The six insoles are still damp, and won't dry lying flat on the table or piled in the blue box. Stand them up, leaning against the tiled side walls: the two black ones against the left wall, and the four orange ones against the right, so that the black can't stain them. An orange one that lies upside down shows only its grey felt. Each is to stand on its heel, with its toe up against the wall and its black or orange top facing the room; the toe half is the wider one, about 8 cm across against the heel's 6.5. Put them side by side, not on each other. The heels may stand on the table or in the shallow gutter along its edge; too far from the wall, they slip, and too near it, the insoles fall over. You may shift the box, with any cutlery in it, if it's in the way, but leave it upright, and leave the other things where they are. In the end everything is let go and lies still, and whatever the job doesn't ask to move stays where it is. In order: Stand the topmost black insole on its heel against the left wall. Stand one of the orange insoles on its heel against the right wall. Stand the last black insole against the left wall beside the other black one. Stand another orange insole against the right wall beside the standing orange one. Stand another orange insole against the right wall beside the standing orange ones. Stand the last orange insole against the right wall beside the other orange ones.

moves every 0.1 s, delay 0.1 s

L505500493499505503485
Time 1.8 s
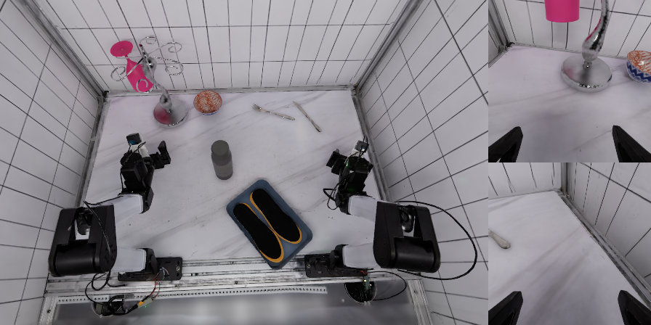C566 R597701351536542583592497462094 L416697353488537592598489517094

L511499486498509506485
L518498477497515510492
L523494473497520513500
L526495471497523515500
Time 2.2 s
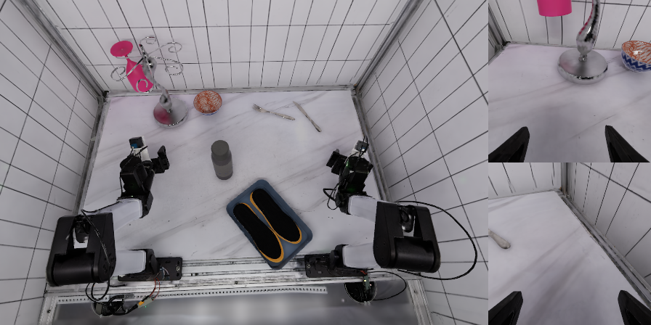C566 R597701351536542583592497462094 L418697349493539592599495510079

L528499469495524516500
L529503468494525516500
L531505467493526516500
L532507467492526516500
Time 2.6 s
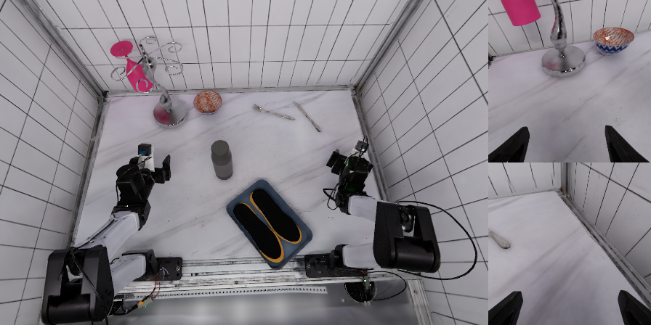C566 R597701351536542583592497462094 L425694340506541591599510489079

L532508466492526516500
L532510465491525516500
L531510465491525516500
L531509466491525516500
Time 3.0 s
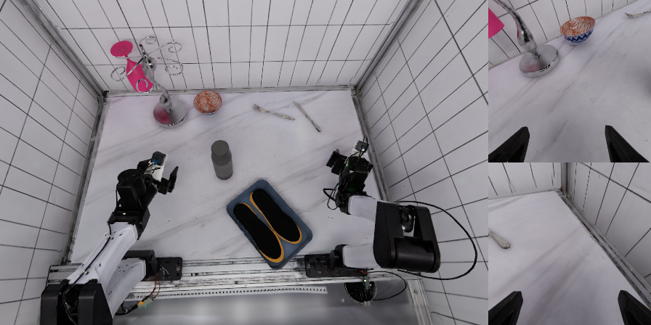C566 R597701351536542583592497462094 L433694332520548586591524466079

L529506468492525516500
L529500471493524516500
L529496473495524516500
L530495474495524516500
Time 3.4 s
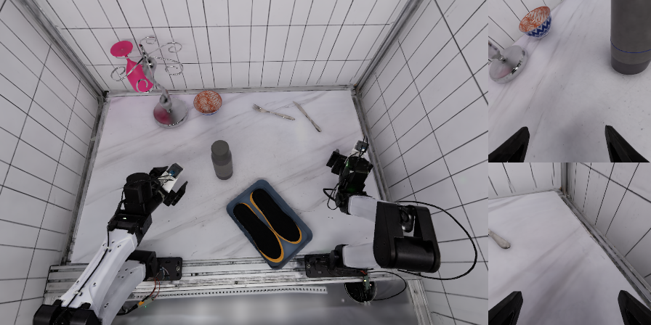C566 R597701351536542583592497462094 L443696322531559575575532443079

L528496474495523516500
L526496476496522516500
L525495478496521516500
L525496479496520516500
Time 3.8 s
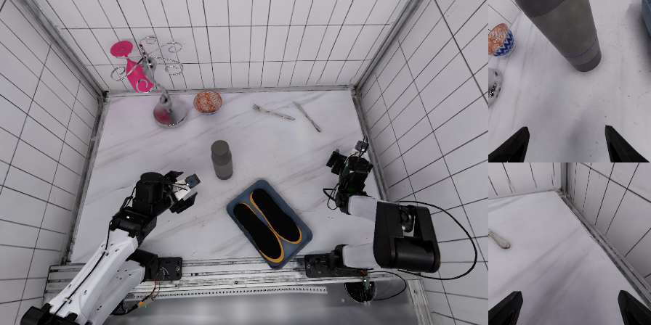C566 R597701351536542583592497462094 L452696316539567563556538426079

L526496481496520516500
L527496482496520516500
L527495484496520516500
L528494486496520516500
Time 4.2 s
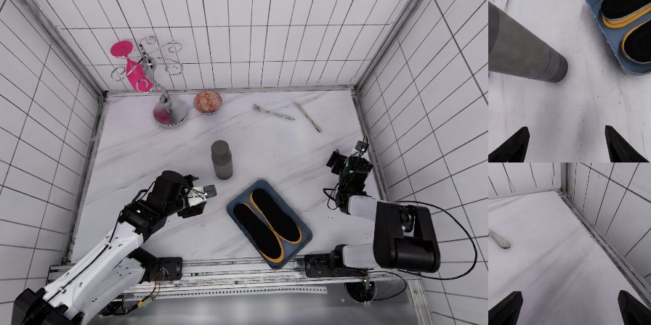C566 R597701351536542583592497462094 L463695309541577548527540413079

L529494487497520516500
L530495489497520516500
L531495490497520515500
L533495493496520515500
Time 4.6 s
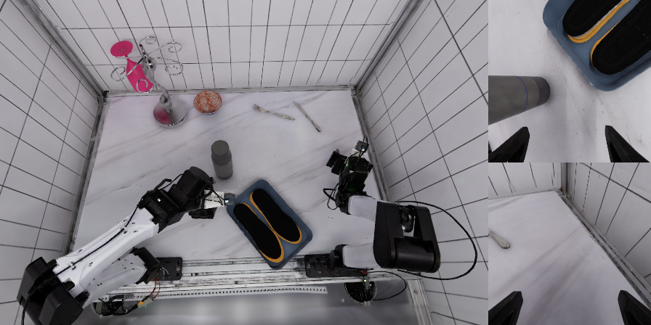C566 R597701351536542583592497462094 L474694306538586535500538407079

L535495494496520515500
L536495495496521515500
L535495494495521516500
L534496494495522516500
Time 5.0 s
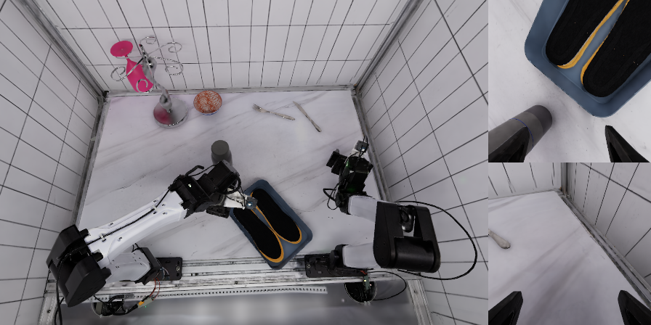C566 R597701351536542583592497462094 L488692306532592524476532409079

L533496493495522517500
L531498491494522518500
L530499490494522518500
L528503488494522518500
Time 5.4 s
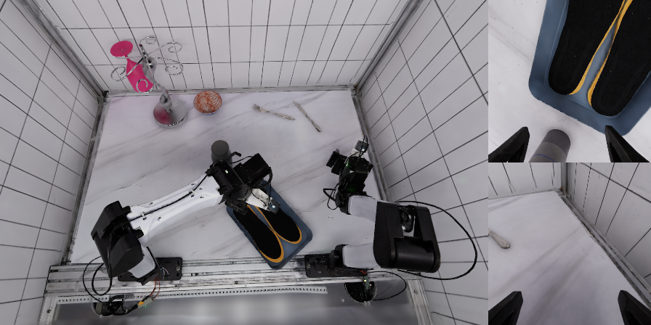C566 R597701351536542583592497462094 L503691308523596515452524416079

L523506486493520518500
L514506486494517516500
L507507485494513514500
L502507485495510512500
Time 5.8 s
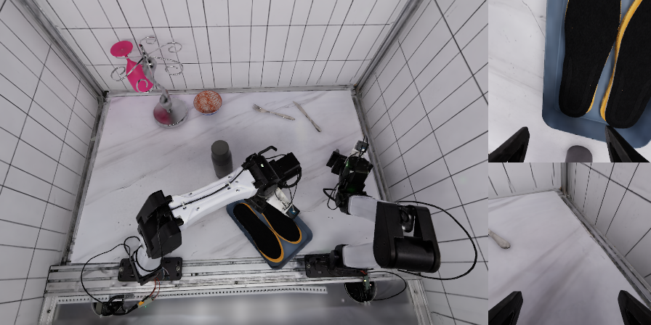C566 R597701351536542583592497462094 L516692307514599508435515426079

L502507487496509511500
L502507488496507509500
L501507490496506508500
L499505491496505507500
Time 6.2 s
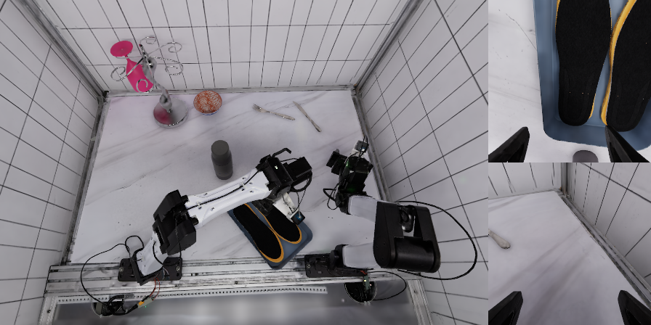C566 R597701351536542583592497462094 L520694305508600505428509431079

L499504492497505507500
L500505491497505507500
L500505491497505507500
L498505491497504506500
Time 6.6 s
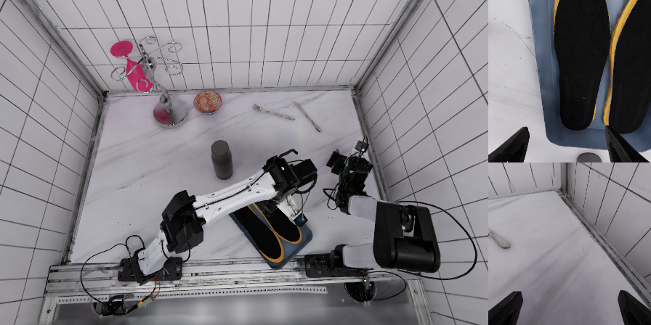C566 R597701351536542583592497462094 L522695305506600504426507434079

L495503493497503506500
L493502494497502505500
L494501495498501504500
L494502495498501504500
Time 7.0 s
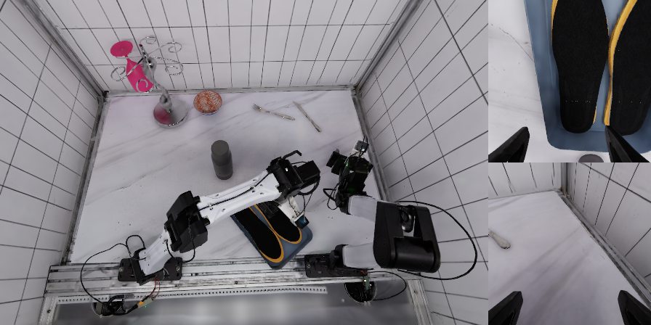C566 R597701351536542583592497462094 L523696304504600503424505436079

L494502495498501504500
L495502495498501504500
L497501497498501503500
L498500498
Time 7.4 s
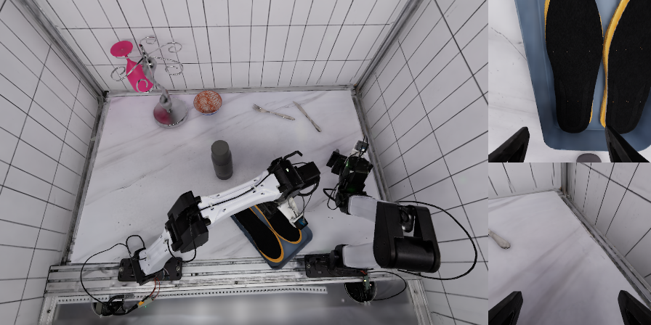C566 R597701351536542583592497462094 L522696303502600502423503436079

hold
hold
hold
hold
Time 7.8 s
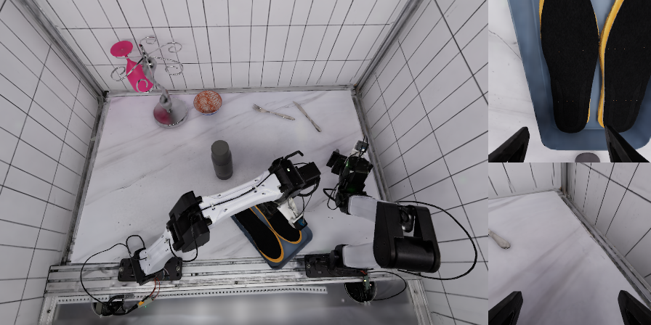C566 R597701351536542583592497462094 L521696303500600501423500436079

hold
L501514498
L500528496
L500527496
L503523497501499497500
L509518500502499494500
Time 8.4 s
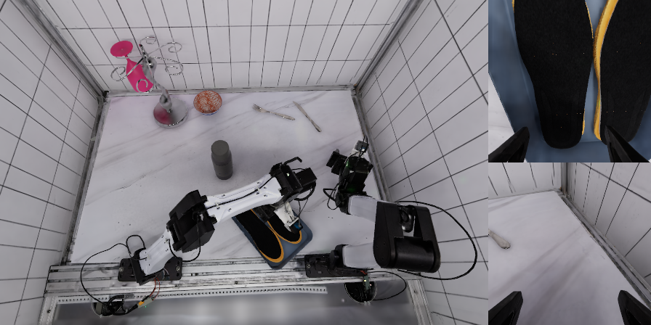C566 R597701351536542583592497462094 L519704301495600499423496437079

L506520499502499495500
L506516499502499495500
L507512500502499495500
L507507501502498495500
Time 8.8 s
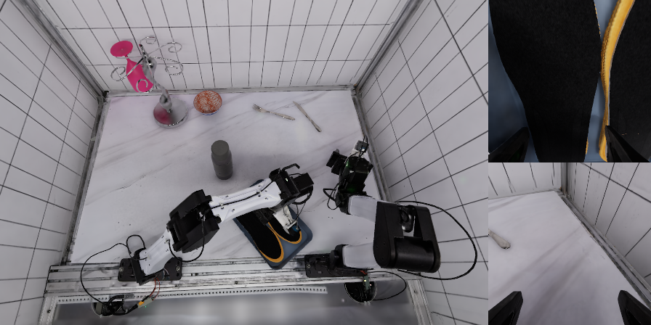C566 R597701351536542583592497462094 L520712300496600499422497437079

L505505501502498496500
L504506500501498497500
L502507500501498497500
L502508500501498498500
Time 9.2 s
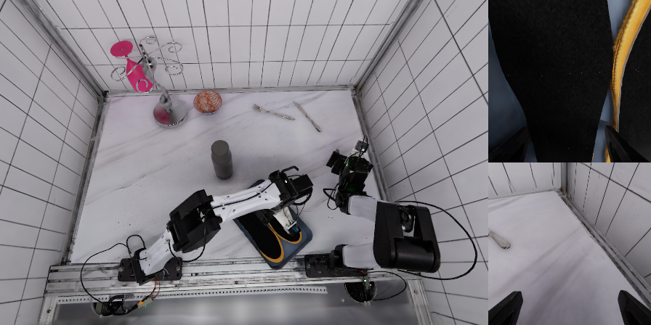C566 R597701351536542583592497462094 L521714301498600500422499437079

L501509499
L502507500
L501507499
L501506500
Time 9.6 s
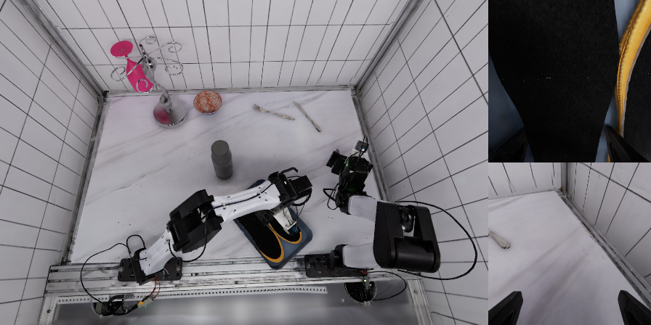C566 R597701351536542583592497462094 L521716301499600501422500437079

L501505500
L500505499
L500505499
L500505499
L500505499
L499505499
L499505500
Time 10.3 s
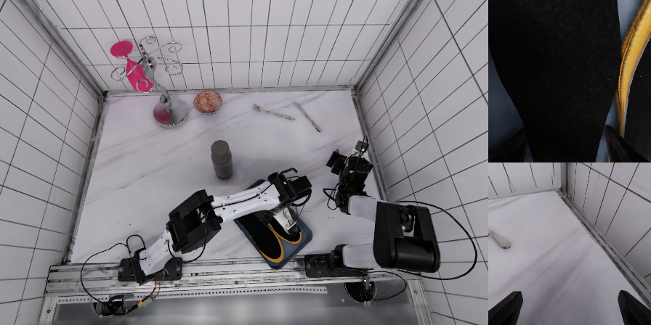C566 R597701351536542583592497462094 L521716301500600501423501436079

L499504500
L499504500
L499504500
L499504500
L499501500
L499497500
L499493500
L500490501
L501490501
L501490501
L501491501
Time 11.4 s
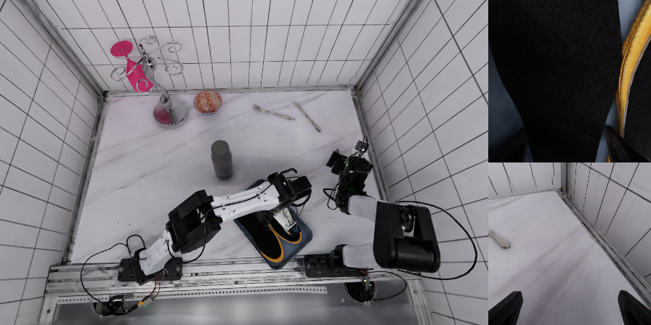C566 R597701351536542583592497462094 L521716300500600501423501436079

L501491501
L501491501
L501492501
L500496500
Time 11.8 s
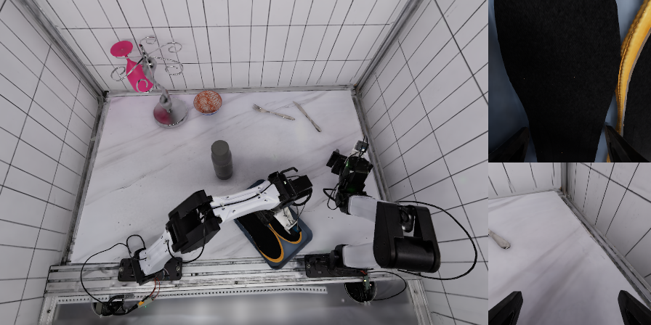C566 R597701351536542583592497462094 L521714301500600501423501436079

L499498500
hold
hold
hold
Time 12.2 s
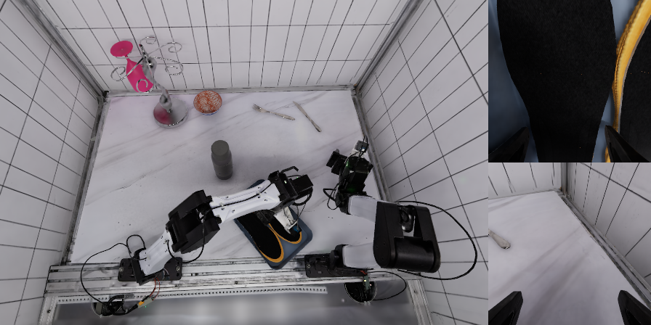C566 R597701351536542583592497462094 L521714301500600501423500436079

hold
L501500501500500499460
L501500500500500499460
L501500500500500499470
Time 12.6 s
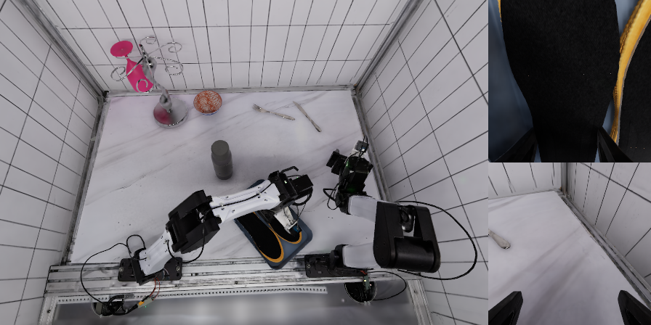C566 R597701351536542583592497462094 L521714301500600501423500436060

L501500500500500499471
L501500500500500499471
L501500500500500499471
hold
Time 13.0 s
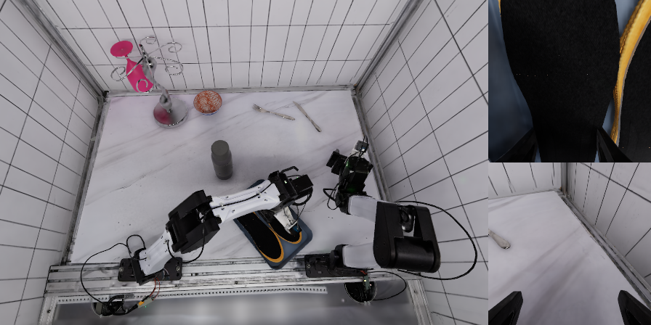C566 R597701351536542583592497462094 L521714301500600501423501436059

hold
hold
hold
L498492499
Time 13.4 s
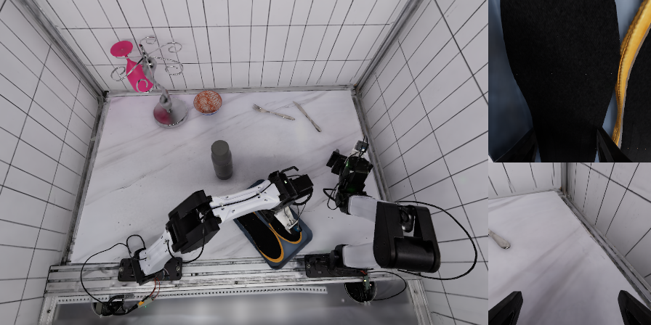C566 R597701351536542583592497462094 L522714301501600501423501436059

L498485500
L496475498
L495465496
L493457494
L491452492
L492460493
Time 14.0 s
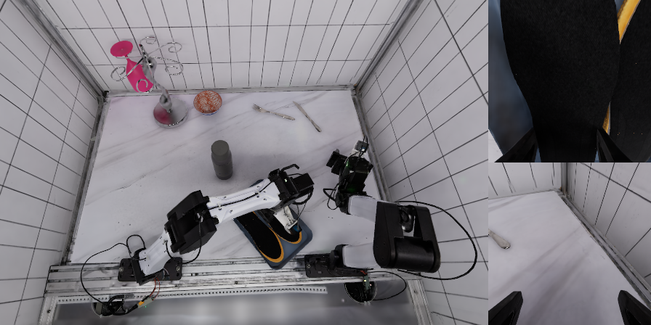C566 R597701351536542583592497462094 L520709300499600500423499436059

L495471495
L498482497
L499487498
L501487498
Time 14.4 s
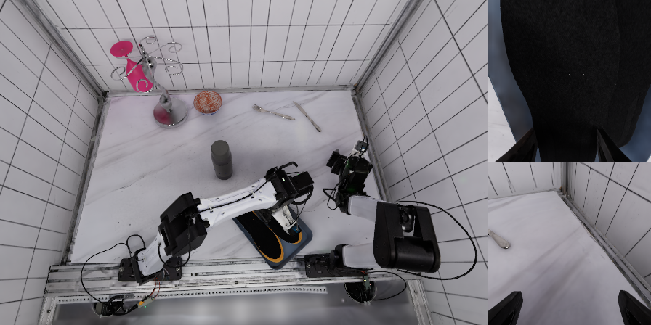C566 R597701351536542583592497462094 L518703299499600501423500436059

L501489499
L501491499
L500493500
L501496500
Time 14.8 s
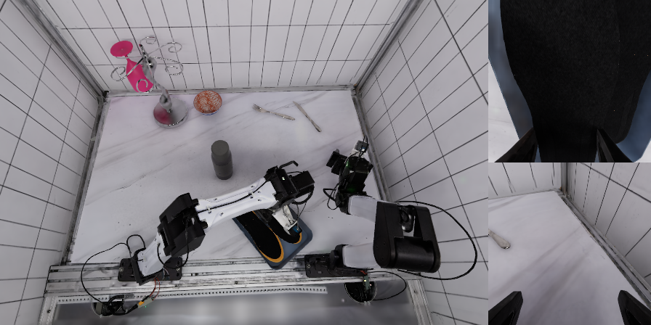C566 R597701351536542583592497462094 L518701298500600501423500436059

hold
hold
hold
hold
R490499494496496500478 L494489501503496499490
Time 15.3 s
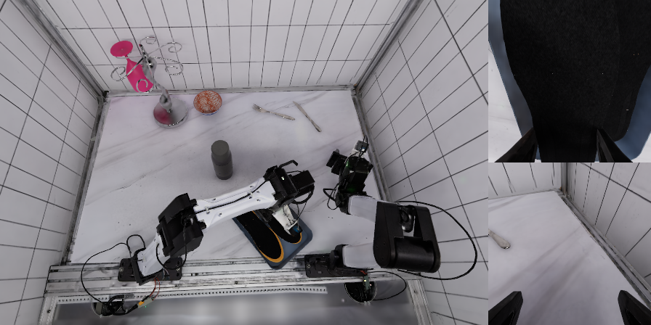C566 R597701351536542583592497462094 L518700298500600501423501436059

R481497488493492499478 L488477502506492498490
R470495482489488499489 L473477503509487497490
R465497477486485498500 L459485504511484498490
R470505478485487498500 L461498506510485499490
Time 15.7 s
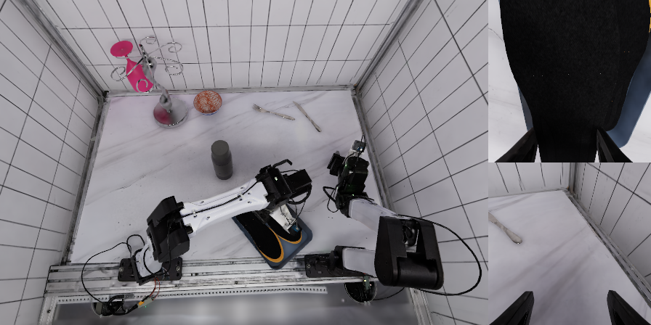C566 R592697349531545584595495468072 L514693297504600505428507431059

R470511475482487498500 L465504511511484498490
R468512473480486498500 L467507514513482496490
R472507477483488499500 L470508515512483496490
R471500478484487498500 L468503516512482494490
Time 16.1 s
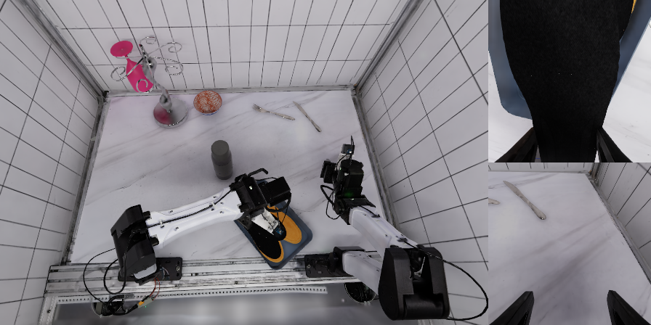C566 R582698342520556580598489483072 L500691295503599514439513422059

R469499477484486498500 L468502517513480493490
R473500479486488498500 L471504515511483495490
R472499477485488498500 L469503515512481495490
R470499475483487498500 L467504515513480494490
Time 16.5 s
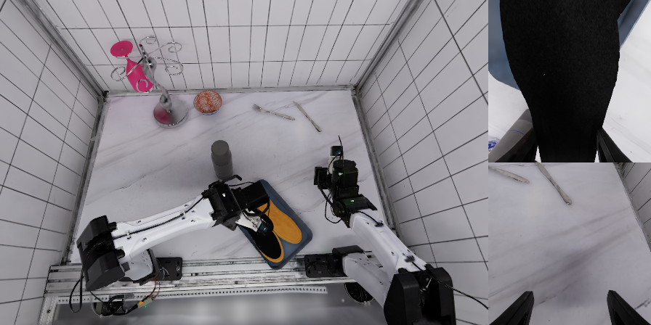C566 R573697337512564576599487496072 L490691295505597522452522415059

R474498479486488498500 L470506513511483495490
R474496477486488498500 L468503514511481494490
R471498473484487498500 L468503516512480493490
R476497477487489498500 L473505514510483496490
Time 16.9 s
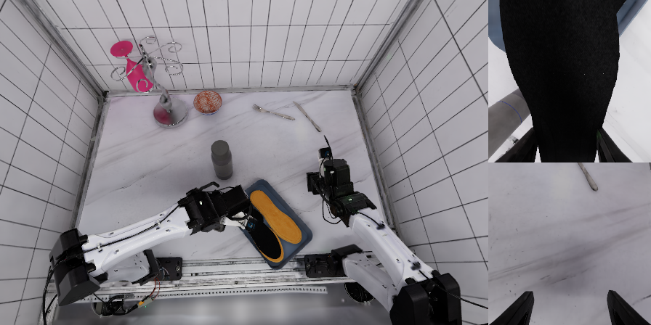C566 R563697330503575566598484512072 L478690296507594532469533411059

R474495476486488498500 L470504514511482495490
R472496473484488498500 L469503514511480494490
R476496478487490499500 L471505513509482496490
R475498476486490499500 L471503514510481496490
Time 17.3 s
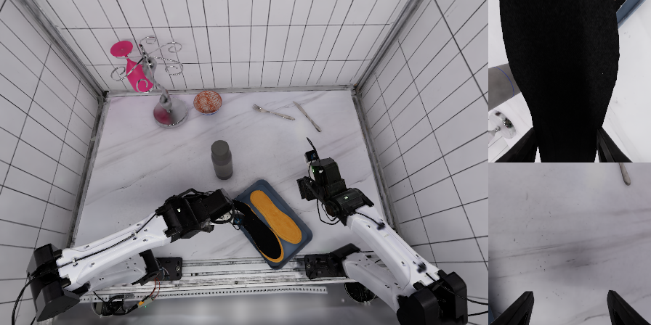C566 R554695324496582557595484529072 L468690296507591541487541410059

R474500471483489498500 L469504514511479495490
R477499476486490498500 L472506512509482497490
R475497476485490498500 L470503513510481496490
R474498472483489498500 L470502514510479496490
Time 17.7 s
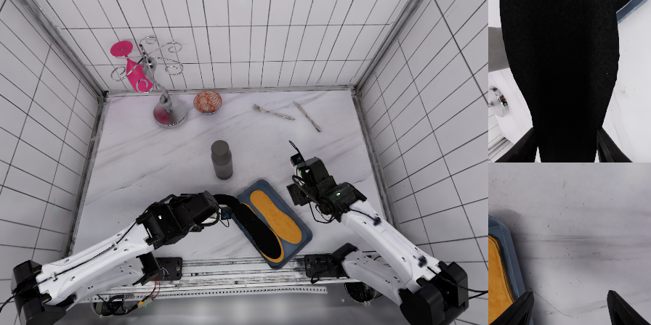C566 R545694318491588546590487542072 L460689297505587548505548412059

R477498476486491498500 L473505512509482498490
R476499474486491498500 L473504513509482497490
R474502471485491498500 L472504513509481497490
R474502473485491498500 L473504513509482498490
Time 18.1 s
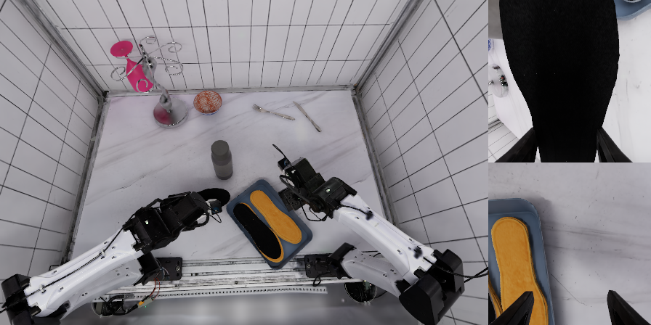C566 R536693312489593534583490554072 L452689298501584554521553418059

R473506472486492498500 L475503512509482498490
R473510471487493498500 L476503512509482498490
R469514470488493498500 L473504513509481498490
R479509479491497499500 L470502514510478497490
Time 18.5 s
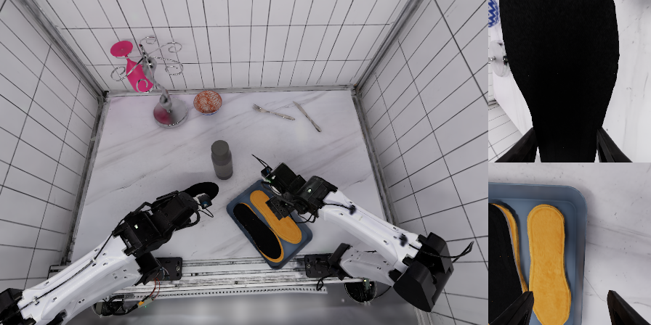C566 R526696304488597522576495565072 L445689298495581559536556426059

R490503488494500500500 L467501515511476496490
R498498495497502501500 L465501515512474495490
R499497497 L465501515513473495490
R500497497 L466500516513473496490
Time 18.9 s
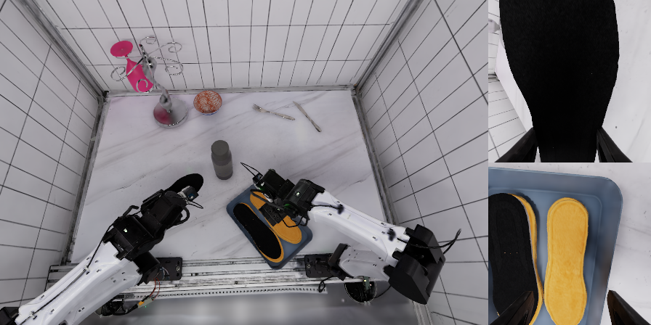C566 R522698300488598517574498567072 L436689300486577563555559441059

R500497498 L467500517513473497490
R501497498 L466499517514473497490
R502499498 L466499516514473497490
R502500498 L466498516515472497490
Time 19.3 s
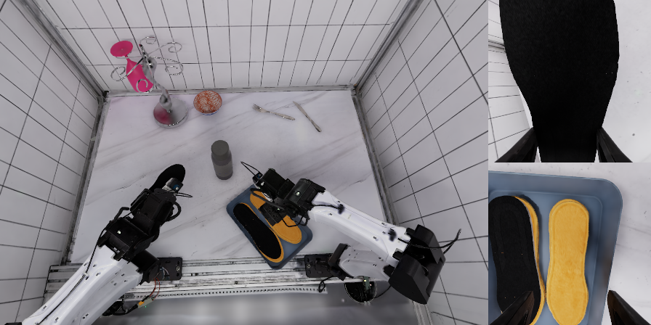C566 R522698300487598516575499566072 L426689302474572565571560462059

R501500498 L467497517515472497490
L467497517516472497490
L466498517515472498490
L465498516515473499490
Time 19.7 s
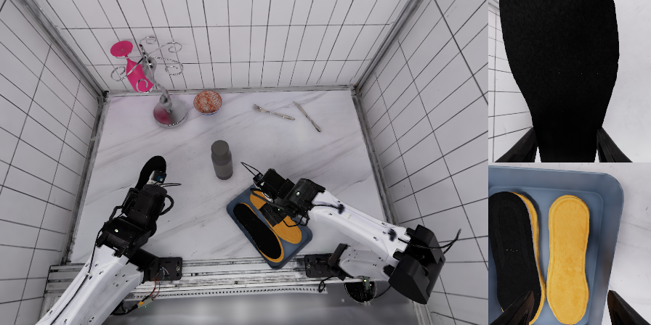C566 R523698299488598515575499566072 L419689304462567564580559486059

L465498516516473499490
L465497516517473499490
L465497517517473500490
L464496517518473500490
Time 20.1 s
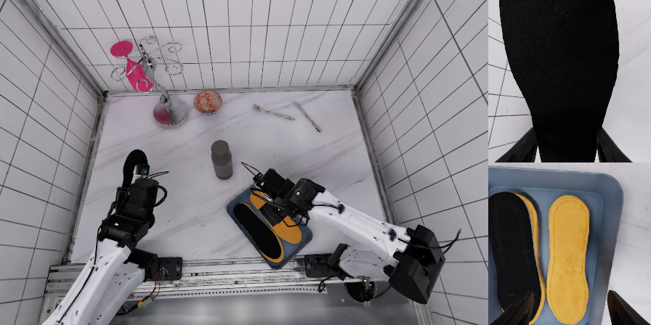C566 R522698299488598515575499566072 L409689308447561559581556516059

L463495517518472501490
L463495516519472501490
L462494516520473501490
L461491516521473502490
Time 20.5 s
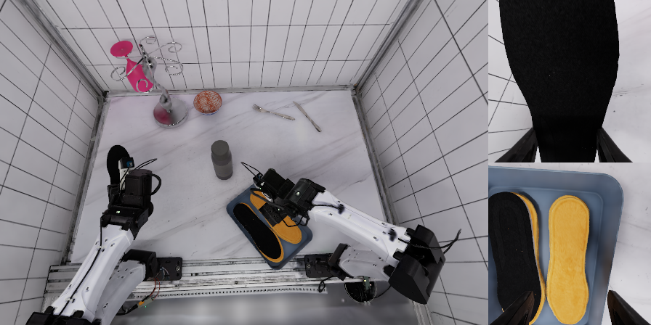C566 R522698299488598515575499566072 L400690312434556550575551542059

L460490516522473503490
L461489516522473503490
L460486517523473504490
L459483518524473505490
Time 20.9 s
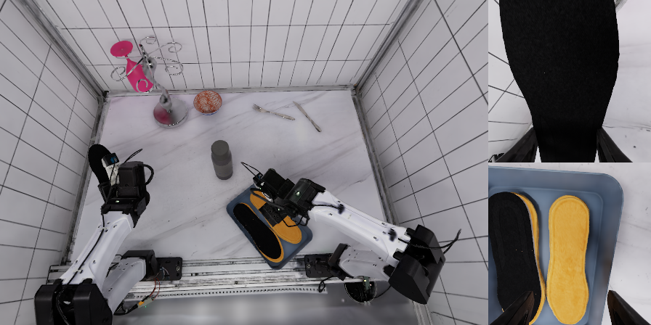C566 R522698299488598515575499566072 L390691315423551540562544564059

L458482518525474506490
L457483516525474506490
L456484515525474507490
L456485514524474507490
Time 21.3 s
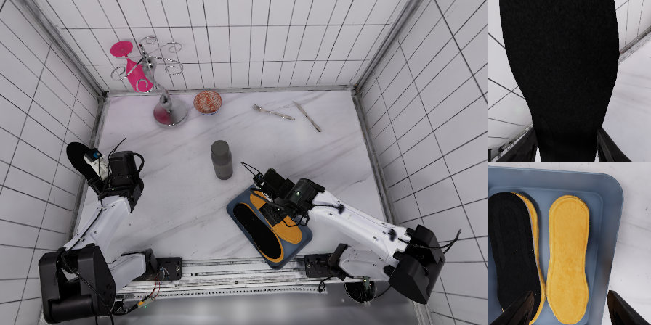C566 R522698299488598515575499566072 L378690320415543529544532583059

L459487511522476508490
L465488507518480507490
L470490503515483507490
L474491501512485507490
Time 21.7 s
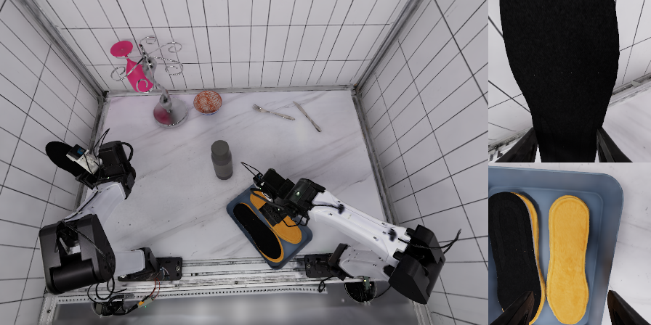C566 R522698299488598515575499566072 L369689325409537519528520594059

L476494500510487506490
L479496499508488506490
L481496499507489505490
L483497499506490505490
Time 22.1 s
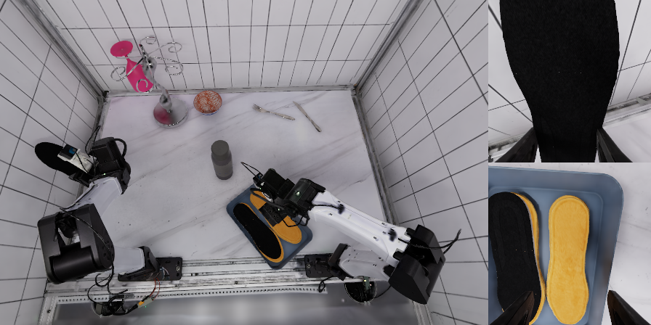C566 R522698299488598515575499566072 L362687326407534513518512598059

L484497498505490505490
L483498497504490505490
L485499496504491505490
L488499496503492504490
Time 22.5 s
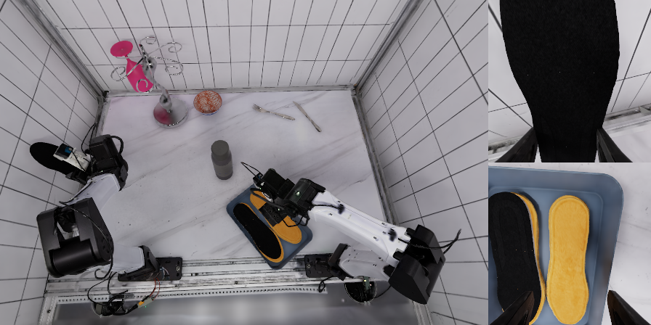C566 R522698299488598515575499566072 L359687327406532510514509599059

L491499496502493504490
L492499496502494504490
L492500495501494504490
L493501494500494504490
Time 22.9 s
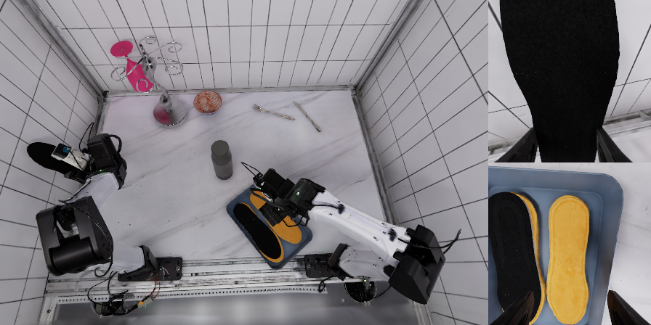C566 R522698299488598515575499566072 L358686327406531510512507599059

L494501495500495503490
L496499497500497502490
L498499498
hold
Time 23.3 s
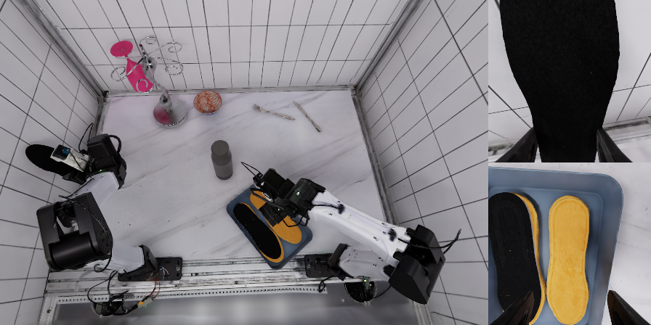C566 R522698299488598515575499566072 L357687326404529505507507599059

hold
hold
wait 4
L486503500501495500490
L471505500503490501490
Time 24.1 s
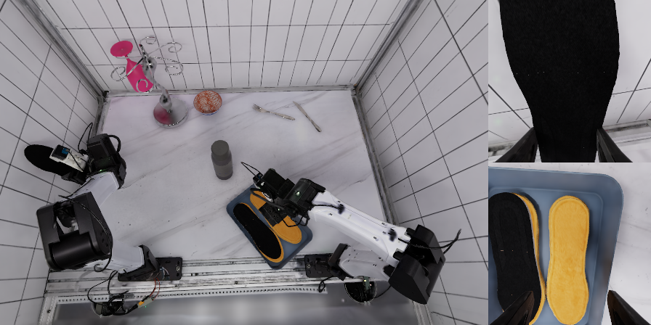C566 R522698299488598515575499566072 L356687326404528504506507600059

L469504500504490501490
L475509500506491502490
L483512501506494503490
L489510503505495503490
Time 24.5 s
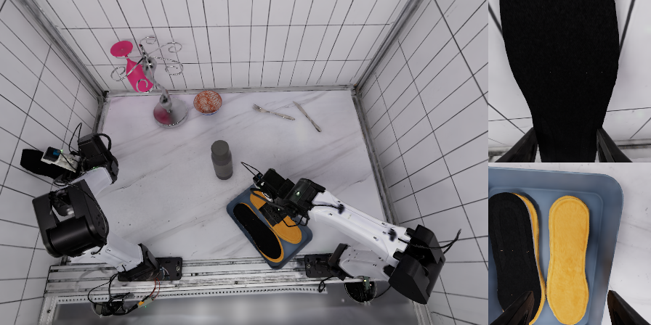C566 R522698299488598515575499566072 L347691325404528495497506600059

L493511502505497502490
L497508503505498502490
L498507502505499502490
L499509501504499502490
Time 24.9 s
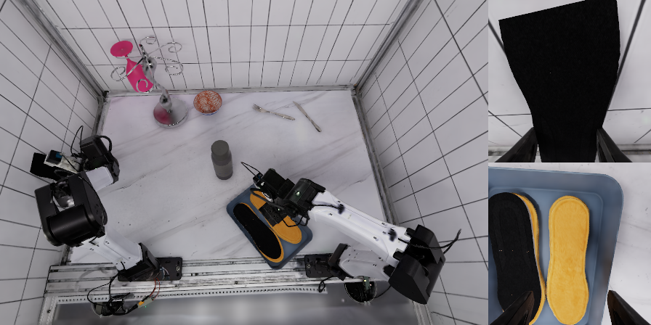C566 R522698299488598515575499566072 L345696325404528493494505600059

L500509499503499501490
L501510498
L502510496
L502509496
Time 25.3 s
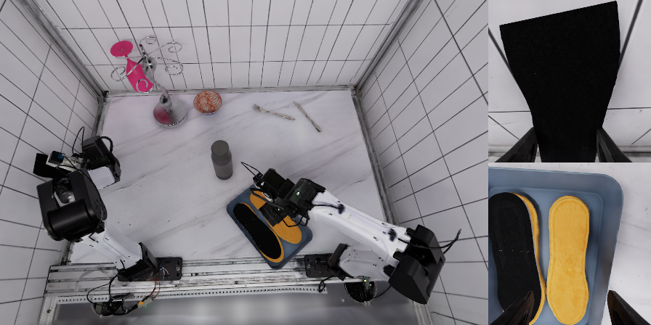C566 R522698299488598515575499566072 L345698327404527494494502600059

L503508495
L505507496500500498490
L507507495500500496490
L508507496499500495490
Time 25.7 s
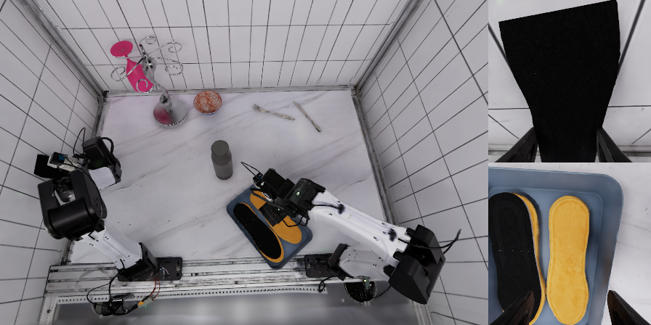C566 R522698299488598515575499566072 L345699326404527493493501600059

L509506497499500494490
L507502499500501495490
L505498501501501497490
L504494503502501498490
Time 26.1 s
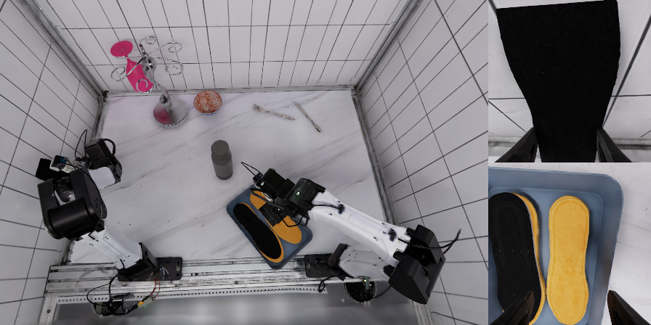C566 R522698299488598515575499566072 L346702324405531491492504600059

L503492504
L503492505503502499490
L503492504
L502495503
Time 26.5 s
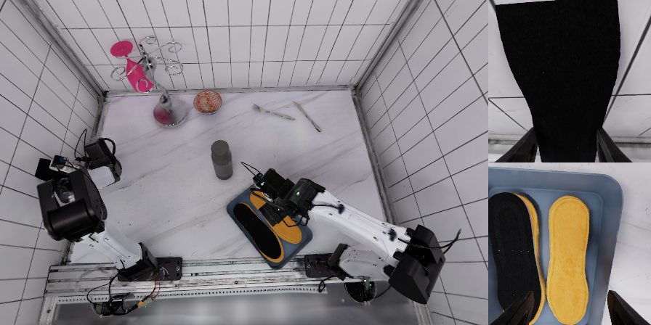C566 R522698299488598515575499566072 L346701324406532492492503600059

L501499501
hold
hold
hold
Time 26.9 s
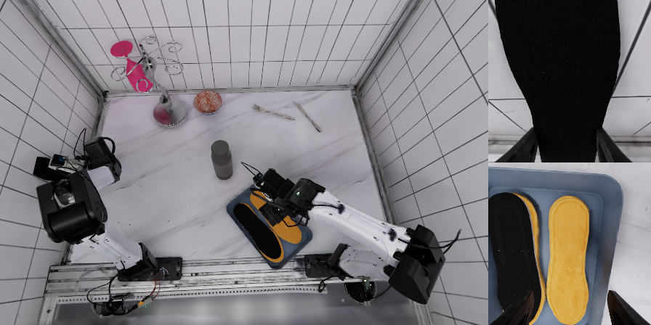C566 R522698299488598515575499566072 L347700325406533493493501600059

R500508499499500499500 L500501499499500500532
R499516498 L500501499499500500532
R499527497498499498500 L500501499499500500525
R501537494497498497500
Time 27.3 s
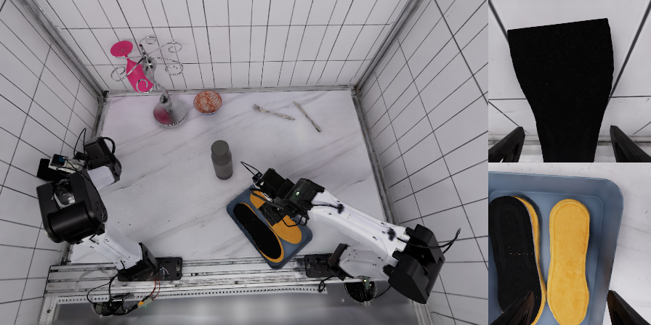C566 R522699300487598516575499566072 L347700325406533493493501600089

R501541493497498497500 L506498499
R500539494498498498500 L510495499
R498533497 L523487500499499498500
R498527498 L529481498500498496500
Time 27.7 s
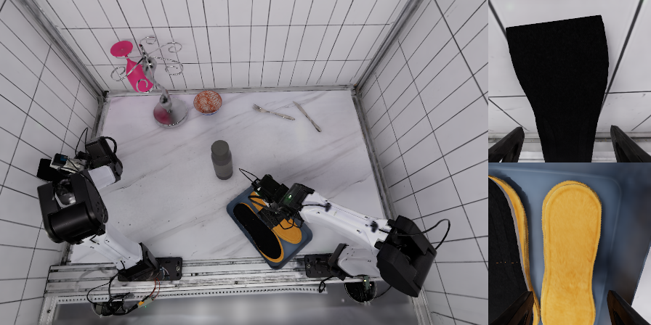C566 R522710298490599513574498567072 L349700326406534494495502600090

R498519498 L526481497500498497500
R500514497 L522484493499497496500
R501512496 L519491489497496495500
R503512494 L518492490497496494500
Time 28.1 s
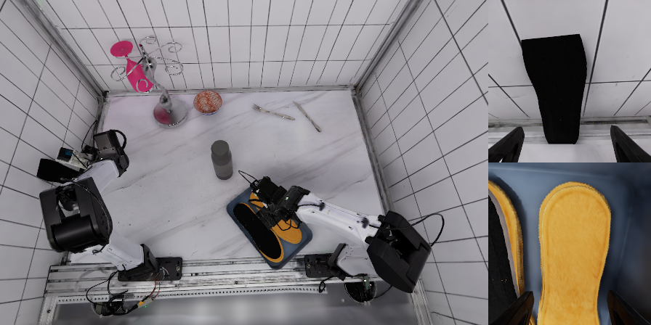C566 R521714299489598515574499567072 L358694328407538497496500600090

R504512493498499498500 L516491491498497495500
R505511493498499498500 L514492492498497495500
R505510493497499497500 L511495493498498496500
R505510493497499497500 L510496494498498496500
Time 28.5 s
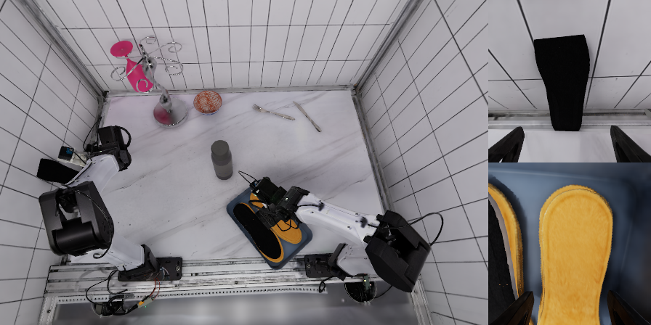C566 R521714300488598515574499567072 L362691328409542495495500600090

R505510493497499497500 L510497495499499496500
R505509493498499498500 L509495496499499496500
R504508494 L509493497500499497500
R503506495 L506494497
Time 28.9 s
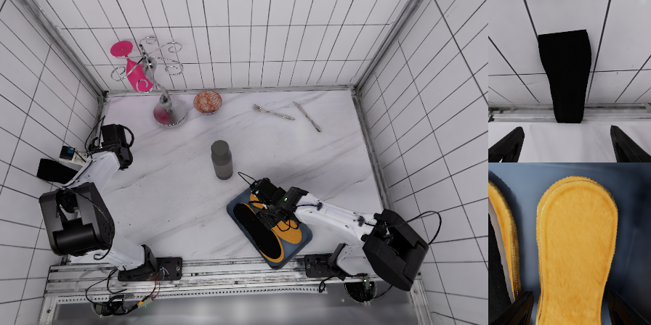C566 R521716299489598514574498567072 L365691327411545494494502600090

R501504497 L504496497
R502504497 L502498497
R502504497 L501498498
R502503497 L501497499
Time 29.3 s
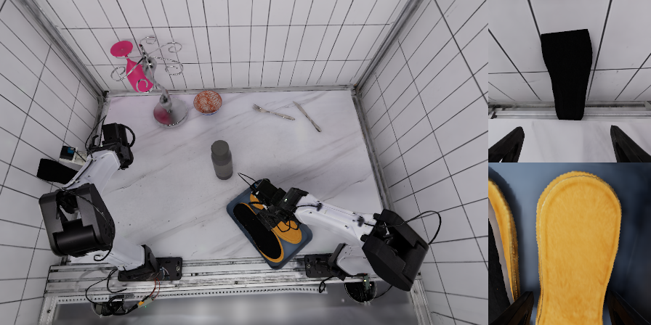C566 R521716298489598514574498568072 L366690327412547493493502600090

R502503497 L501497500
R502503497 L500497500
R502503497 L500498500
R502503497
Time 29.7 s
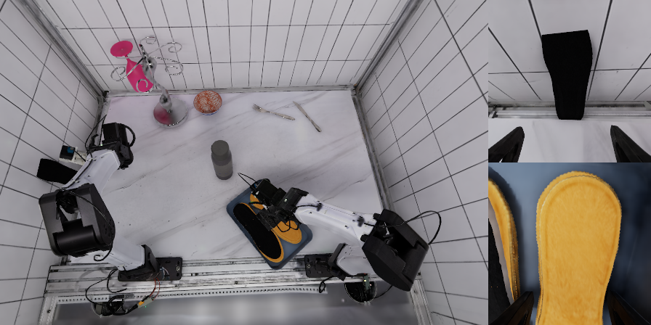C566 R521716298489598514574498568072 L367690327412547493493502600090

R502503497
R502503497
R502503497
R502503497
R503501498
R503499498
R504497498
R504495499
R504495499
R504495499
R504495499
R504495499
R502495499
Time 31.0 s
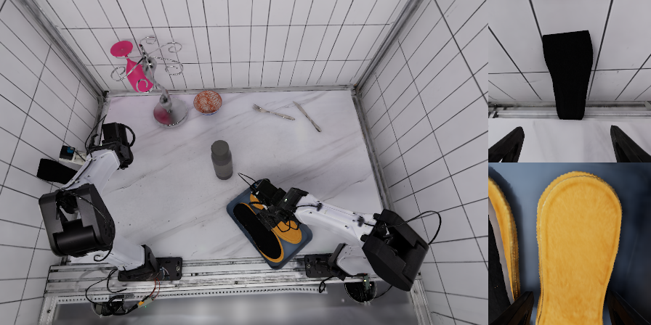C566 R521716298489598514573498568072 L367689326412547493493502600090

R501495500
R499495501
R498495503
R496495504
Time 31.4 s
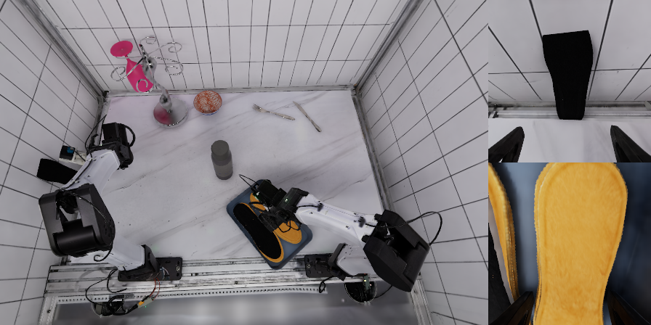C566 R523716297492599511573498569072 L367689326412547493493502600090

R495496505
R496497504
R497499503
R498500502
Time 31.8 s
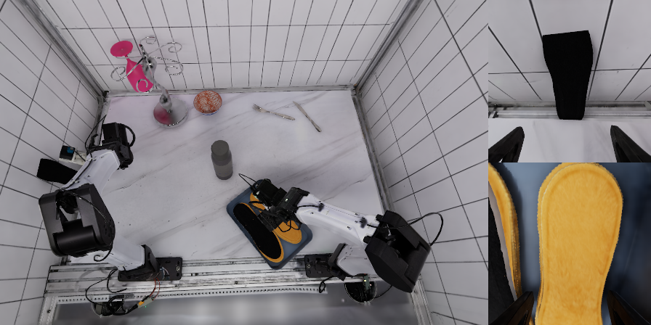C566 R523715297491599512573498569072 L367689326412547493493502600090

R498500502
R498500502
R499500502
hold
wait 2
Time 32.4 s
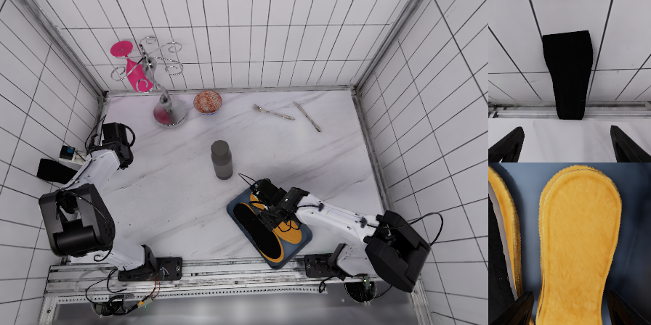C566 R522715298490599513573499569072 L367689326412547493493502600090

hold
hold
R501500500499501500471
R501500500499501500471
R500500500500500500485
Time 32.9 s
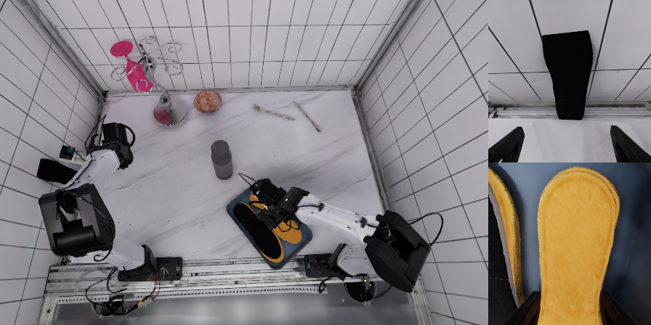C566 R522715298490599513573499568057 L367689326412547493493502600090

R500500499500500500489
R500500499500500500489
R500500499500500500489
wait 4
R500493499
R501485499
R499476498
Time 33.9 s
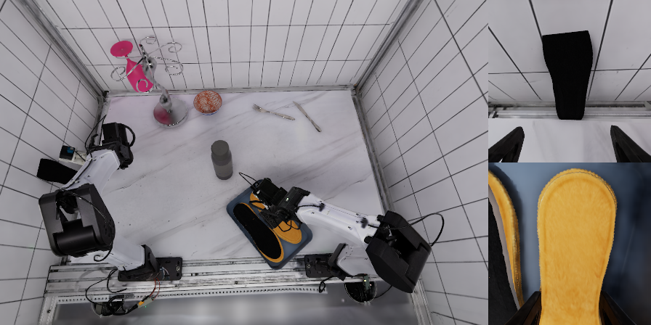C566 R522715298490599513573499568055 L367689326412547493493502600090

R497470496
R495470492
R495472487497500497490
R499483488497500496490
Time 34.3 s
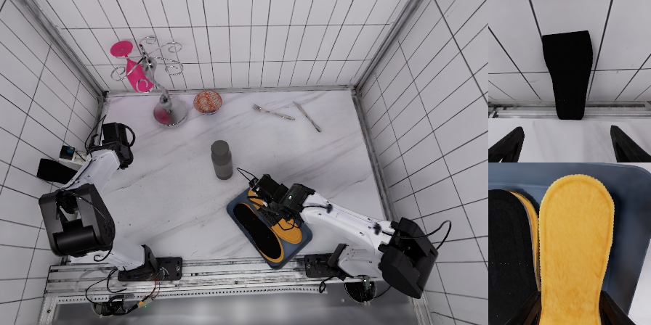C566 R519705298487598515573500568055 L367689326412547493493502600090

R504492491497501496490
R507499493497501496490
R505500495498500497490
R503500497
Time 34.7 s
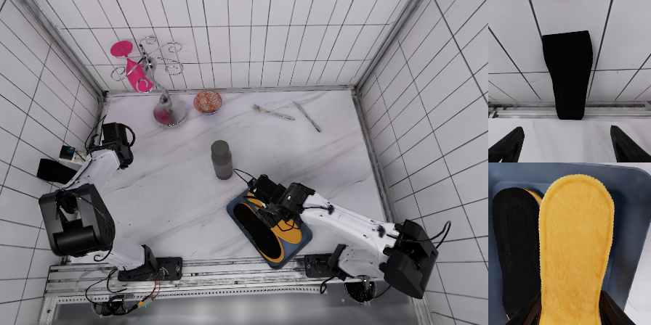C566 R519702296489599513573500568055 L367689326412547493493502600090

R502499498
hold
hold
hold
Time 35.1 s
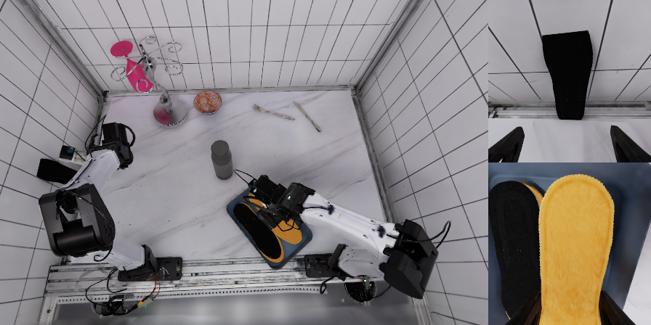C566 R520702296490599512573499568055 L367689326412547493493502600090

hold
hold
hold
R505488506504496498490 L507500498496504498488
R511476511507493496490 L515501495492508497488
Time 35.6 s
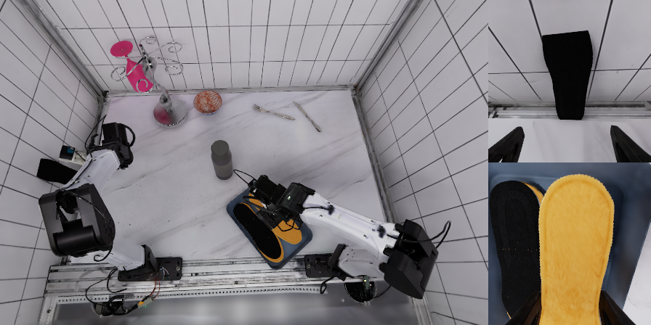C566 R520701295490599512573499568055 L367689327412547493493502600087

R521476520509491492490 L521501493489512495494
R532484527510491489490 L524506489486514494500
R541495530510491486490 L524513486483514493500
R533500522507493488490 L518516488485511493500
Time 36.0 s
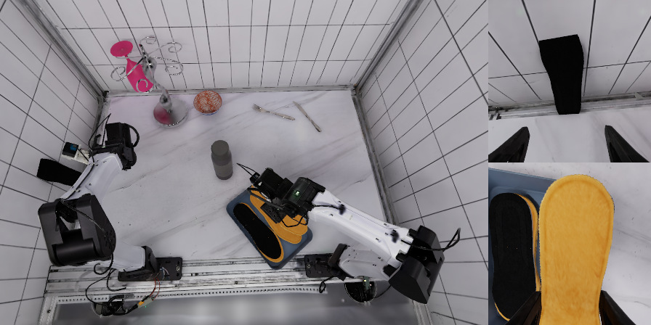C566 R522694300491598520569492572055 L371686327412547500501504600079

R531500522506492488490 L518516489484511493500
R533501524506492486490 L519516488484512493500
R539501529506492484490 L523515487483514493500
R531501523505493487490 L518515488486512494500
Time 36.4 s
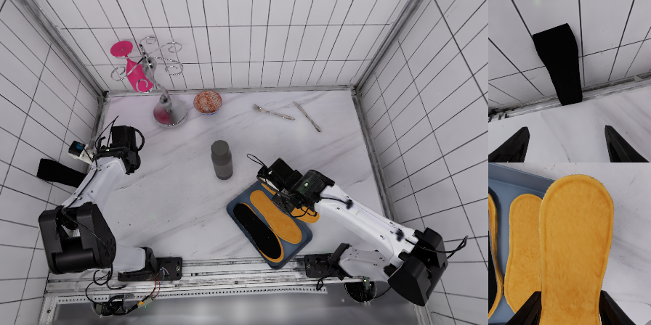C566 R533693309501596528563478574055 L377686325414551505514514598079

R530501524504492486490 L518514488485512494500
R531501527504492485490 L519515487484513494500
R535500533505492483490 L523515487483515494500
R526501527504494486490 L518515488486512495500
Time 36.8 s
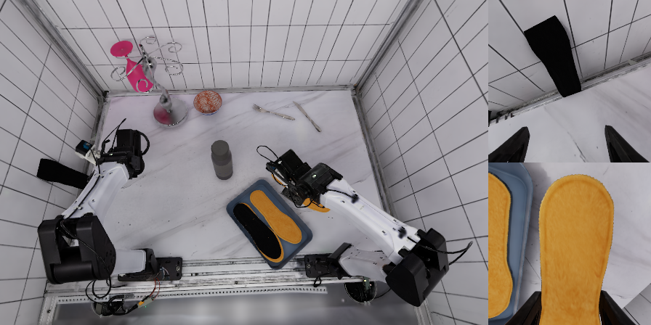C566 R542692316511594533556467576055 L383686323416554510526522594079

R526500529503493486490 L518515488485512495500
R529500531502493484490 L519516487484513495500
R535499536502493482490 L522516486483515495500
R526501527501494486490 L517515487486512496500
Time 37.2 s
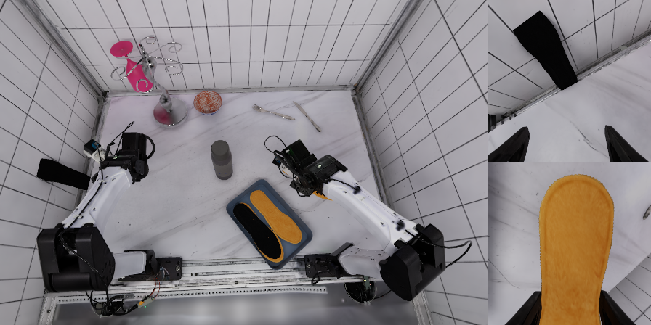C566 R550691324521591536548458577055 L388686322419557516537529588079

R526501527500493485490 L516515487486512496500
R529500530499493484490 L518516487485513496500
R534500534499494482490 L522516486483515495500
R537499536498494480490 L523515486483517496500
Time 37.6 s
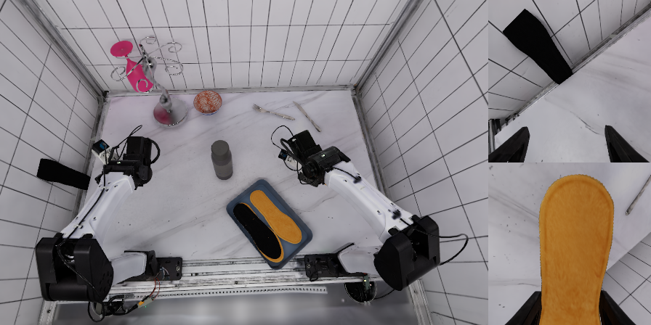C566 R558690332531587538538452579055 L393686320422560520548535581079

R537499535496493479490 L523515485482517496500
R535499534496493480490 L522516484483517497500
R536499533494493480490 L522516485482517497500
R538499533493493480490 L522516484482518497500
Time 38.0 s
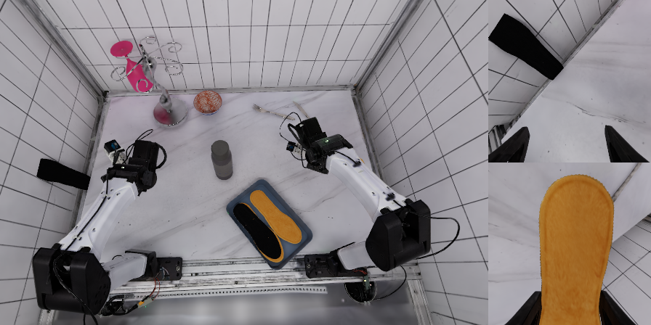C566 R568689342543581538526448581055 L399686319427563527561541568079

R536500531492493481490 L521516485483517497500
R537500531491494480490 L521516484483517498500
R537501531489494479490 L522516484482518498500
R534501529490495481490 L520516485483517498500
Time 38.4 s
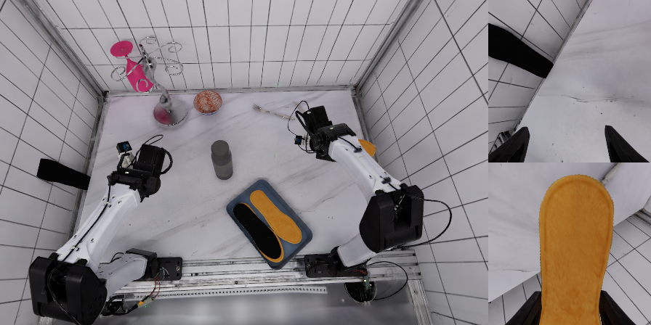C566 R578688352554576536513450585055 L406686317433567532571546553079

R536501528489495481490 L520516484483518499500
R538501528487495481490 L521516483483518499500
R535501526488496482490 L520516484483517499500
R537502527486496482490 L520515484483517500500
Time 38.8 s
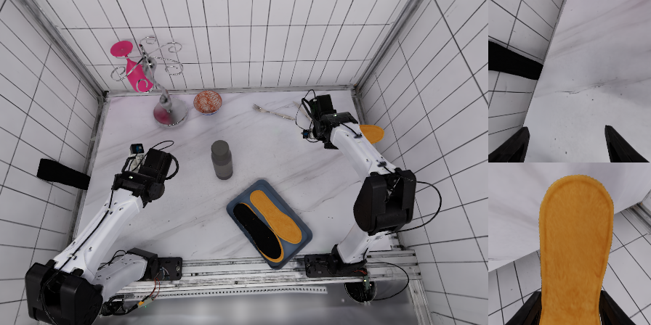C566 R588687361564569533501455589055 L412686315439570537579551535079

R537503526484496481490 L520515484483519500500
R534503524485497483490 L519514485485517500500
R537505522483497482490 L519513485485517500500
R538505522481498482490 L520514484484518500500
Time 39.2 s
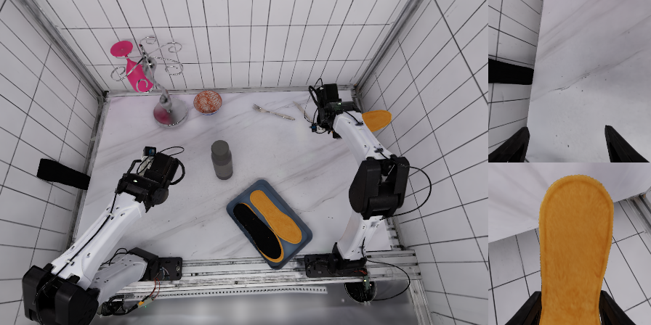C566 R597685371573562530493464593055 L418686313445573540583554516079

R536505520482498484490 L518514485485517500500
R539506517481500484490 L520512485485519500500
R542508514479501485490 L522511485484520501500
R536509510482501487490 L519512486486517501500
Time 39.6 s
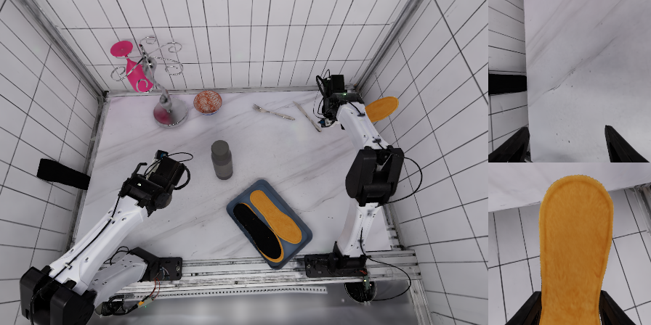C566 R606684379580554525487475596055 L423687311451577542583555497079

R539512507481503488490 L520511487486518501500
R541513504480504489490 L523509487486520501500
R533512504484503491490 L519508489487517500500
R537517497485505492490 L521507488487518500500
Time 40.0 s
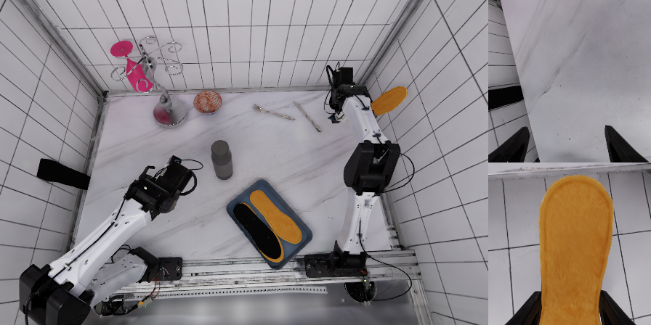C566 R617683385585549518488485598055 L429688308457580543579556476079

R540519493485506493490 L523506488486520501500
R538527497487506494490 L529506487485524501500
R534536495488506495490 L531507486484526502500
R522542493489504496490 L531508485484526503500
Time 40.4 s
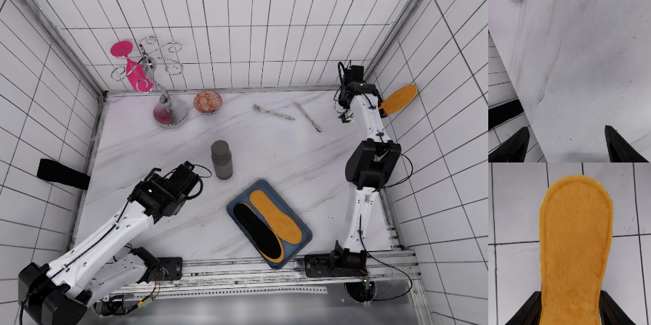C566 R627685386588546511492492599055 L436687307465583544572554456079

R511542495491502497490 L530510484483526503500
R506539497493501497490 L530509484483526504500
R504537498494500497490 L531509484483526504500
R504532498495501498490 L532509484484527504500
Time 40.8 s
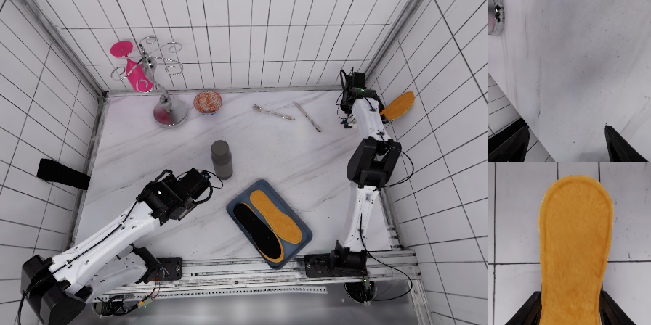C566 R631693384589545507494496600055 L445687304474586543556550434079

R503528498495501498490 L531509483484527504500
R501521498495501500490 L531509482484527504500
R500520498495501502490 L532508482484527504500
R498520498495501503490 L532508482484527504500
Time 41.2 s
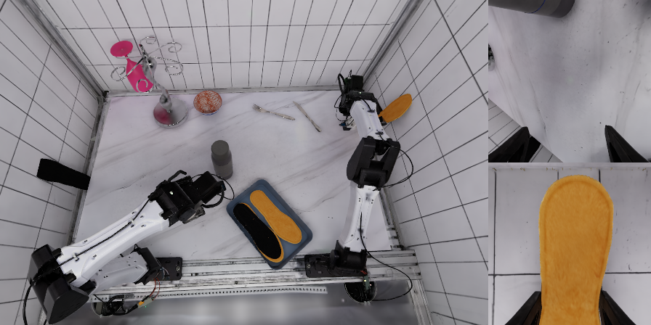C566 R631695384589545506494497600055 L454687302482590540534544417079

R497521497495500504490 L532509482484527504500
R497523496495500504490 L532509481484527504500
R497523496494500503490 L533509480484528505500
R498522496494500502490 L533509480484528505500
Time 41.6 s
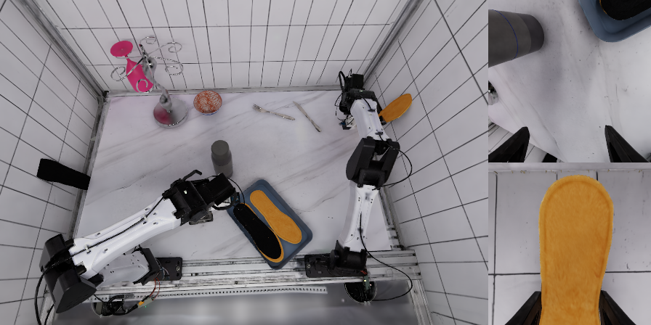C566 R631695385588547506495496600055 L464687300489593535509536407079

R499521497495500501490 L533509480483528505500
R499520498495500501490 L533509479483527504500
R500520498495500501490 L533509478483528504500
R500519498496500501490 L534509477484528504500
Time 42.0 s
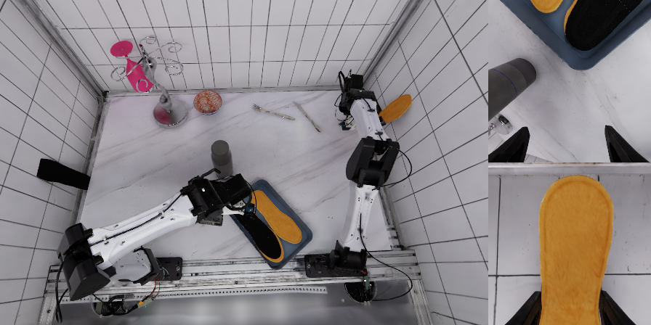C566 R630696384587548506495498600055 L475687299494596529483528405079

R500514498497500501490 L533510477484528505500
R500506498 L534511476483528504500
R500502498 L534513476483528504500
R500502498 L534516475483528504500
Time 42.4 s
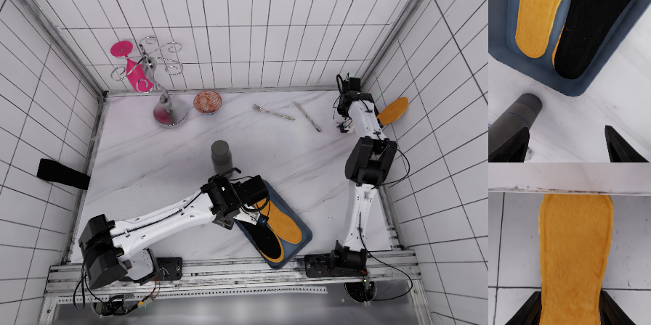C566 R630700384587549504495500600055 L487687297499598521458519411079

L531517475484526504500
L524517477486521504500
L518517479487517503500
L514517481488514503500
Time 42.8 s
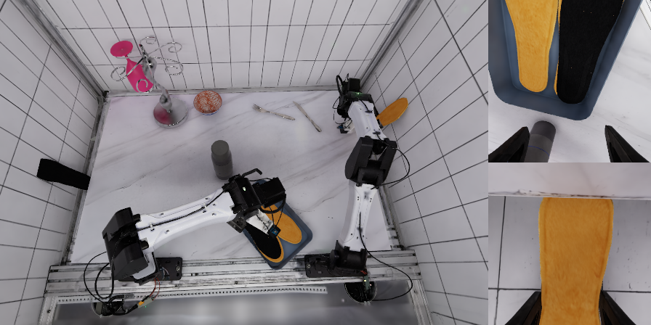C566 R630701384587549504495501600055 L498689294501599514438512422079

L512517483489512503500
L511517484489510503500
L509516484490508502500
L509515485490507502500
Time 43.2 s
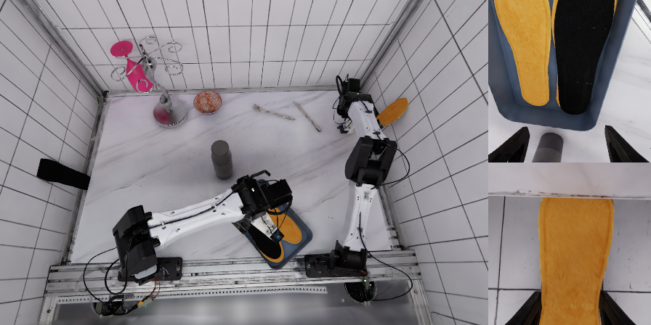C566 R630701384587548504495501600055 L502692293501599510430508429079

L509514485491507502500
L510514486491507502500
L509515486491506502500
L506513487491504502500
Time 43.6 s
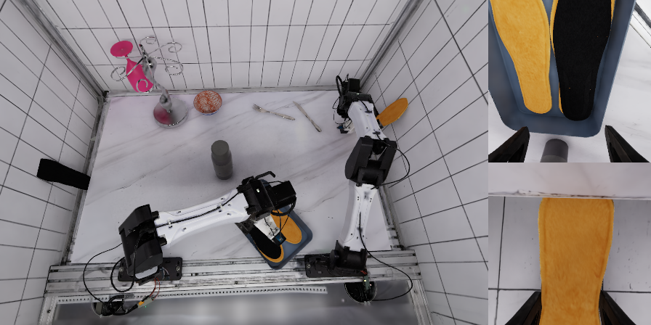C566 R630701384587548504495501600055 L505693292501600509426507433079

L503512488492503502500
L502511488492502502500
L501511488492502502500
L501511488492502502500
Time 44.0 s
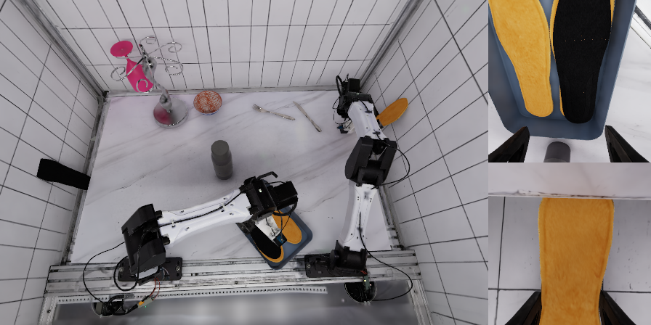C566 R630701384587548504495500600055 L505694292501600508425506434079

L501511488492502502500
L501509490493501502500
L500505492495501501500
L499501495
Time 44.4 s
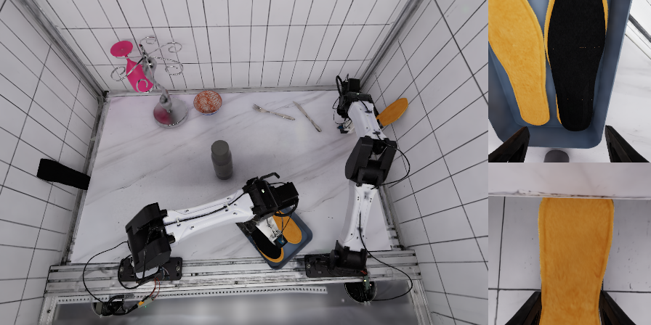C566 R630701384587548504495500600055 L506696290501600503424502435079

L498500497
L498500499
L498500500
L498500501
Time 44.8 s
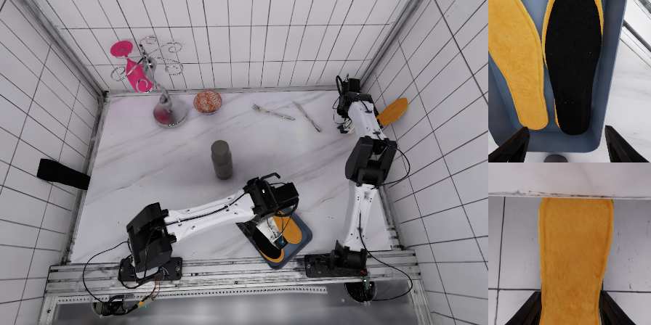C566 R630701384587548504495500600055 L506696289501600500424501435079

hold
hold
R500499501500500499531 L499507500501500500494
R500499501500500499531 L500514499501500500494
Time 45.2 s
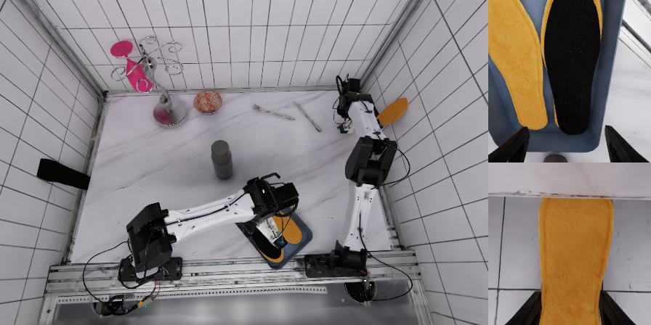C566 R630701384587549504495500600060 L506696289500600500424501435078

R501498500500501499520 L500524499
R501496500 L501530499
R497493501 L503533500
R492490502 L505534501
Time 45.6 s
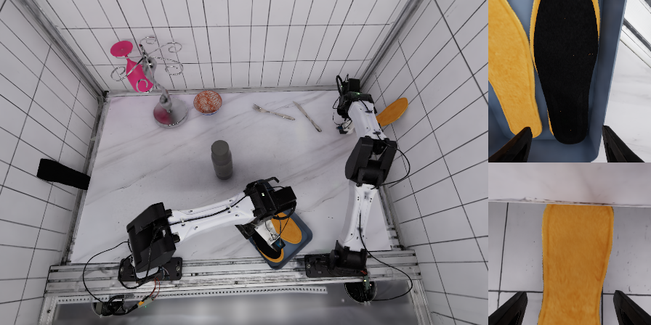C566 R630701383586551504494501600085 L505702288499600500424499436073

R486488501 L506531502
R483490500 L505526503
R487494499499501497500 L505518503
R491497498498501497500 L503513503
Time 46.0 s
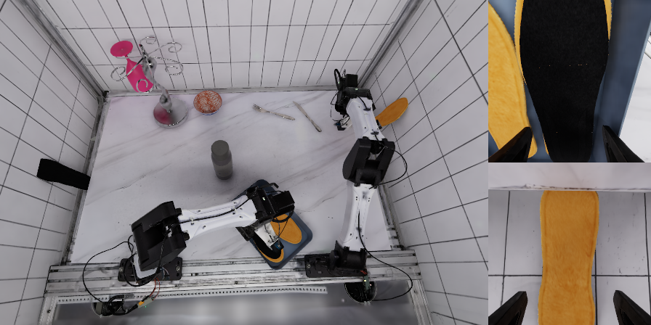C566 R625696384586551506494498600085 L506710288500600500423499436073

R494499496497502497500 L502511502
R495498497498502497500 L500511502
R494499499498501497500 L499511501
R493503498497501497500 L499510501
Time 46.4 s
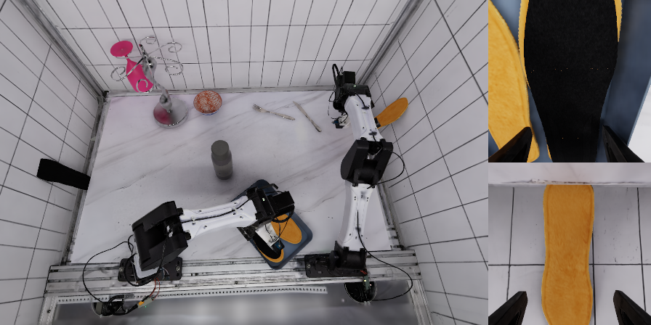C566 R623693384586551506494498600085 L507711288501600500423501436073

R493504498497501497500 L498511501
R494503499497501497500 L498510501
R497506499497501496500 L498510501
R500509499497501496500 L498509501
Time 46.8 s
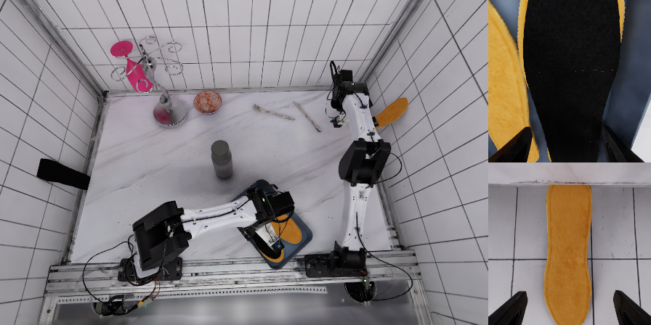C566 R620691384586551507494498600085 L507712288502600500423501436073

R501510499497501496500 L498509501
R502510499497501497500 L497508501
R502510499497501497500 L497508501
R502510499497501497500 L498507501
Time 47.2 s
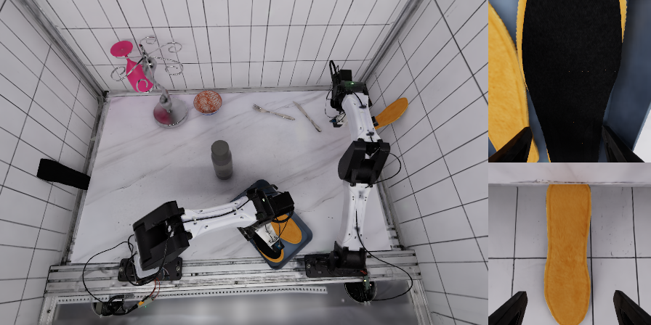C566 R620691384586551507494497600085 L507712288501600500423501436073

R502510499497501497500 L499504501
R501508499498501498500 L499502501
R500503499
hold
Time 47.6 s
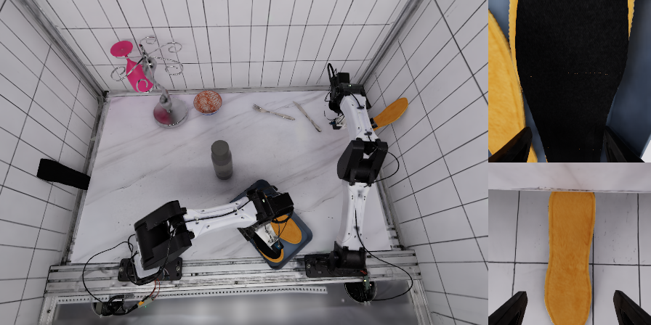C566 R620694384587549504495500600085 L507714288501600501423501436073

R500497500
R500498501
R500498501
R500498501
R500498501
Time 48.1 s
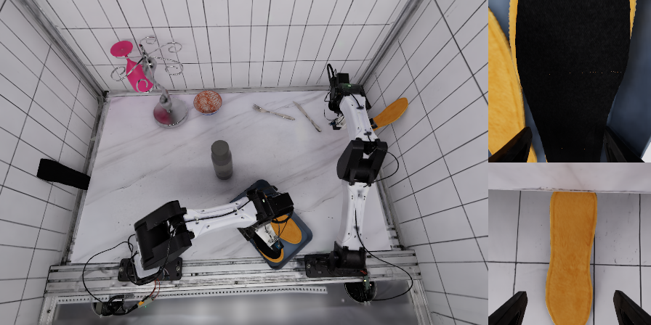C566 R620694383587549504495500600085 L506714288501600501424501435073

hold
hold
hold
hold
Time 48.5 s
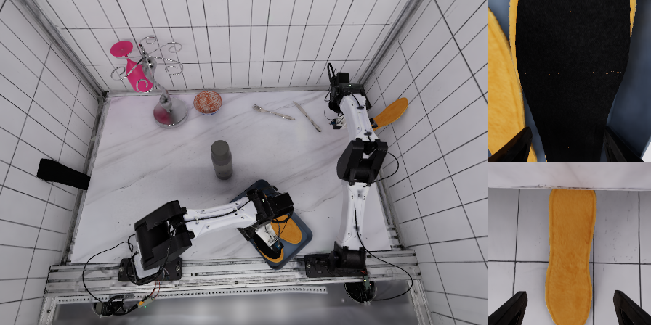C566 R620693384587549504495500600085 L506714288501600501424501435073

hold
L499499499500499500460
L499498499500499500460
L500498500500500500474
L500499500500500500486
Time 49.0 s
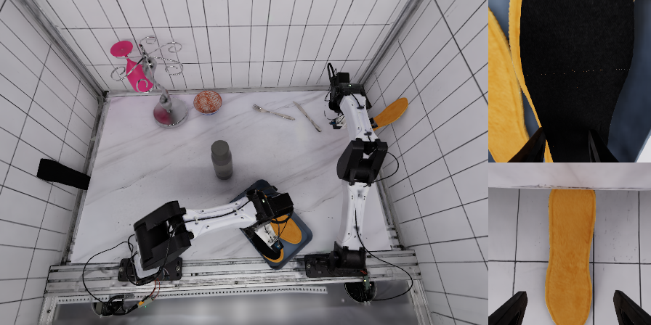C566 R620693384587549504495500600085 L506714288501600501424501435044

L500499500500500500486
L500499500500500500486
L501492500
L501484500
L503474502
L506465504
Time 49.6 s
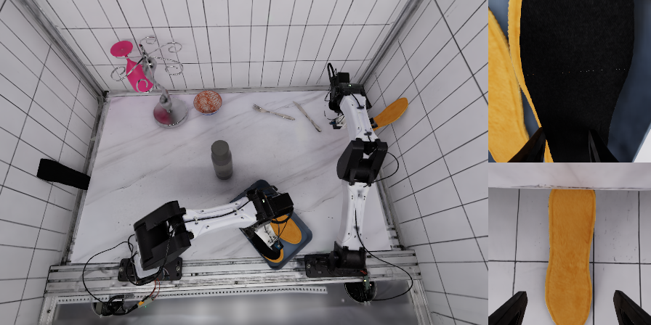C566 R620693384587549504495500600085 L506713288500600501424500435044

L510460507
L512460509
L508471507
L503485503
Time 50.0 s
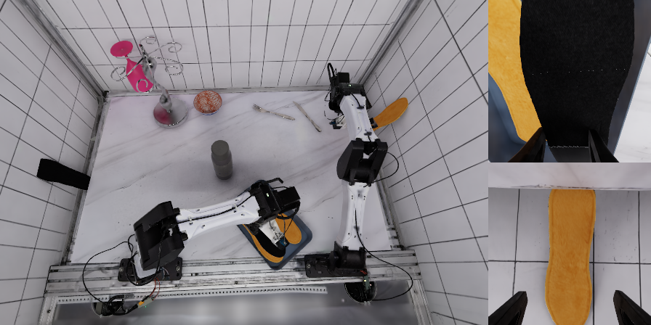C566 R620693384587549504495500600085 L509702290501600502424502435044

L498496501
L500498501
L503498502
L504497503
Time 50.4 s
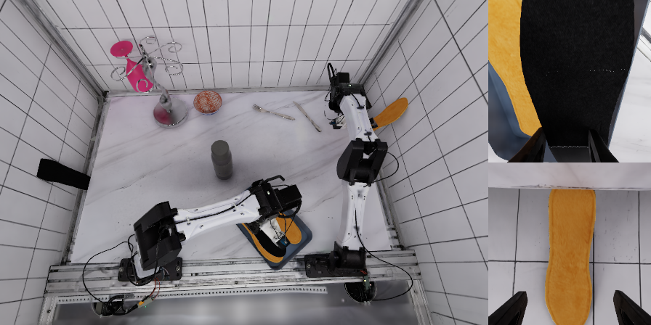C566 R620693384587549504495500600085 L509700289499600501424500435044

L504497503
L504497503
L503498502
L502499502
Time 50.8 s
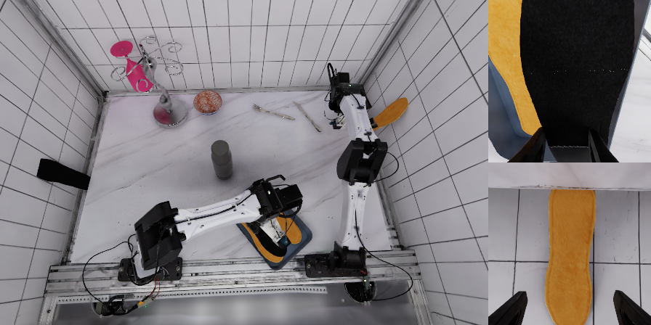C566 R620693384587549504495500600085 L509700290500600501424501435044

hold
hold
hold
hold
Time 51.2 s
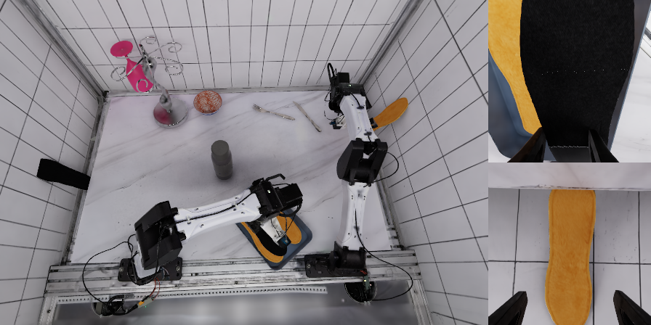C566 R620693384587549504495500600085 L509700290500600502424501435044

hold
R488501490501502504491 L497487501502497498490
R476501480503505508492 L493475502504495497490
R475501479503505509500 L492472502504494497490
R469495473505507510500 L484472505507491495490
R468486470509508512500 L477475508509487494490
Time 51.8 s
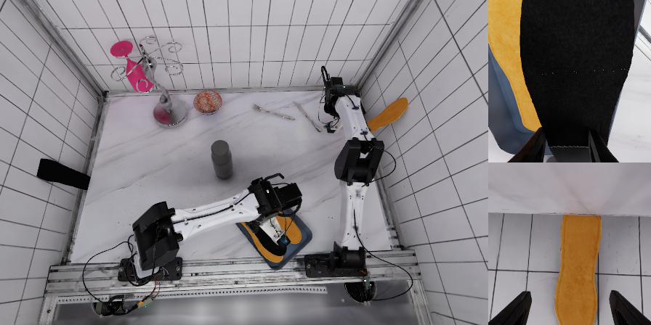C566 R614698380584554501498501600077 L508697290501600502425502434044

R466480465511510513500 L469482509510485494490
R473478471510509511500 L475489509509487495490
R472481472510509511500 L478493510509486494490
R470487469509510512500 L479495511510485493490
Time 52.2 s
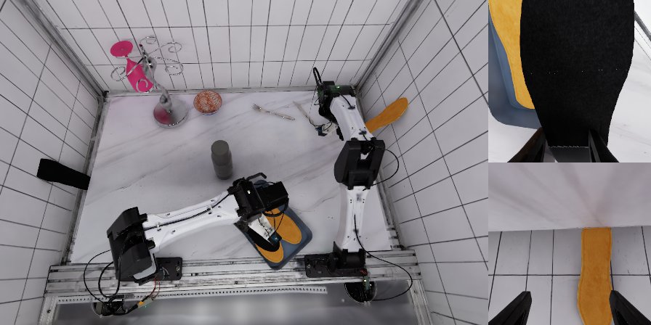C566 R605697372578562499505496600077 L500692291503600509433509427044

R465490464508511514500 L473495512510484492490
R470487471508509512500 L480493511509486493490
R470486471509509512500 L482492512510486492490
R469488468509510513500 L481494512510485492490
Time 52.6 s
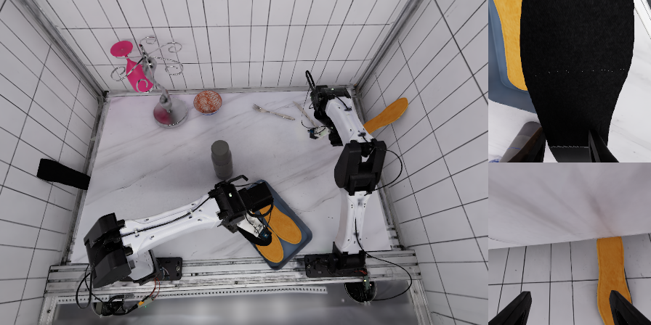C566 R595697364571571496513492599077 L492692292505599515443516420044

R465489464509511514500 L475497511510484492490
R470489472508509512500 L480495510509486493490
R470489472508510512500 L482494511510486492490
R469491470508510513500 L481495512510485492490
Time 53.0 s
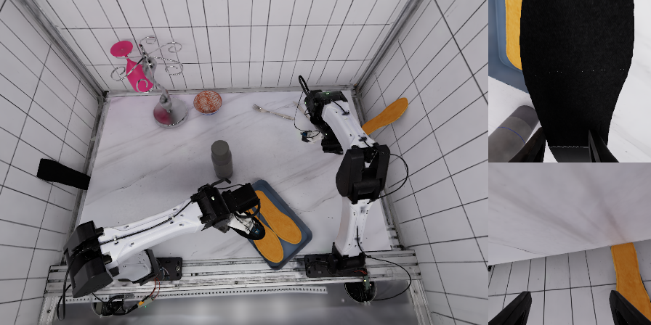C566 R586696356562578495521489597077 L484692294507597522453523415044

R465492464508511514500 L476496512510483491490
R470490472508509512500 L481495511509485492490
R469490474509510513500 L482495511509485492490
R468492473509511514500 L482496511509485492490
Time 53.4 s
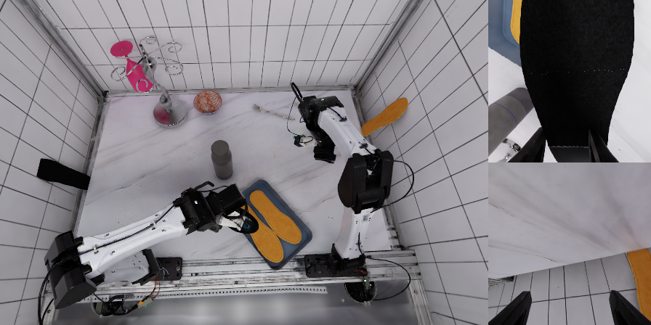C566 R577695347553585494529488595077 L478691295509595529465531411044

R464494467509511515500 L477497511510483492490
R469493474509509513500 L482496510509486492490
R468492475509510514500 L482496510510485492490
R467494475509511514500 L481497511510485492490
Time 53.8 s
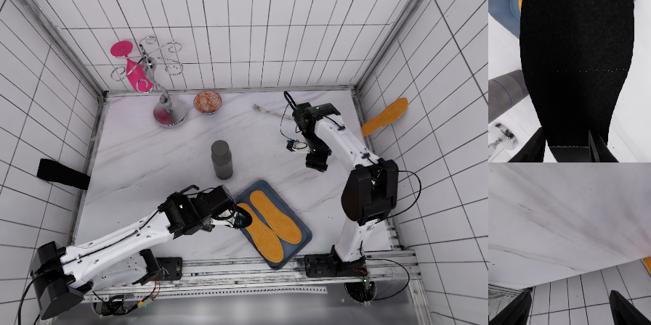C566 R568695338543590495537488592077 L471691296509593535478537410044

R463495470509512515500 L477497511510483492490
R469495475508510513500 L482496510509485492490
R469494475509510514500 L483496510509485492490
R468495475509511515500 L481497510509484492490
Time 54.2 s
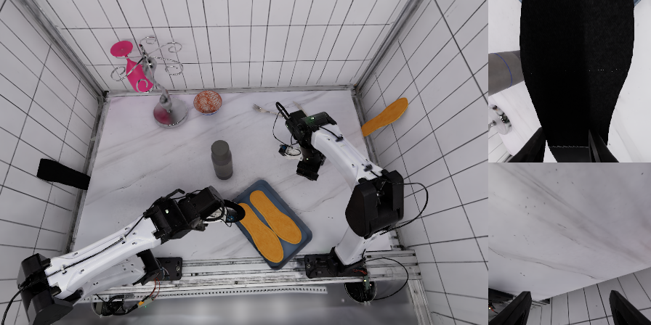C566 R558694330533594496545487588077 L465691297509590542491543410044

R463496470509512516500 L477498511510483492490
R468495477508510515500 L481497510509485493490
R468495477508511515500 L482497509510485492490
R467496476508512516500 L481497509510484492490
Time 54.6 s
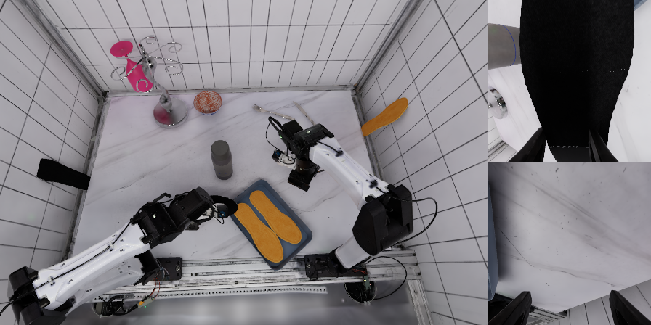C566 R549694322522597500553488584077 L458691298507588547504547412044

R462497471508512517500 L477497510510483492490
R468495477507510515500 L482496510510485493490
R468497479507511515500 L483497509510485493490
R466500478507512515500 L482498508510484493490
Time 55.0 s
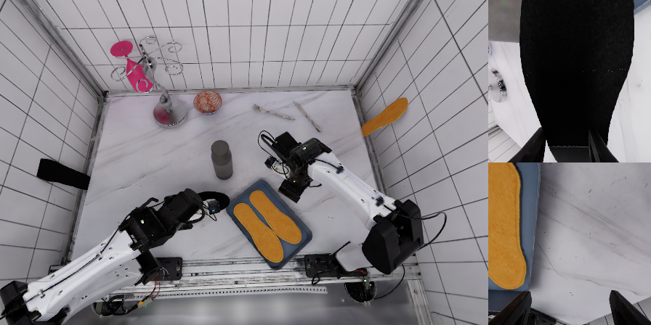C566 R540694314511599503560490580077 L452690298505585553517552416044

R462502472507512516500 L478498509510482492490
R468500479507510515500 L482497509510485493490
R469503482507511514500 L482497509510485493490
R468509482507511514500 L481497509510484493490
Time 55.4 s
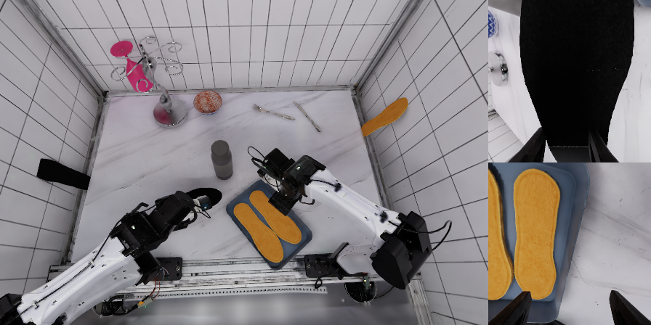C566 R531695305503600507565493575077 L447690299502582558530555422044

R464514477506510514500 L478497509511482492490
R471510483506509513500 L482497508510485493490
R480501495505508512500 L478497508511482492490
R488496503505507510500 L473496509513479491490
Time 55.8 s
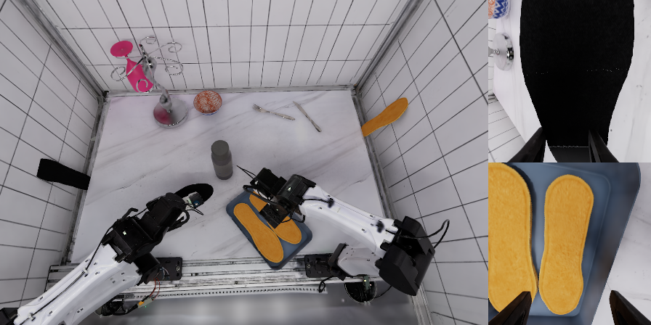C566 R524700297497600510569495572077 L441690299498578562542557430044

R492494504504505508500 L466497509514475491490
R495495502503503507500 L465496508515473490490
R496495501502502506500 L466495508516473490490
R497495500502502506500 L466495508516473491490
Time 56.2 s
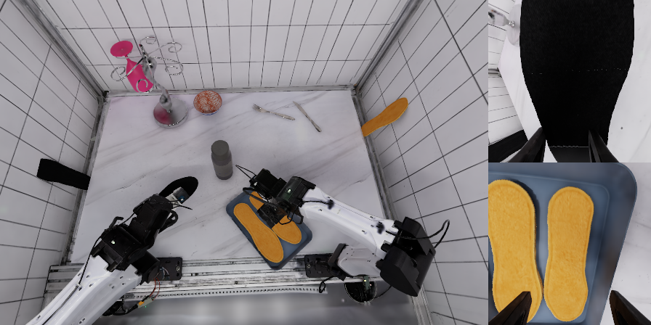C566 R522700298495599512572496569077 L433690299490573567558559444044

R497495500502501505500 L466495507517472491490
R498498500501501503500 L466494507517472492490
L466494507518472492490
L465493507518472492490
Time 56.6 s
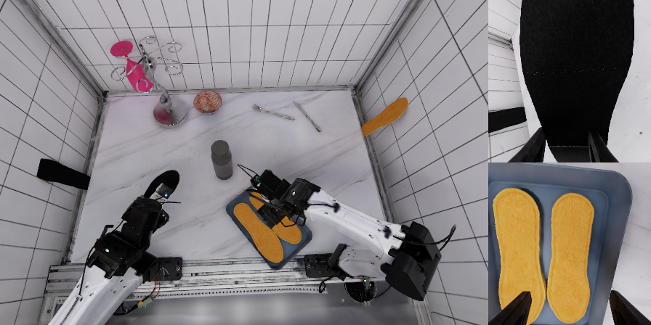C566 R521699298490599514573498568077 L422690299475567570575559470044

L466493506519472493490
L467492506519472493490
L467492505519473494490
L466491505520472494490
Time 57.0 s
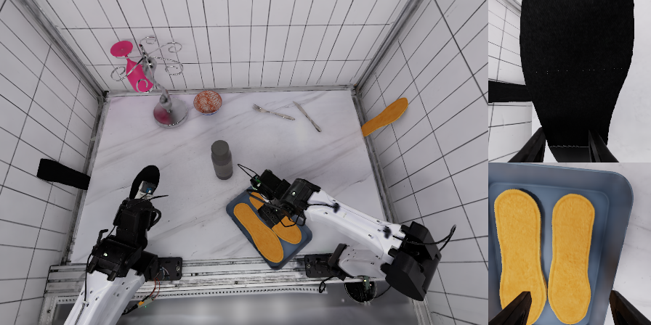C566 R521699298489598514573499568077 L413691298462562569581558493044

L466490504521472495490
L467490504521473496490
L466490504522473497490
L465490503522472497490
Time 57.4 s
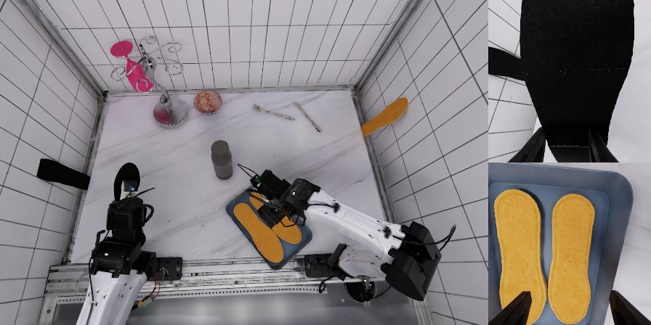C566 R521699298489598514573499568077 L403691297445556562581553525044

L465490503523472498490
L465489503523473499490
L465489503523473500490
L464488502524473501490
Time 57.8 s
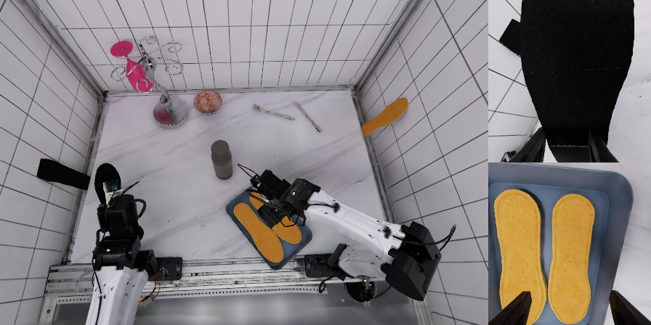C566 R521699298489598514573499568077 L393691297431550552572547551044

L464487502524473501490
L463486500525473502490
L463485500526473504490
L462485499527473505490
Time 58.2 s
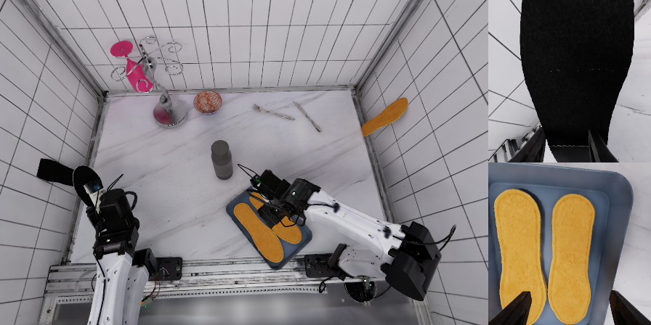C566 R521699298489598514573499568077 L383691297419545539557539573044

L461485499527473506490
L459483498527473507490
L459482497527474508490
L459480497527475510490
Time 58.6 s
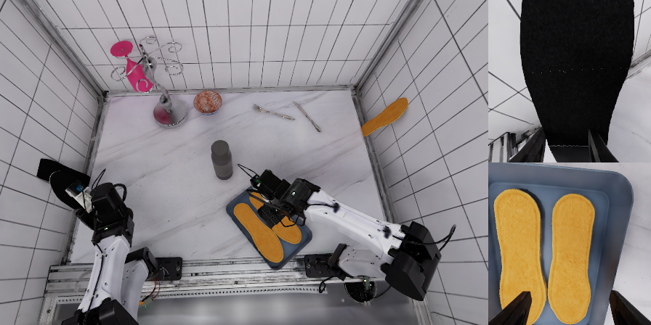C566 R521699298489599513573499568077 L371693296411540522536531588044

L470476499524481510490
L472473501522484510490
L474471502521485510490
L473475501518485510490
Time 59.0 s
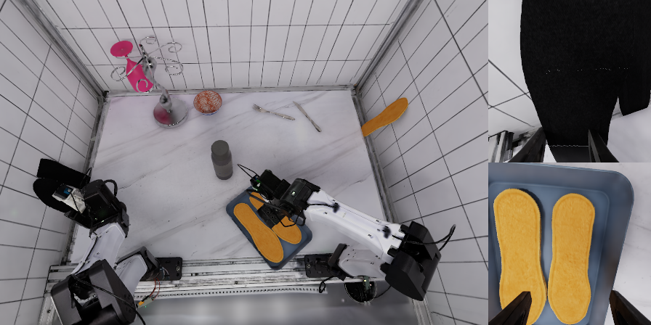C566 R521699298489599513573499568077 L362694295407535511519522596044

L481479500515488509490
L484481498514490508490
L485480498513491508490
L485481498512491508490
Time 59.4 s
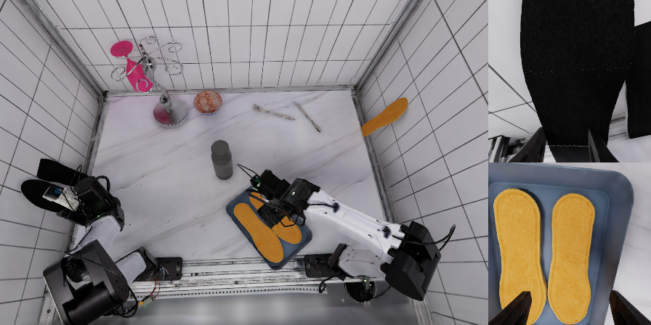C566 R521699298489599513573499568077 L357693296406532505511517598044

L486483499511491507490
L487483498511491507490
L487483497511491507490
L488484497510492507490
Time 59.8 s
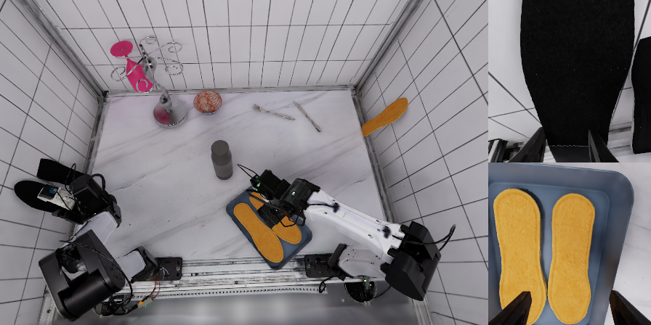C566 R521699298489599513573499568077 L353693296405531501506514599044

L491484497509493507490
L494484498509494506490
L496483497508495506490
L496484497508495506490
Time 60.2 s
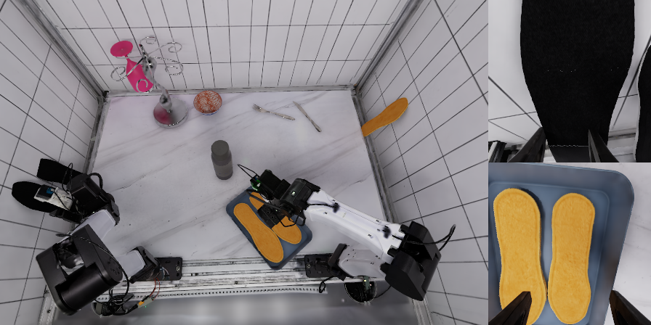C566 R521699298490599513573499568077 L351693296405530499503513599044

L497485496507495506490
L497485496507495506490
L498487497507496505490
L499490498505498504490
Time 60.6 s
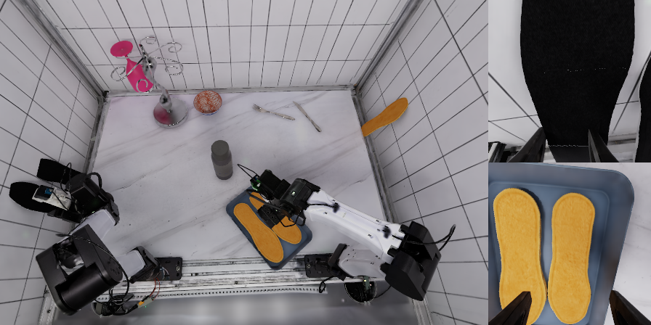C566 R521699298490599513573499568077 L350691296404528497500510599044

L499493499503499502490
L500496499
hold
L501502500
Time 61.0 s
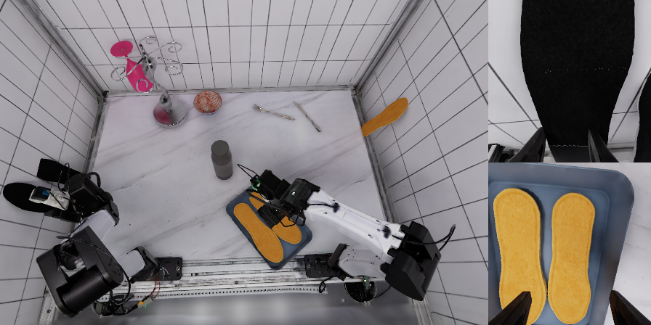C566 R521699298490599513573499568077 L350688295403525497498506600044

L501503500
L501503500
L501503500
L501503500
L501503500
L501503500
L501503500
L500502500
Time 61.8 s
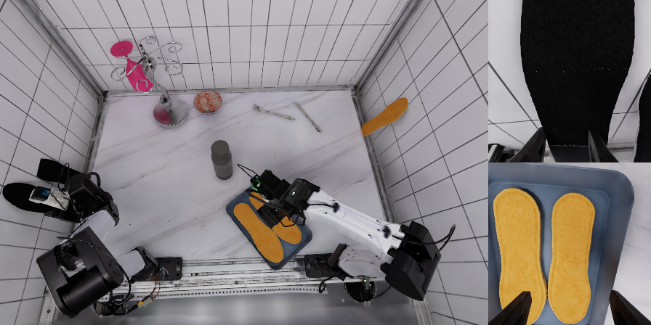C566 R521699298490599513573499568077 L350688295403525496498506600044

hold
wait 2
L496507501501499500490
L491513500501497500490
L489518500502496501490
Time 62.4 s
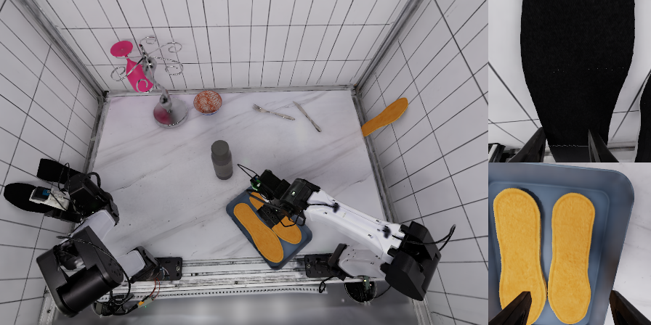C566 R521699298490599513573499568077 L350690295403526496498507600044

L489516501503496502490
L493512502505498503490
L495509502506499504490
L498506500505499504490
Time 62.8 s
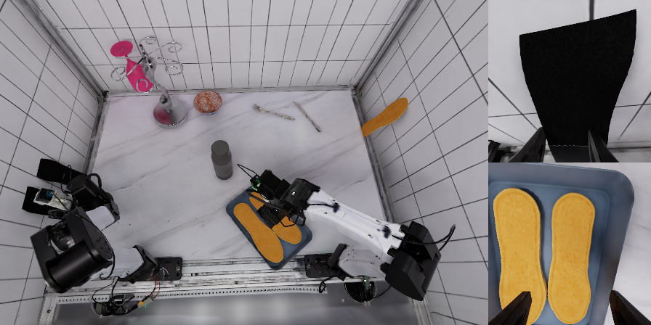C566 R521699298490599513573499568077 L347697295404527493495509599044

L499507499504499503490
L500506499503499502490
L500508499502499502490
L501508498
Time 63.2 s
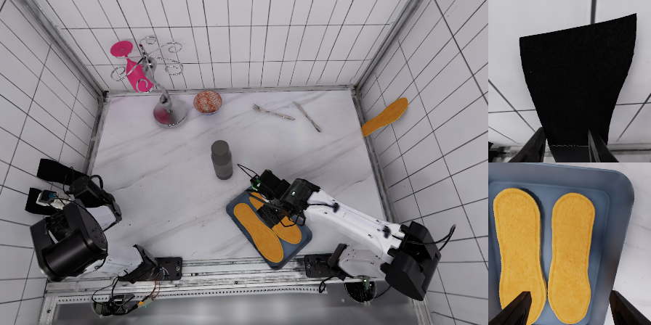C566 R521699298490599513573499568077 L347699296404526493495507600044

L501506498
L502503498502499501490
L503502498502499499490
L506503498501499497490
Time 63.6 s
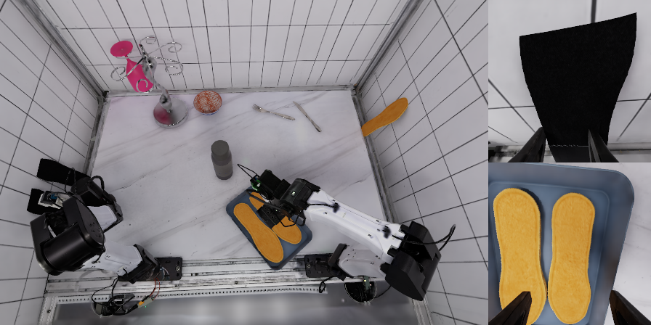C566 R521699298490599513573499568077 L347701296404526493495506600044

L507503498500500496490
L507502498501500495490
L506502499500500496490
L504503501
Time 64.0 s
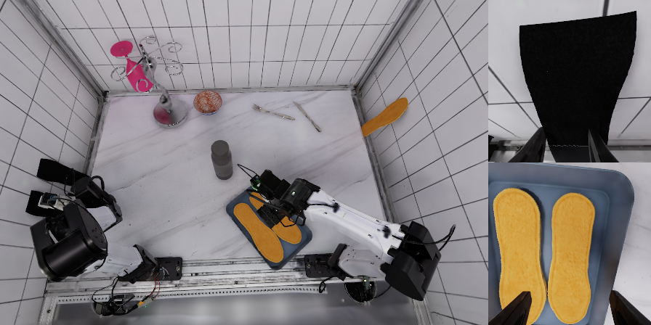C566 R521699298490599513573499568077 L348701294405529492493505600044

L503502502
L502500503
L501498504
L500497504
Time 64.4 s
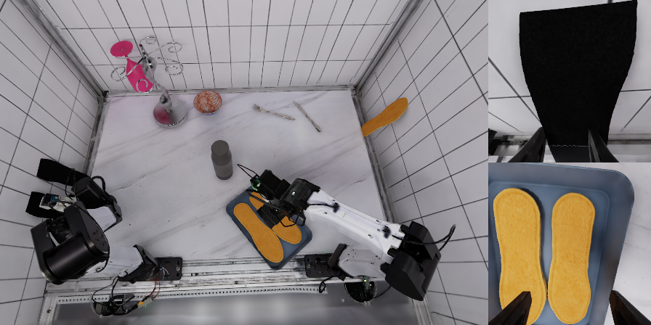C566 R521699298490599513573499568077 L349703294405531492493507600044

L499497503
L499497502
L500498501
hold
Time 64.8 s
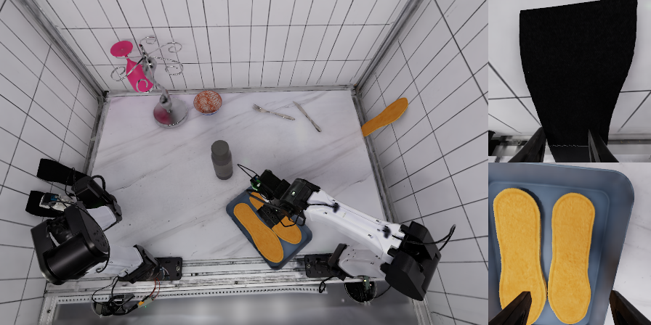C566 R521699298490599513573499568077 L349702294405531492494506600044

hold
hold
hold
R500506500 L500500500500500500540
R500513501 L500500500500500500540
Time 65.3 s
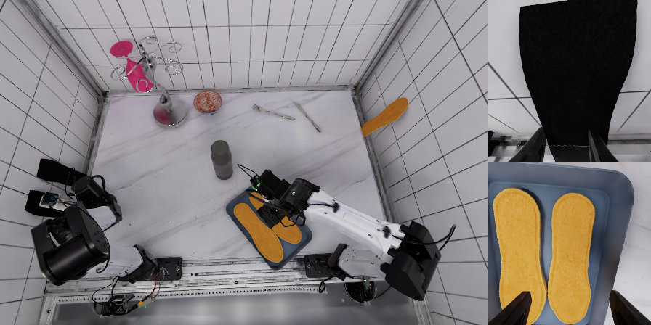C566 R521699298490599513573499568077 L349702295405531493494505600050

R500522501 L500500500500500500533
R497526503 L500500500500500500509
R495527505502501502500 L505497500
R493526507503501503500 L510494500
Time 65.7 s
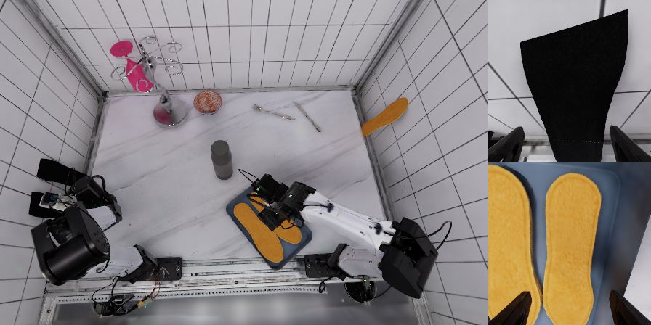C566 R523707296493599511573498568077 L349702295405531493494505600089

R491522508503501504500 L522488500500500498500
R491517509503501505500 L529486496499498495500
R491510509504501505500 L527490493497497495500
R492506508503501504500 L523496489495495493500
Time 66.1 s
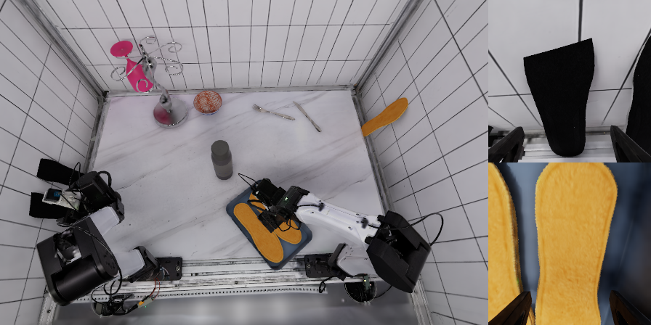C566 R524714296493599510573498568077 L354697298405531498498501600090

R493503507503501503500 L522504485492495491500
R495503506502501503500 L521504486492496491500
R496503504502501502500 L518500486493496492500
R497502503 L514501486493496494500
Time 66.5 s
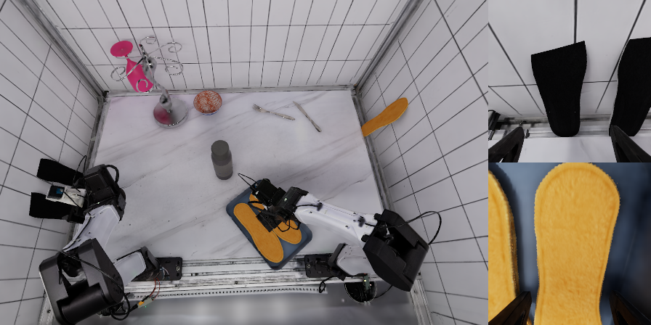C566 R522716298491599512573498568077 L362692299407538498498499600090

R497502504 L512502486493496495500
R497501503 L510502487494497496500
R497502503 L509500489495497497500
R497502503 L508498491496497498500
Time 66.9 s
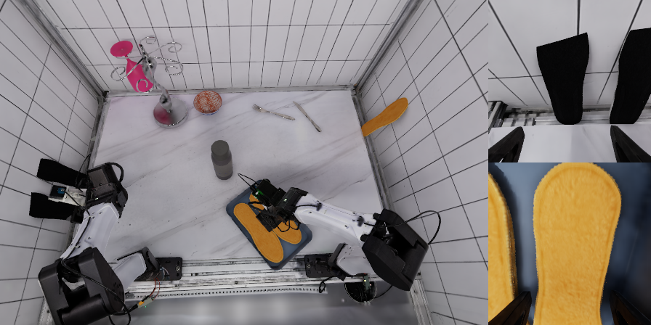C566 R522717298491599512573498568077 L366692298410543497497501600090

R497502503 L508497492496497498500
R497502503 L505498492496497499500
R497502502 L503499491496498500500
R497502502 L501500492496498500500
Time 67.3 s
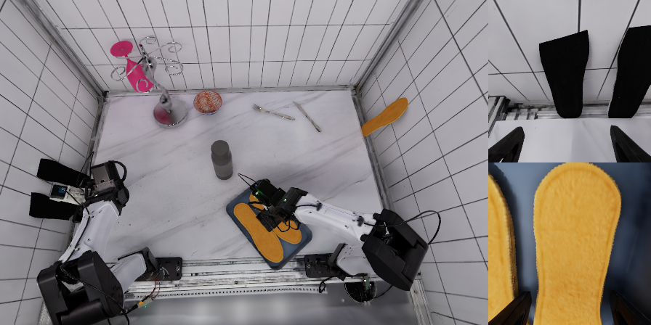C566 R522717298491599513573498568077 L368691298411546496496501600090

R498502502 L500500493496498501500
R499502502 L500500494496498501500
R500502501 L499500495496499501500
L499500496497499501500
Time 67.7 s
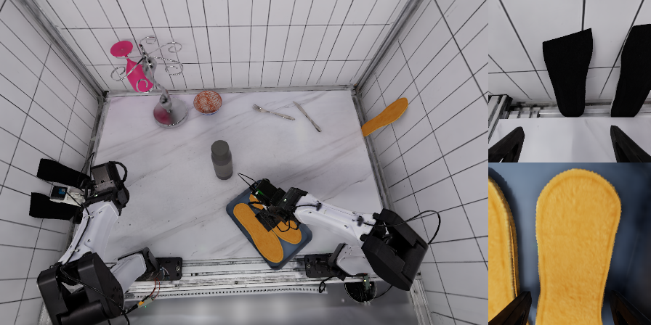C566 R521717298489599513574499568077 L369691297411546495495502600090

R501502500 L499500497497499501500
R501502500 L499500498
R501502500
R501502500
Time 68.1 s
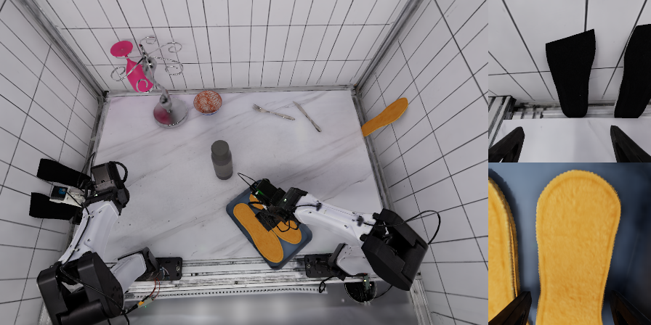C566 R521717298489599513574499568077 L369691296411545493495504600090

R501502500
R501502500
R501502500
R501501500500500500462
R500501500500500500462
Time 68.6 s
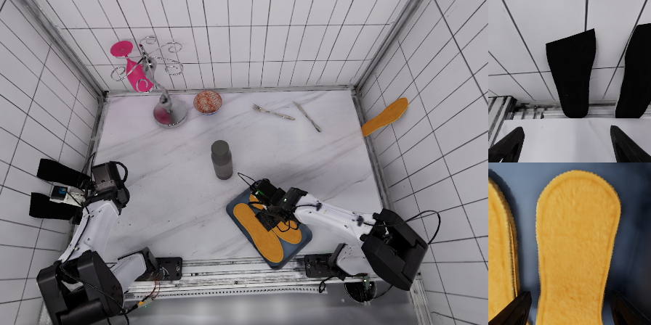C566 R521717298489598514574499568068 L369691296411545493494505600090

R502501498499500499481
R502501498499500499481
R502501498499500499481
R502501498
R502494498
R502486498
R500476496
R497466495
R492458494
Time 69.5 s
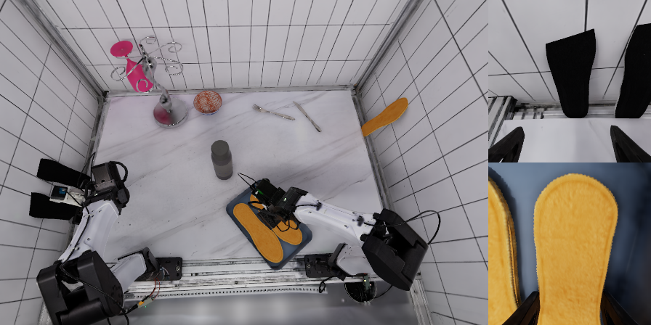C566 R522716298491599512574499567059 L369691296411545493494505600090

R488453493
R492463493
R498474495
R503483497
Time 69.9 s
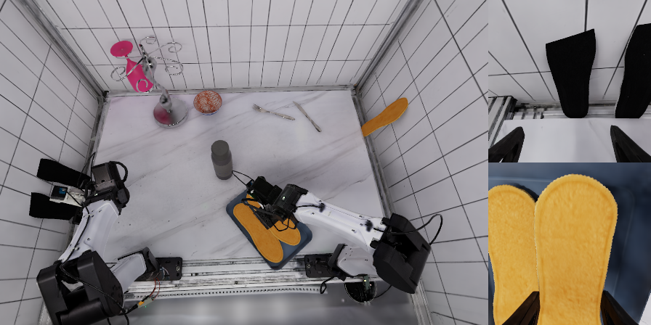C566 R518708297490599512574499567059 L369691296411545493494505600090

R502484499
R499483501
R497485502503499502490
R497489502
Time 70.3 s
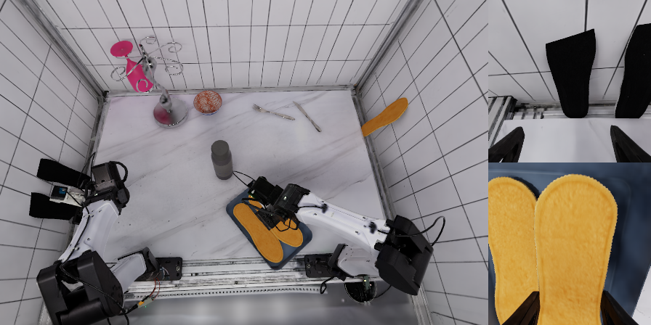C566 R519705296491599512575499567059 L369691296411545493494505600090

R499496500
hold
hold
hold
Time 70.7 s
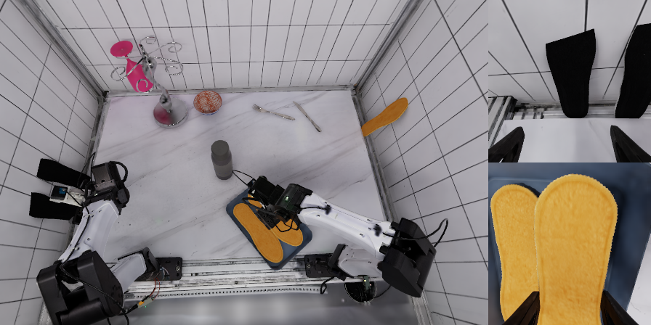C566 R519703296490599513574499567059 L369691296411545493494505600090

hold
R506487505498498497490
R513474509497496493490
R525475516495493489490
R539488518492491485490
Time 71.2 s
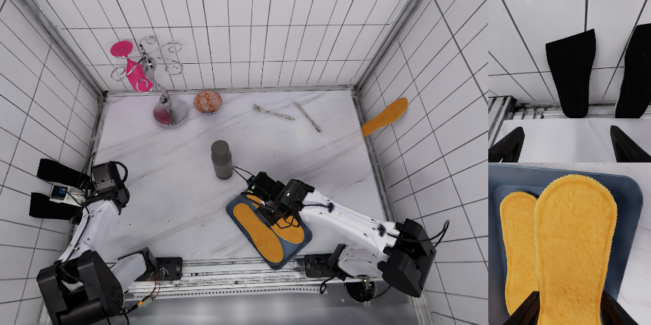C566 R519699297490599513573498568059 L369691296411545493494505600090

R550502515489489480490
R538508506490490483490
R535504507490489485490
R536501512491488485490
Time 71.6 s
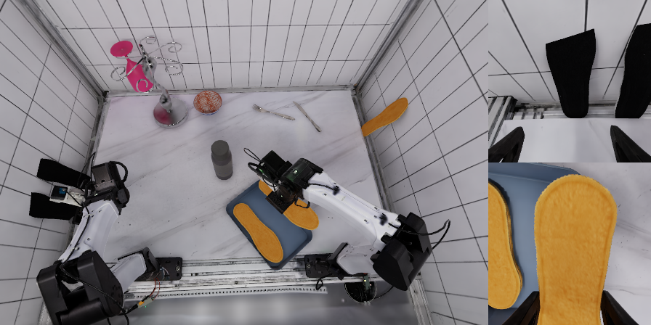C566 R529694306503600509569492572059 L369691296411545493494505600090

R542500518490488484490
R534502512491490487490
R535503509490489486490
R537502511490489485490
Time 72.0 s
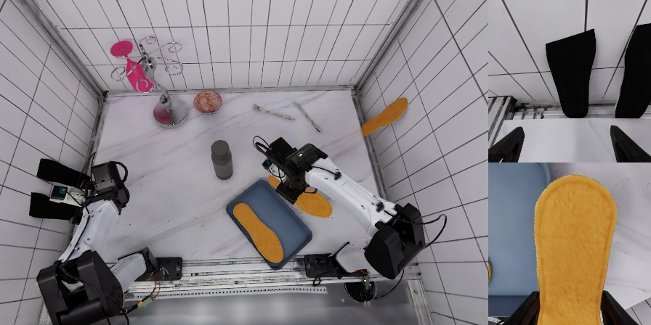C566 R539693312513599505563487577059 L369691296411545493494505600090

R542500516489489484490
R535502511491491487490
R536501510490490486490
R538500510488489485490
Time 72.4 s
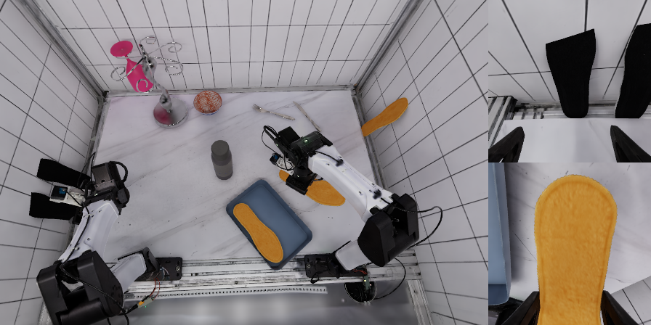C566 R548692319524597503555484582059 L369691296411545493494505600090

R543500516487489483490
R535502510489492486490
R536501509489491486490
R538499510488490485490
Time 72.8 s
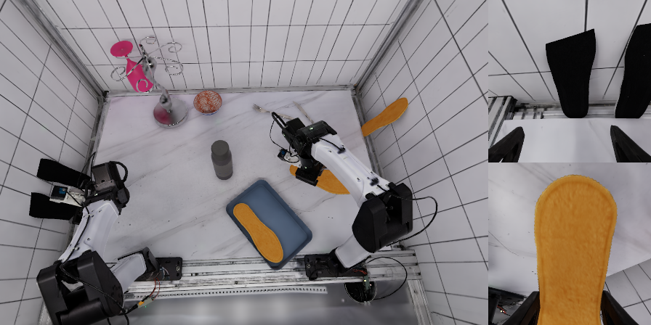C566 R558692325536593500547481586059 L369691296411545493494505600090

R543498516487489483490
R536501510488492486490
R536501509487491486490
R538499510487490485490
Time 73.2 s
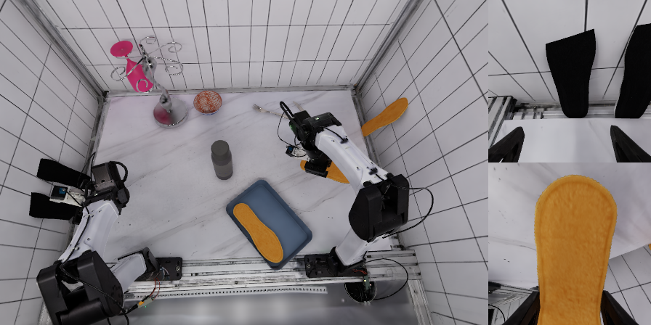C566 R566691331546589500540480589059 L369691296411545493494505600090

R544498515486489483490
R536500509488492486490
R537500510487491486490
R538499512486490485490
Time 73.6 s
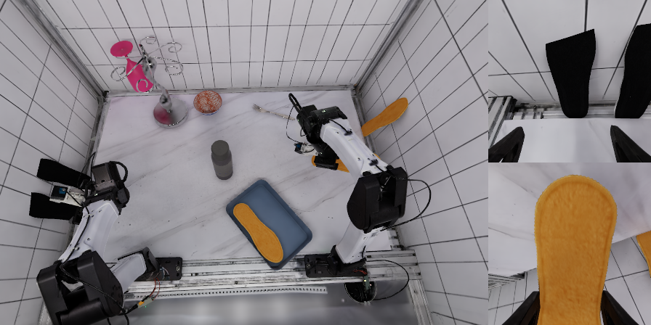C566 R577689337557582499531480593059 L369691296411545493494505600090

R543498518486490483490
R535501511487492486490
R536501512488492486490
R537499515488491485490
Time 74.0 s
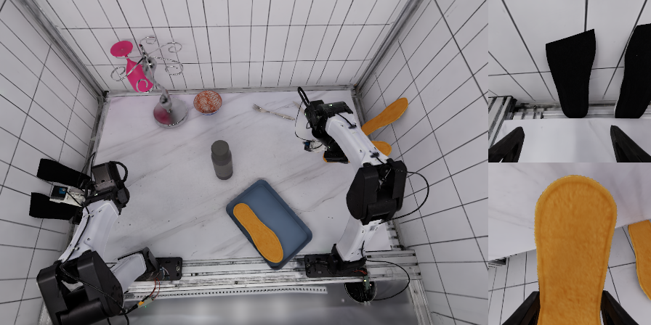C566 R587688342567574498522483596059 L369691296411545493494505600090

R542499522488490484490
R534501516489492487490
R535501516488492486490
R537500518488491485490
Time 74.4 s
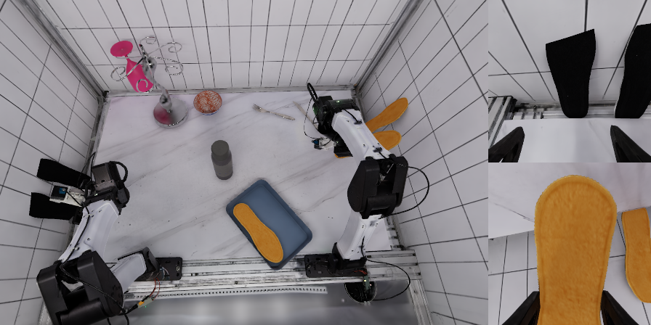C566 R597687348575566499514486598059 L369691296411545493494505600090

R543500523488490483490
R536502517489492486490
R538502515490493487490
R540503515489493487490
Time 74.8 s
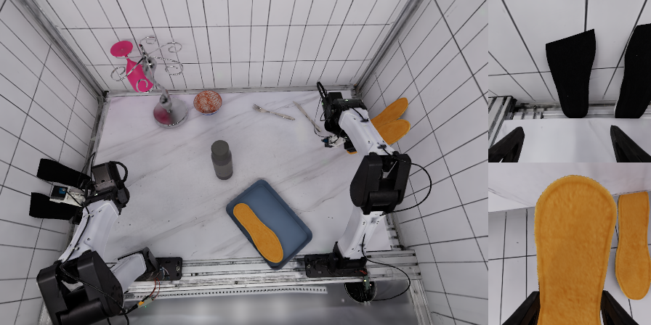C566 R607685354582557502505489599059 L369691296411545493494505600090

R546506516489492487490
R538508511489494489490
R539511507490495491490
R541509506492496492490
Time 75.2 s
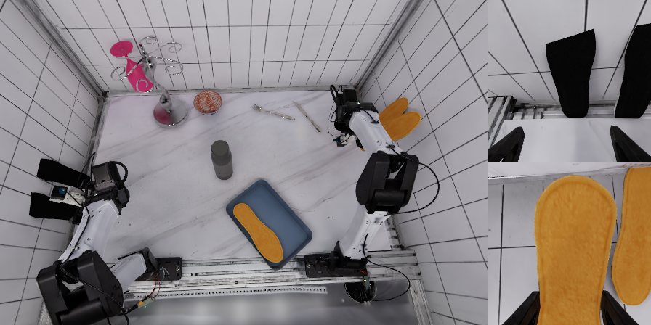C566 R618685358586551504499493600059 L369691296411545493494505600090

R538510503493497493490
R534514502495497494490
R528518501496498494490
R519517501497498495490
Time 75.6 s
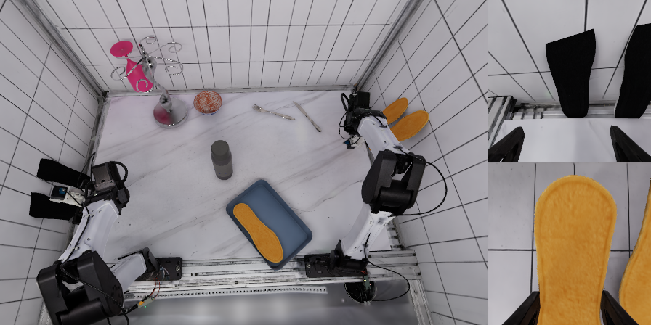C566 R629689359588547504496499600059 L369691296411545493494505600090

R512517502498499496490
R507519501498500497490
R506522498497501497490
R505526496496501498490
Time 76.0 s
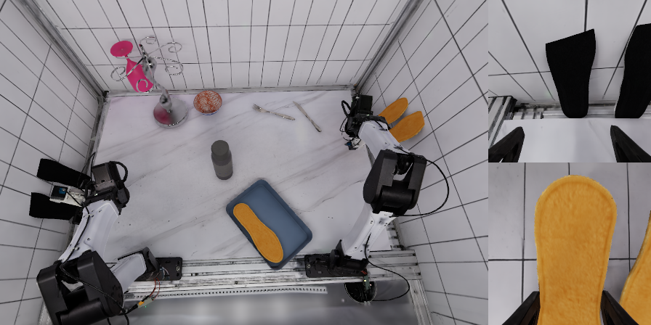C566 R631691361589545507493497600059 L369691296411545493494505600090

R505527495495501498490
R505526494495501498490
R505523495495501498490
R504521494495501498490
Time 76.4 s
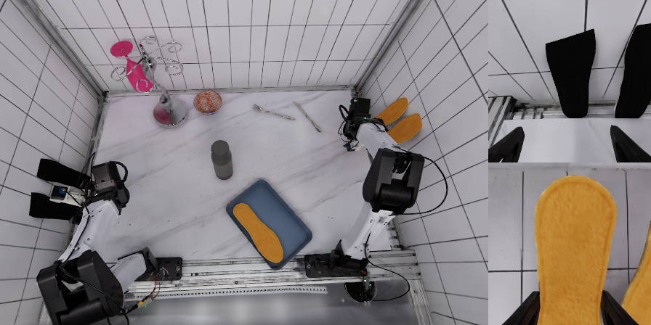C566 R631695361589545508493497600059 L369691296411545493494505600090

R504519494495501499490
R502518493494501501490
R500517494494501502490
R499518494494501503490
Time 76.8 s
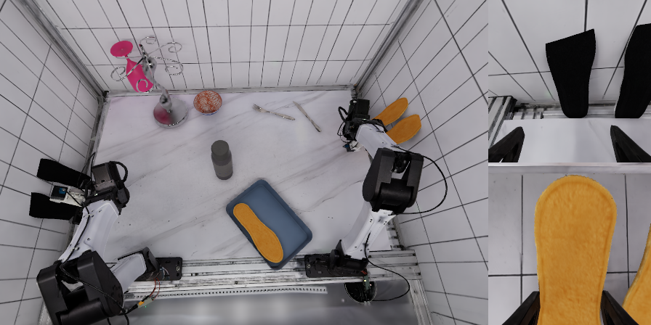C566 R631696361589545508493497600059 L369691296411545493494505600090

R498518495495501505490
R499517496496501504490
R501516496496501503490
R502516496496501502490
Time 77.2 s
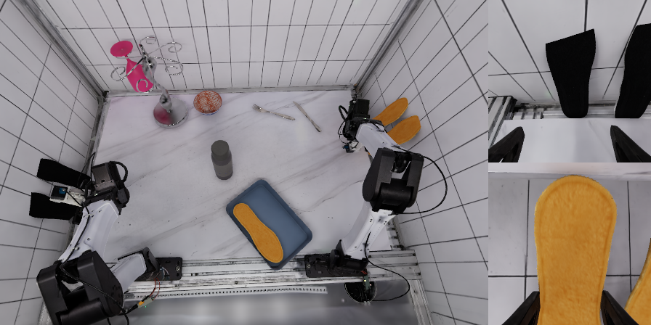C566 R631697360588547507494498600059 L369691296411545493494505600090

R502515496496501502490
R502515497497501502490
R502514497497501501490
R502512498497501501490
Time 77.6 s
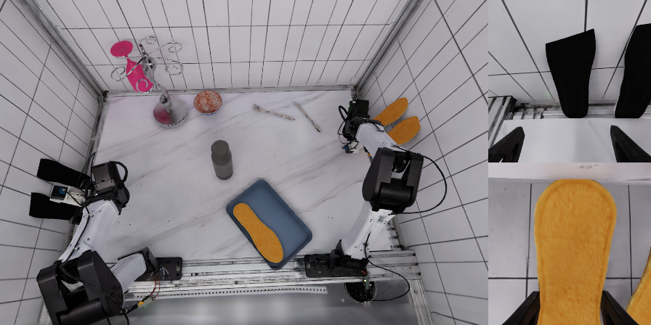C566 R630698360588548506494499600059 L369691296411545493494505600090

R501508499
R501503499
hold
hold
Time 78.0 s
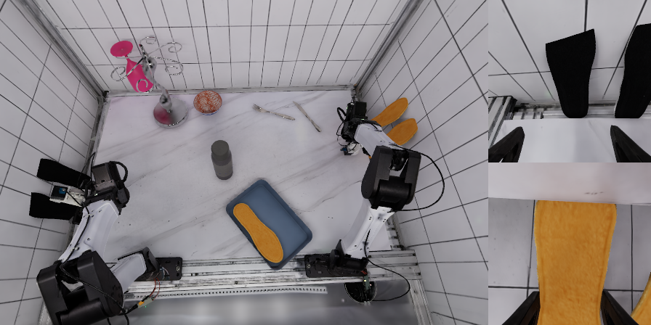C566 R630701359587549504494502600059 L369691296411545493494505600090

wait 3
R500499500500500500526
R500499500500500500526
R500499500500500500519
hold
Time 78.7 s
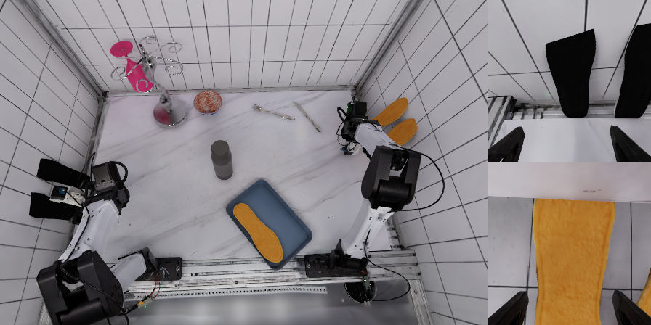C566 R630700359587549505494501600083 L369691296411545493494505600090

R495496499
R490493499
R477485498501501502500
R467478497502502503500
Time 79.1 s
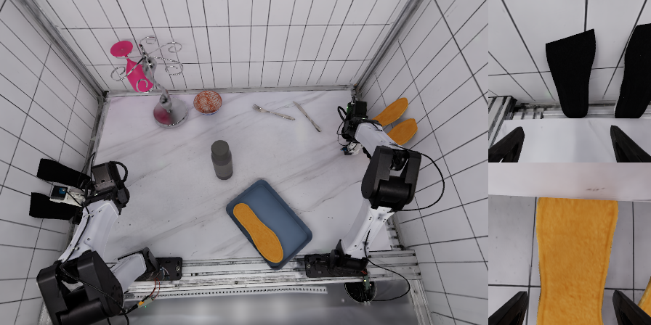C566 R630700359587549503495502600083 L369691296411545493494505600090

R456478492504504506500
R453483483504506508500
R454488473504508511500
R456491467504510512500
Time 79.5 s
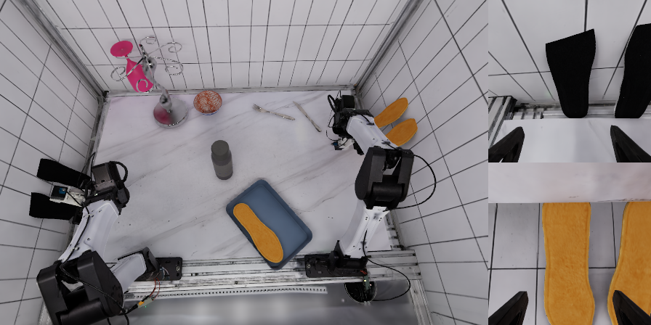C566 R618695359585553504498497600083 L369691296411545493494505600090

R457491465506510513500
R457491466507511513500
R469492473505508510500
R468496471504508511500
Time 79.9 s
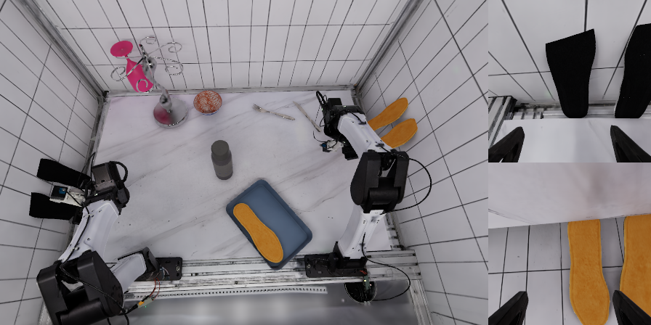C566 R605694352578562500507491599083 L369691296411545493494505600090

R465499468504509512500
R459499464504510513500
R467498471503507510500
R467498471503508511500
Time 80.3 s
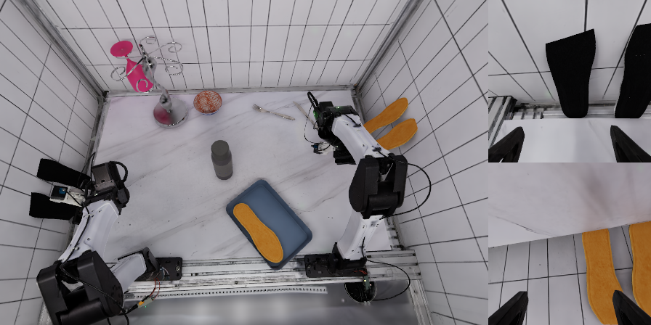C566 R596693346572570498515487598083 L369691296411545493494505600090

R466499468503509512500
R460499465503509513500
R468498471502507510500
R468498470502508510500
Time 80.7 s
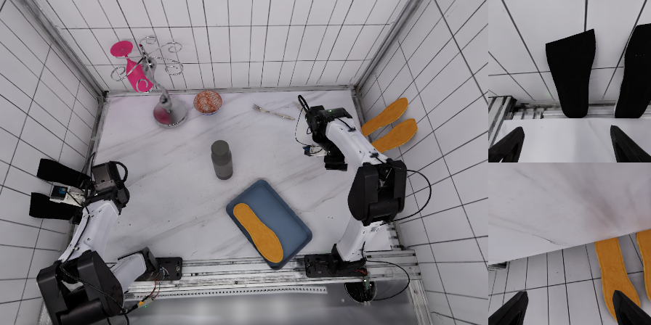C566 R586693339564577497523484596083 L369691296411545493494505600090

R466500468503509511500
R460500463503510513500
R469498470502507511500
R469498471502508511500
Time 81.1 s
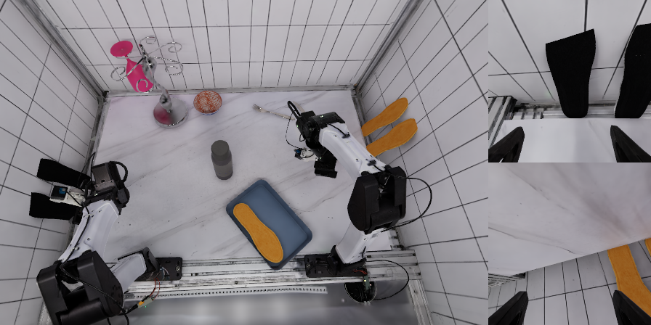C566 R577693334557582497530483594083 L369691296411545493494505600090

R467500469502509511500
R461501464503510513500
R469499470502507510500
R470499470502509511500
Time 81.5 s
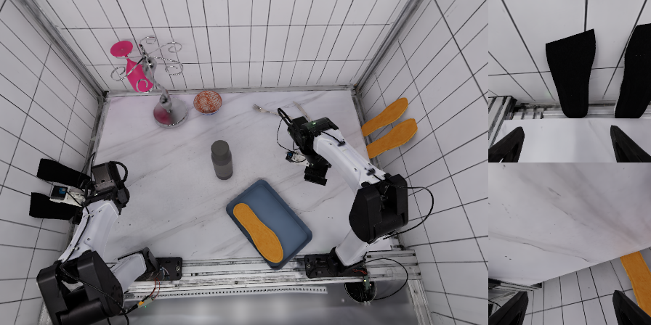C566 R566693327547588498538482591083 L369691296411545493494505600090

R468500470502510511500
R461501465503510513500
R470500471502508510500
R470499472503509511500
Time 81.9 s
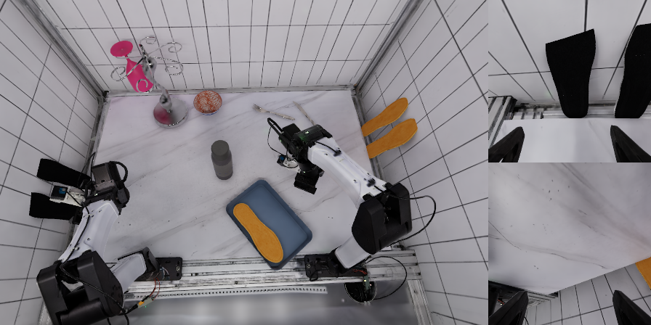C566 R556693320538592499546482587083 L369691296411545493494505600090

R467500472503510512500
R461501469504510513500
R469501475503508511500
R469501477504509512500
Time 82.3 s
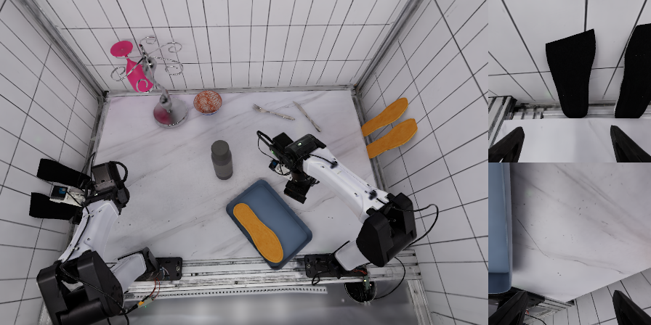C566 R547692313530595500553483583083 L369691296411545493494505600090

R467501476504510513500
R461501472505511514500
R468500477504508512500
R469501478504510512500
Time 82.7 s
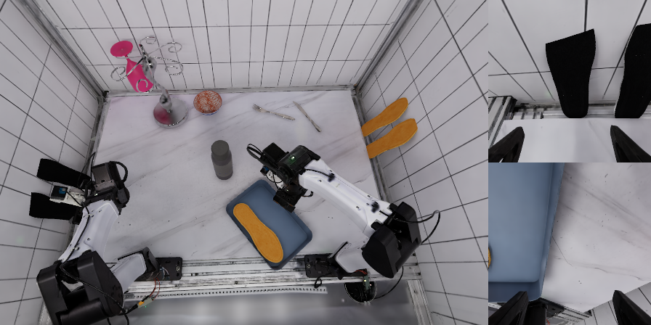C566 R537692306520598503560485579083 L369691296411545493494505600090

R467502477504510513500
R461502473505511514500
R469500478503508512500
R468502480503509512500
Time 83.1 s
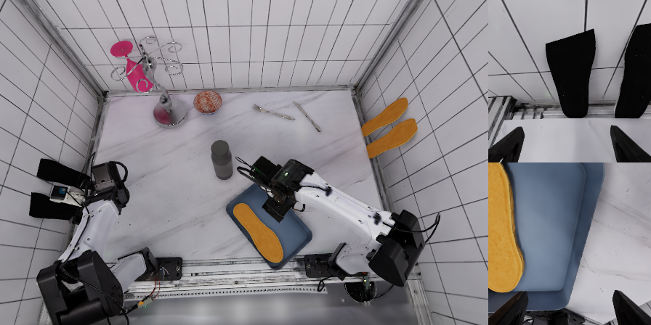C566 R528692300511599507566488574083 L369691296411545493494505600090

R466505479504510512500
R463506476505510513500
R470504480504508512500
R474504486503508511500
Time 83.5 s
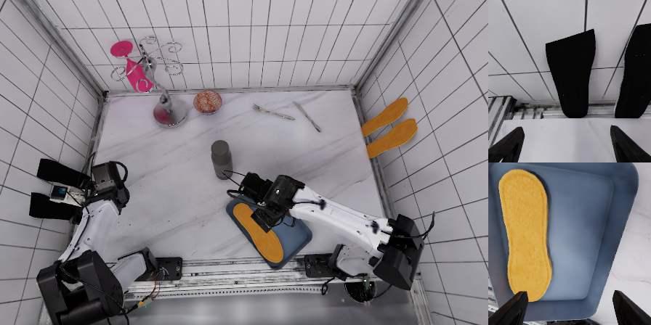C566 R519694293504599509572491569083 L369691296411545493494505600090

R477506489503507510500
R478508489502506508500
R481508488502504507500
R484507491501504506500
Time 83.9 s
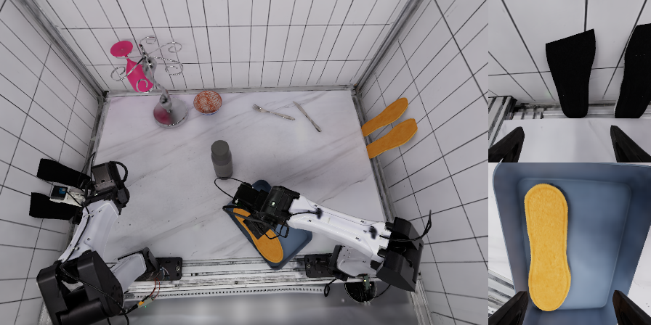C566 R513695290497599512576494565083 L369691296411545493494505600090

R487507492501503505500
R489507493501503504500
R489508493501502504500
R490509493501501503500
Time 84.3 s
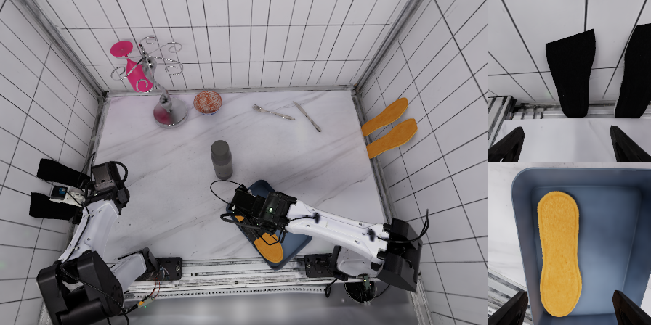C566 R509695288494599513578497562083 L369691296411545493494505600090

R491509494
R493508496
R496507497
R497506497
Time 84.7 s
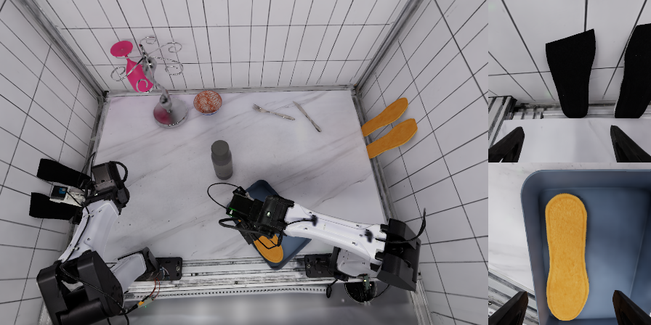C566 R507696287492599514579498561083 L369691296411545493494505600090

R498505497
R498506497
R499505498
R499505498
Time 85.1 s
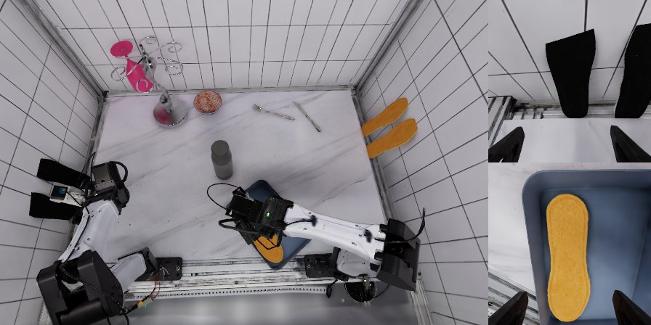C566 R507697286492599514579498561083 L369691296411545493494505600090

R499503499
hold
hold
hold
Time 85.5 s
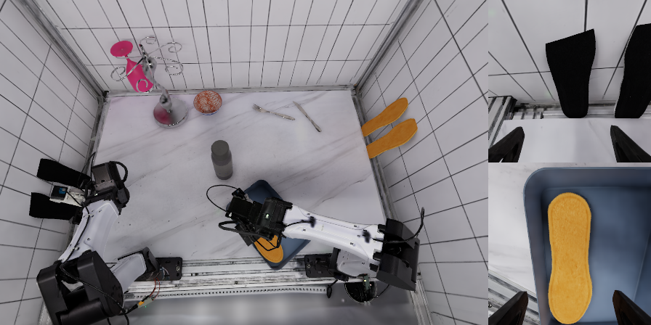C566 R507698286491599514579498562083 L369691296411545493494505600090

hold
R502513501500500500489
R503524502500500500489
R503522502500500500494
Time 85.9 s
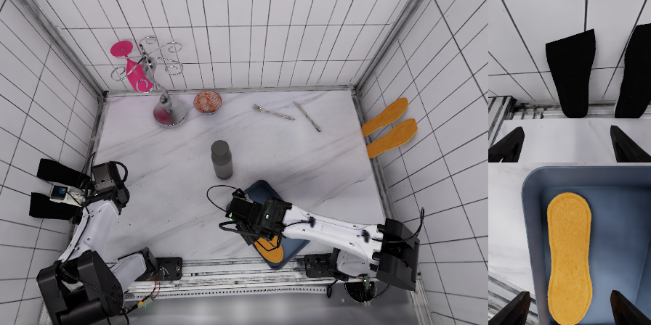C566 R507700286492599514579498562076 L369691296411545493494505600090

R498520504
R494516505501499503500
R495518505501499503500
R497517504
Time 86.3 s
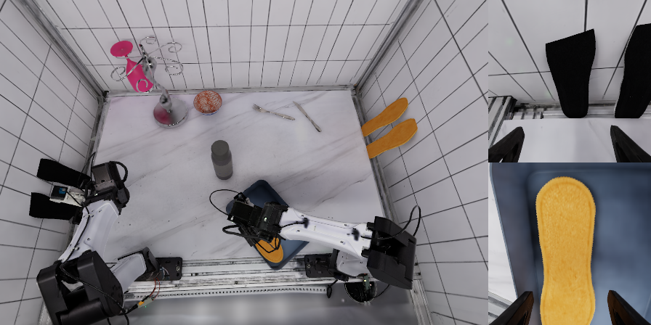C566 R508708285493599514579497562073 L369691296411545493494505600090

R496513504
R496508504
R496506504
R497507503
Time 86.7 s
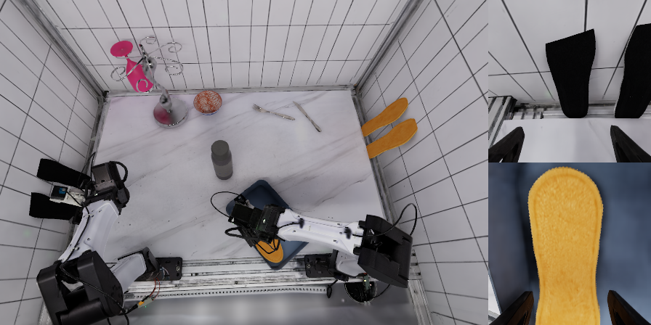C566 R508712285492599514579497562073 L369691296411545493494505600090

R498508503
R498509503
R498507503
R497504502
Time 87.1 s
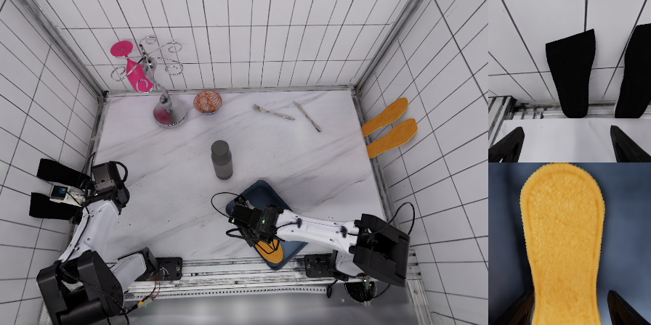C566 R508714286492599515579497562073 L369691296411545493494505600090

R497501502
R497500502
R498500501
R498500501
hold
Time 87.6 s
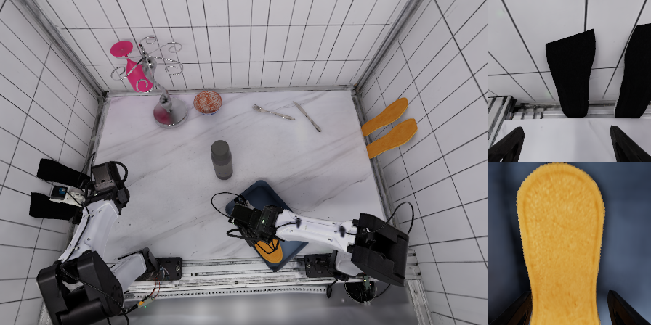C566 R508715286492599515579497562073 L369691296411545493494505600090

hold
hold
hold
hold
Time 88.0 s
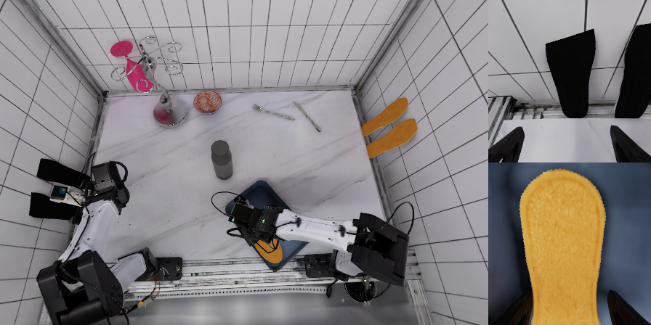C566 R507715286491598515578498562073 L369691296411545493494505600090

hold
R501500499499500499473
R501500500500500499473
R501499500500500499486
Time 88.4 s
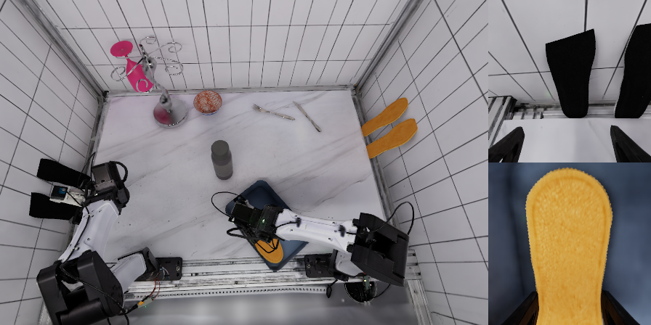C566 R507715286490599514578499562059 L369691296411545493494505600090

R502499500500500499488
R501499500500500499488
R501499500500500499488
R501492500
R500484501
R502474503
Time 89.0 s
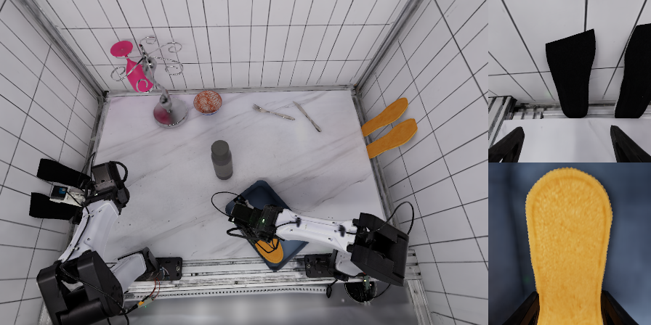C566 R507715286490599514578499562059 L369691296411545493494505600090

R502466505
R505461508502500503490
R508459508502500503490
R507470505
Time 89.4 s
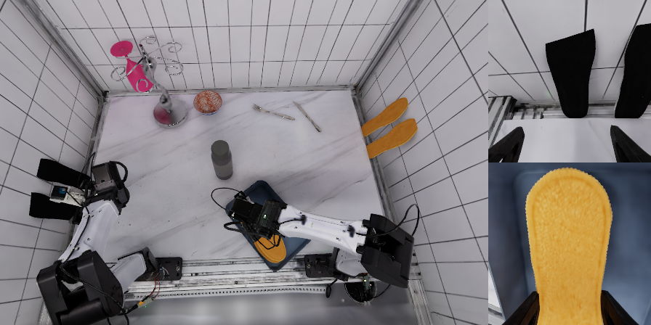C566 R509709287493599513578497562059 L369691296411545493494505600090

R504481502
R501490500
R499491501
R497491502501500503490
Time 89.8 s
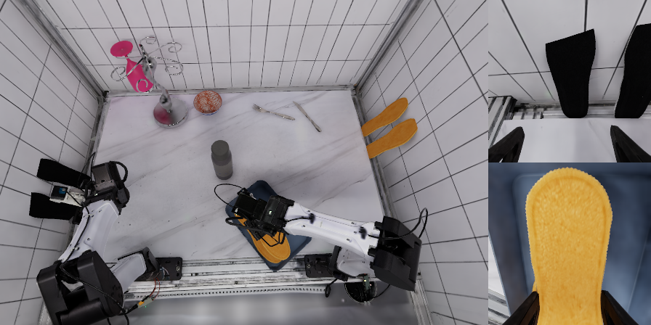C566 R511704288494599513578497562059 L369691296411545493494505600090

R496492502501500503490
R497495502
R498499500
hold
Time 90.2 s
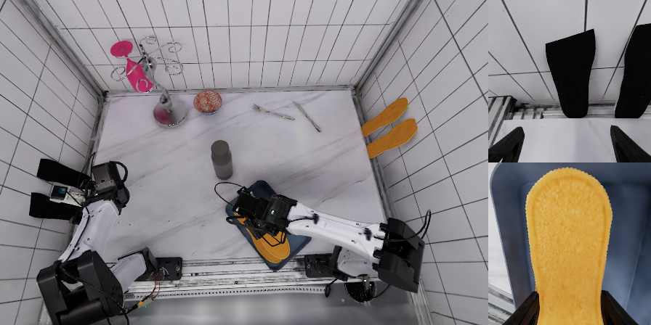C566 R511701288491599514578498562059 L369691296411545493494505600090

hold
R505488505498498497490
R511475510496496494490
R521476519495494491490
R532488521492491486490
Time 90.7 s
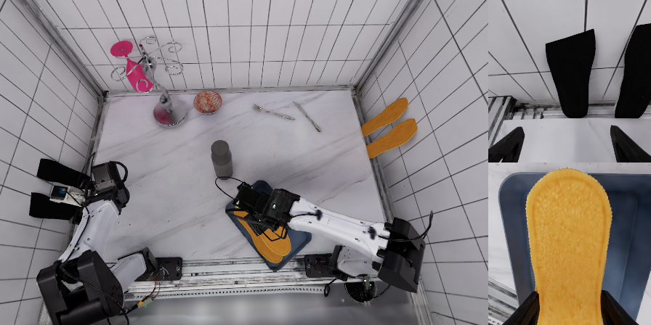C566 R511697291491599513578498563059 L369691296411545493494505600090

R542502520490489482490
R533508510490490484490
R532505509491489485490
R534502513491488485490
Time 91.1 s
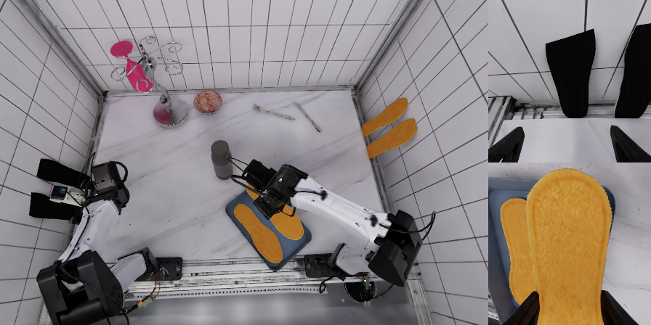C566 R520693301501600508574494567059 L369691296411545493494505600090

R538501518490488484490
R545501519490488482490
R548501513489486481490
R547500508489486481490
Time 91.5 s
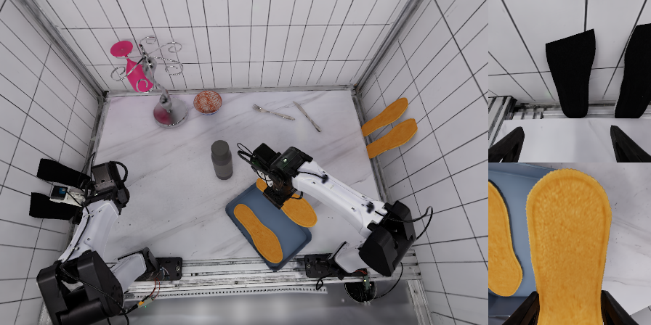C566 R528691307510599503569491572059 L369691296411545493494505600090

R549499505489486480490
R550498503488486480490
R549498501488487481490
R550497499488487481490
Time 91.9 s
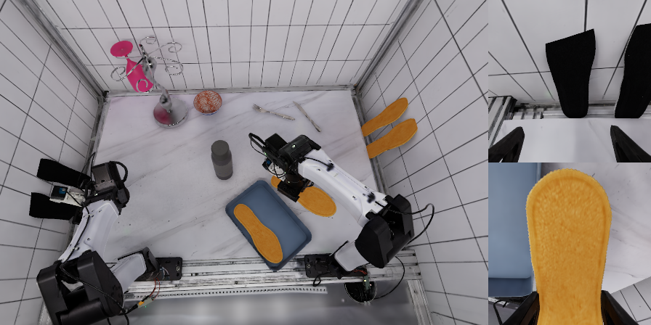C566 R542690312526597498559486580059 L369691296411545493494505600090

R551496497488487481490
R550496496488487481490
R552496496487487480490
R554496495486487480490
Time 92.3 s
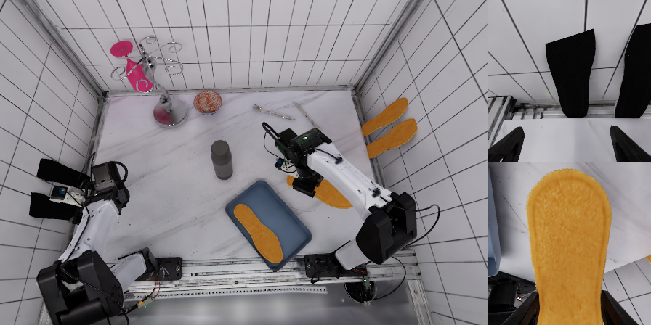C566 R556689314539592496549483586059 L369691296411545493494505600090

R554496495486487480490
R554496497486487480490
R553495500486487480490
R551494502486487480490
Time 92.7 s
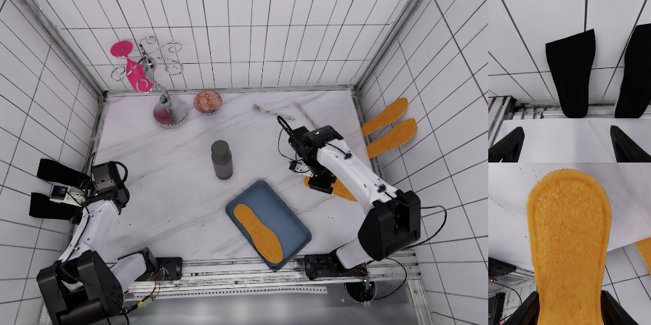C566 R570687316552585494539483590059 L369691296411545493494505600090

R551495506486487481490
R550497509485487481490
R550499513485487481490
R548501517485486481490
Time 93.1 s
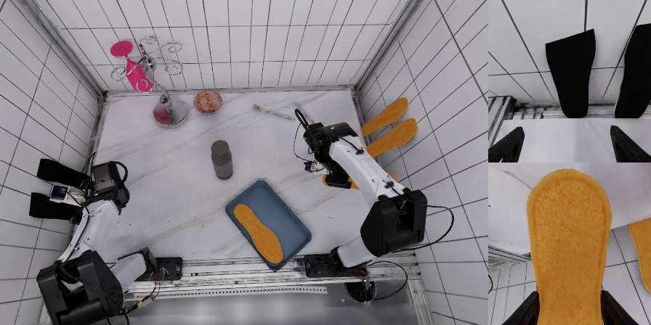C566 R585685319565576493529484594059 L369691296411545493495505600090

R546501520486486481490
R546500522486486481490
R533501516488489485490
R534501516488490485490
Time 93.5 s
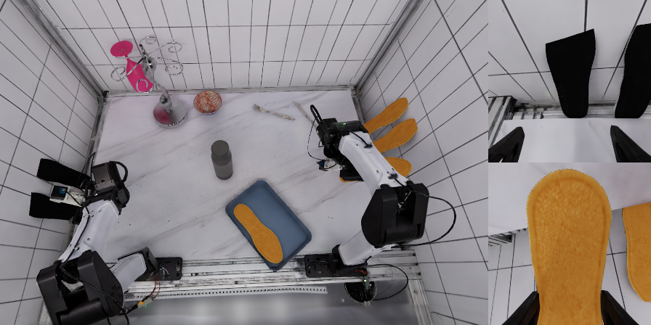C566 R599685325575566494518488598059 L369691296411545493495505600090

R536501517488490485490
R542502520488489484490
R533503515489491487490
R534504513489492488490
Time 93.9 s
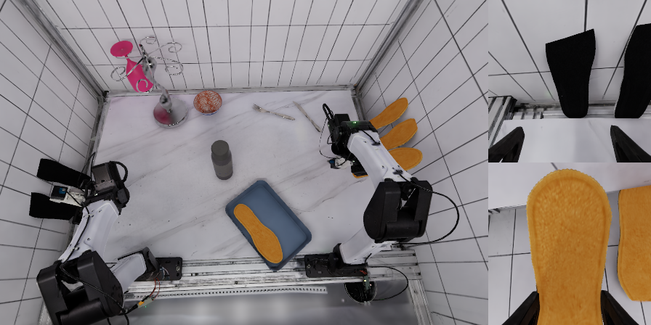C566 R610684331582557496511491599059 L369691296411545493495505600090

R537505513489492488490
R542507512489492488490
R547508509490494489490
R546507508493494490490
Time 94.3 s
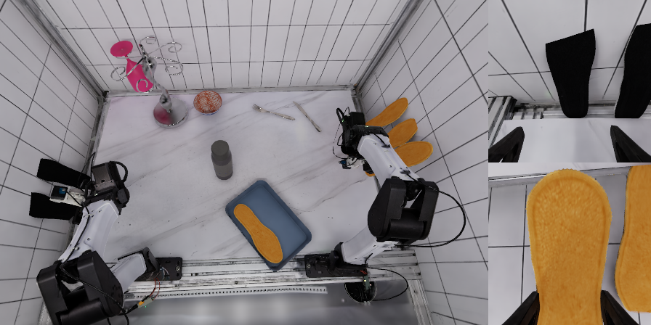C566 R621685334586551498504497600059 L369691296411545493495505600090

R533504507495495492490
R523509506497496493490
R516513506498497494490
R511513503498498494490
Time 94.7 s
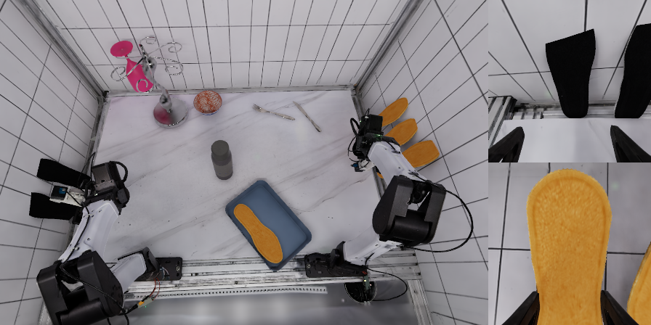C566 R632689335588548499501501600059 L369691296411545493495505600090

R507517501498499495490
R504521500497500496490
R502522498497500497490
R501523497496501497490
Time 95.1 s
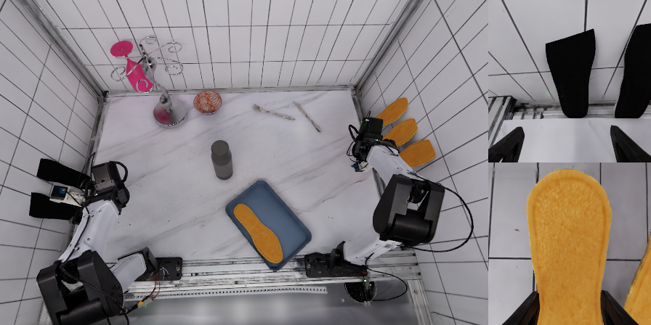C566 R633691337589546502498499600059 L369691296411545493495505600090

R501521496496501497490
R501519497496501497490
R501518495496501497490
R500515495496501498490
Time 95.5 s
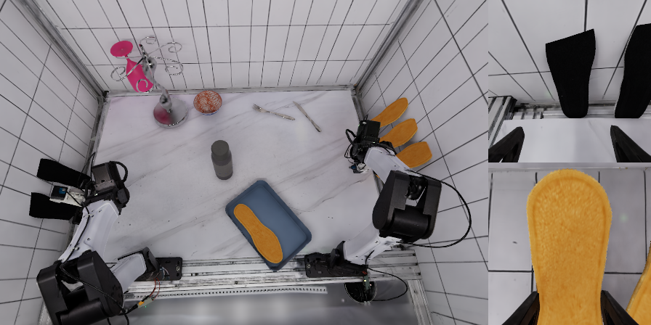C566 R633695337589546502498499600059 L369691296411545493495505600090

R500513495496501498490
R498512495496501500490
R496513495496501501490
R495513495496501503490
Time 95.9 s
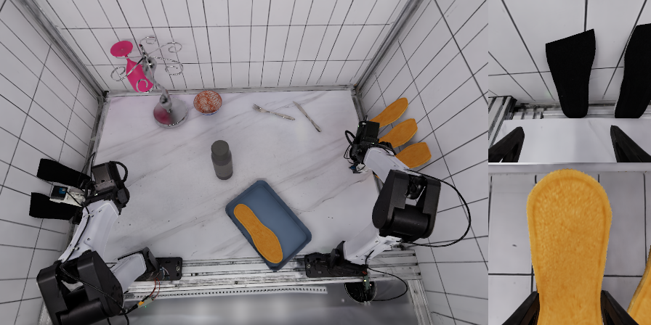C566 R633696337589546502498499600059 L369691296411545493495505600090

R494513495496501504490
R495512496496501503490
R497510497497501502490
R498510497497501501490
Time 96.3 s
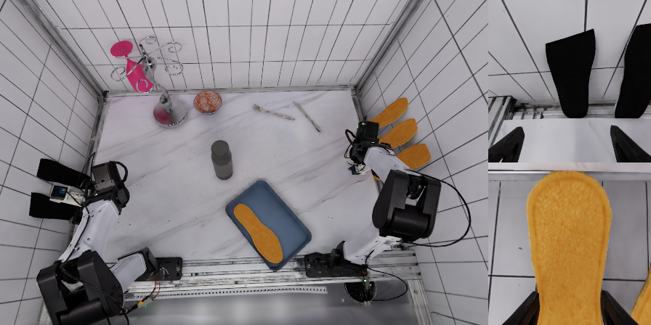C566 R633697336588548501499501600059 L369691296411545493495505600090

R498510498
R498509498
R499508499
R499504499
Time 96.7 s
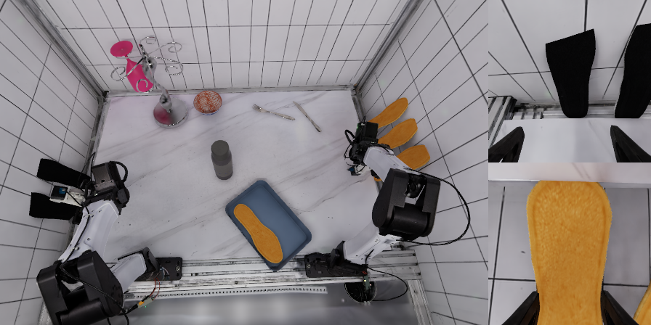C566 R632698335587549500499502600059 L369691296411545493495505600090

hold
hold
hold
R499500500500500499527
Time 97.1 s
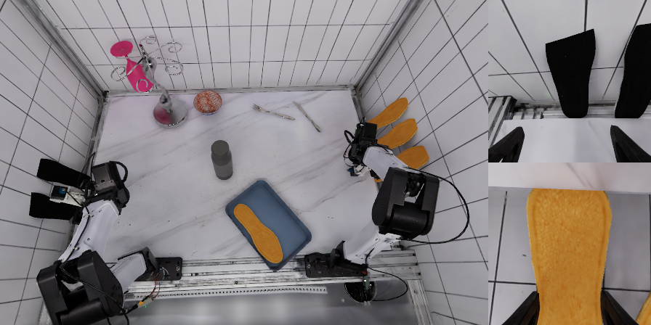C566 R632699335587549499500503600059 L369691296411545493495505600090

R500500500500500499527
R500499500500500499519
hold
R496496500
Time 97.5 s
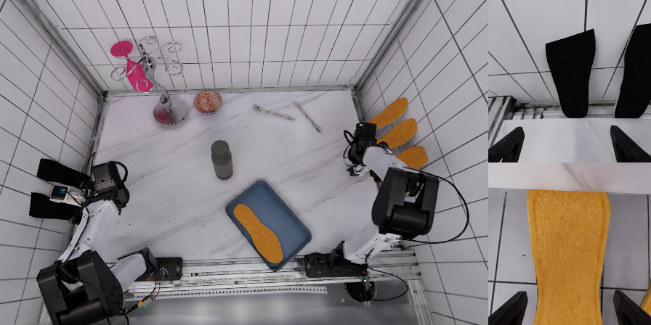C566 R632699335587549499499503600085 L369691296411545493495505600090

R491493500
R478485500501502501500
R468478499502503503500
R460479492504506506500
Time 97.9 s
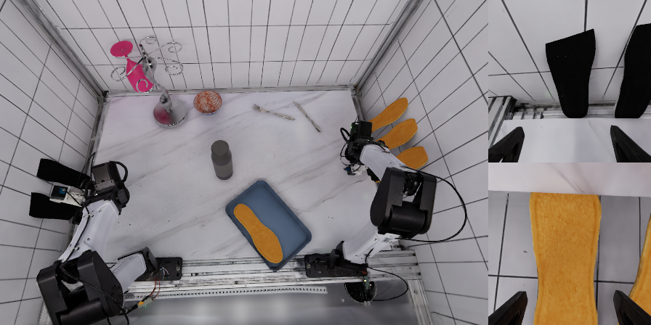C566 R628697337587549500499502600085 L369691296411545493495505600090

R458486481503509509500
R457492472503511512500
R470496474502509511500
R469499473503510512500
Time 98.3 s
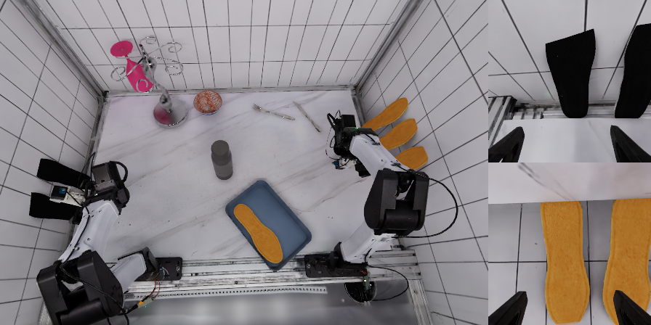C566 R615692337584554500503496600085 L369691296411545493495505600090

R466500472504511514500
R458498472507512515500
R467496477506509513500
R468495475506510513500
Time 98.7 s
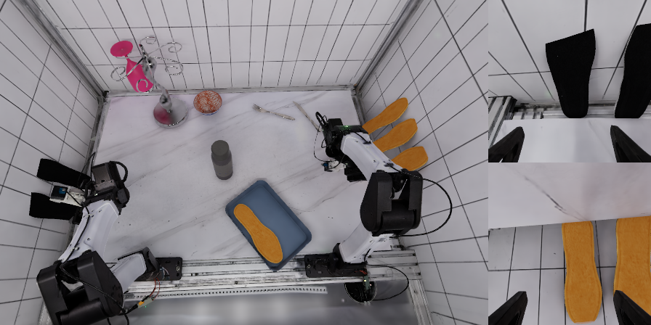C566 R604694331578562496510494599085 L369691296411545493495505600090

R465496474506512514500
R458497471507512516500
R467497476505510513500
R467496475505511514500
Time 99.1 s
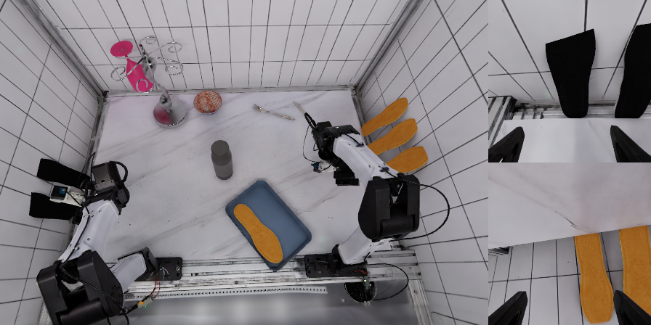C566 R594693327571570495518489598085 L369691296411545493495505600090

R465498472504512514500
R457498470505512516500
R467497475503510513500
R468498473503511514500
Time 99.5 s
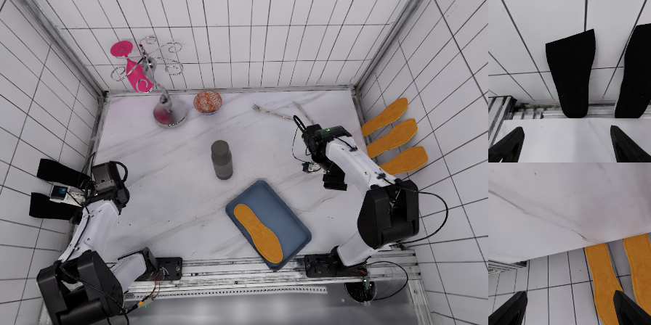C566 R583693323562578496526485595085 L369691296411545493495505600090

R466500471503512514500
R459500468504513516500
R468499472502510513500
R469499471502512513500
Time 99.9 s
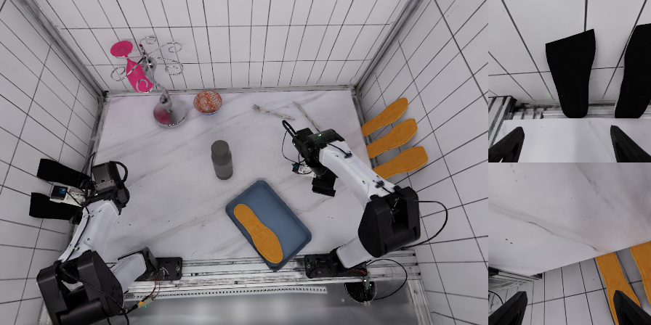C566 R572693318553585497534482592085 L369691296411545493495505600090

R466500470502512514500
R459500468503513516500
R469499472501510513500
R469500473501512513500
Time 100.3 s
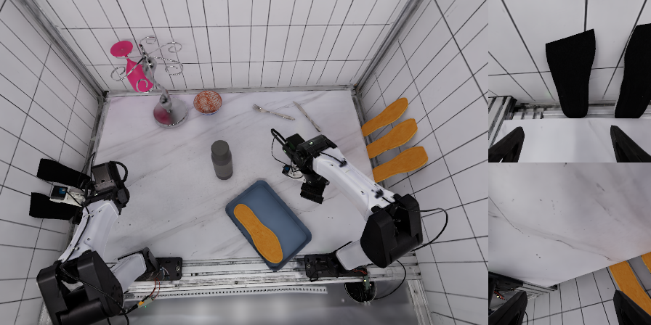C566 R561693313543590498542482589085 L369691296411545493495505600090

R467501472502512514500
R459500469503513515500
R469499475502511513500
R468499479503512514500
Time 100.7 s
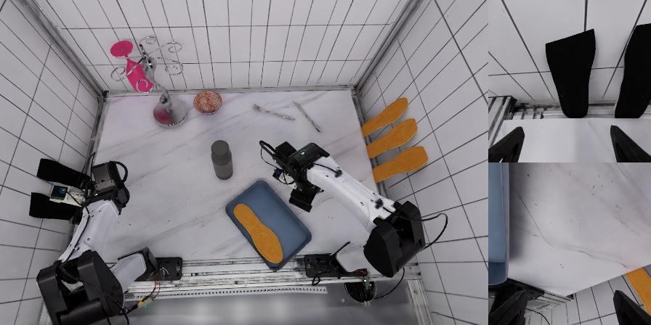C566 R551693307534594499550483585085 L369691296411545493495505600090

R465501478504513515500
R458501475505513517500
R467500480503510514500
R467500482503512515500
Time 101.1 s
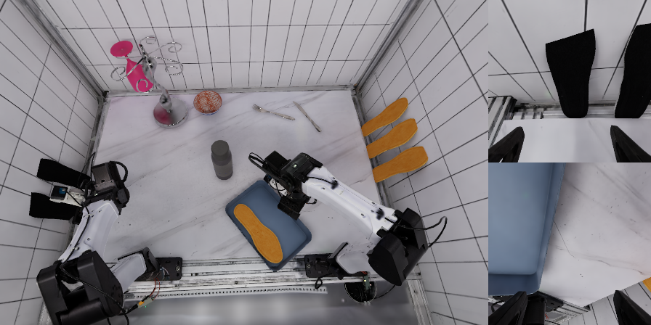C566 R541693302524597502557484580085 L369691296411545493495505600090

R464500481504513515500
R457500478505513517500
R466499482503510514500
R467501484503512515500
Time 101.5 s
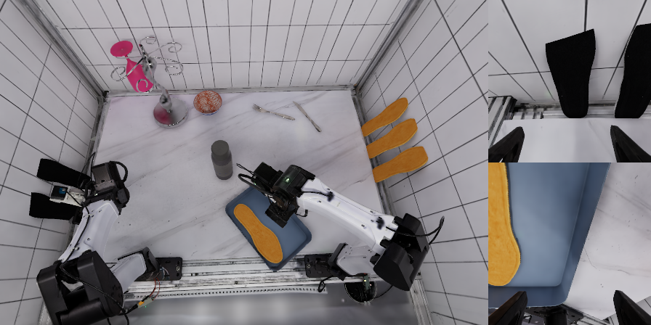C566 R530693297514599506564486575085 L369691296411545493495505600090

R464503483503512515500
R460503481504512516500
R465501484503510514500
R471503488502510513500
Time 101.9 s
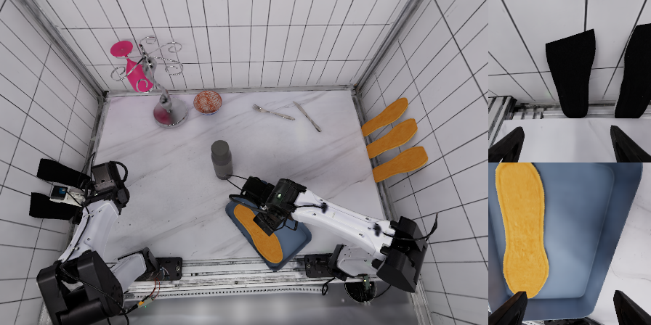C566 R522695292506599510570489571085 L369691296411545493495505600090

R475505491502508511500
R477507490501507510500
R479506491500506509500
R483506494500505508500
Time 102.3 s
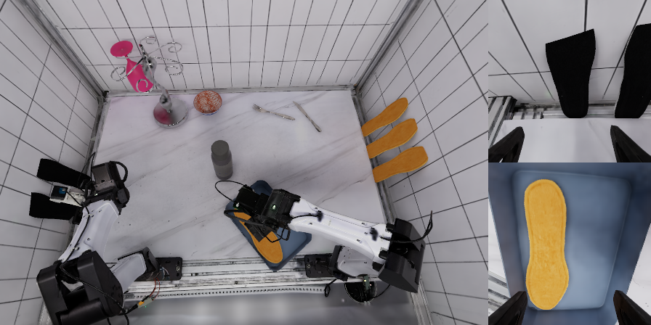C566 R514696289498599513575493566085 L369691296411545493495505600090

R485507494499504506500
R487507494499503505500
R488507494499503504500
R489506495499503504500
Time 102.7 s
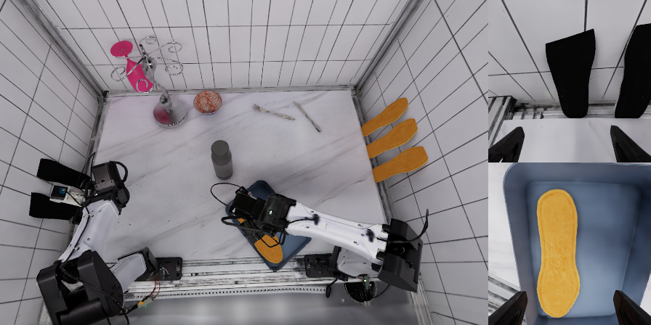C566 R510697287495599515577495563085 L369691296411545493495505600090

R490506495499503504500
R493506496499502504500
R495504497499502503500
R497503497
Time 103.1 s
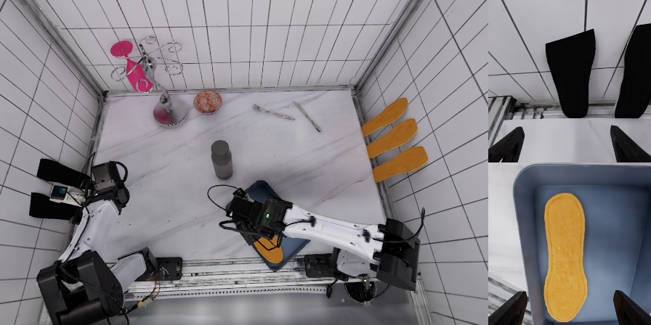C566 R508698286493599515578496562085 L369691296411545493495505600090

R497502498
R498502498
R498502498
R499502498
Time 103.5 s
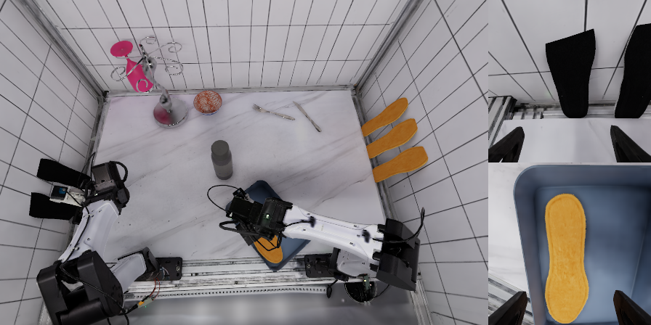C566 R508698286492599515579497561085 L369691296411545493495505600090

R499501498
R499500498
R499500498
hold
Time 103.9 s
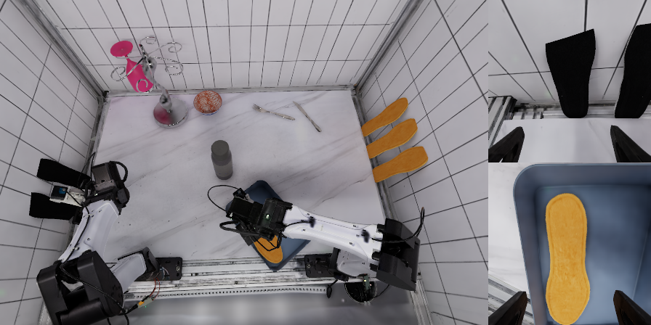C566 R507699286492599515579498561085 L369691296411545493495505600090

hold
hold
hold
hold
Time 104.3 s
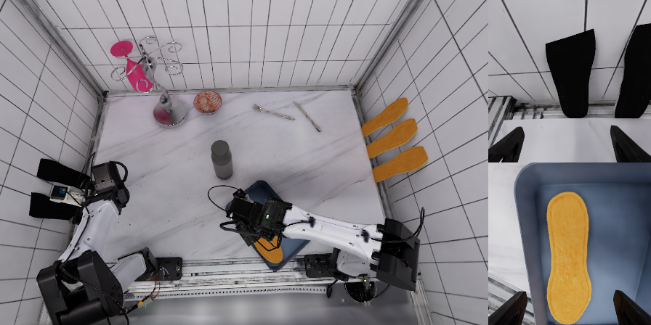C566 R507699286492599514579498561085 L369691296411545493495505600090

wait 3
R500510500500499500486
R500522501500500500486
R500530501500500500493
R498529502
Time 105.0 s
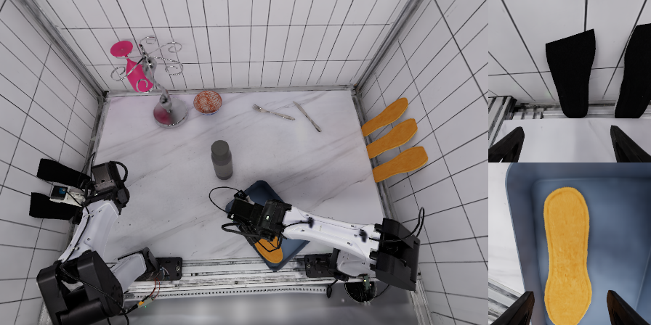C566 R508703285492599514579498561072 L369691296411545493495505600090

R495526503
R494522504
R494518504
R495516503
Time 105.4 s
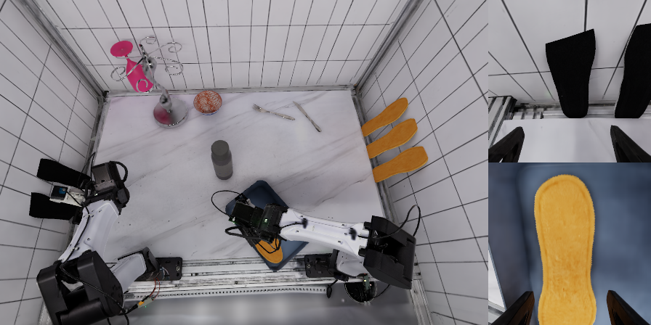C566 R509710285492599514579498561072 L369691296411545493495505600090

R497514502
R498514502
R499514502
R499514502
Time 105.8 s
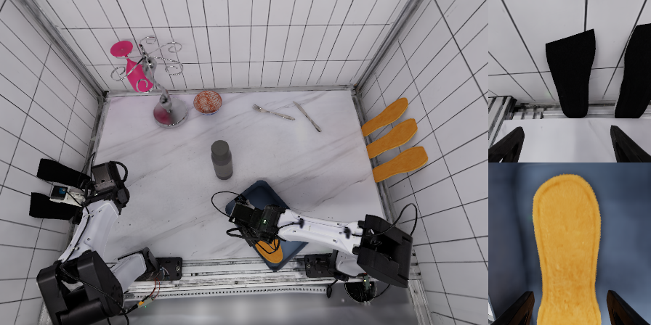C566 R508713286490599514579499561072 L369691296411545493495505600090

R500512501
R500509501
R500507501
R500506501
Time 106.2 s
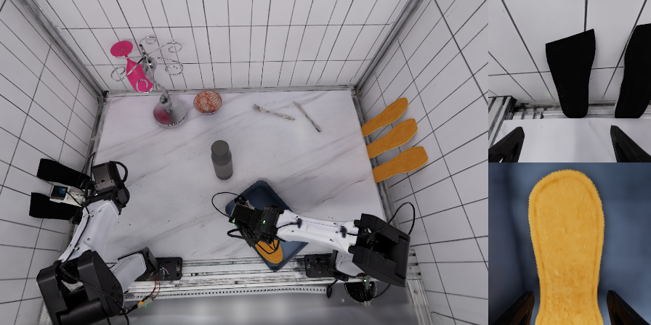C566 R508715286490598514579499561072 L369691296411545493495505600090

R500506501
R500505500
R500503500
hold
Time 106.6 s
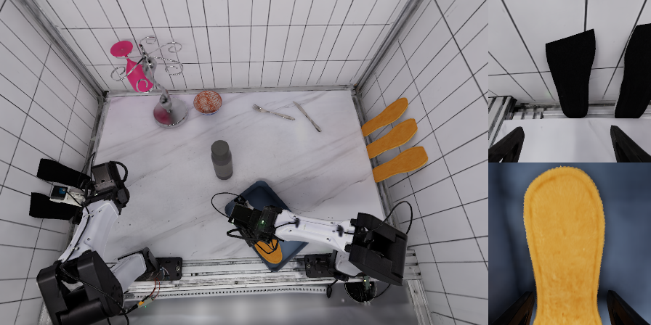C566 R508716286491599514579498561072 L369691296411545493495505600090

hold
hold
R500501499500499500467
R500500499500499500467
R502500499500500499483
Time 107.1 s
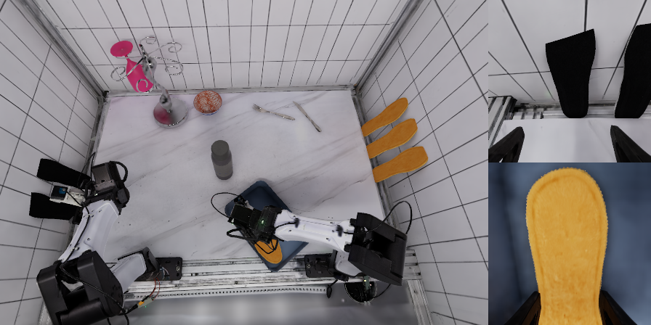C566 R507717286491599514579499561057 L369691296411545493495505600090

R502500500500500499483
R502500500500500499483
hold
R502493499
R502485500
R504475501
R504465504
R504458507
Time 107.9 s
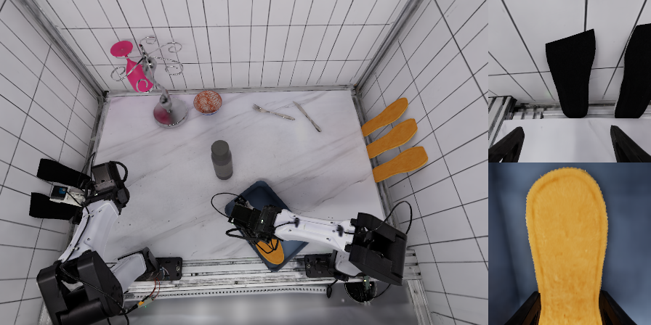C566 R509715285494599513579497561056 L369691296411545493495505600090

R507455510502499503490
R507467507
R505478503
R502486501
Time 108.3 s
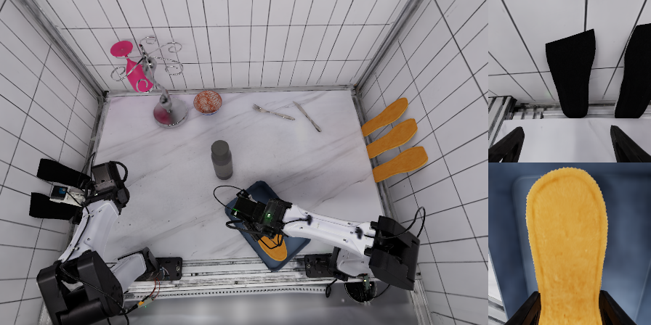C566 R510706287492599514579498561057 L369691296411545493495505600090

R499488502
R497488503501500503490
R496487503501500503490
R495488503502500503490
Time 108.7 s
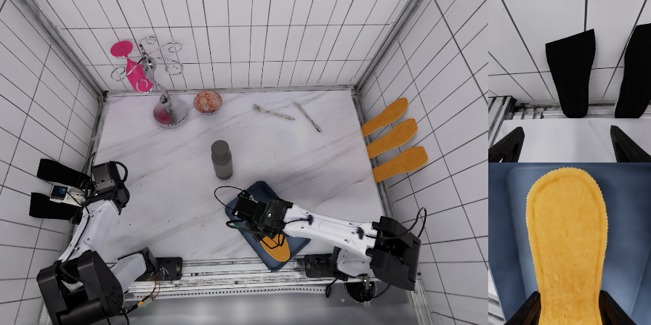C566 R511706287494599513579497562057 L369691296411545493495505600090

R496491502501500503490
R498496500
R500499500
hold
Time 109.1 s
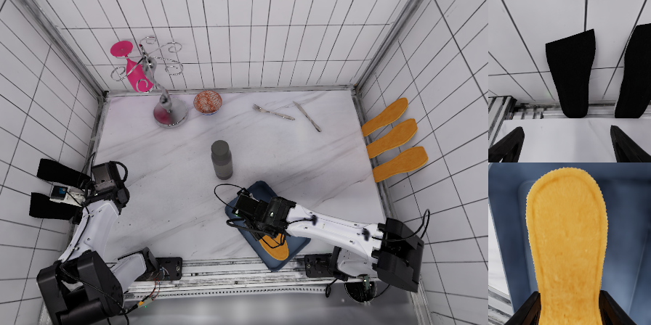C566 R510703288491599514579498562057 L369691296411545493495505600090

hold
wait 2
R507488503499498498490
R514475506497497495490
R527475511496495493490
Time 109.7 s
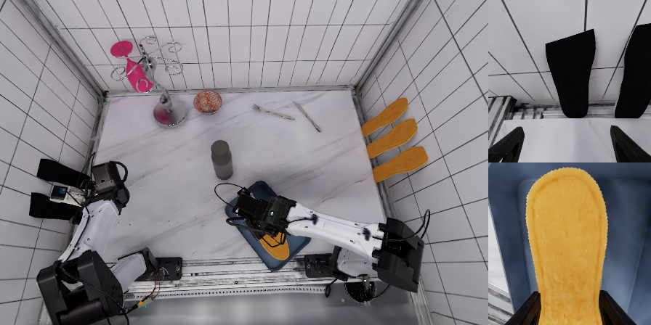C566 R511702288492599513579498562057 L369691296411545493495505600090

R539482512495494491490
R549493510493493489490
R537499503494493490490
R534499504494492491490
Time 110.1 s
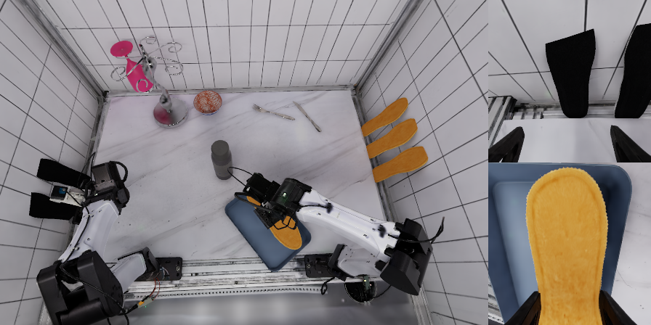C566 R521695295498599510578495562057 L369691296411545493495505600090

R535497506494491492490
R541495511494491491490
R533496508495493493490
R533495506495491492490
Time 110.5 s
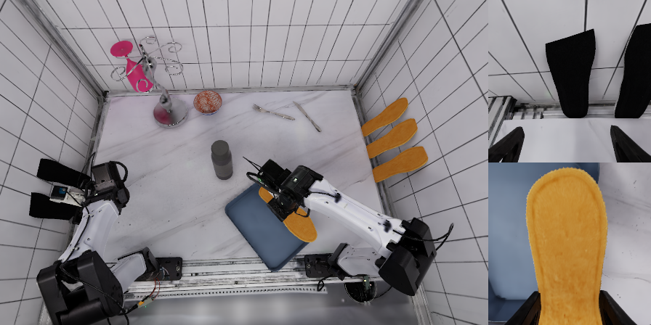C566 R531694300503600505575494566057 L369691296411545493495505600090

R537495507494491491490
R544494510494490489490
R536497507495492490490
R536498504493490488490
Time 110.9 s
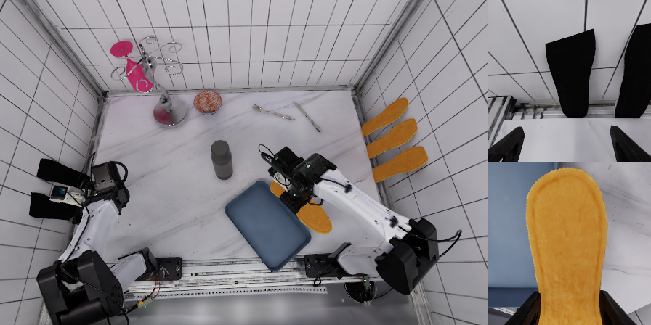C566 R539693304508600502572493569057 L369691296411545493495505600090

R540498504491489487490
R546497506490489485490
R537500503491491487490
R538500500490490486490
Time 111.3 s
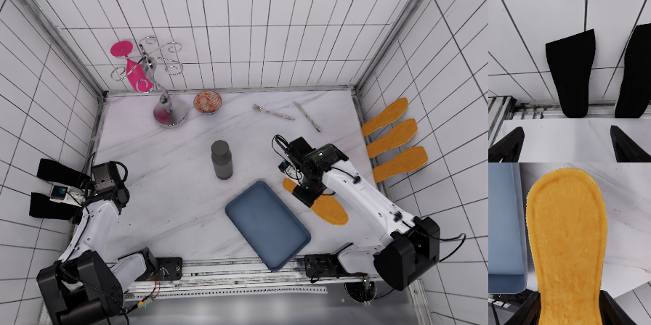C566 R550691308516599500567490574057 L369691296411545493495505600090

R541499499488489485490
R544498500488489484490
R549497500486488481490
R550496498485487480490
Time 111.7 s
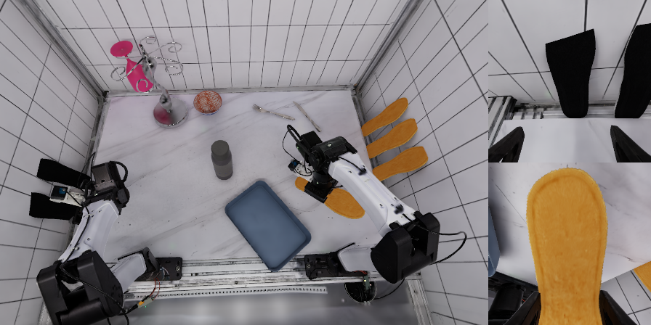C566 R563690310528596495560487579057 L369691296411545493495505600090

R544497497486488482490
R546496495485487481490
R548495495484486480490
R540496494485488482490
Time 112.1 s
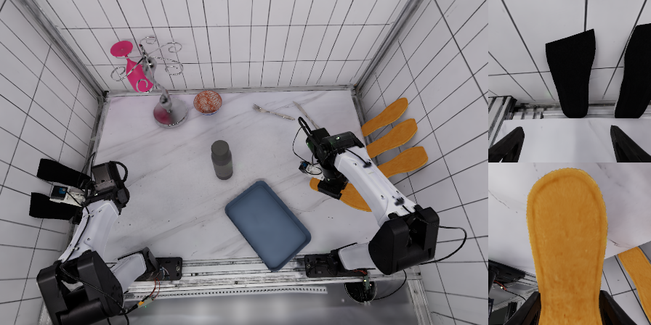C566 R575689312542590491550485585057 L369691296411545493495505600090

R542496493484488481490
R545495491482487480490
R538497490484489482490
R542498489482488481490
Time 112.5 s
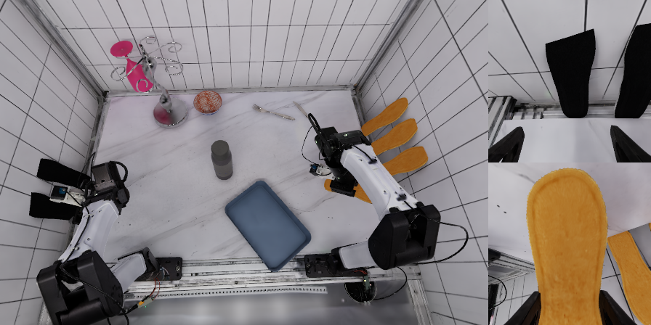C566 R587687313556582489541484590057 L369691296411545493495505600090

R544497491482487479490
R535498493484489483490
R539497495485488482490
R542496496484487481490
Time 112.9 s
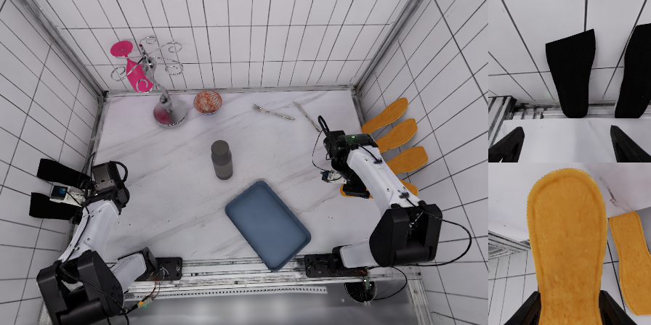C566 R598686311568572486531489594057 L369691296411545493495505600090

R538498495485489483490
R541495497487489483490
R543494499488488483490
R542494499489489484490
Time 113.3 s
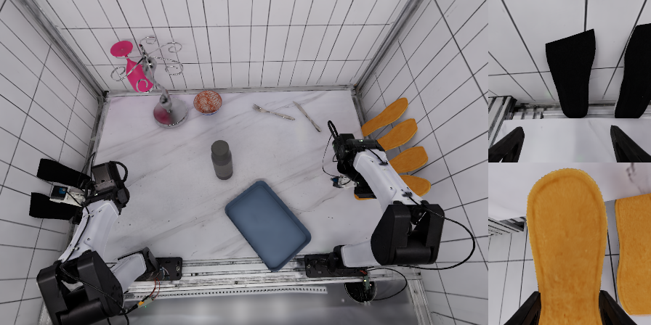C566 R610687310578561486522495597057 L369691296411545493495505600090

R544494500490490485490
R545495503490490485490
R534496502492492488490
R531498504493493490490
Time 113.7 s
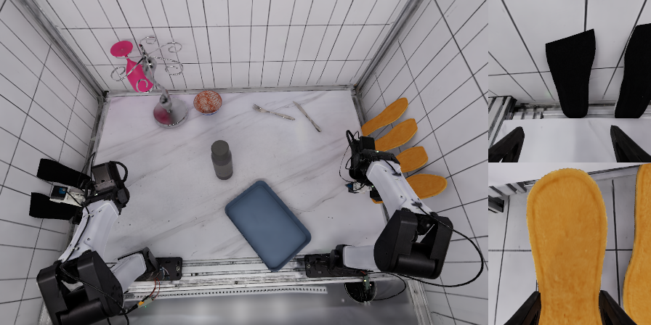C566 R622687309583554487516498599057 L369691296411545493495505600090

R531500505494494491490
R528509503495496492490
R525515501495497493490
R515511503496497494490
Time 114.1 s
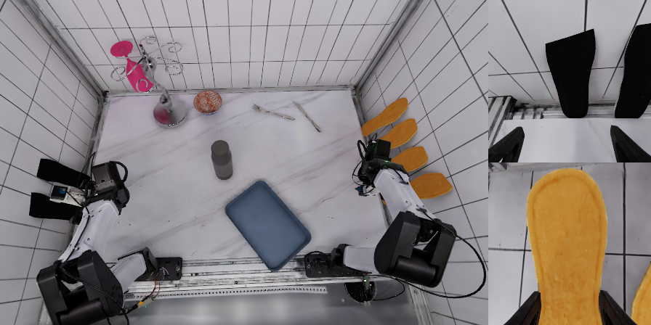C566 R631688309586549489512502599057 L369691296411545493495505600090

R508514503497498495490
R504517502497499496490
R502520498496500496490
R501519496496501497490
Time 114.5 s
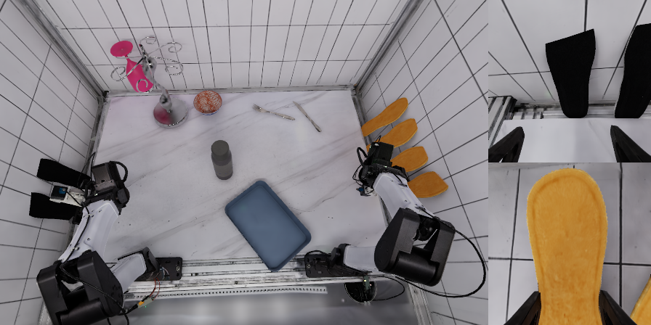C566 R634692311588547492509501600057 L369691296411545493495505600090

R501516496497501497490
R501514496497501497490
R500514495496501497490
R500512495496501497490
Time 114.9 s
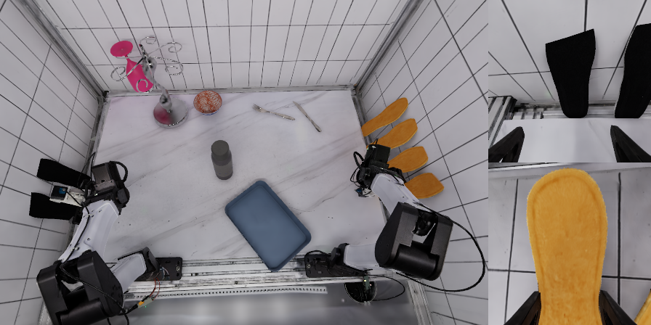C566 R634695312588547492508501600057 L369691296411545493495505600090

R499510494496501498490
R497508494496501499490
R496508493496501501490
R494509493496501502490
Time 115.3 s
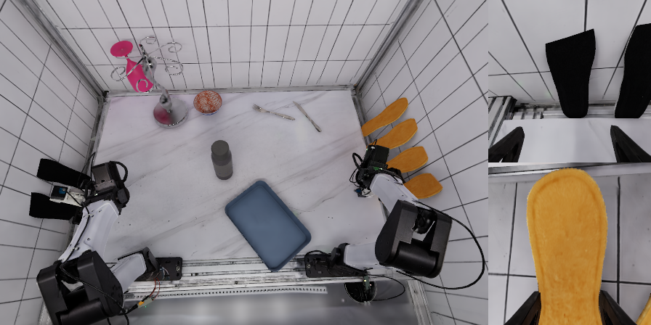C566 R634697312588547492508501600057 L369691296411545493495505600090

R494509493496502503490
R495508495497501503490
R496506497497501501490
R497506497
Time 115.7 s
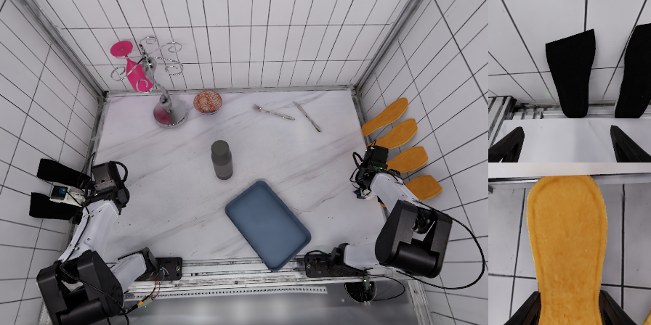C566 R634698310587549491509503600057 L369691296411545493495505600090

R498505498
R498504498
R498504499
R498504499
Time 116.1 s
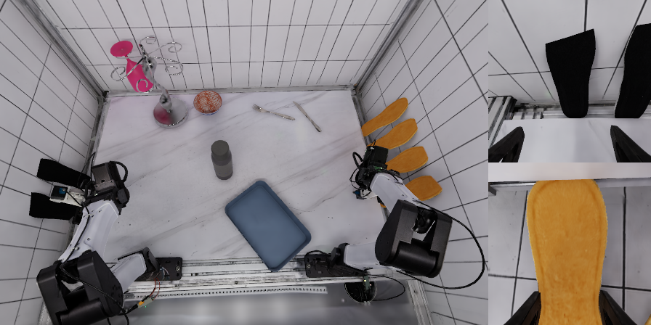C566 R633698310586550490510503599057 L369691296411545493495505600090

R499502499
hold
R501498498
R501498498
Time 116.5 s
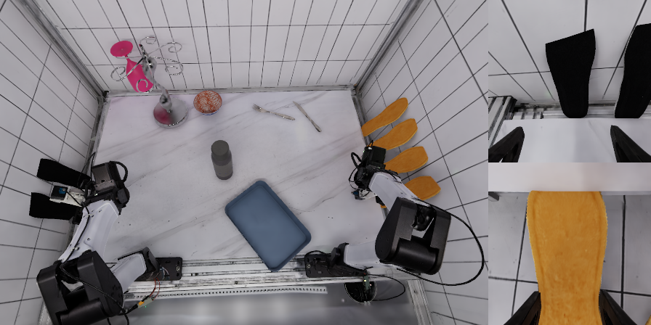C566 R633699310586550489509505599057 L369691296411545493495505600090

R501499499
hold
hold
hold
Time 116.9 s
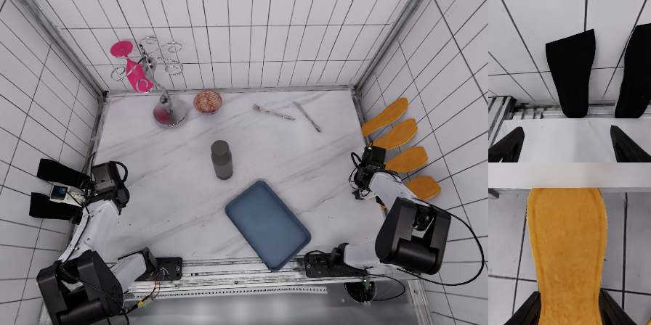C566 R633699310587549489510505599057 L369691296411545493495505600090

hold
hold
R500501500500500501532
R500500500500500501532
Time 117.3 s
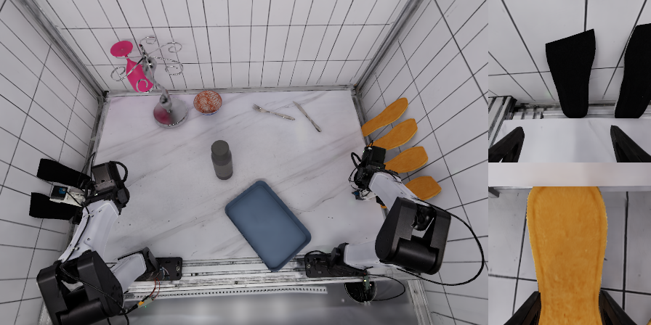C566 R633699310587549489510505599061 L369691296411545493495505600090

R499500500500500501522
hold
R495497501
R490494502
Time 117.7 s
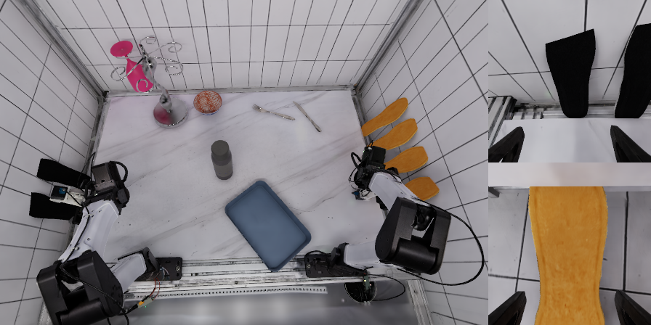C566 R633699310587549489510505599087 L369691296411545493495505600090

R478485504501500503500
R468478504501501505500
R456469503502501511500
R448465498502502517500
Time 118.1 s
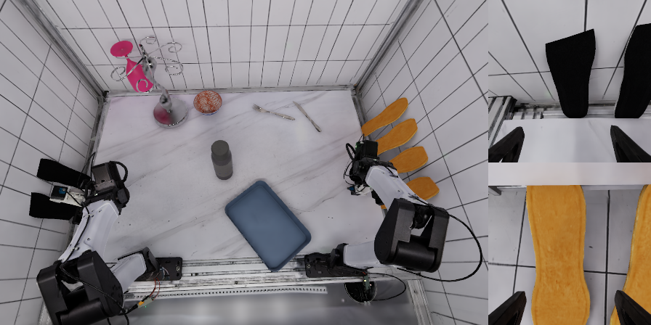C566 R626694314586550492507503600087 L369691296411545493495505600090

R460478489500504516500
R476490481498505512500
R489502478496505508500
R494503483496503506500
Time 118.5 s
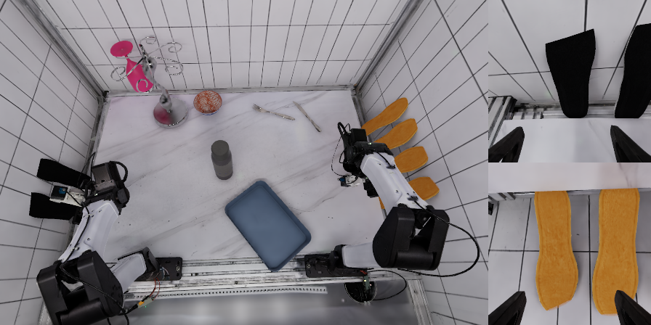C566 R615686316581559494507501600087 L369691296411545493495505600090

R496502489498502504500
R497502491499502504500
R497501494500501503500
R498500496
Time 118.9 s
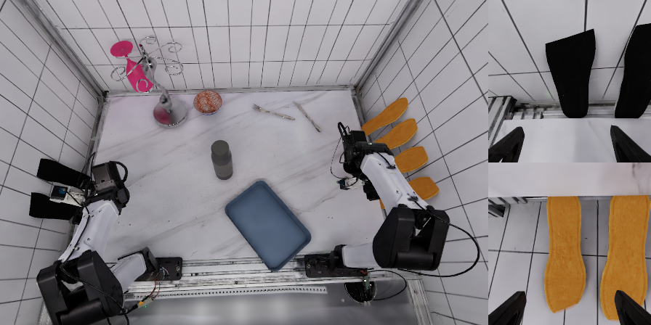C566 R614686314579561491508504600087 L369691296411545493495505600090

R499500497
R500501498
hold
hold
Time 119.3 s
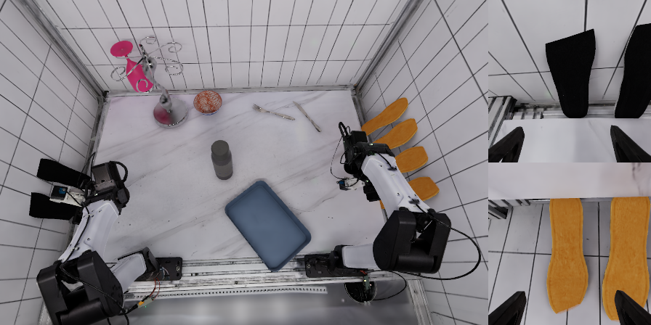C566 R614686313578562491509503600087 L369691296411545493495505600090

hold
hold
hold
hold
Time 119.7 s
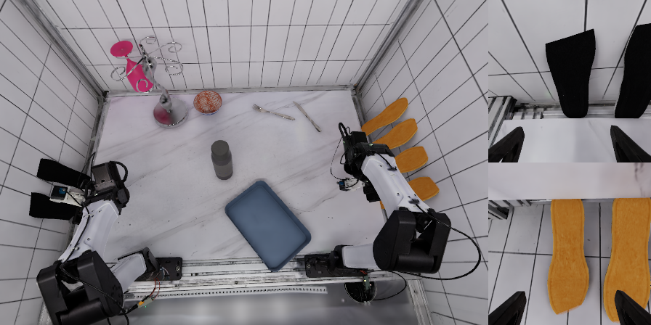C566 R614686313578562491509504600087 L369691296411545493495505600090

hold
hold
hold
hold
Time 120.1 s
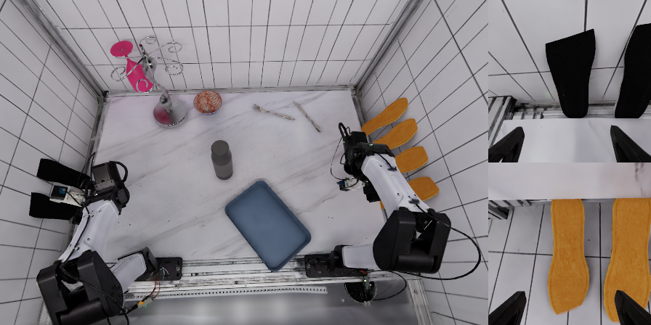C566 R614686312578562491509504600087 L369691296411545493495505600090

hold
hold
hold
hold
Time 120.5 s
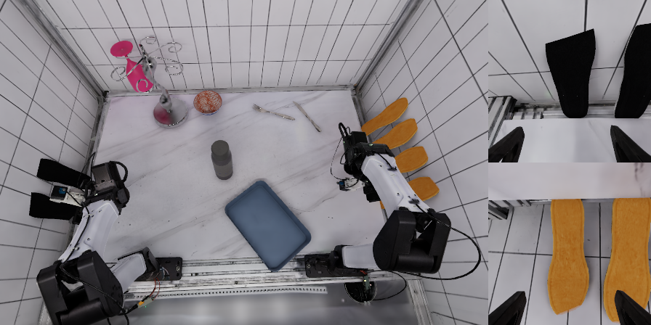C566 R614686313578562491509504600087 L369691296411545493495505600090

done
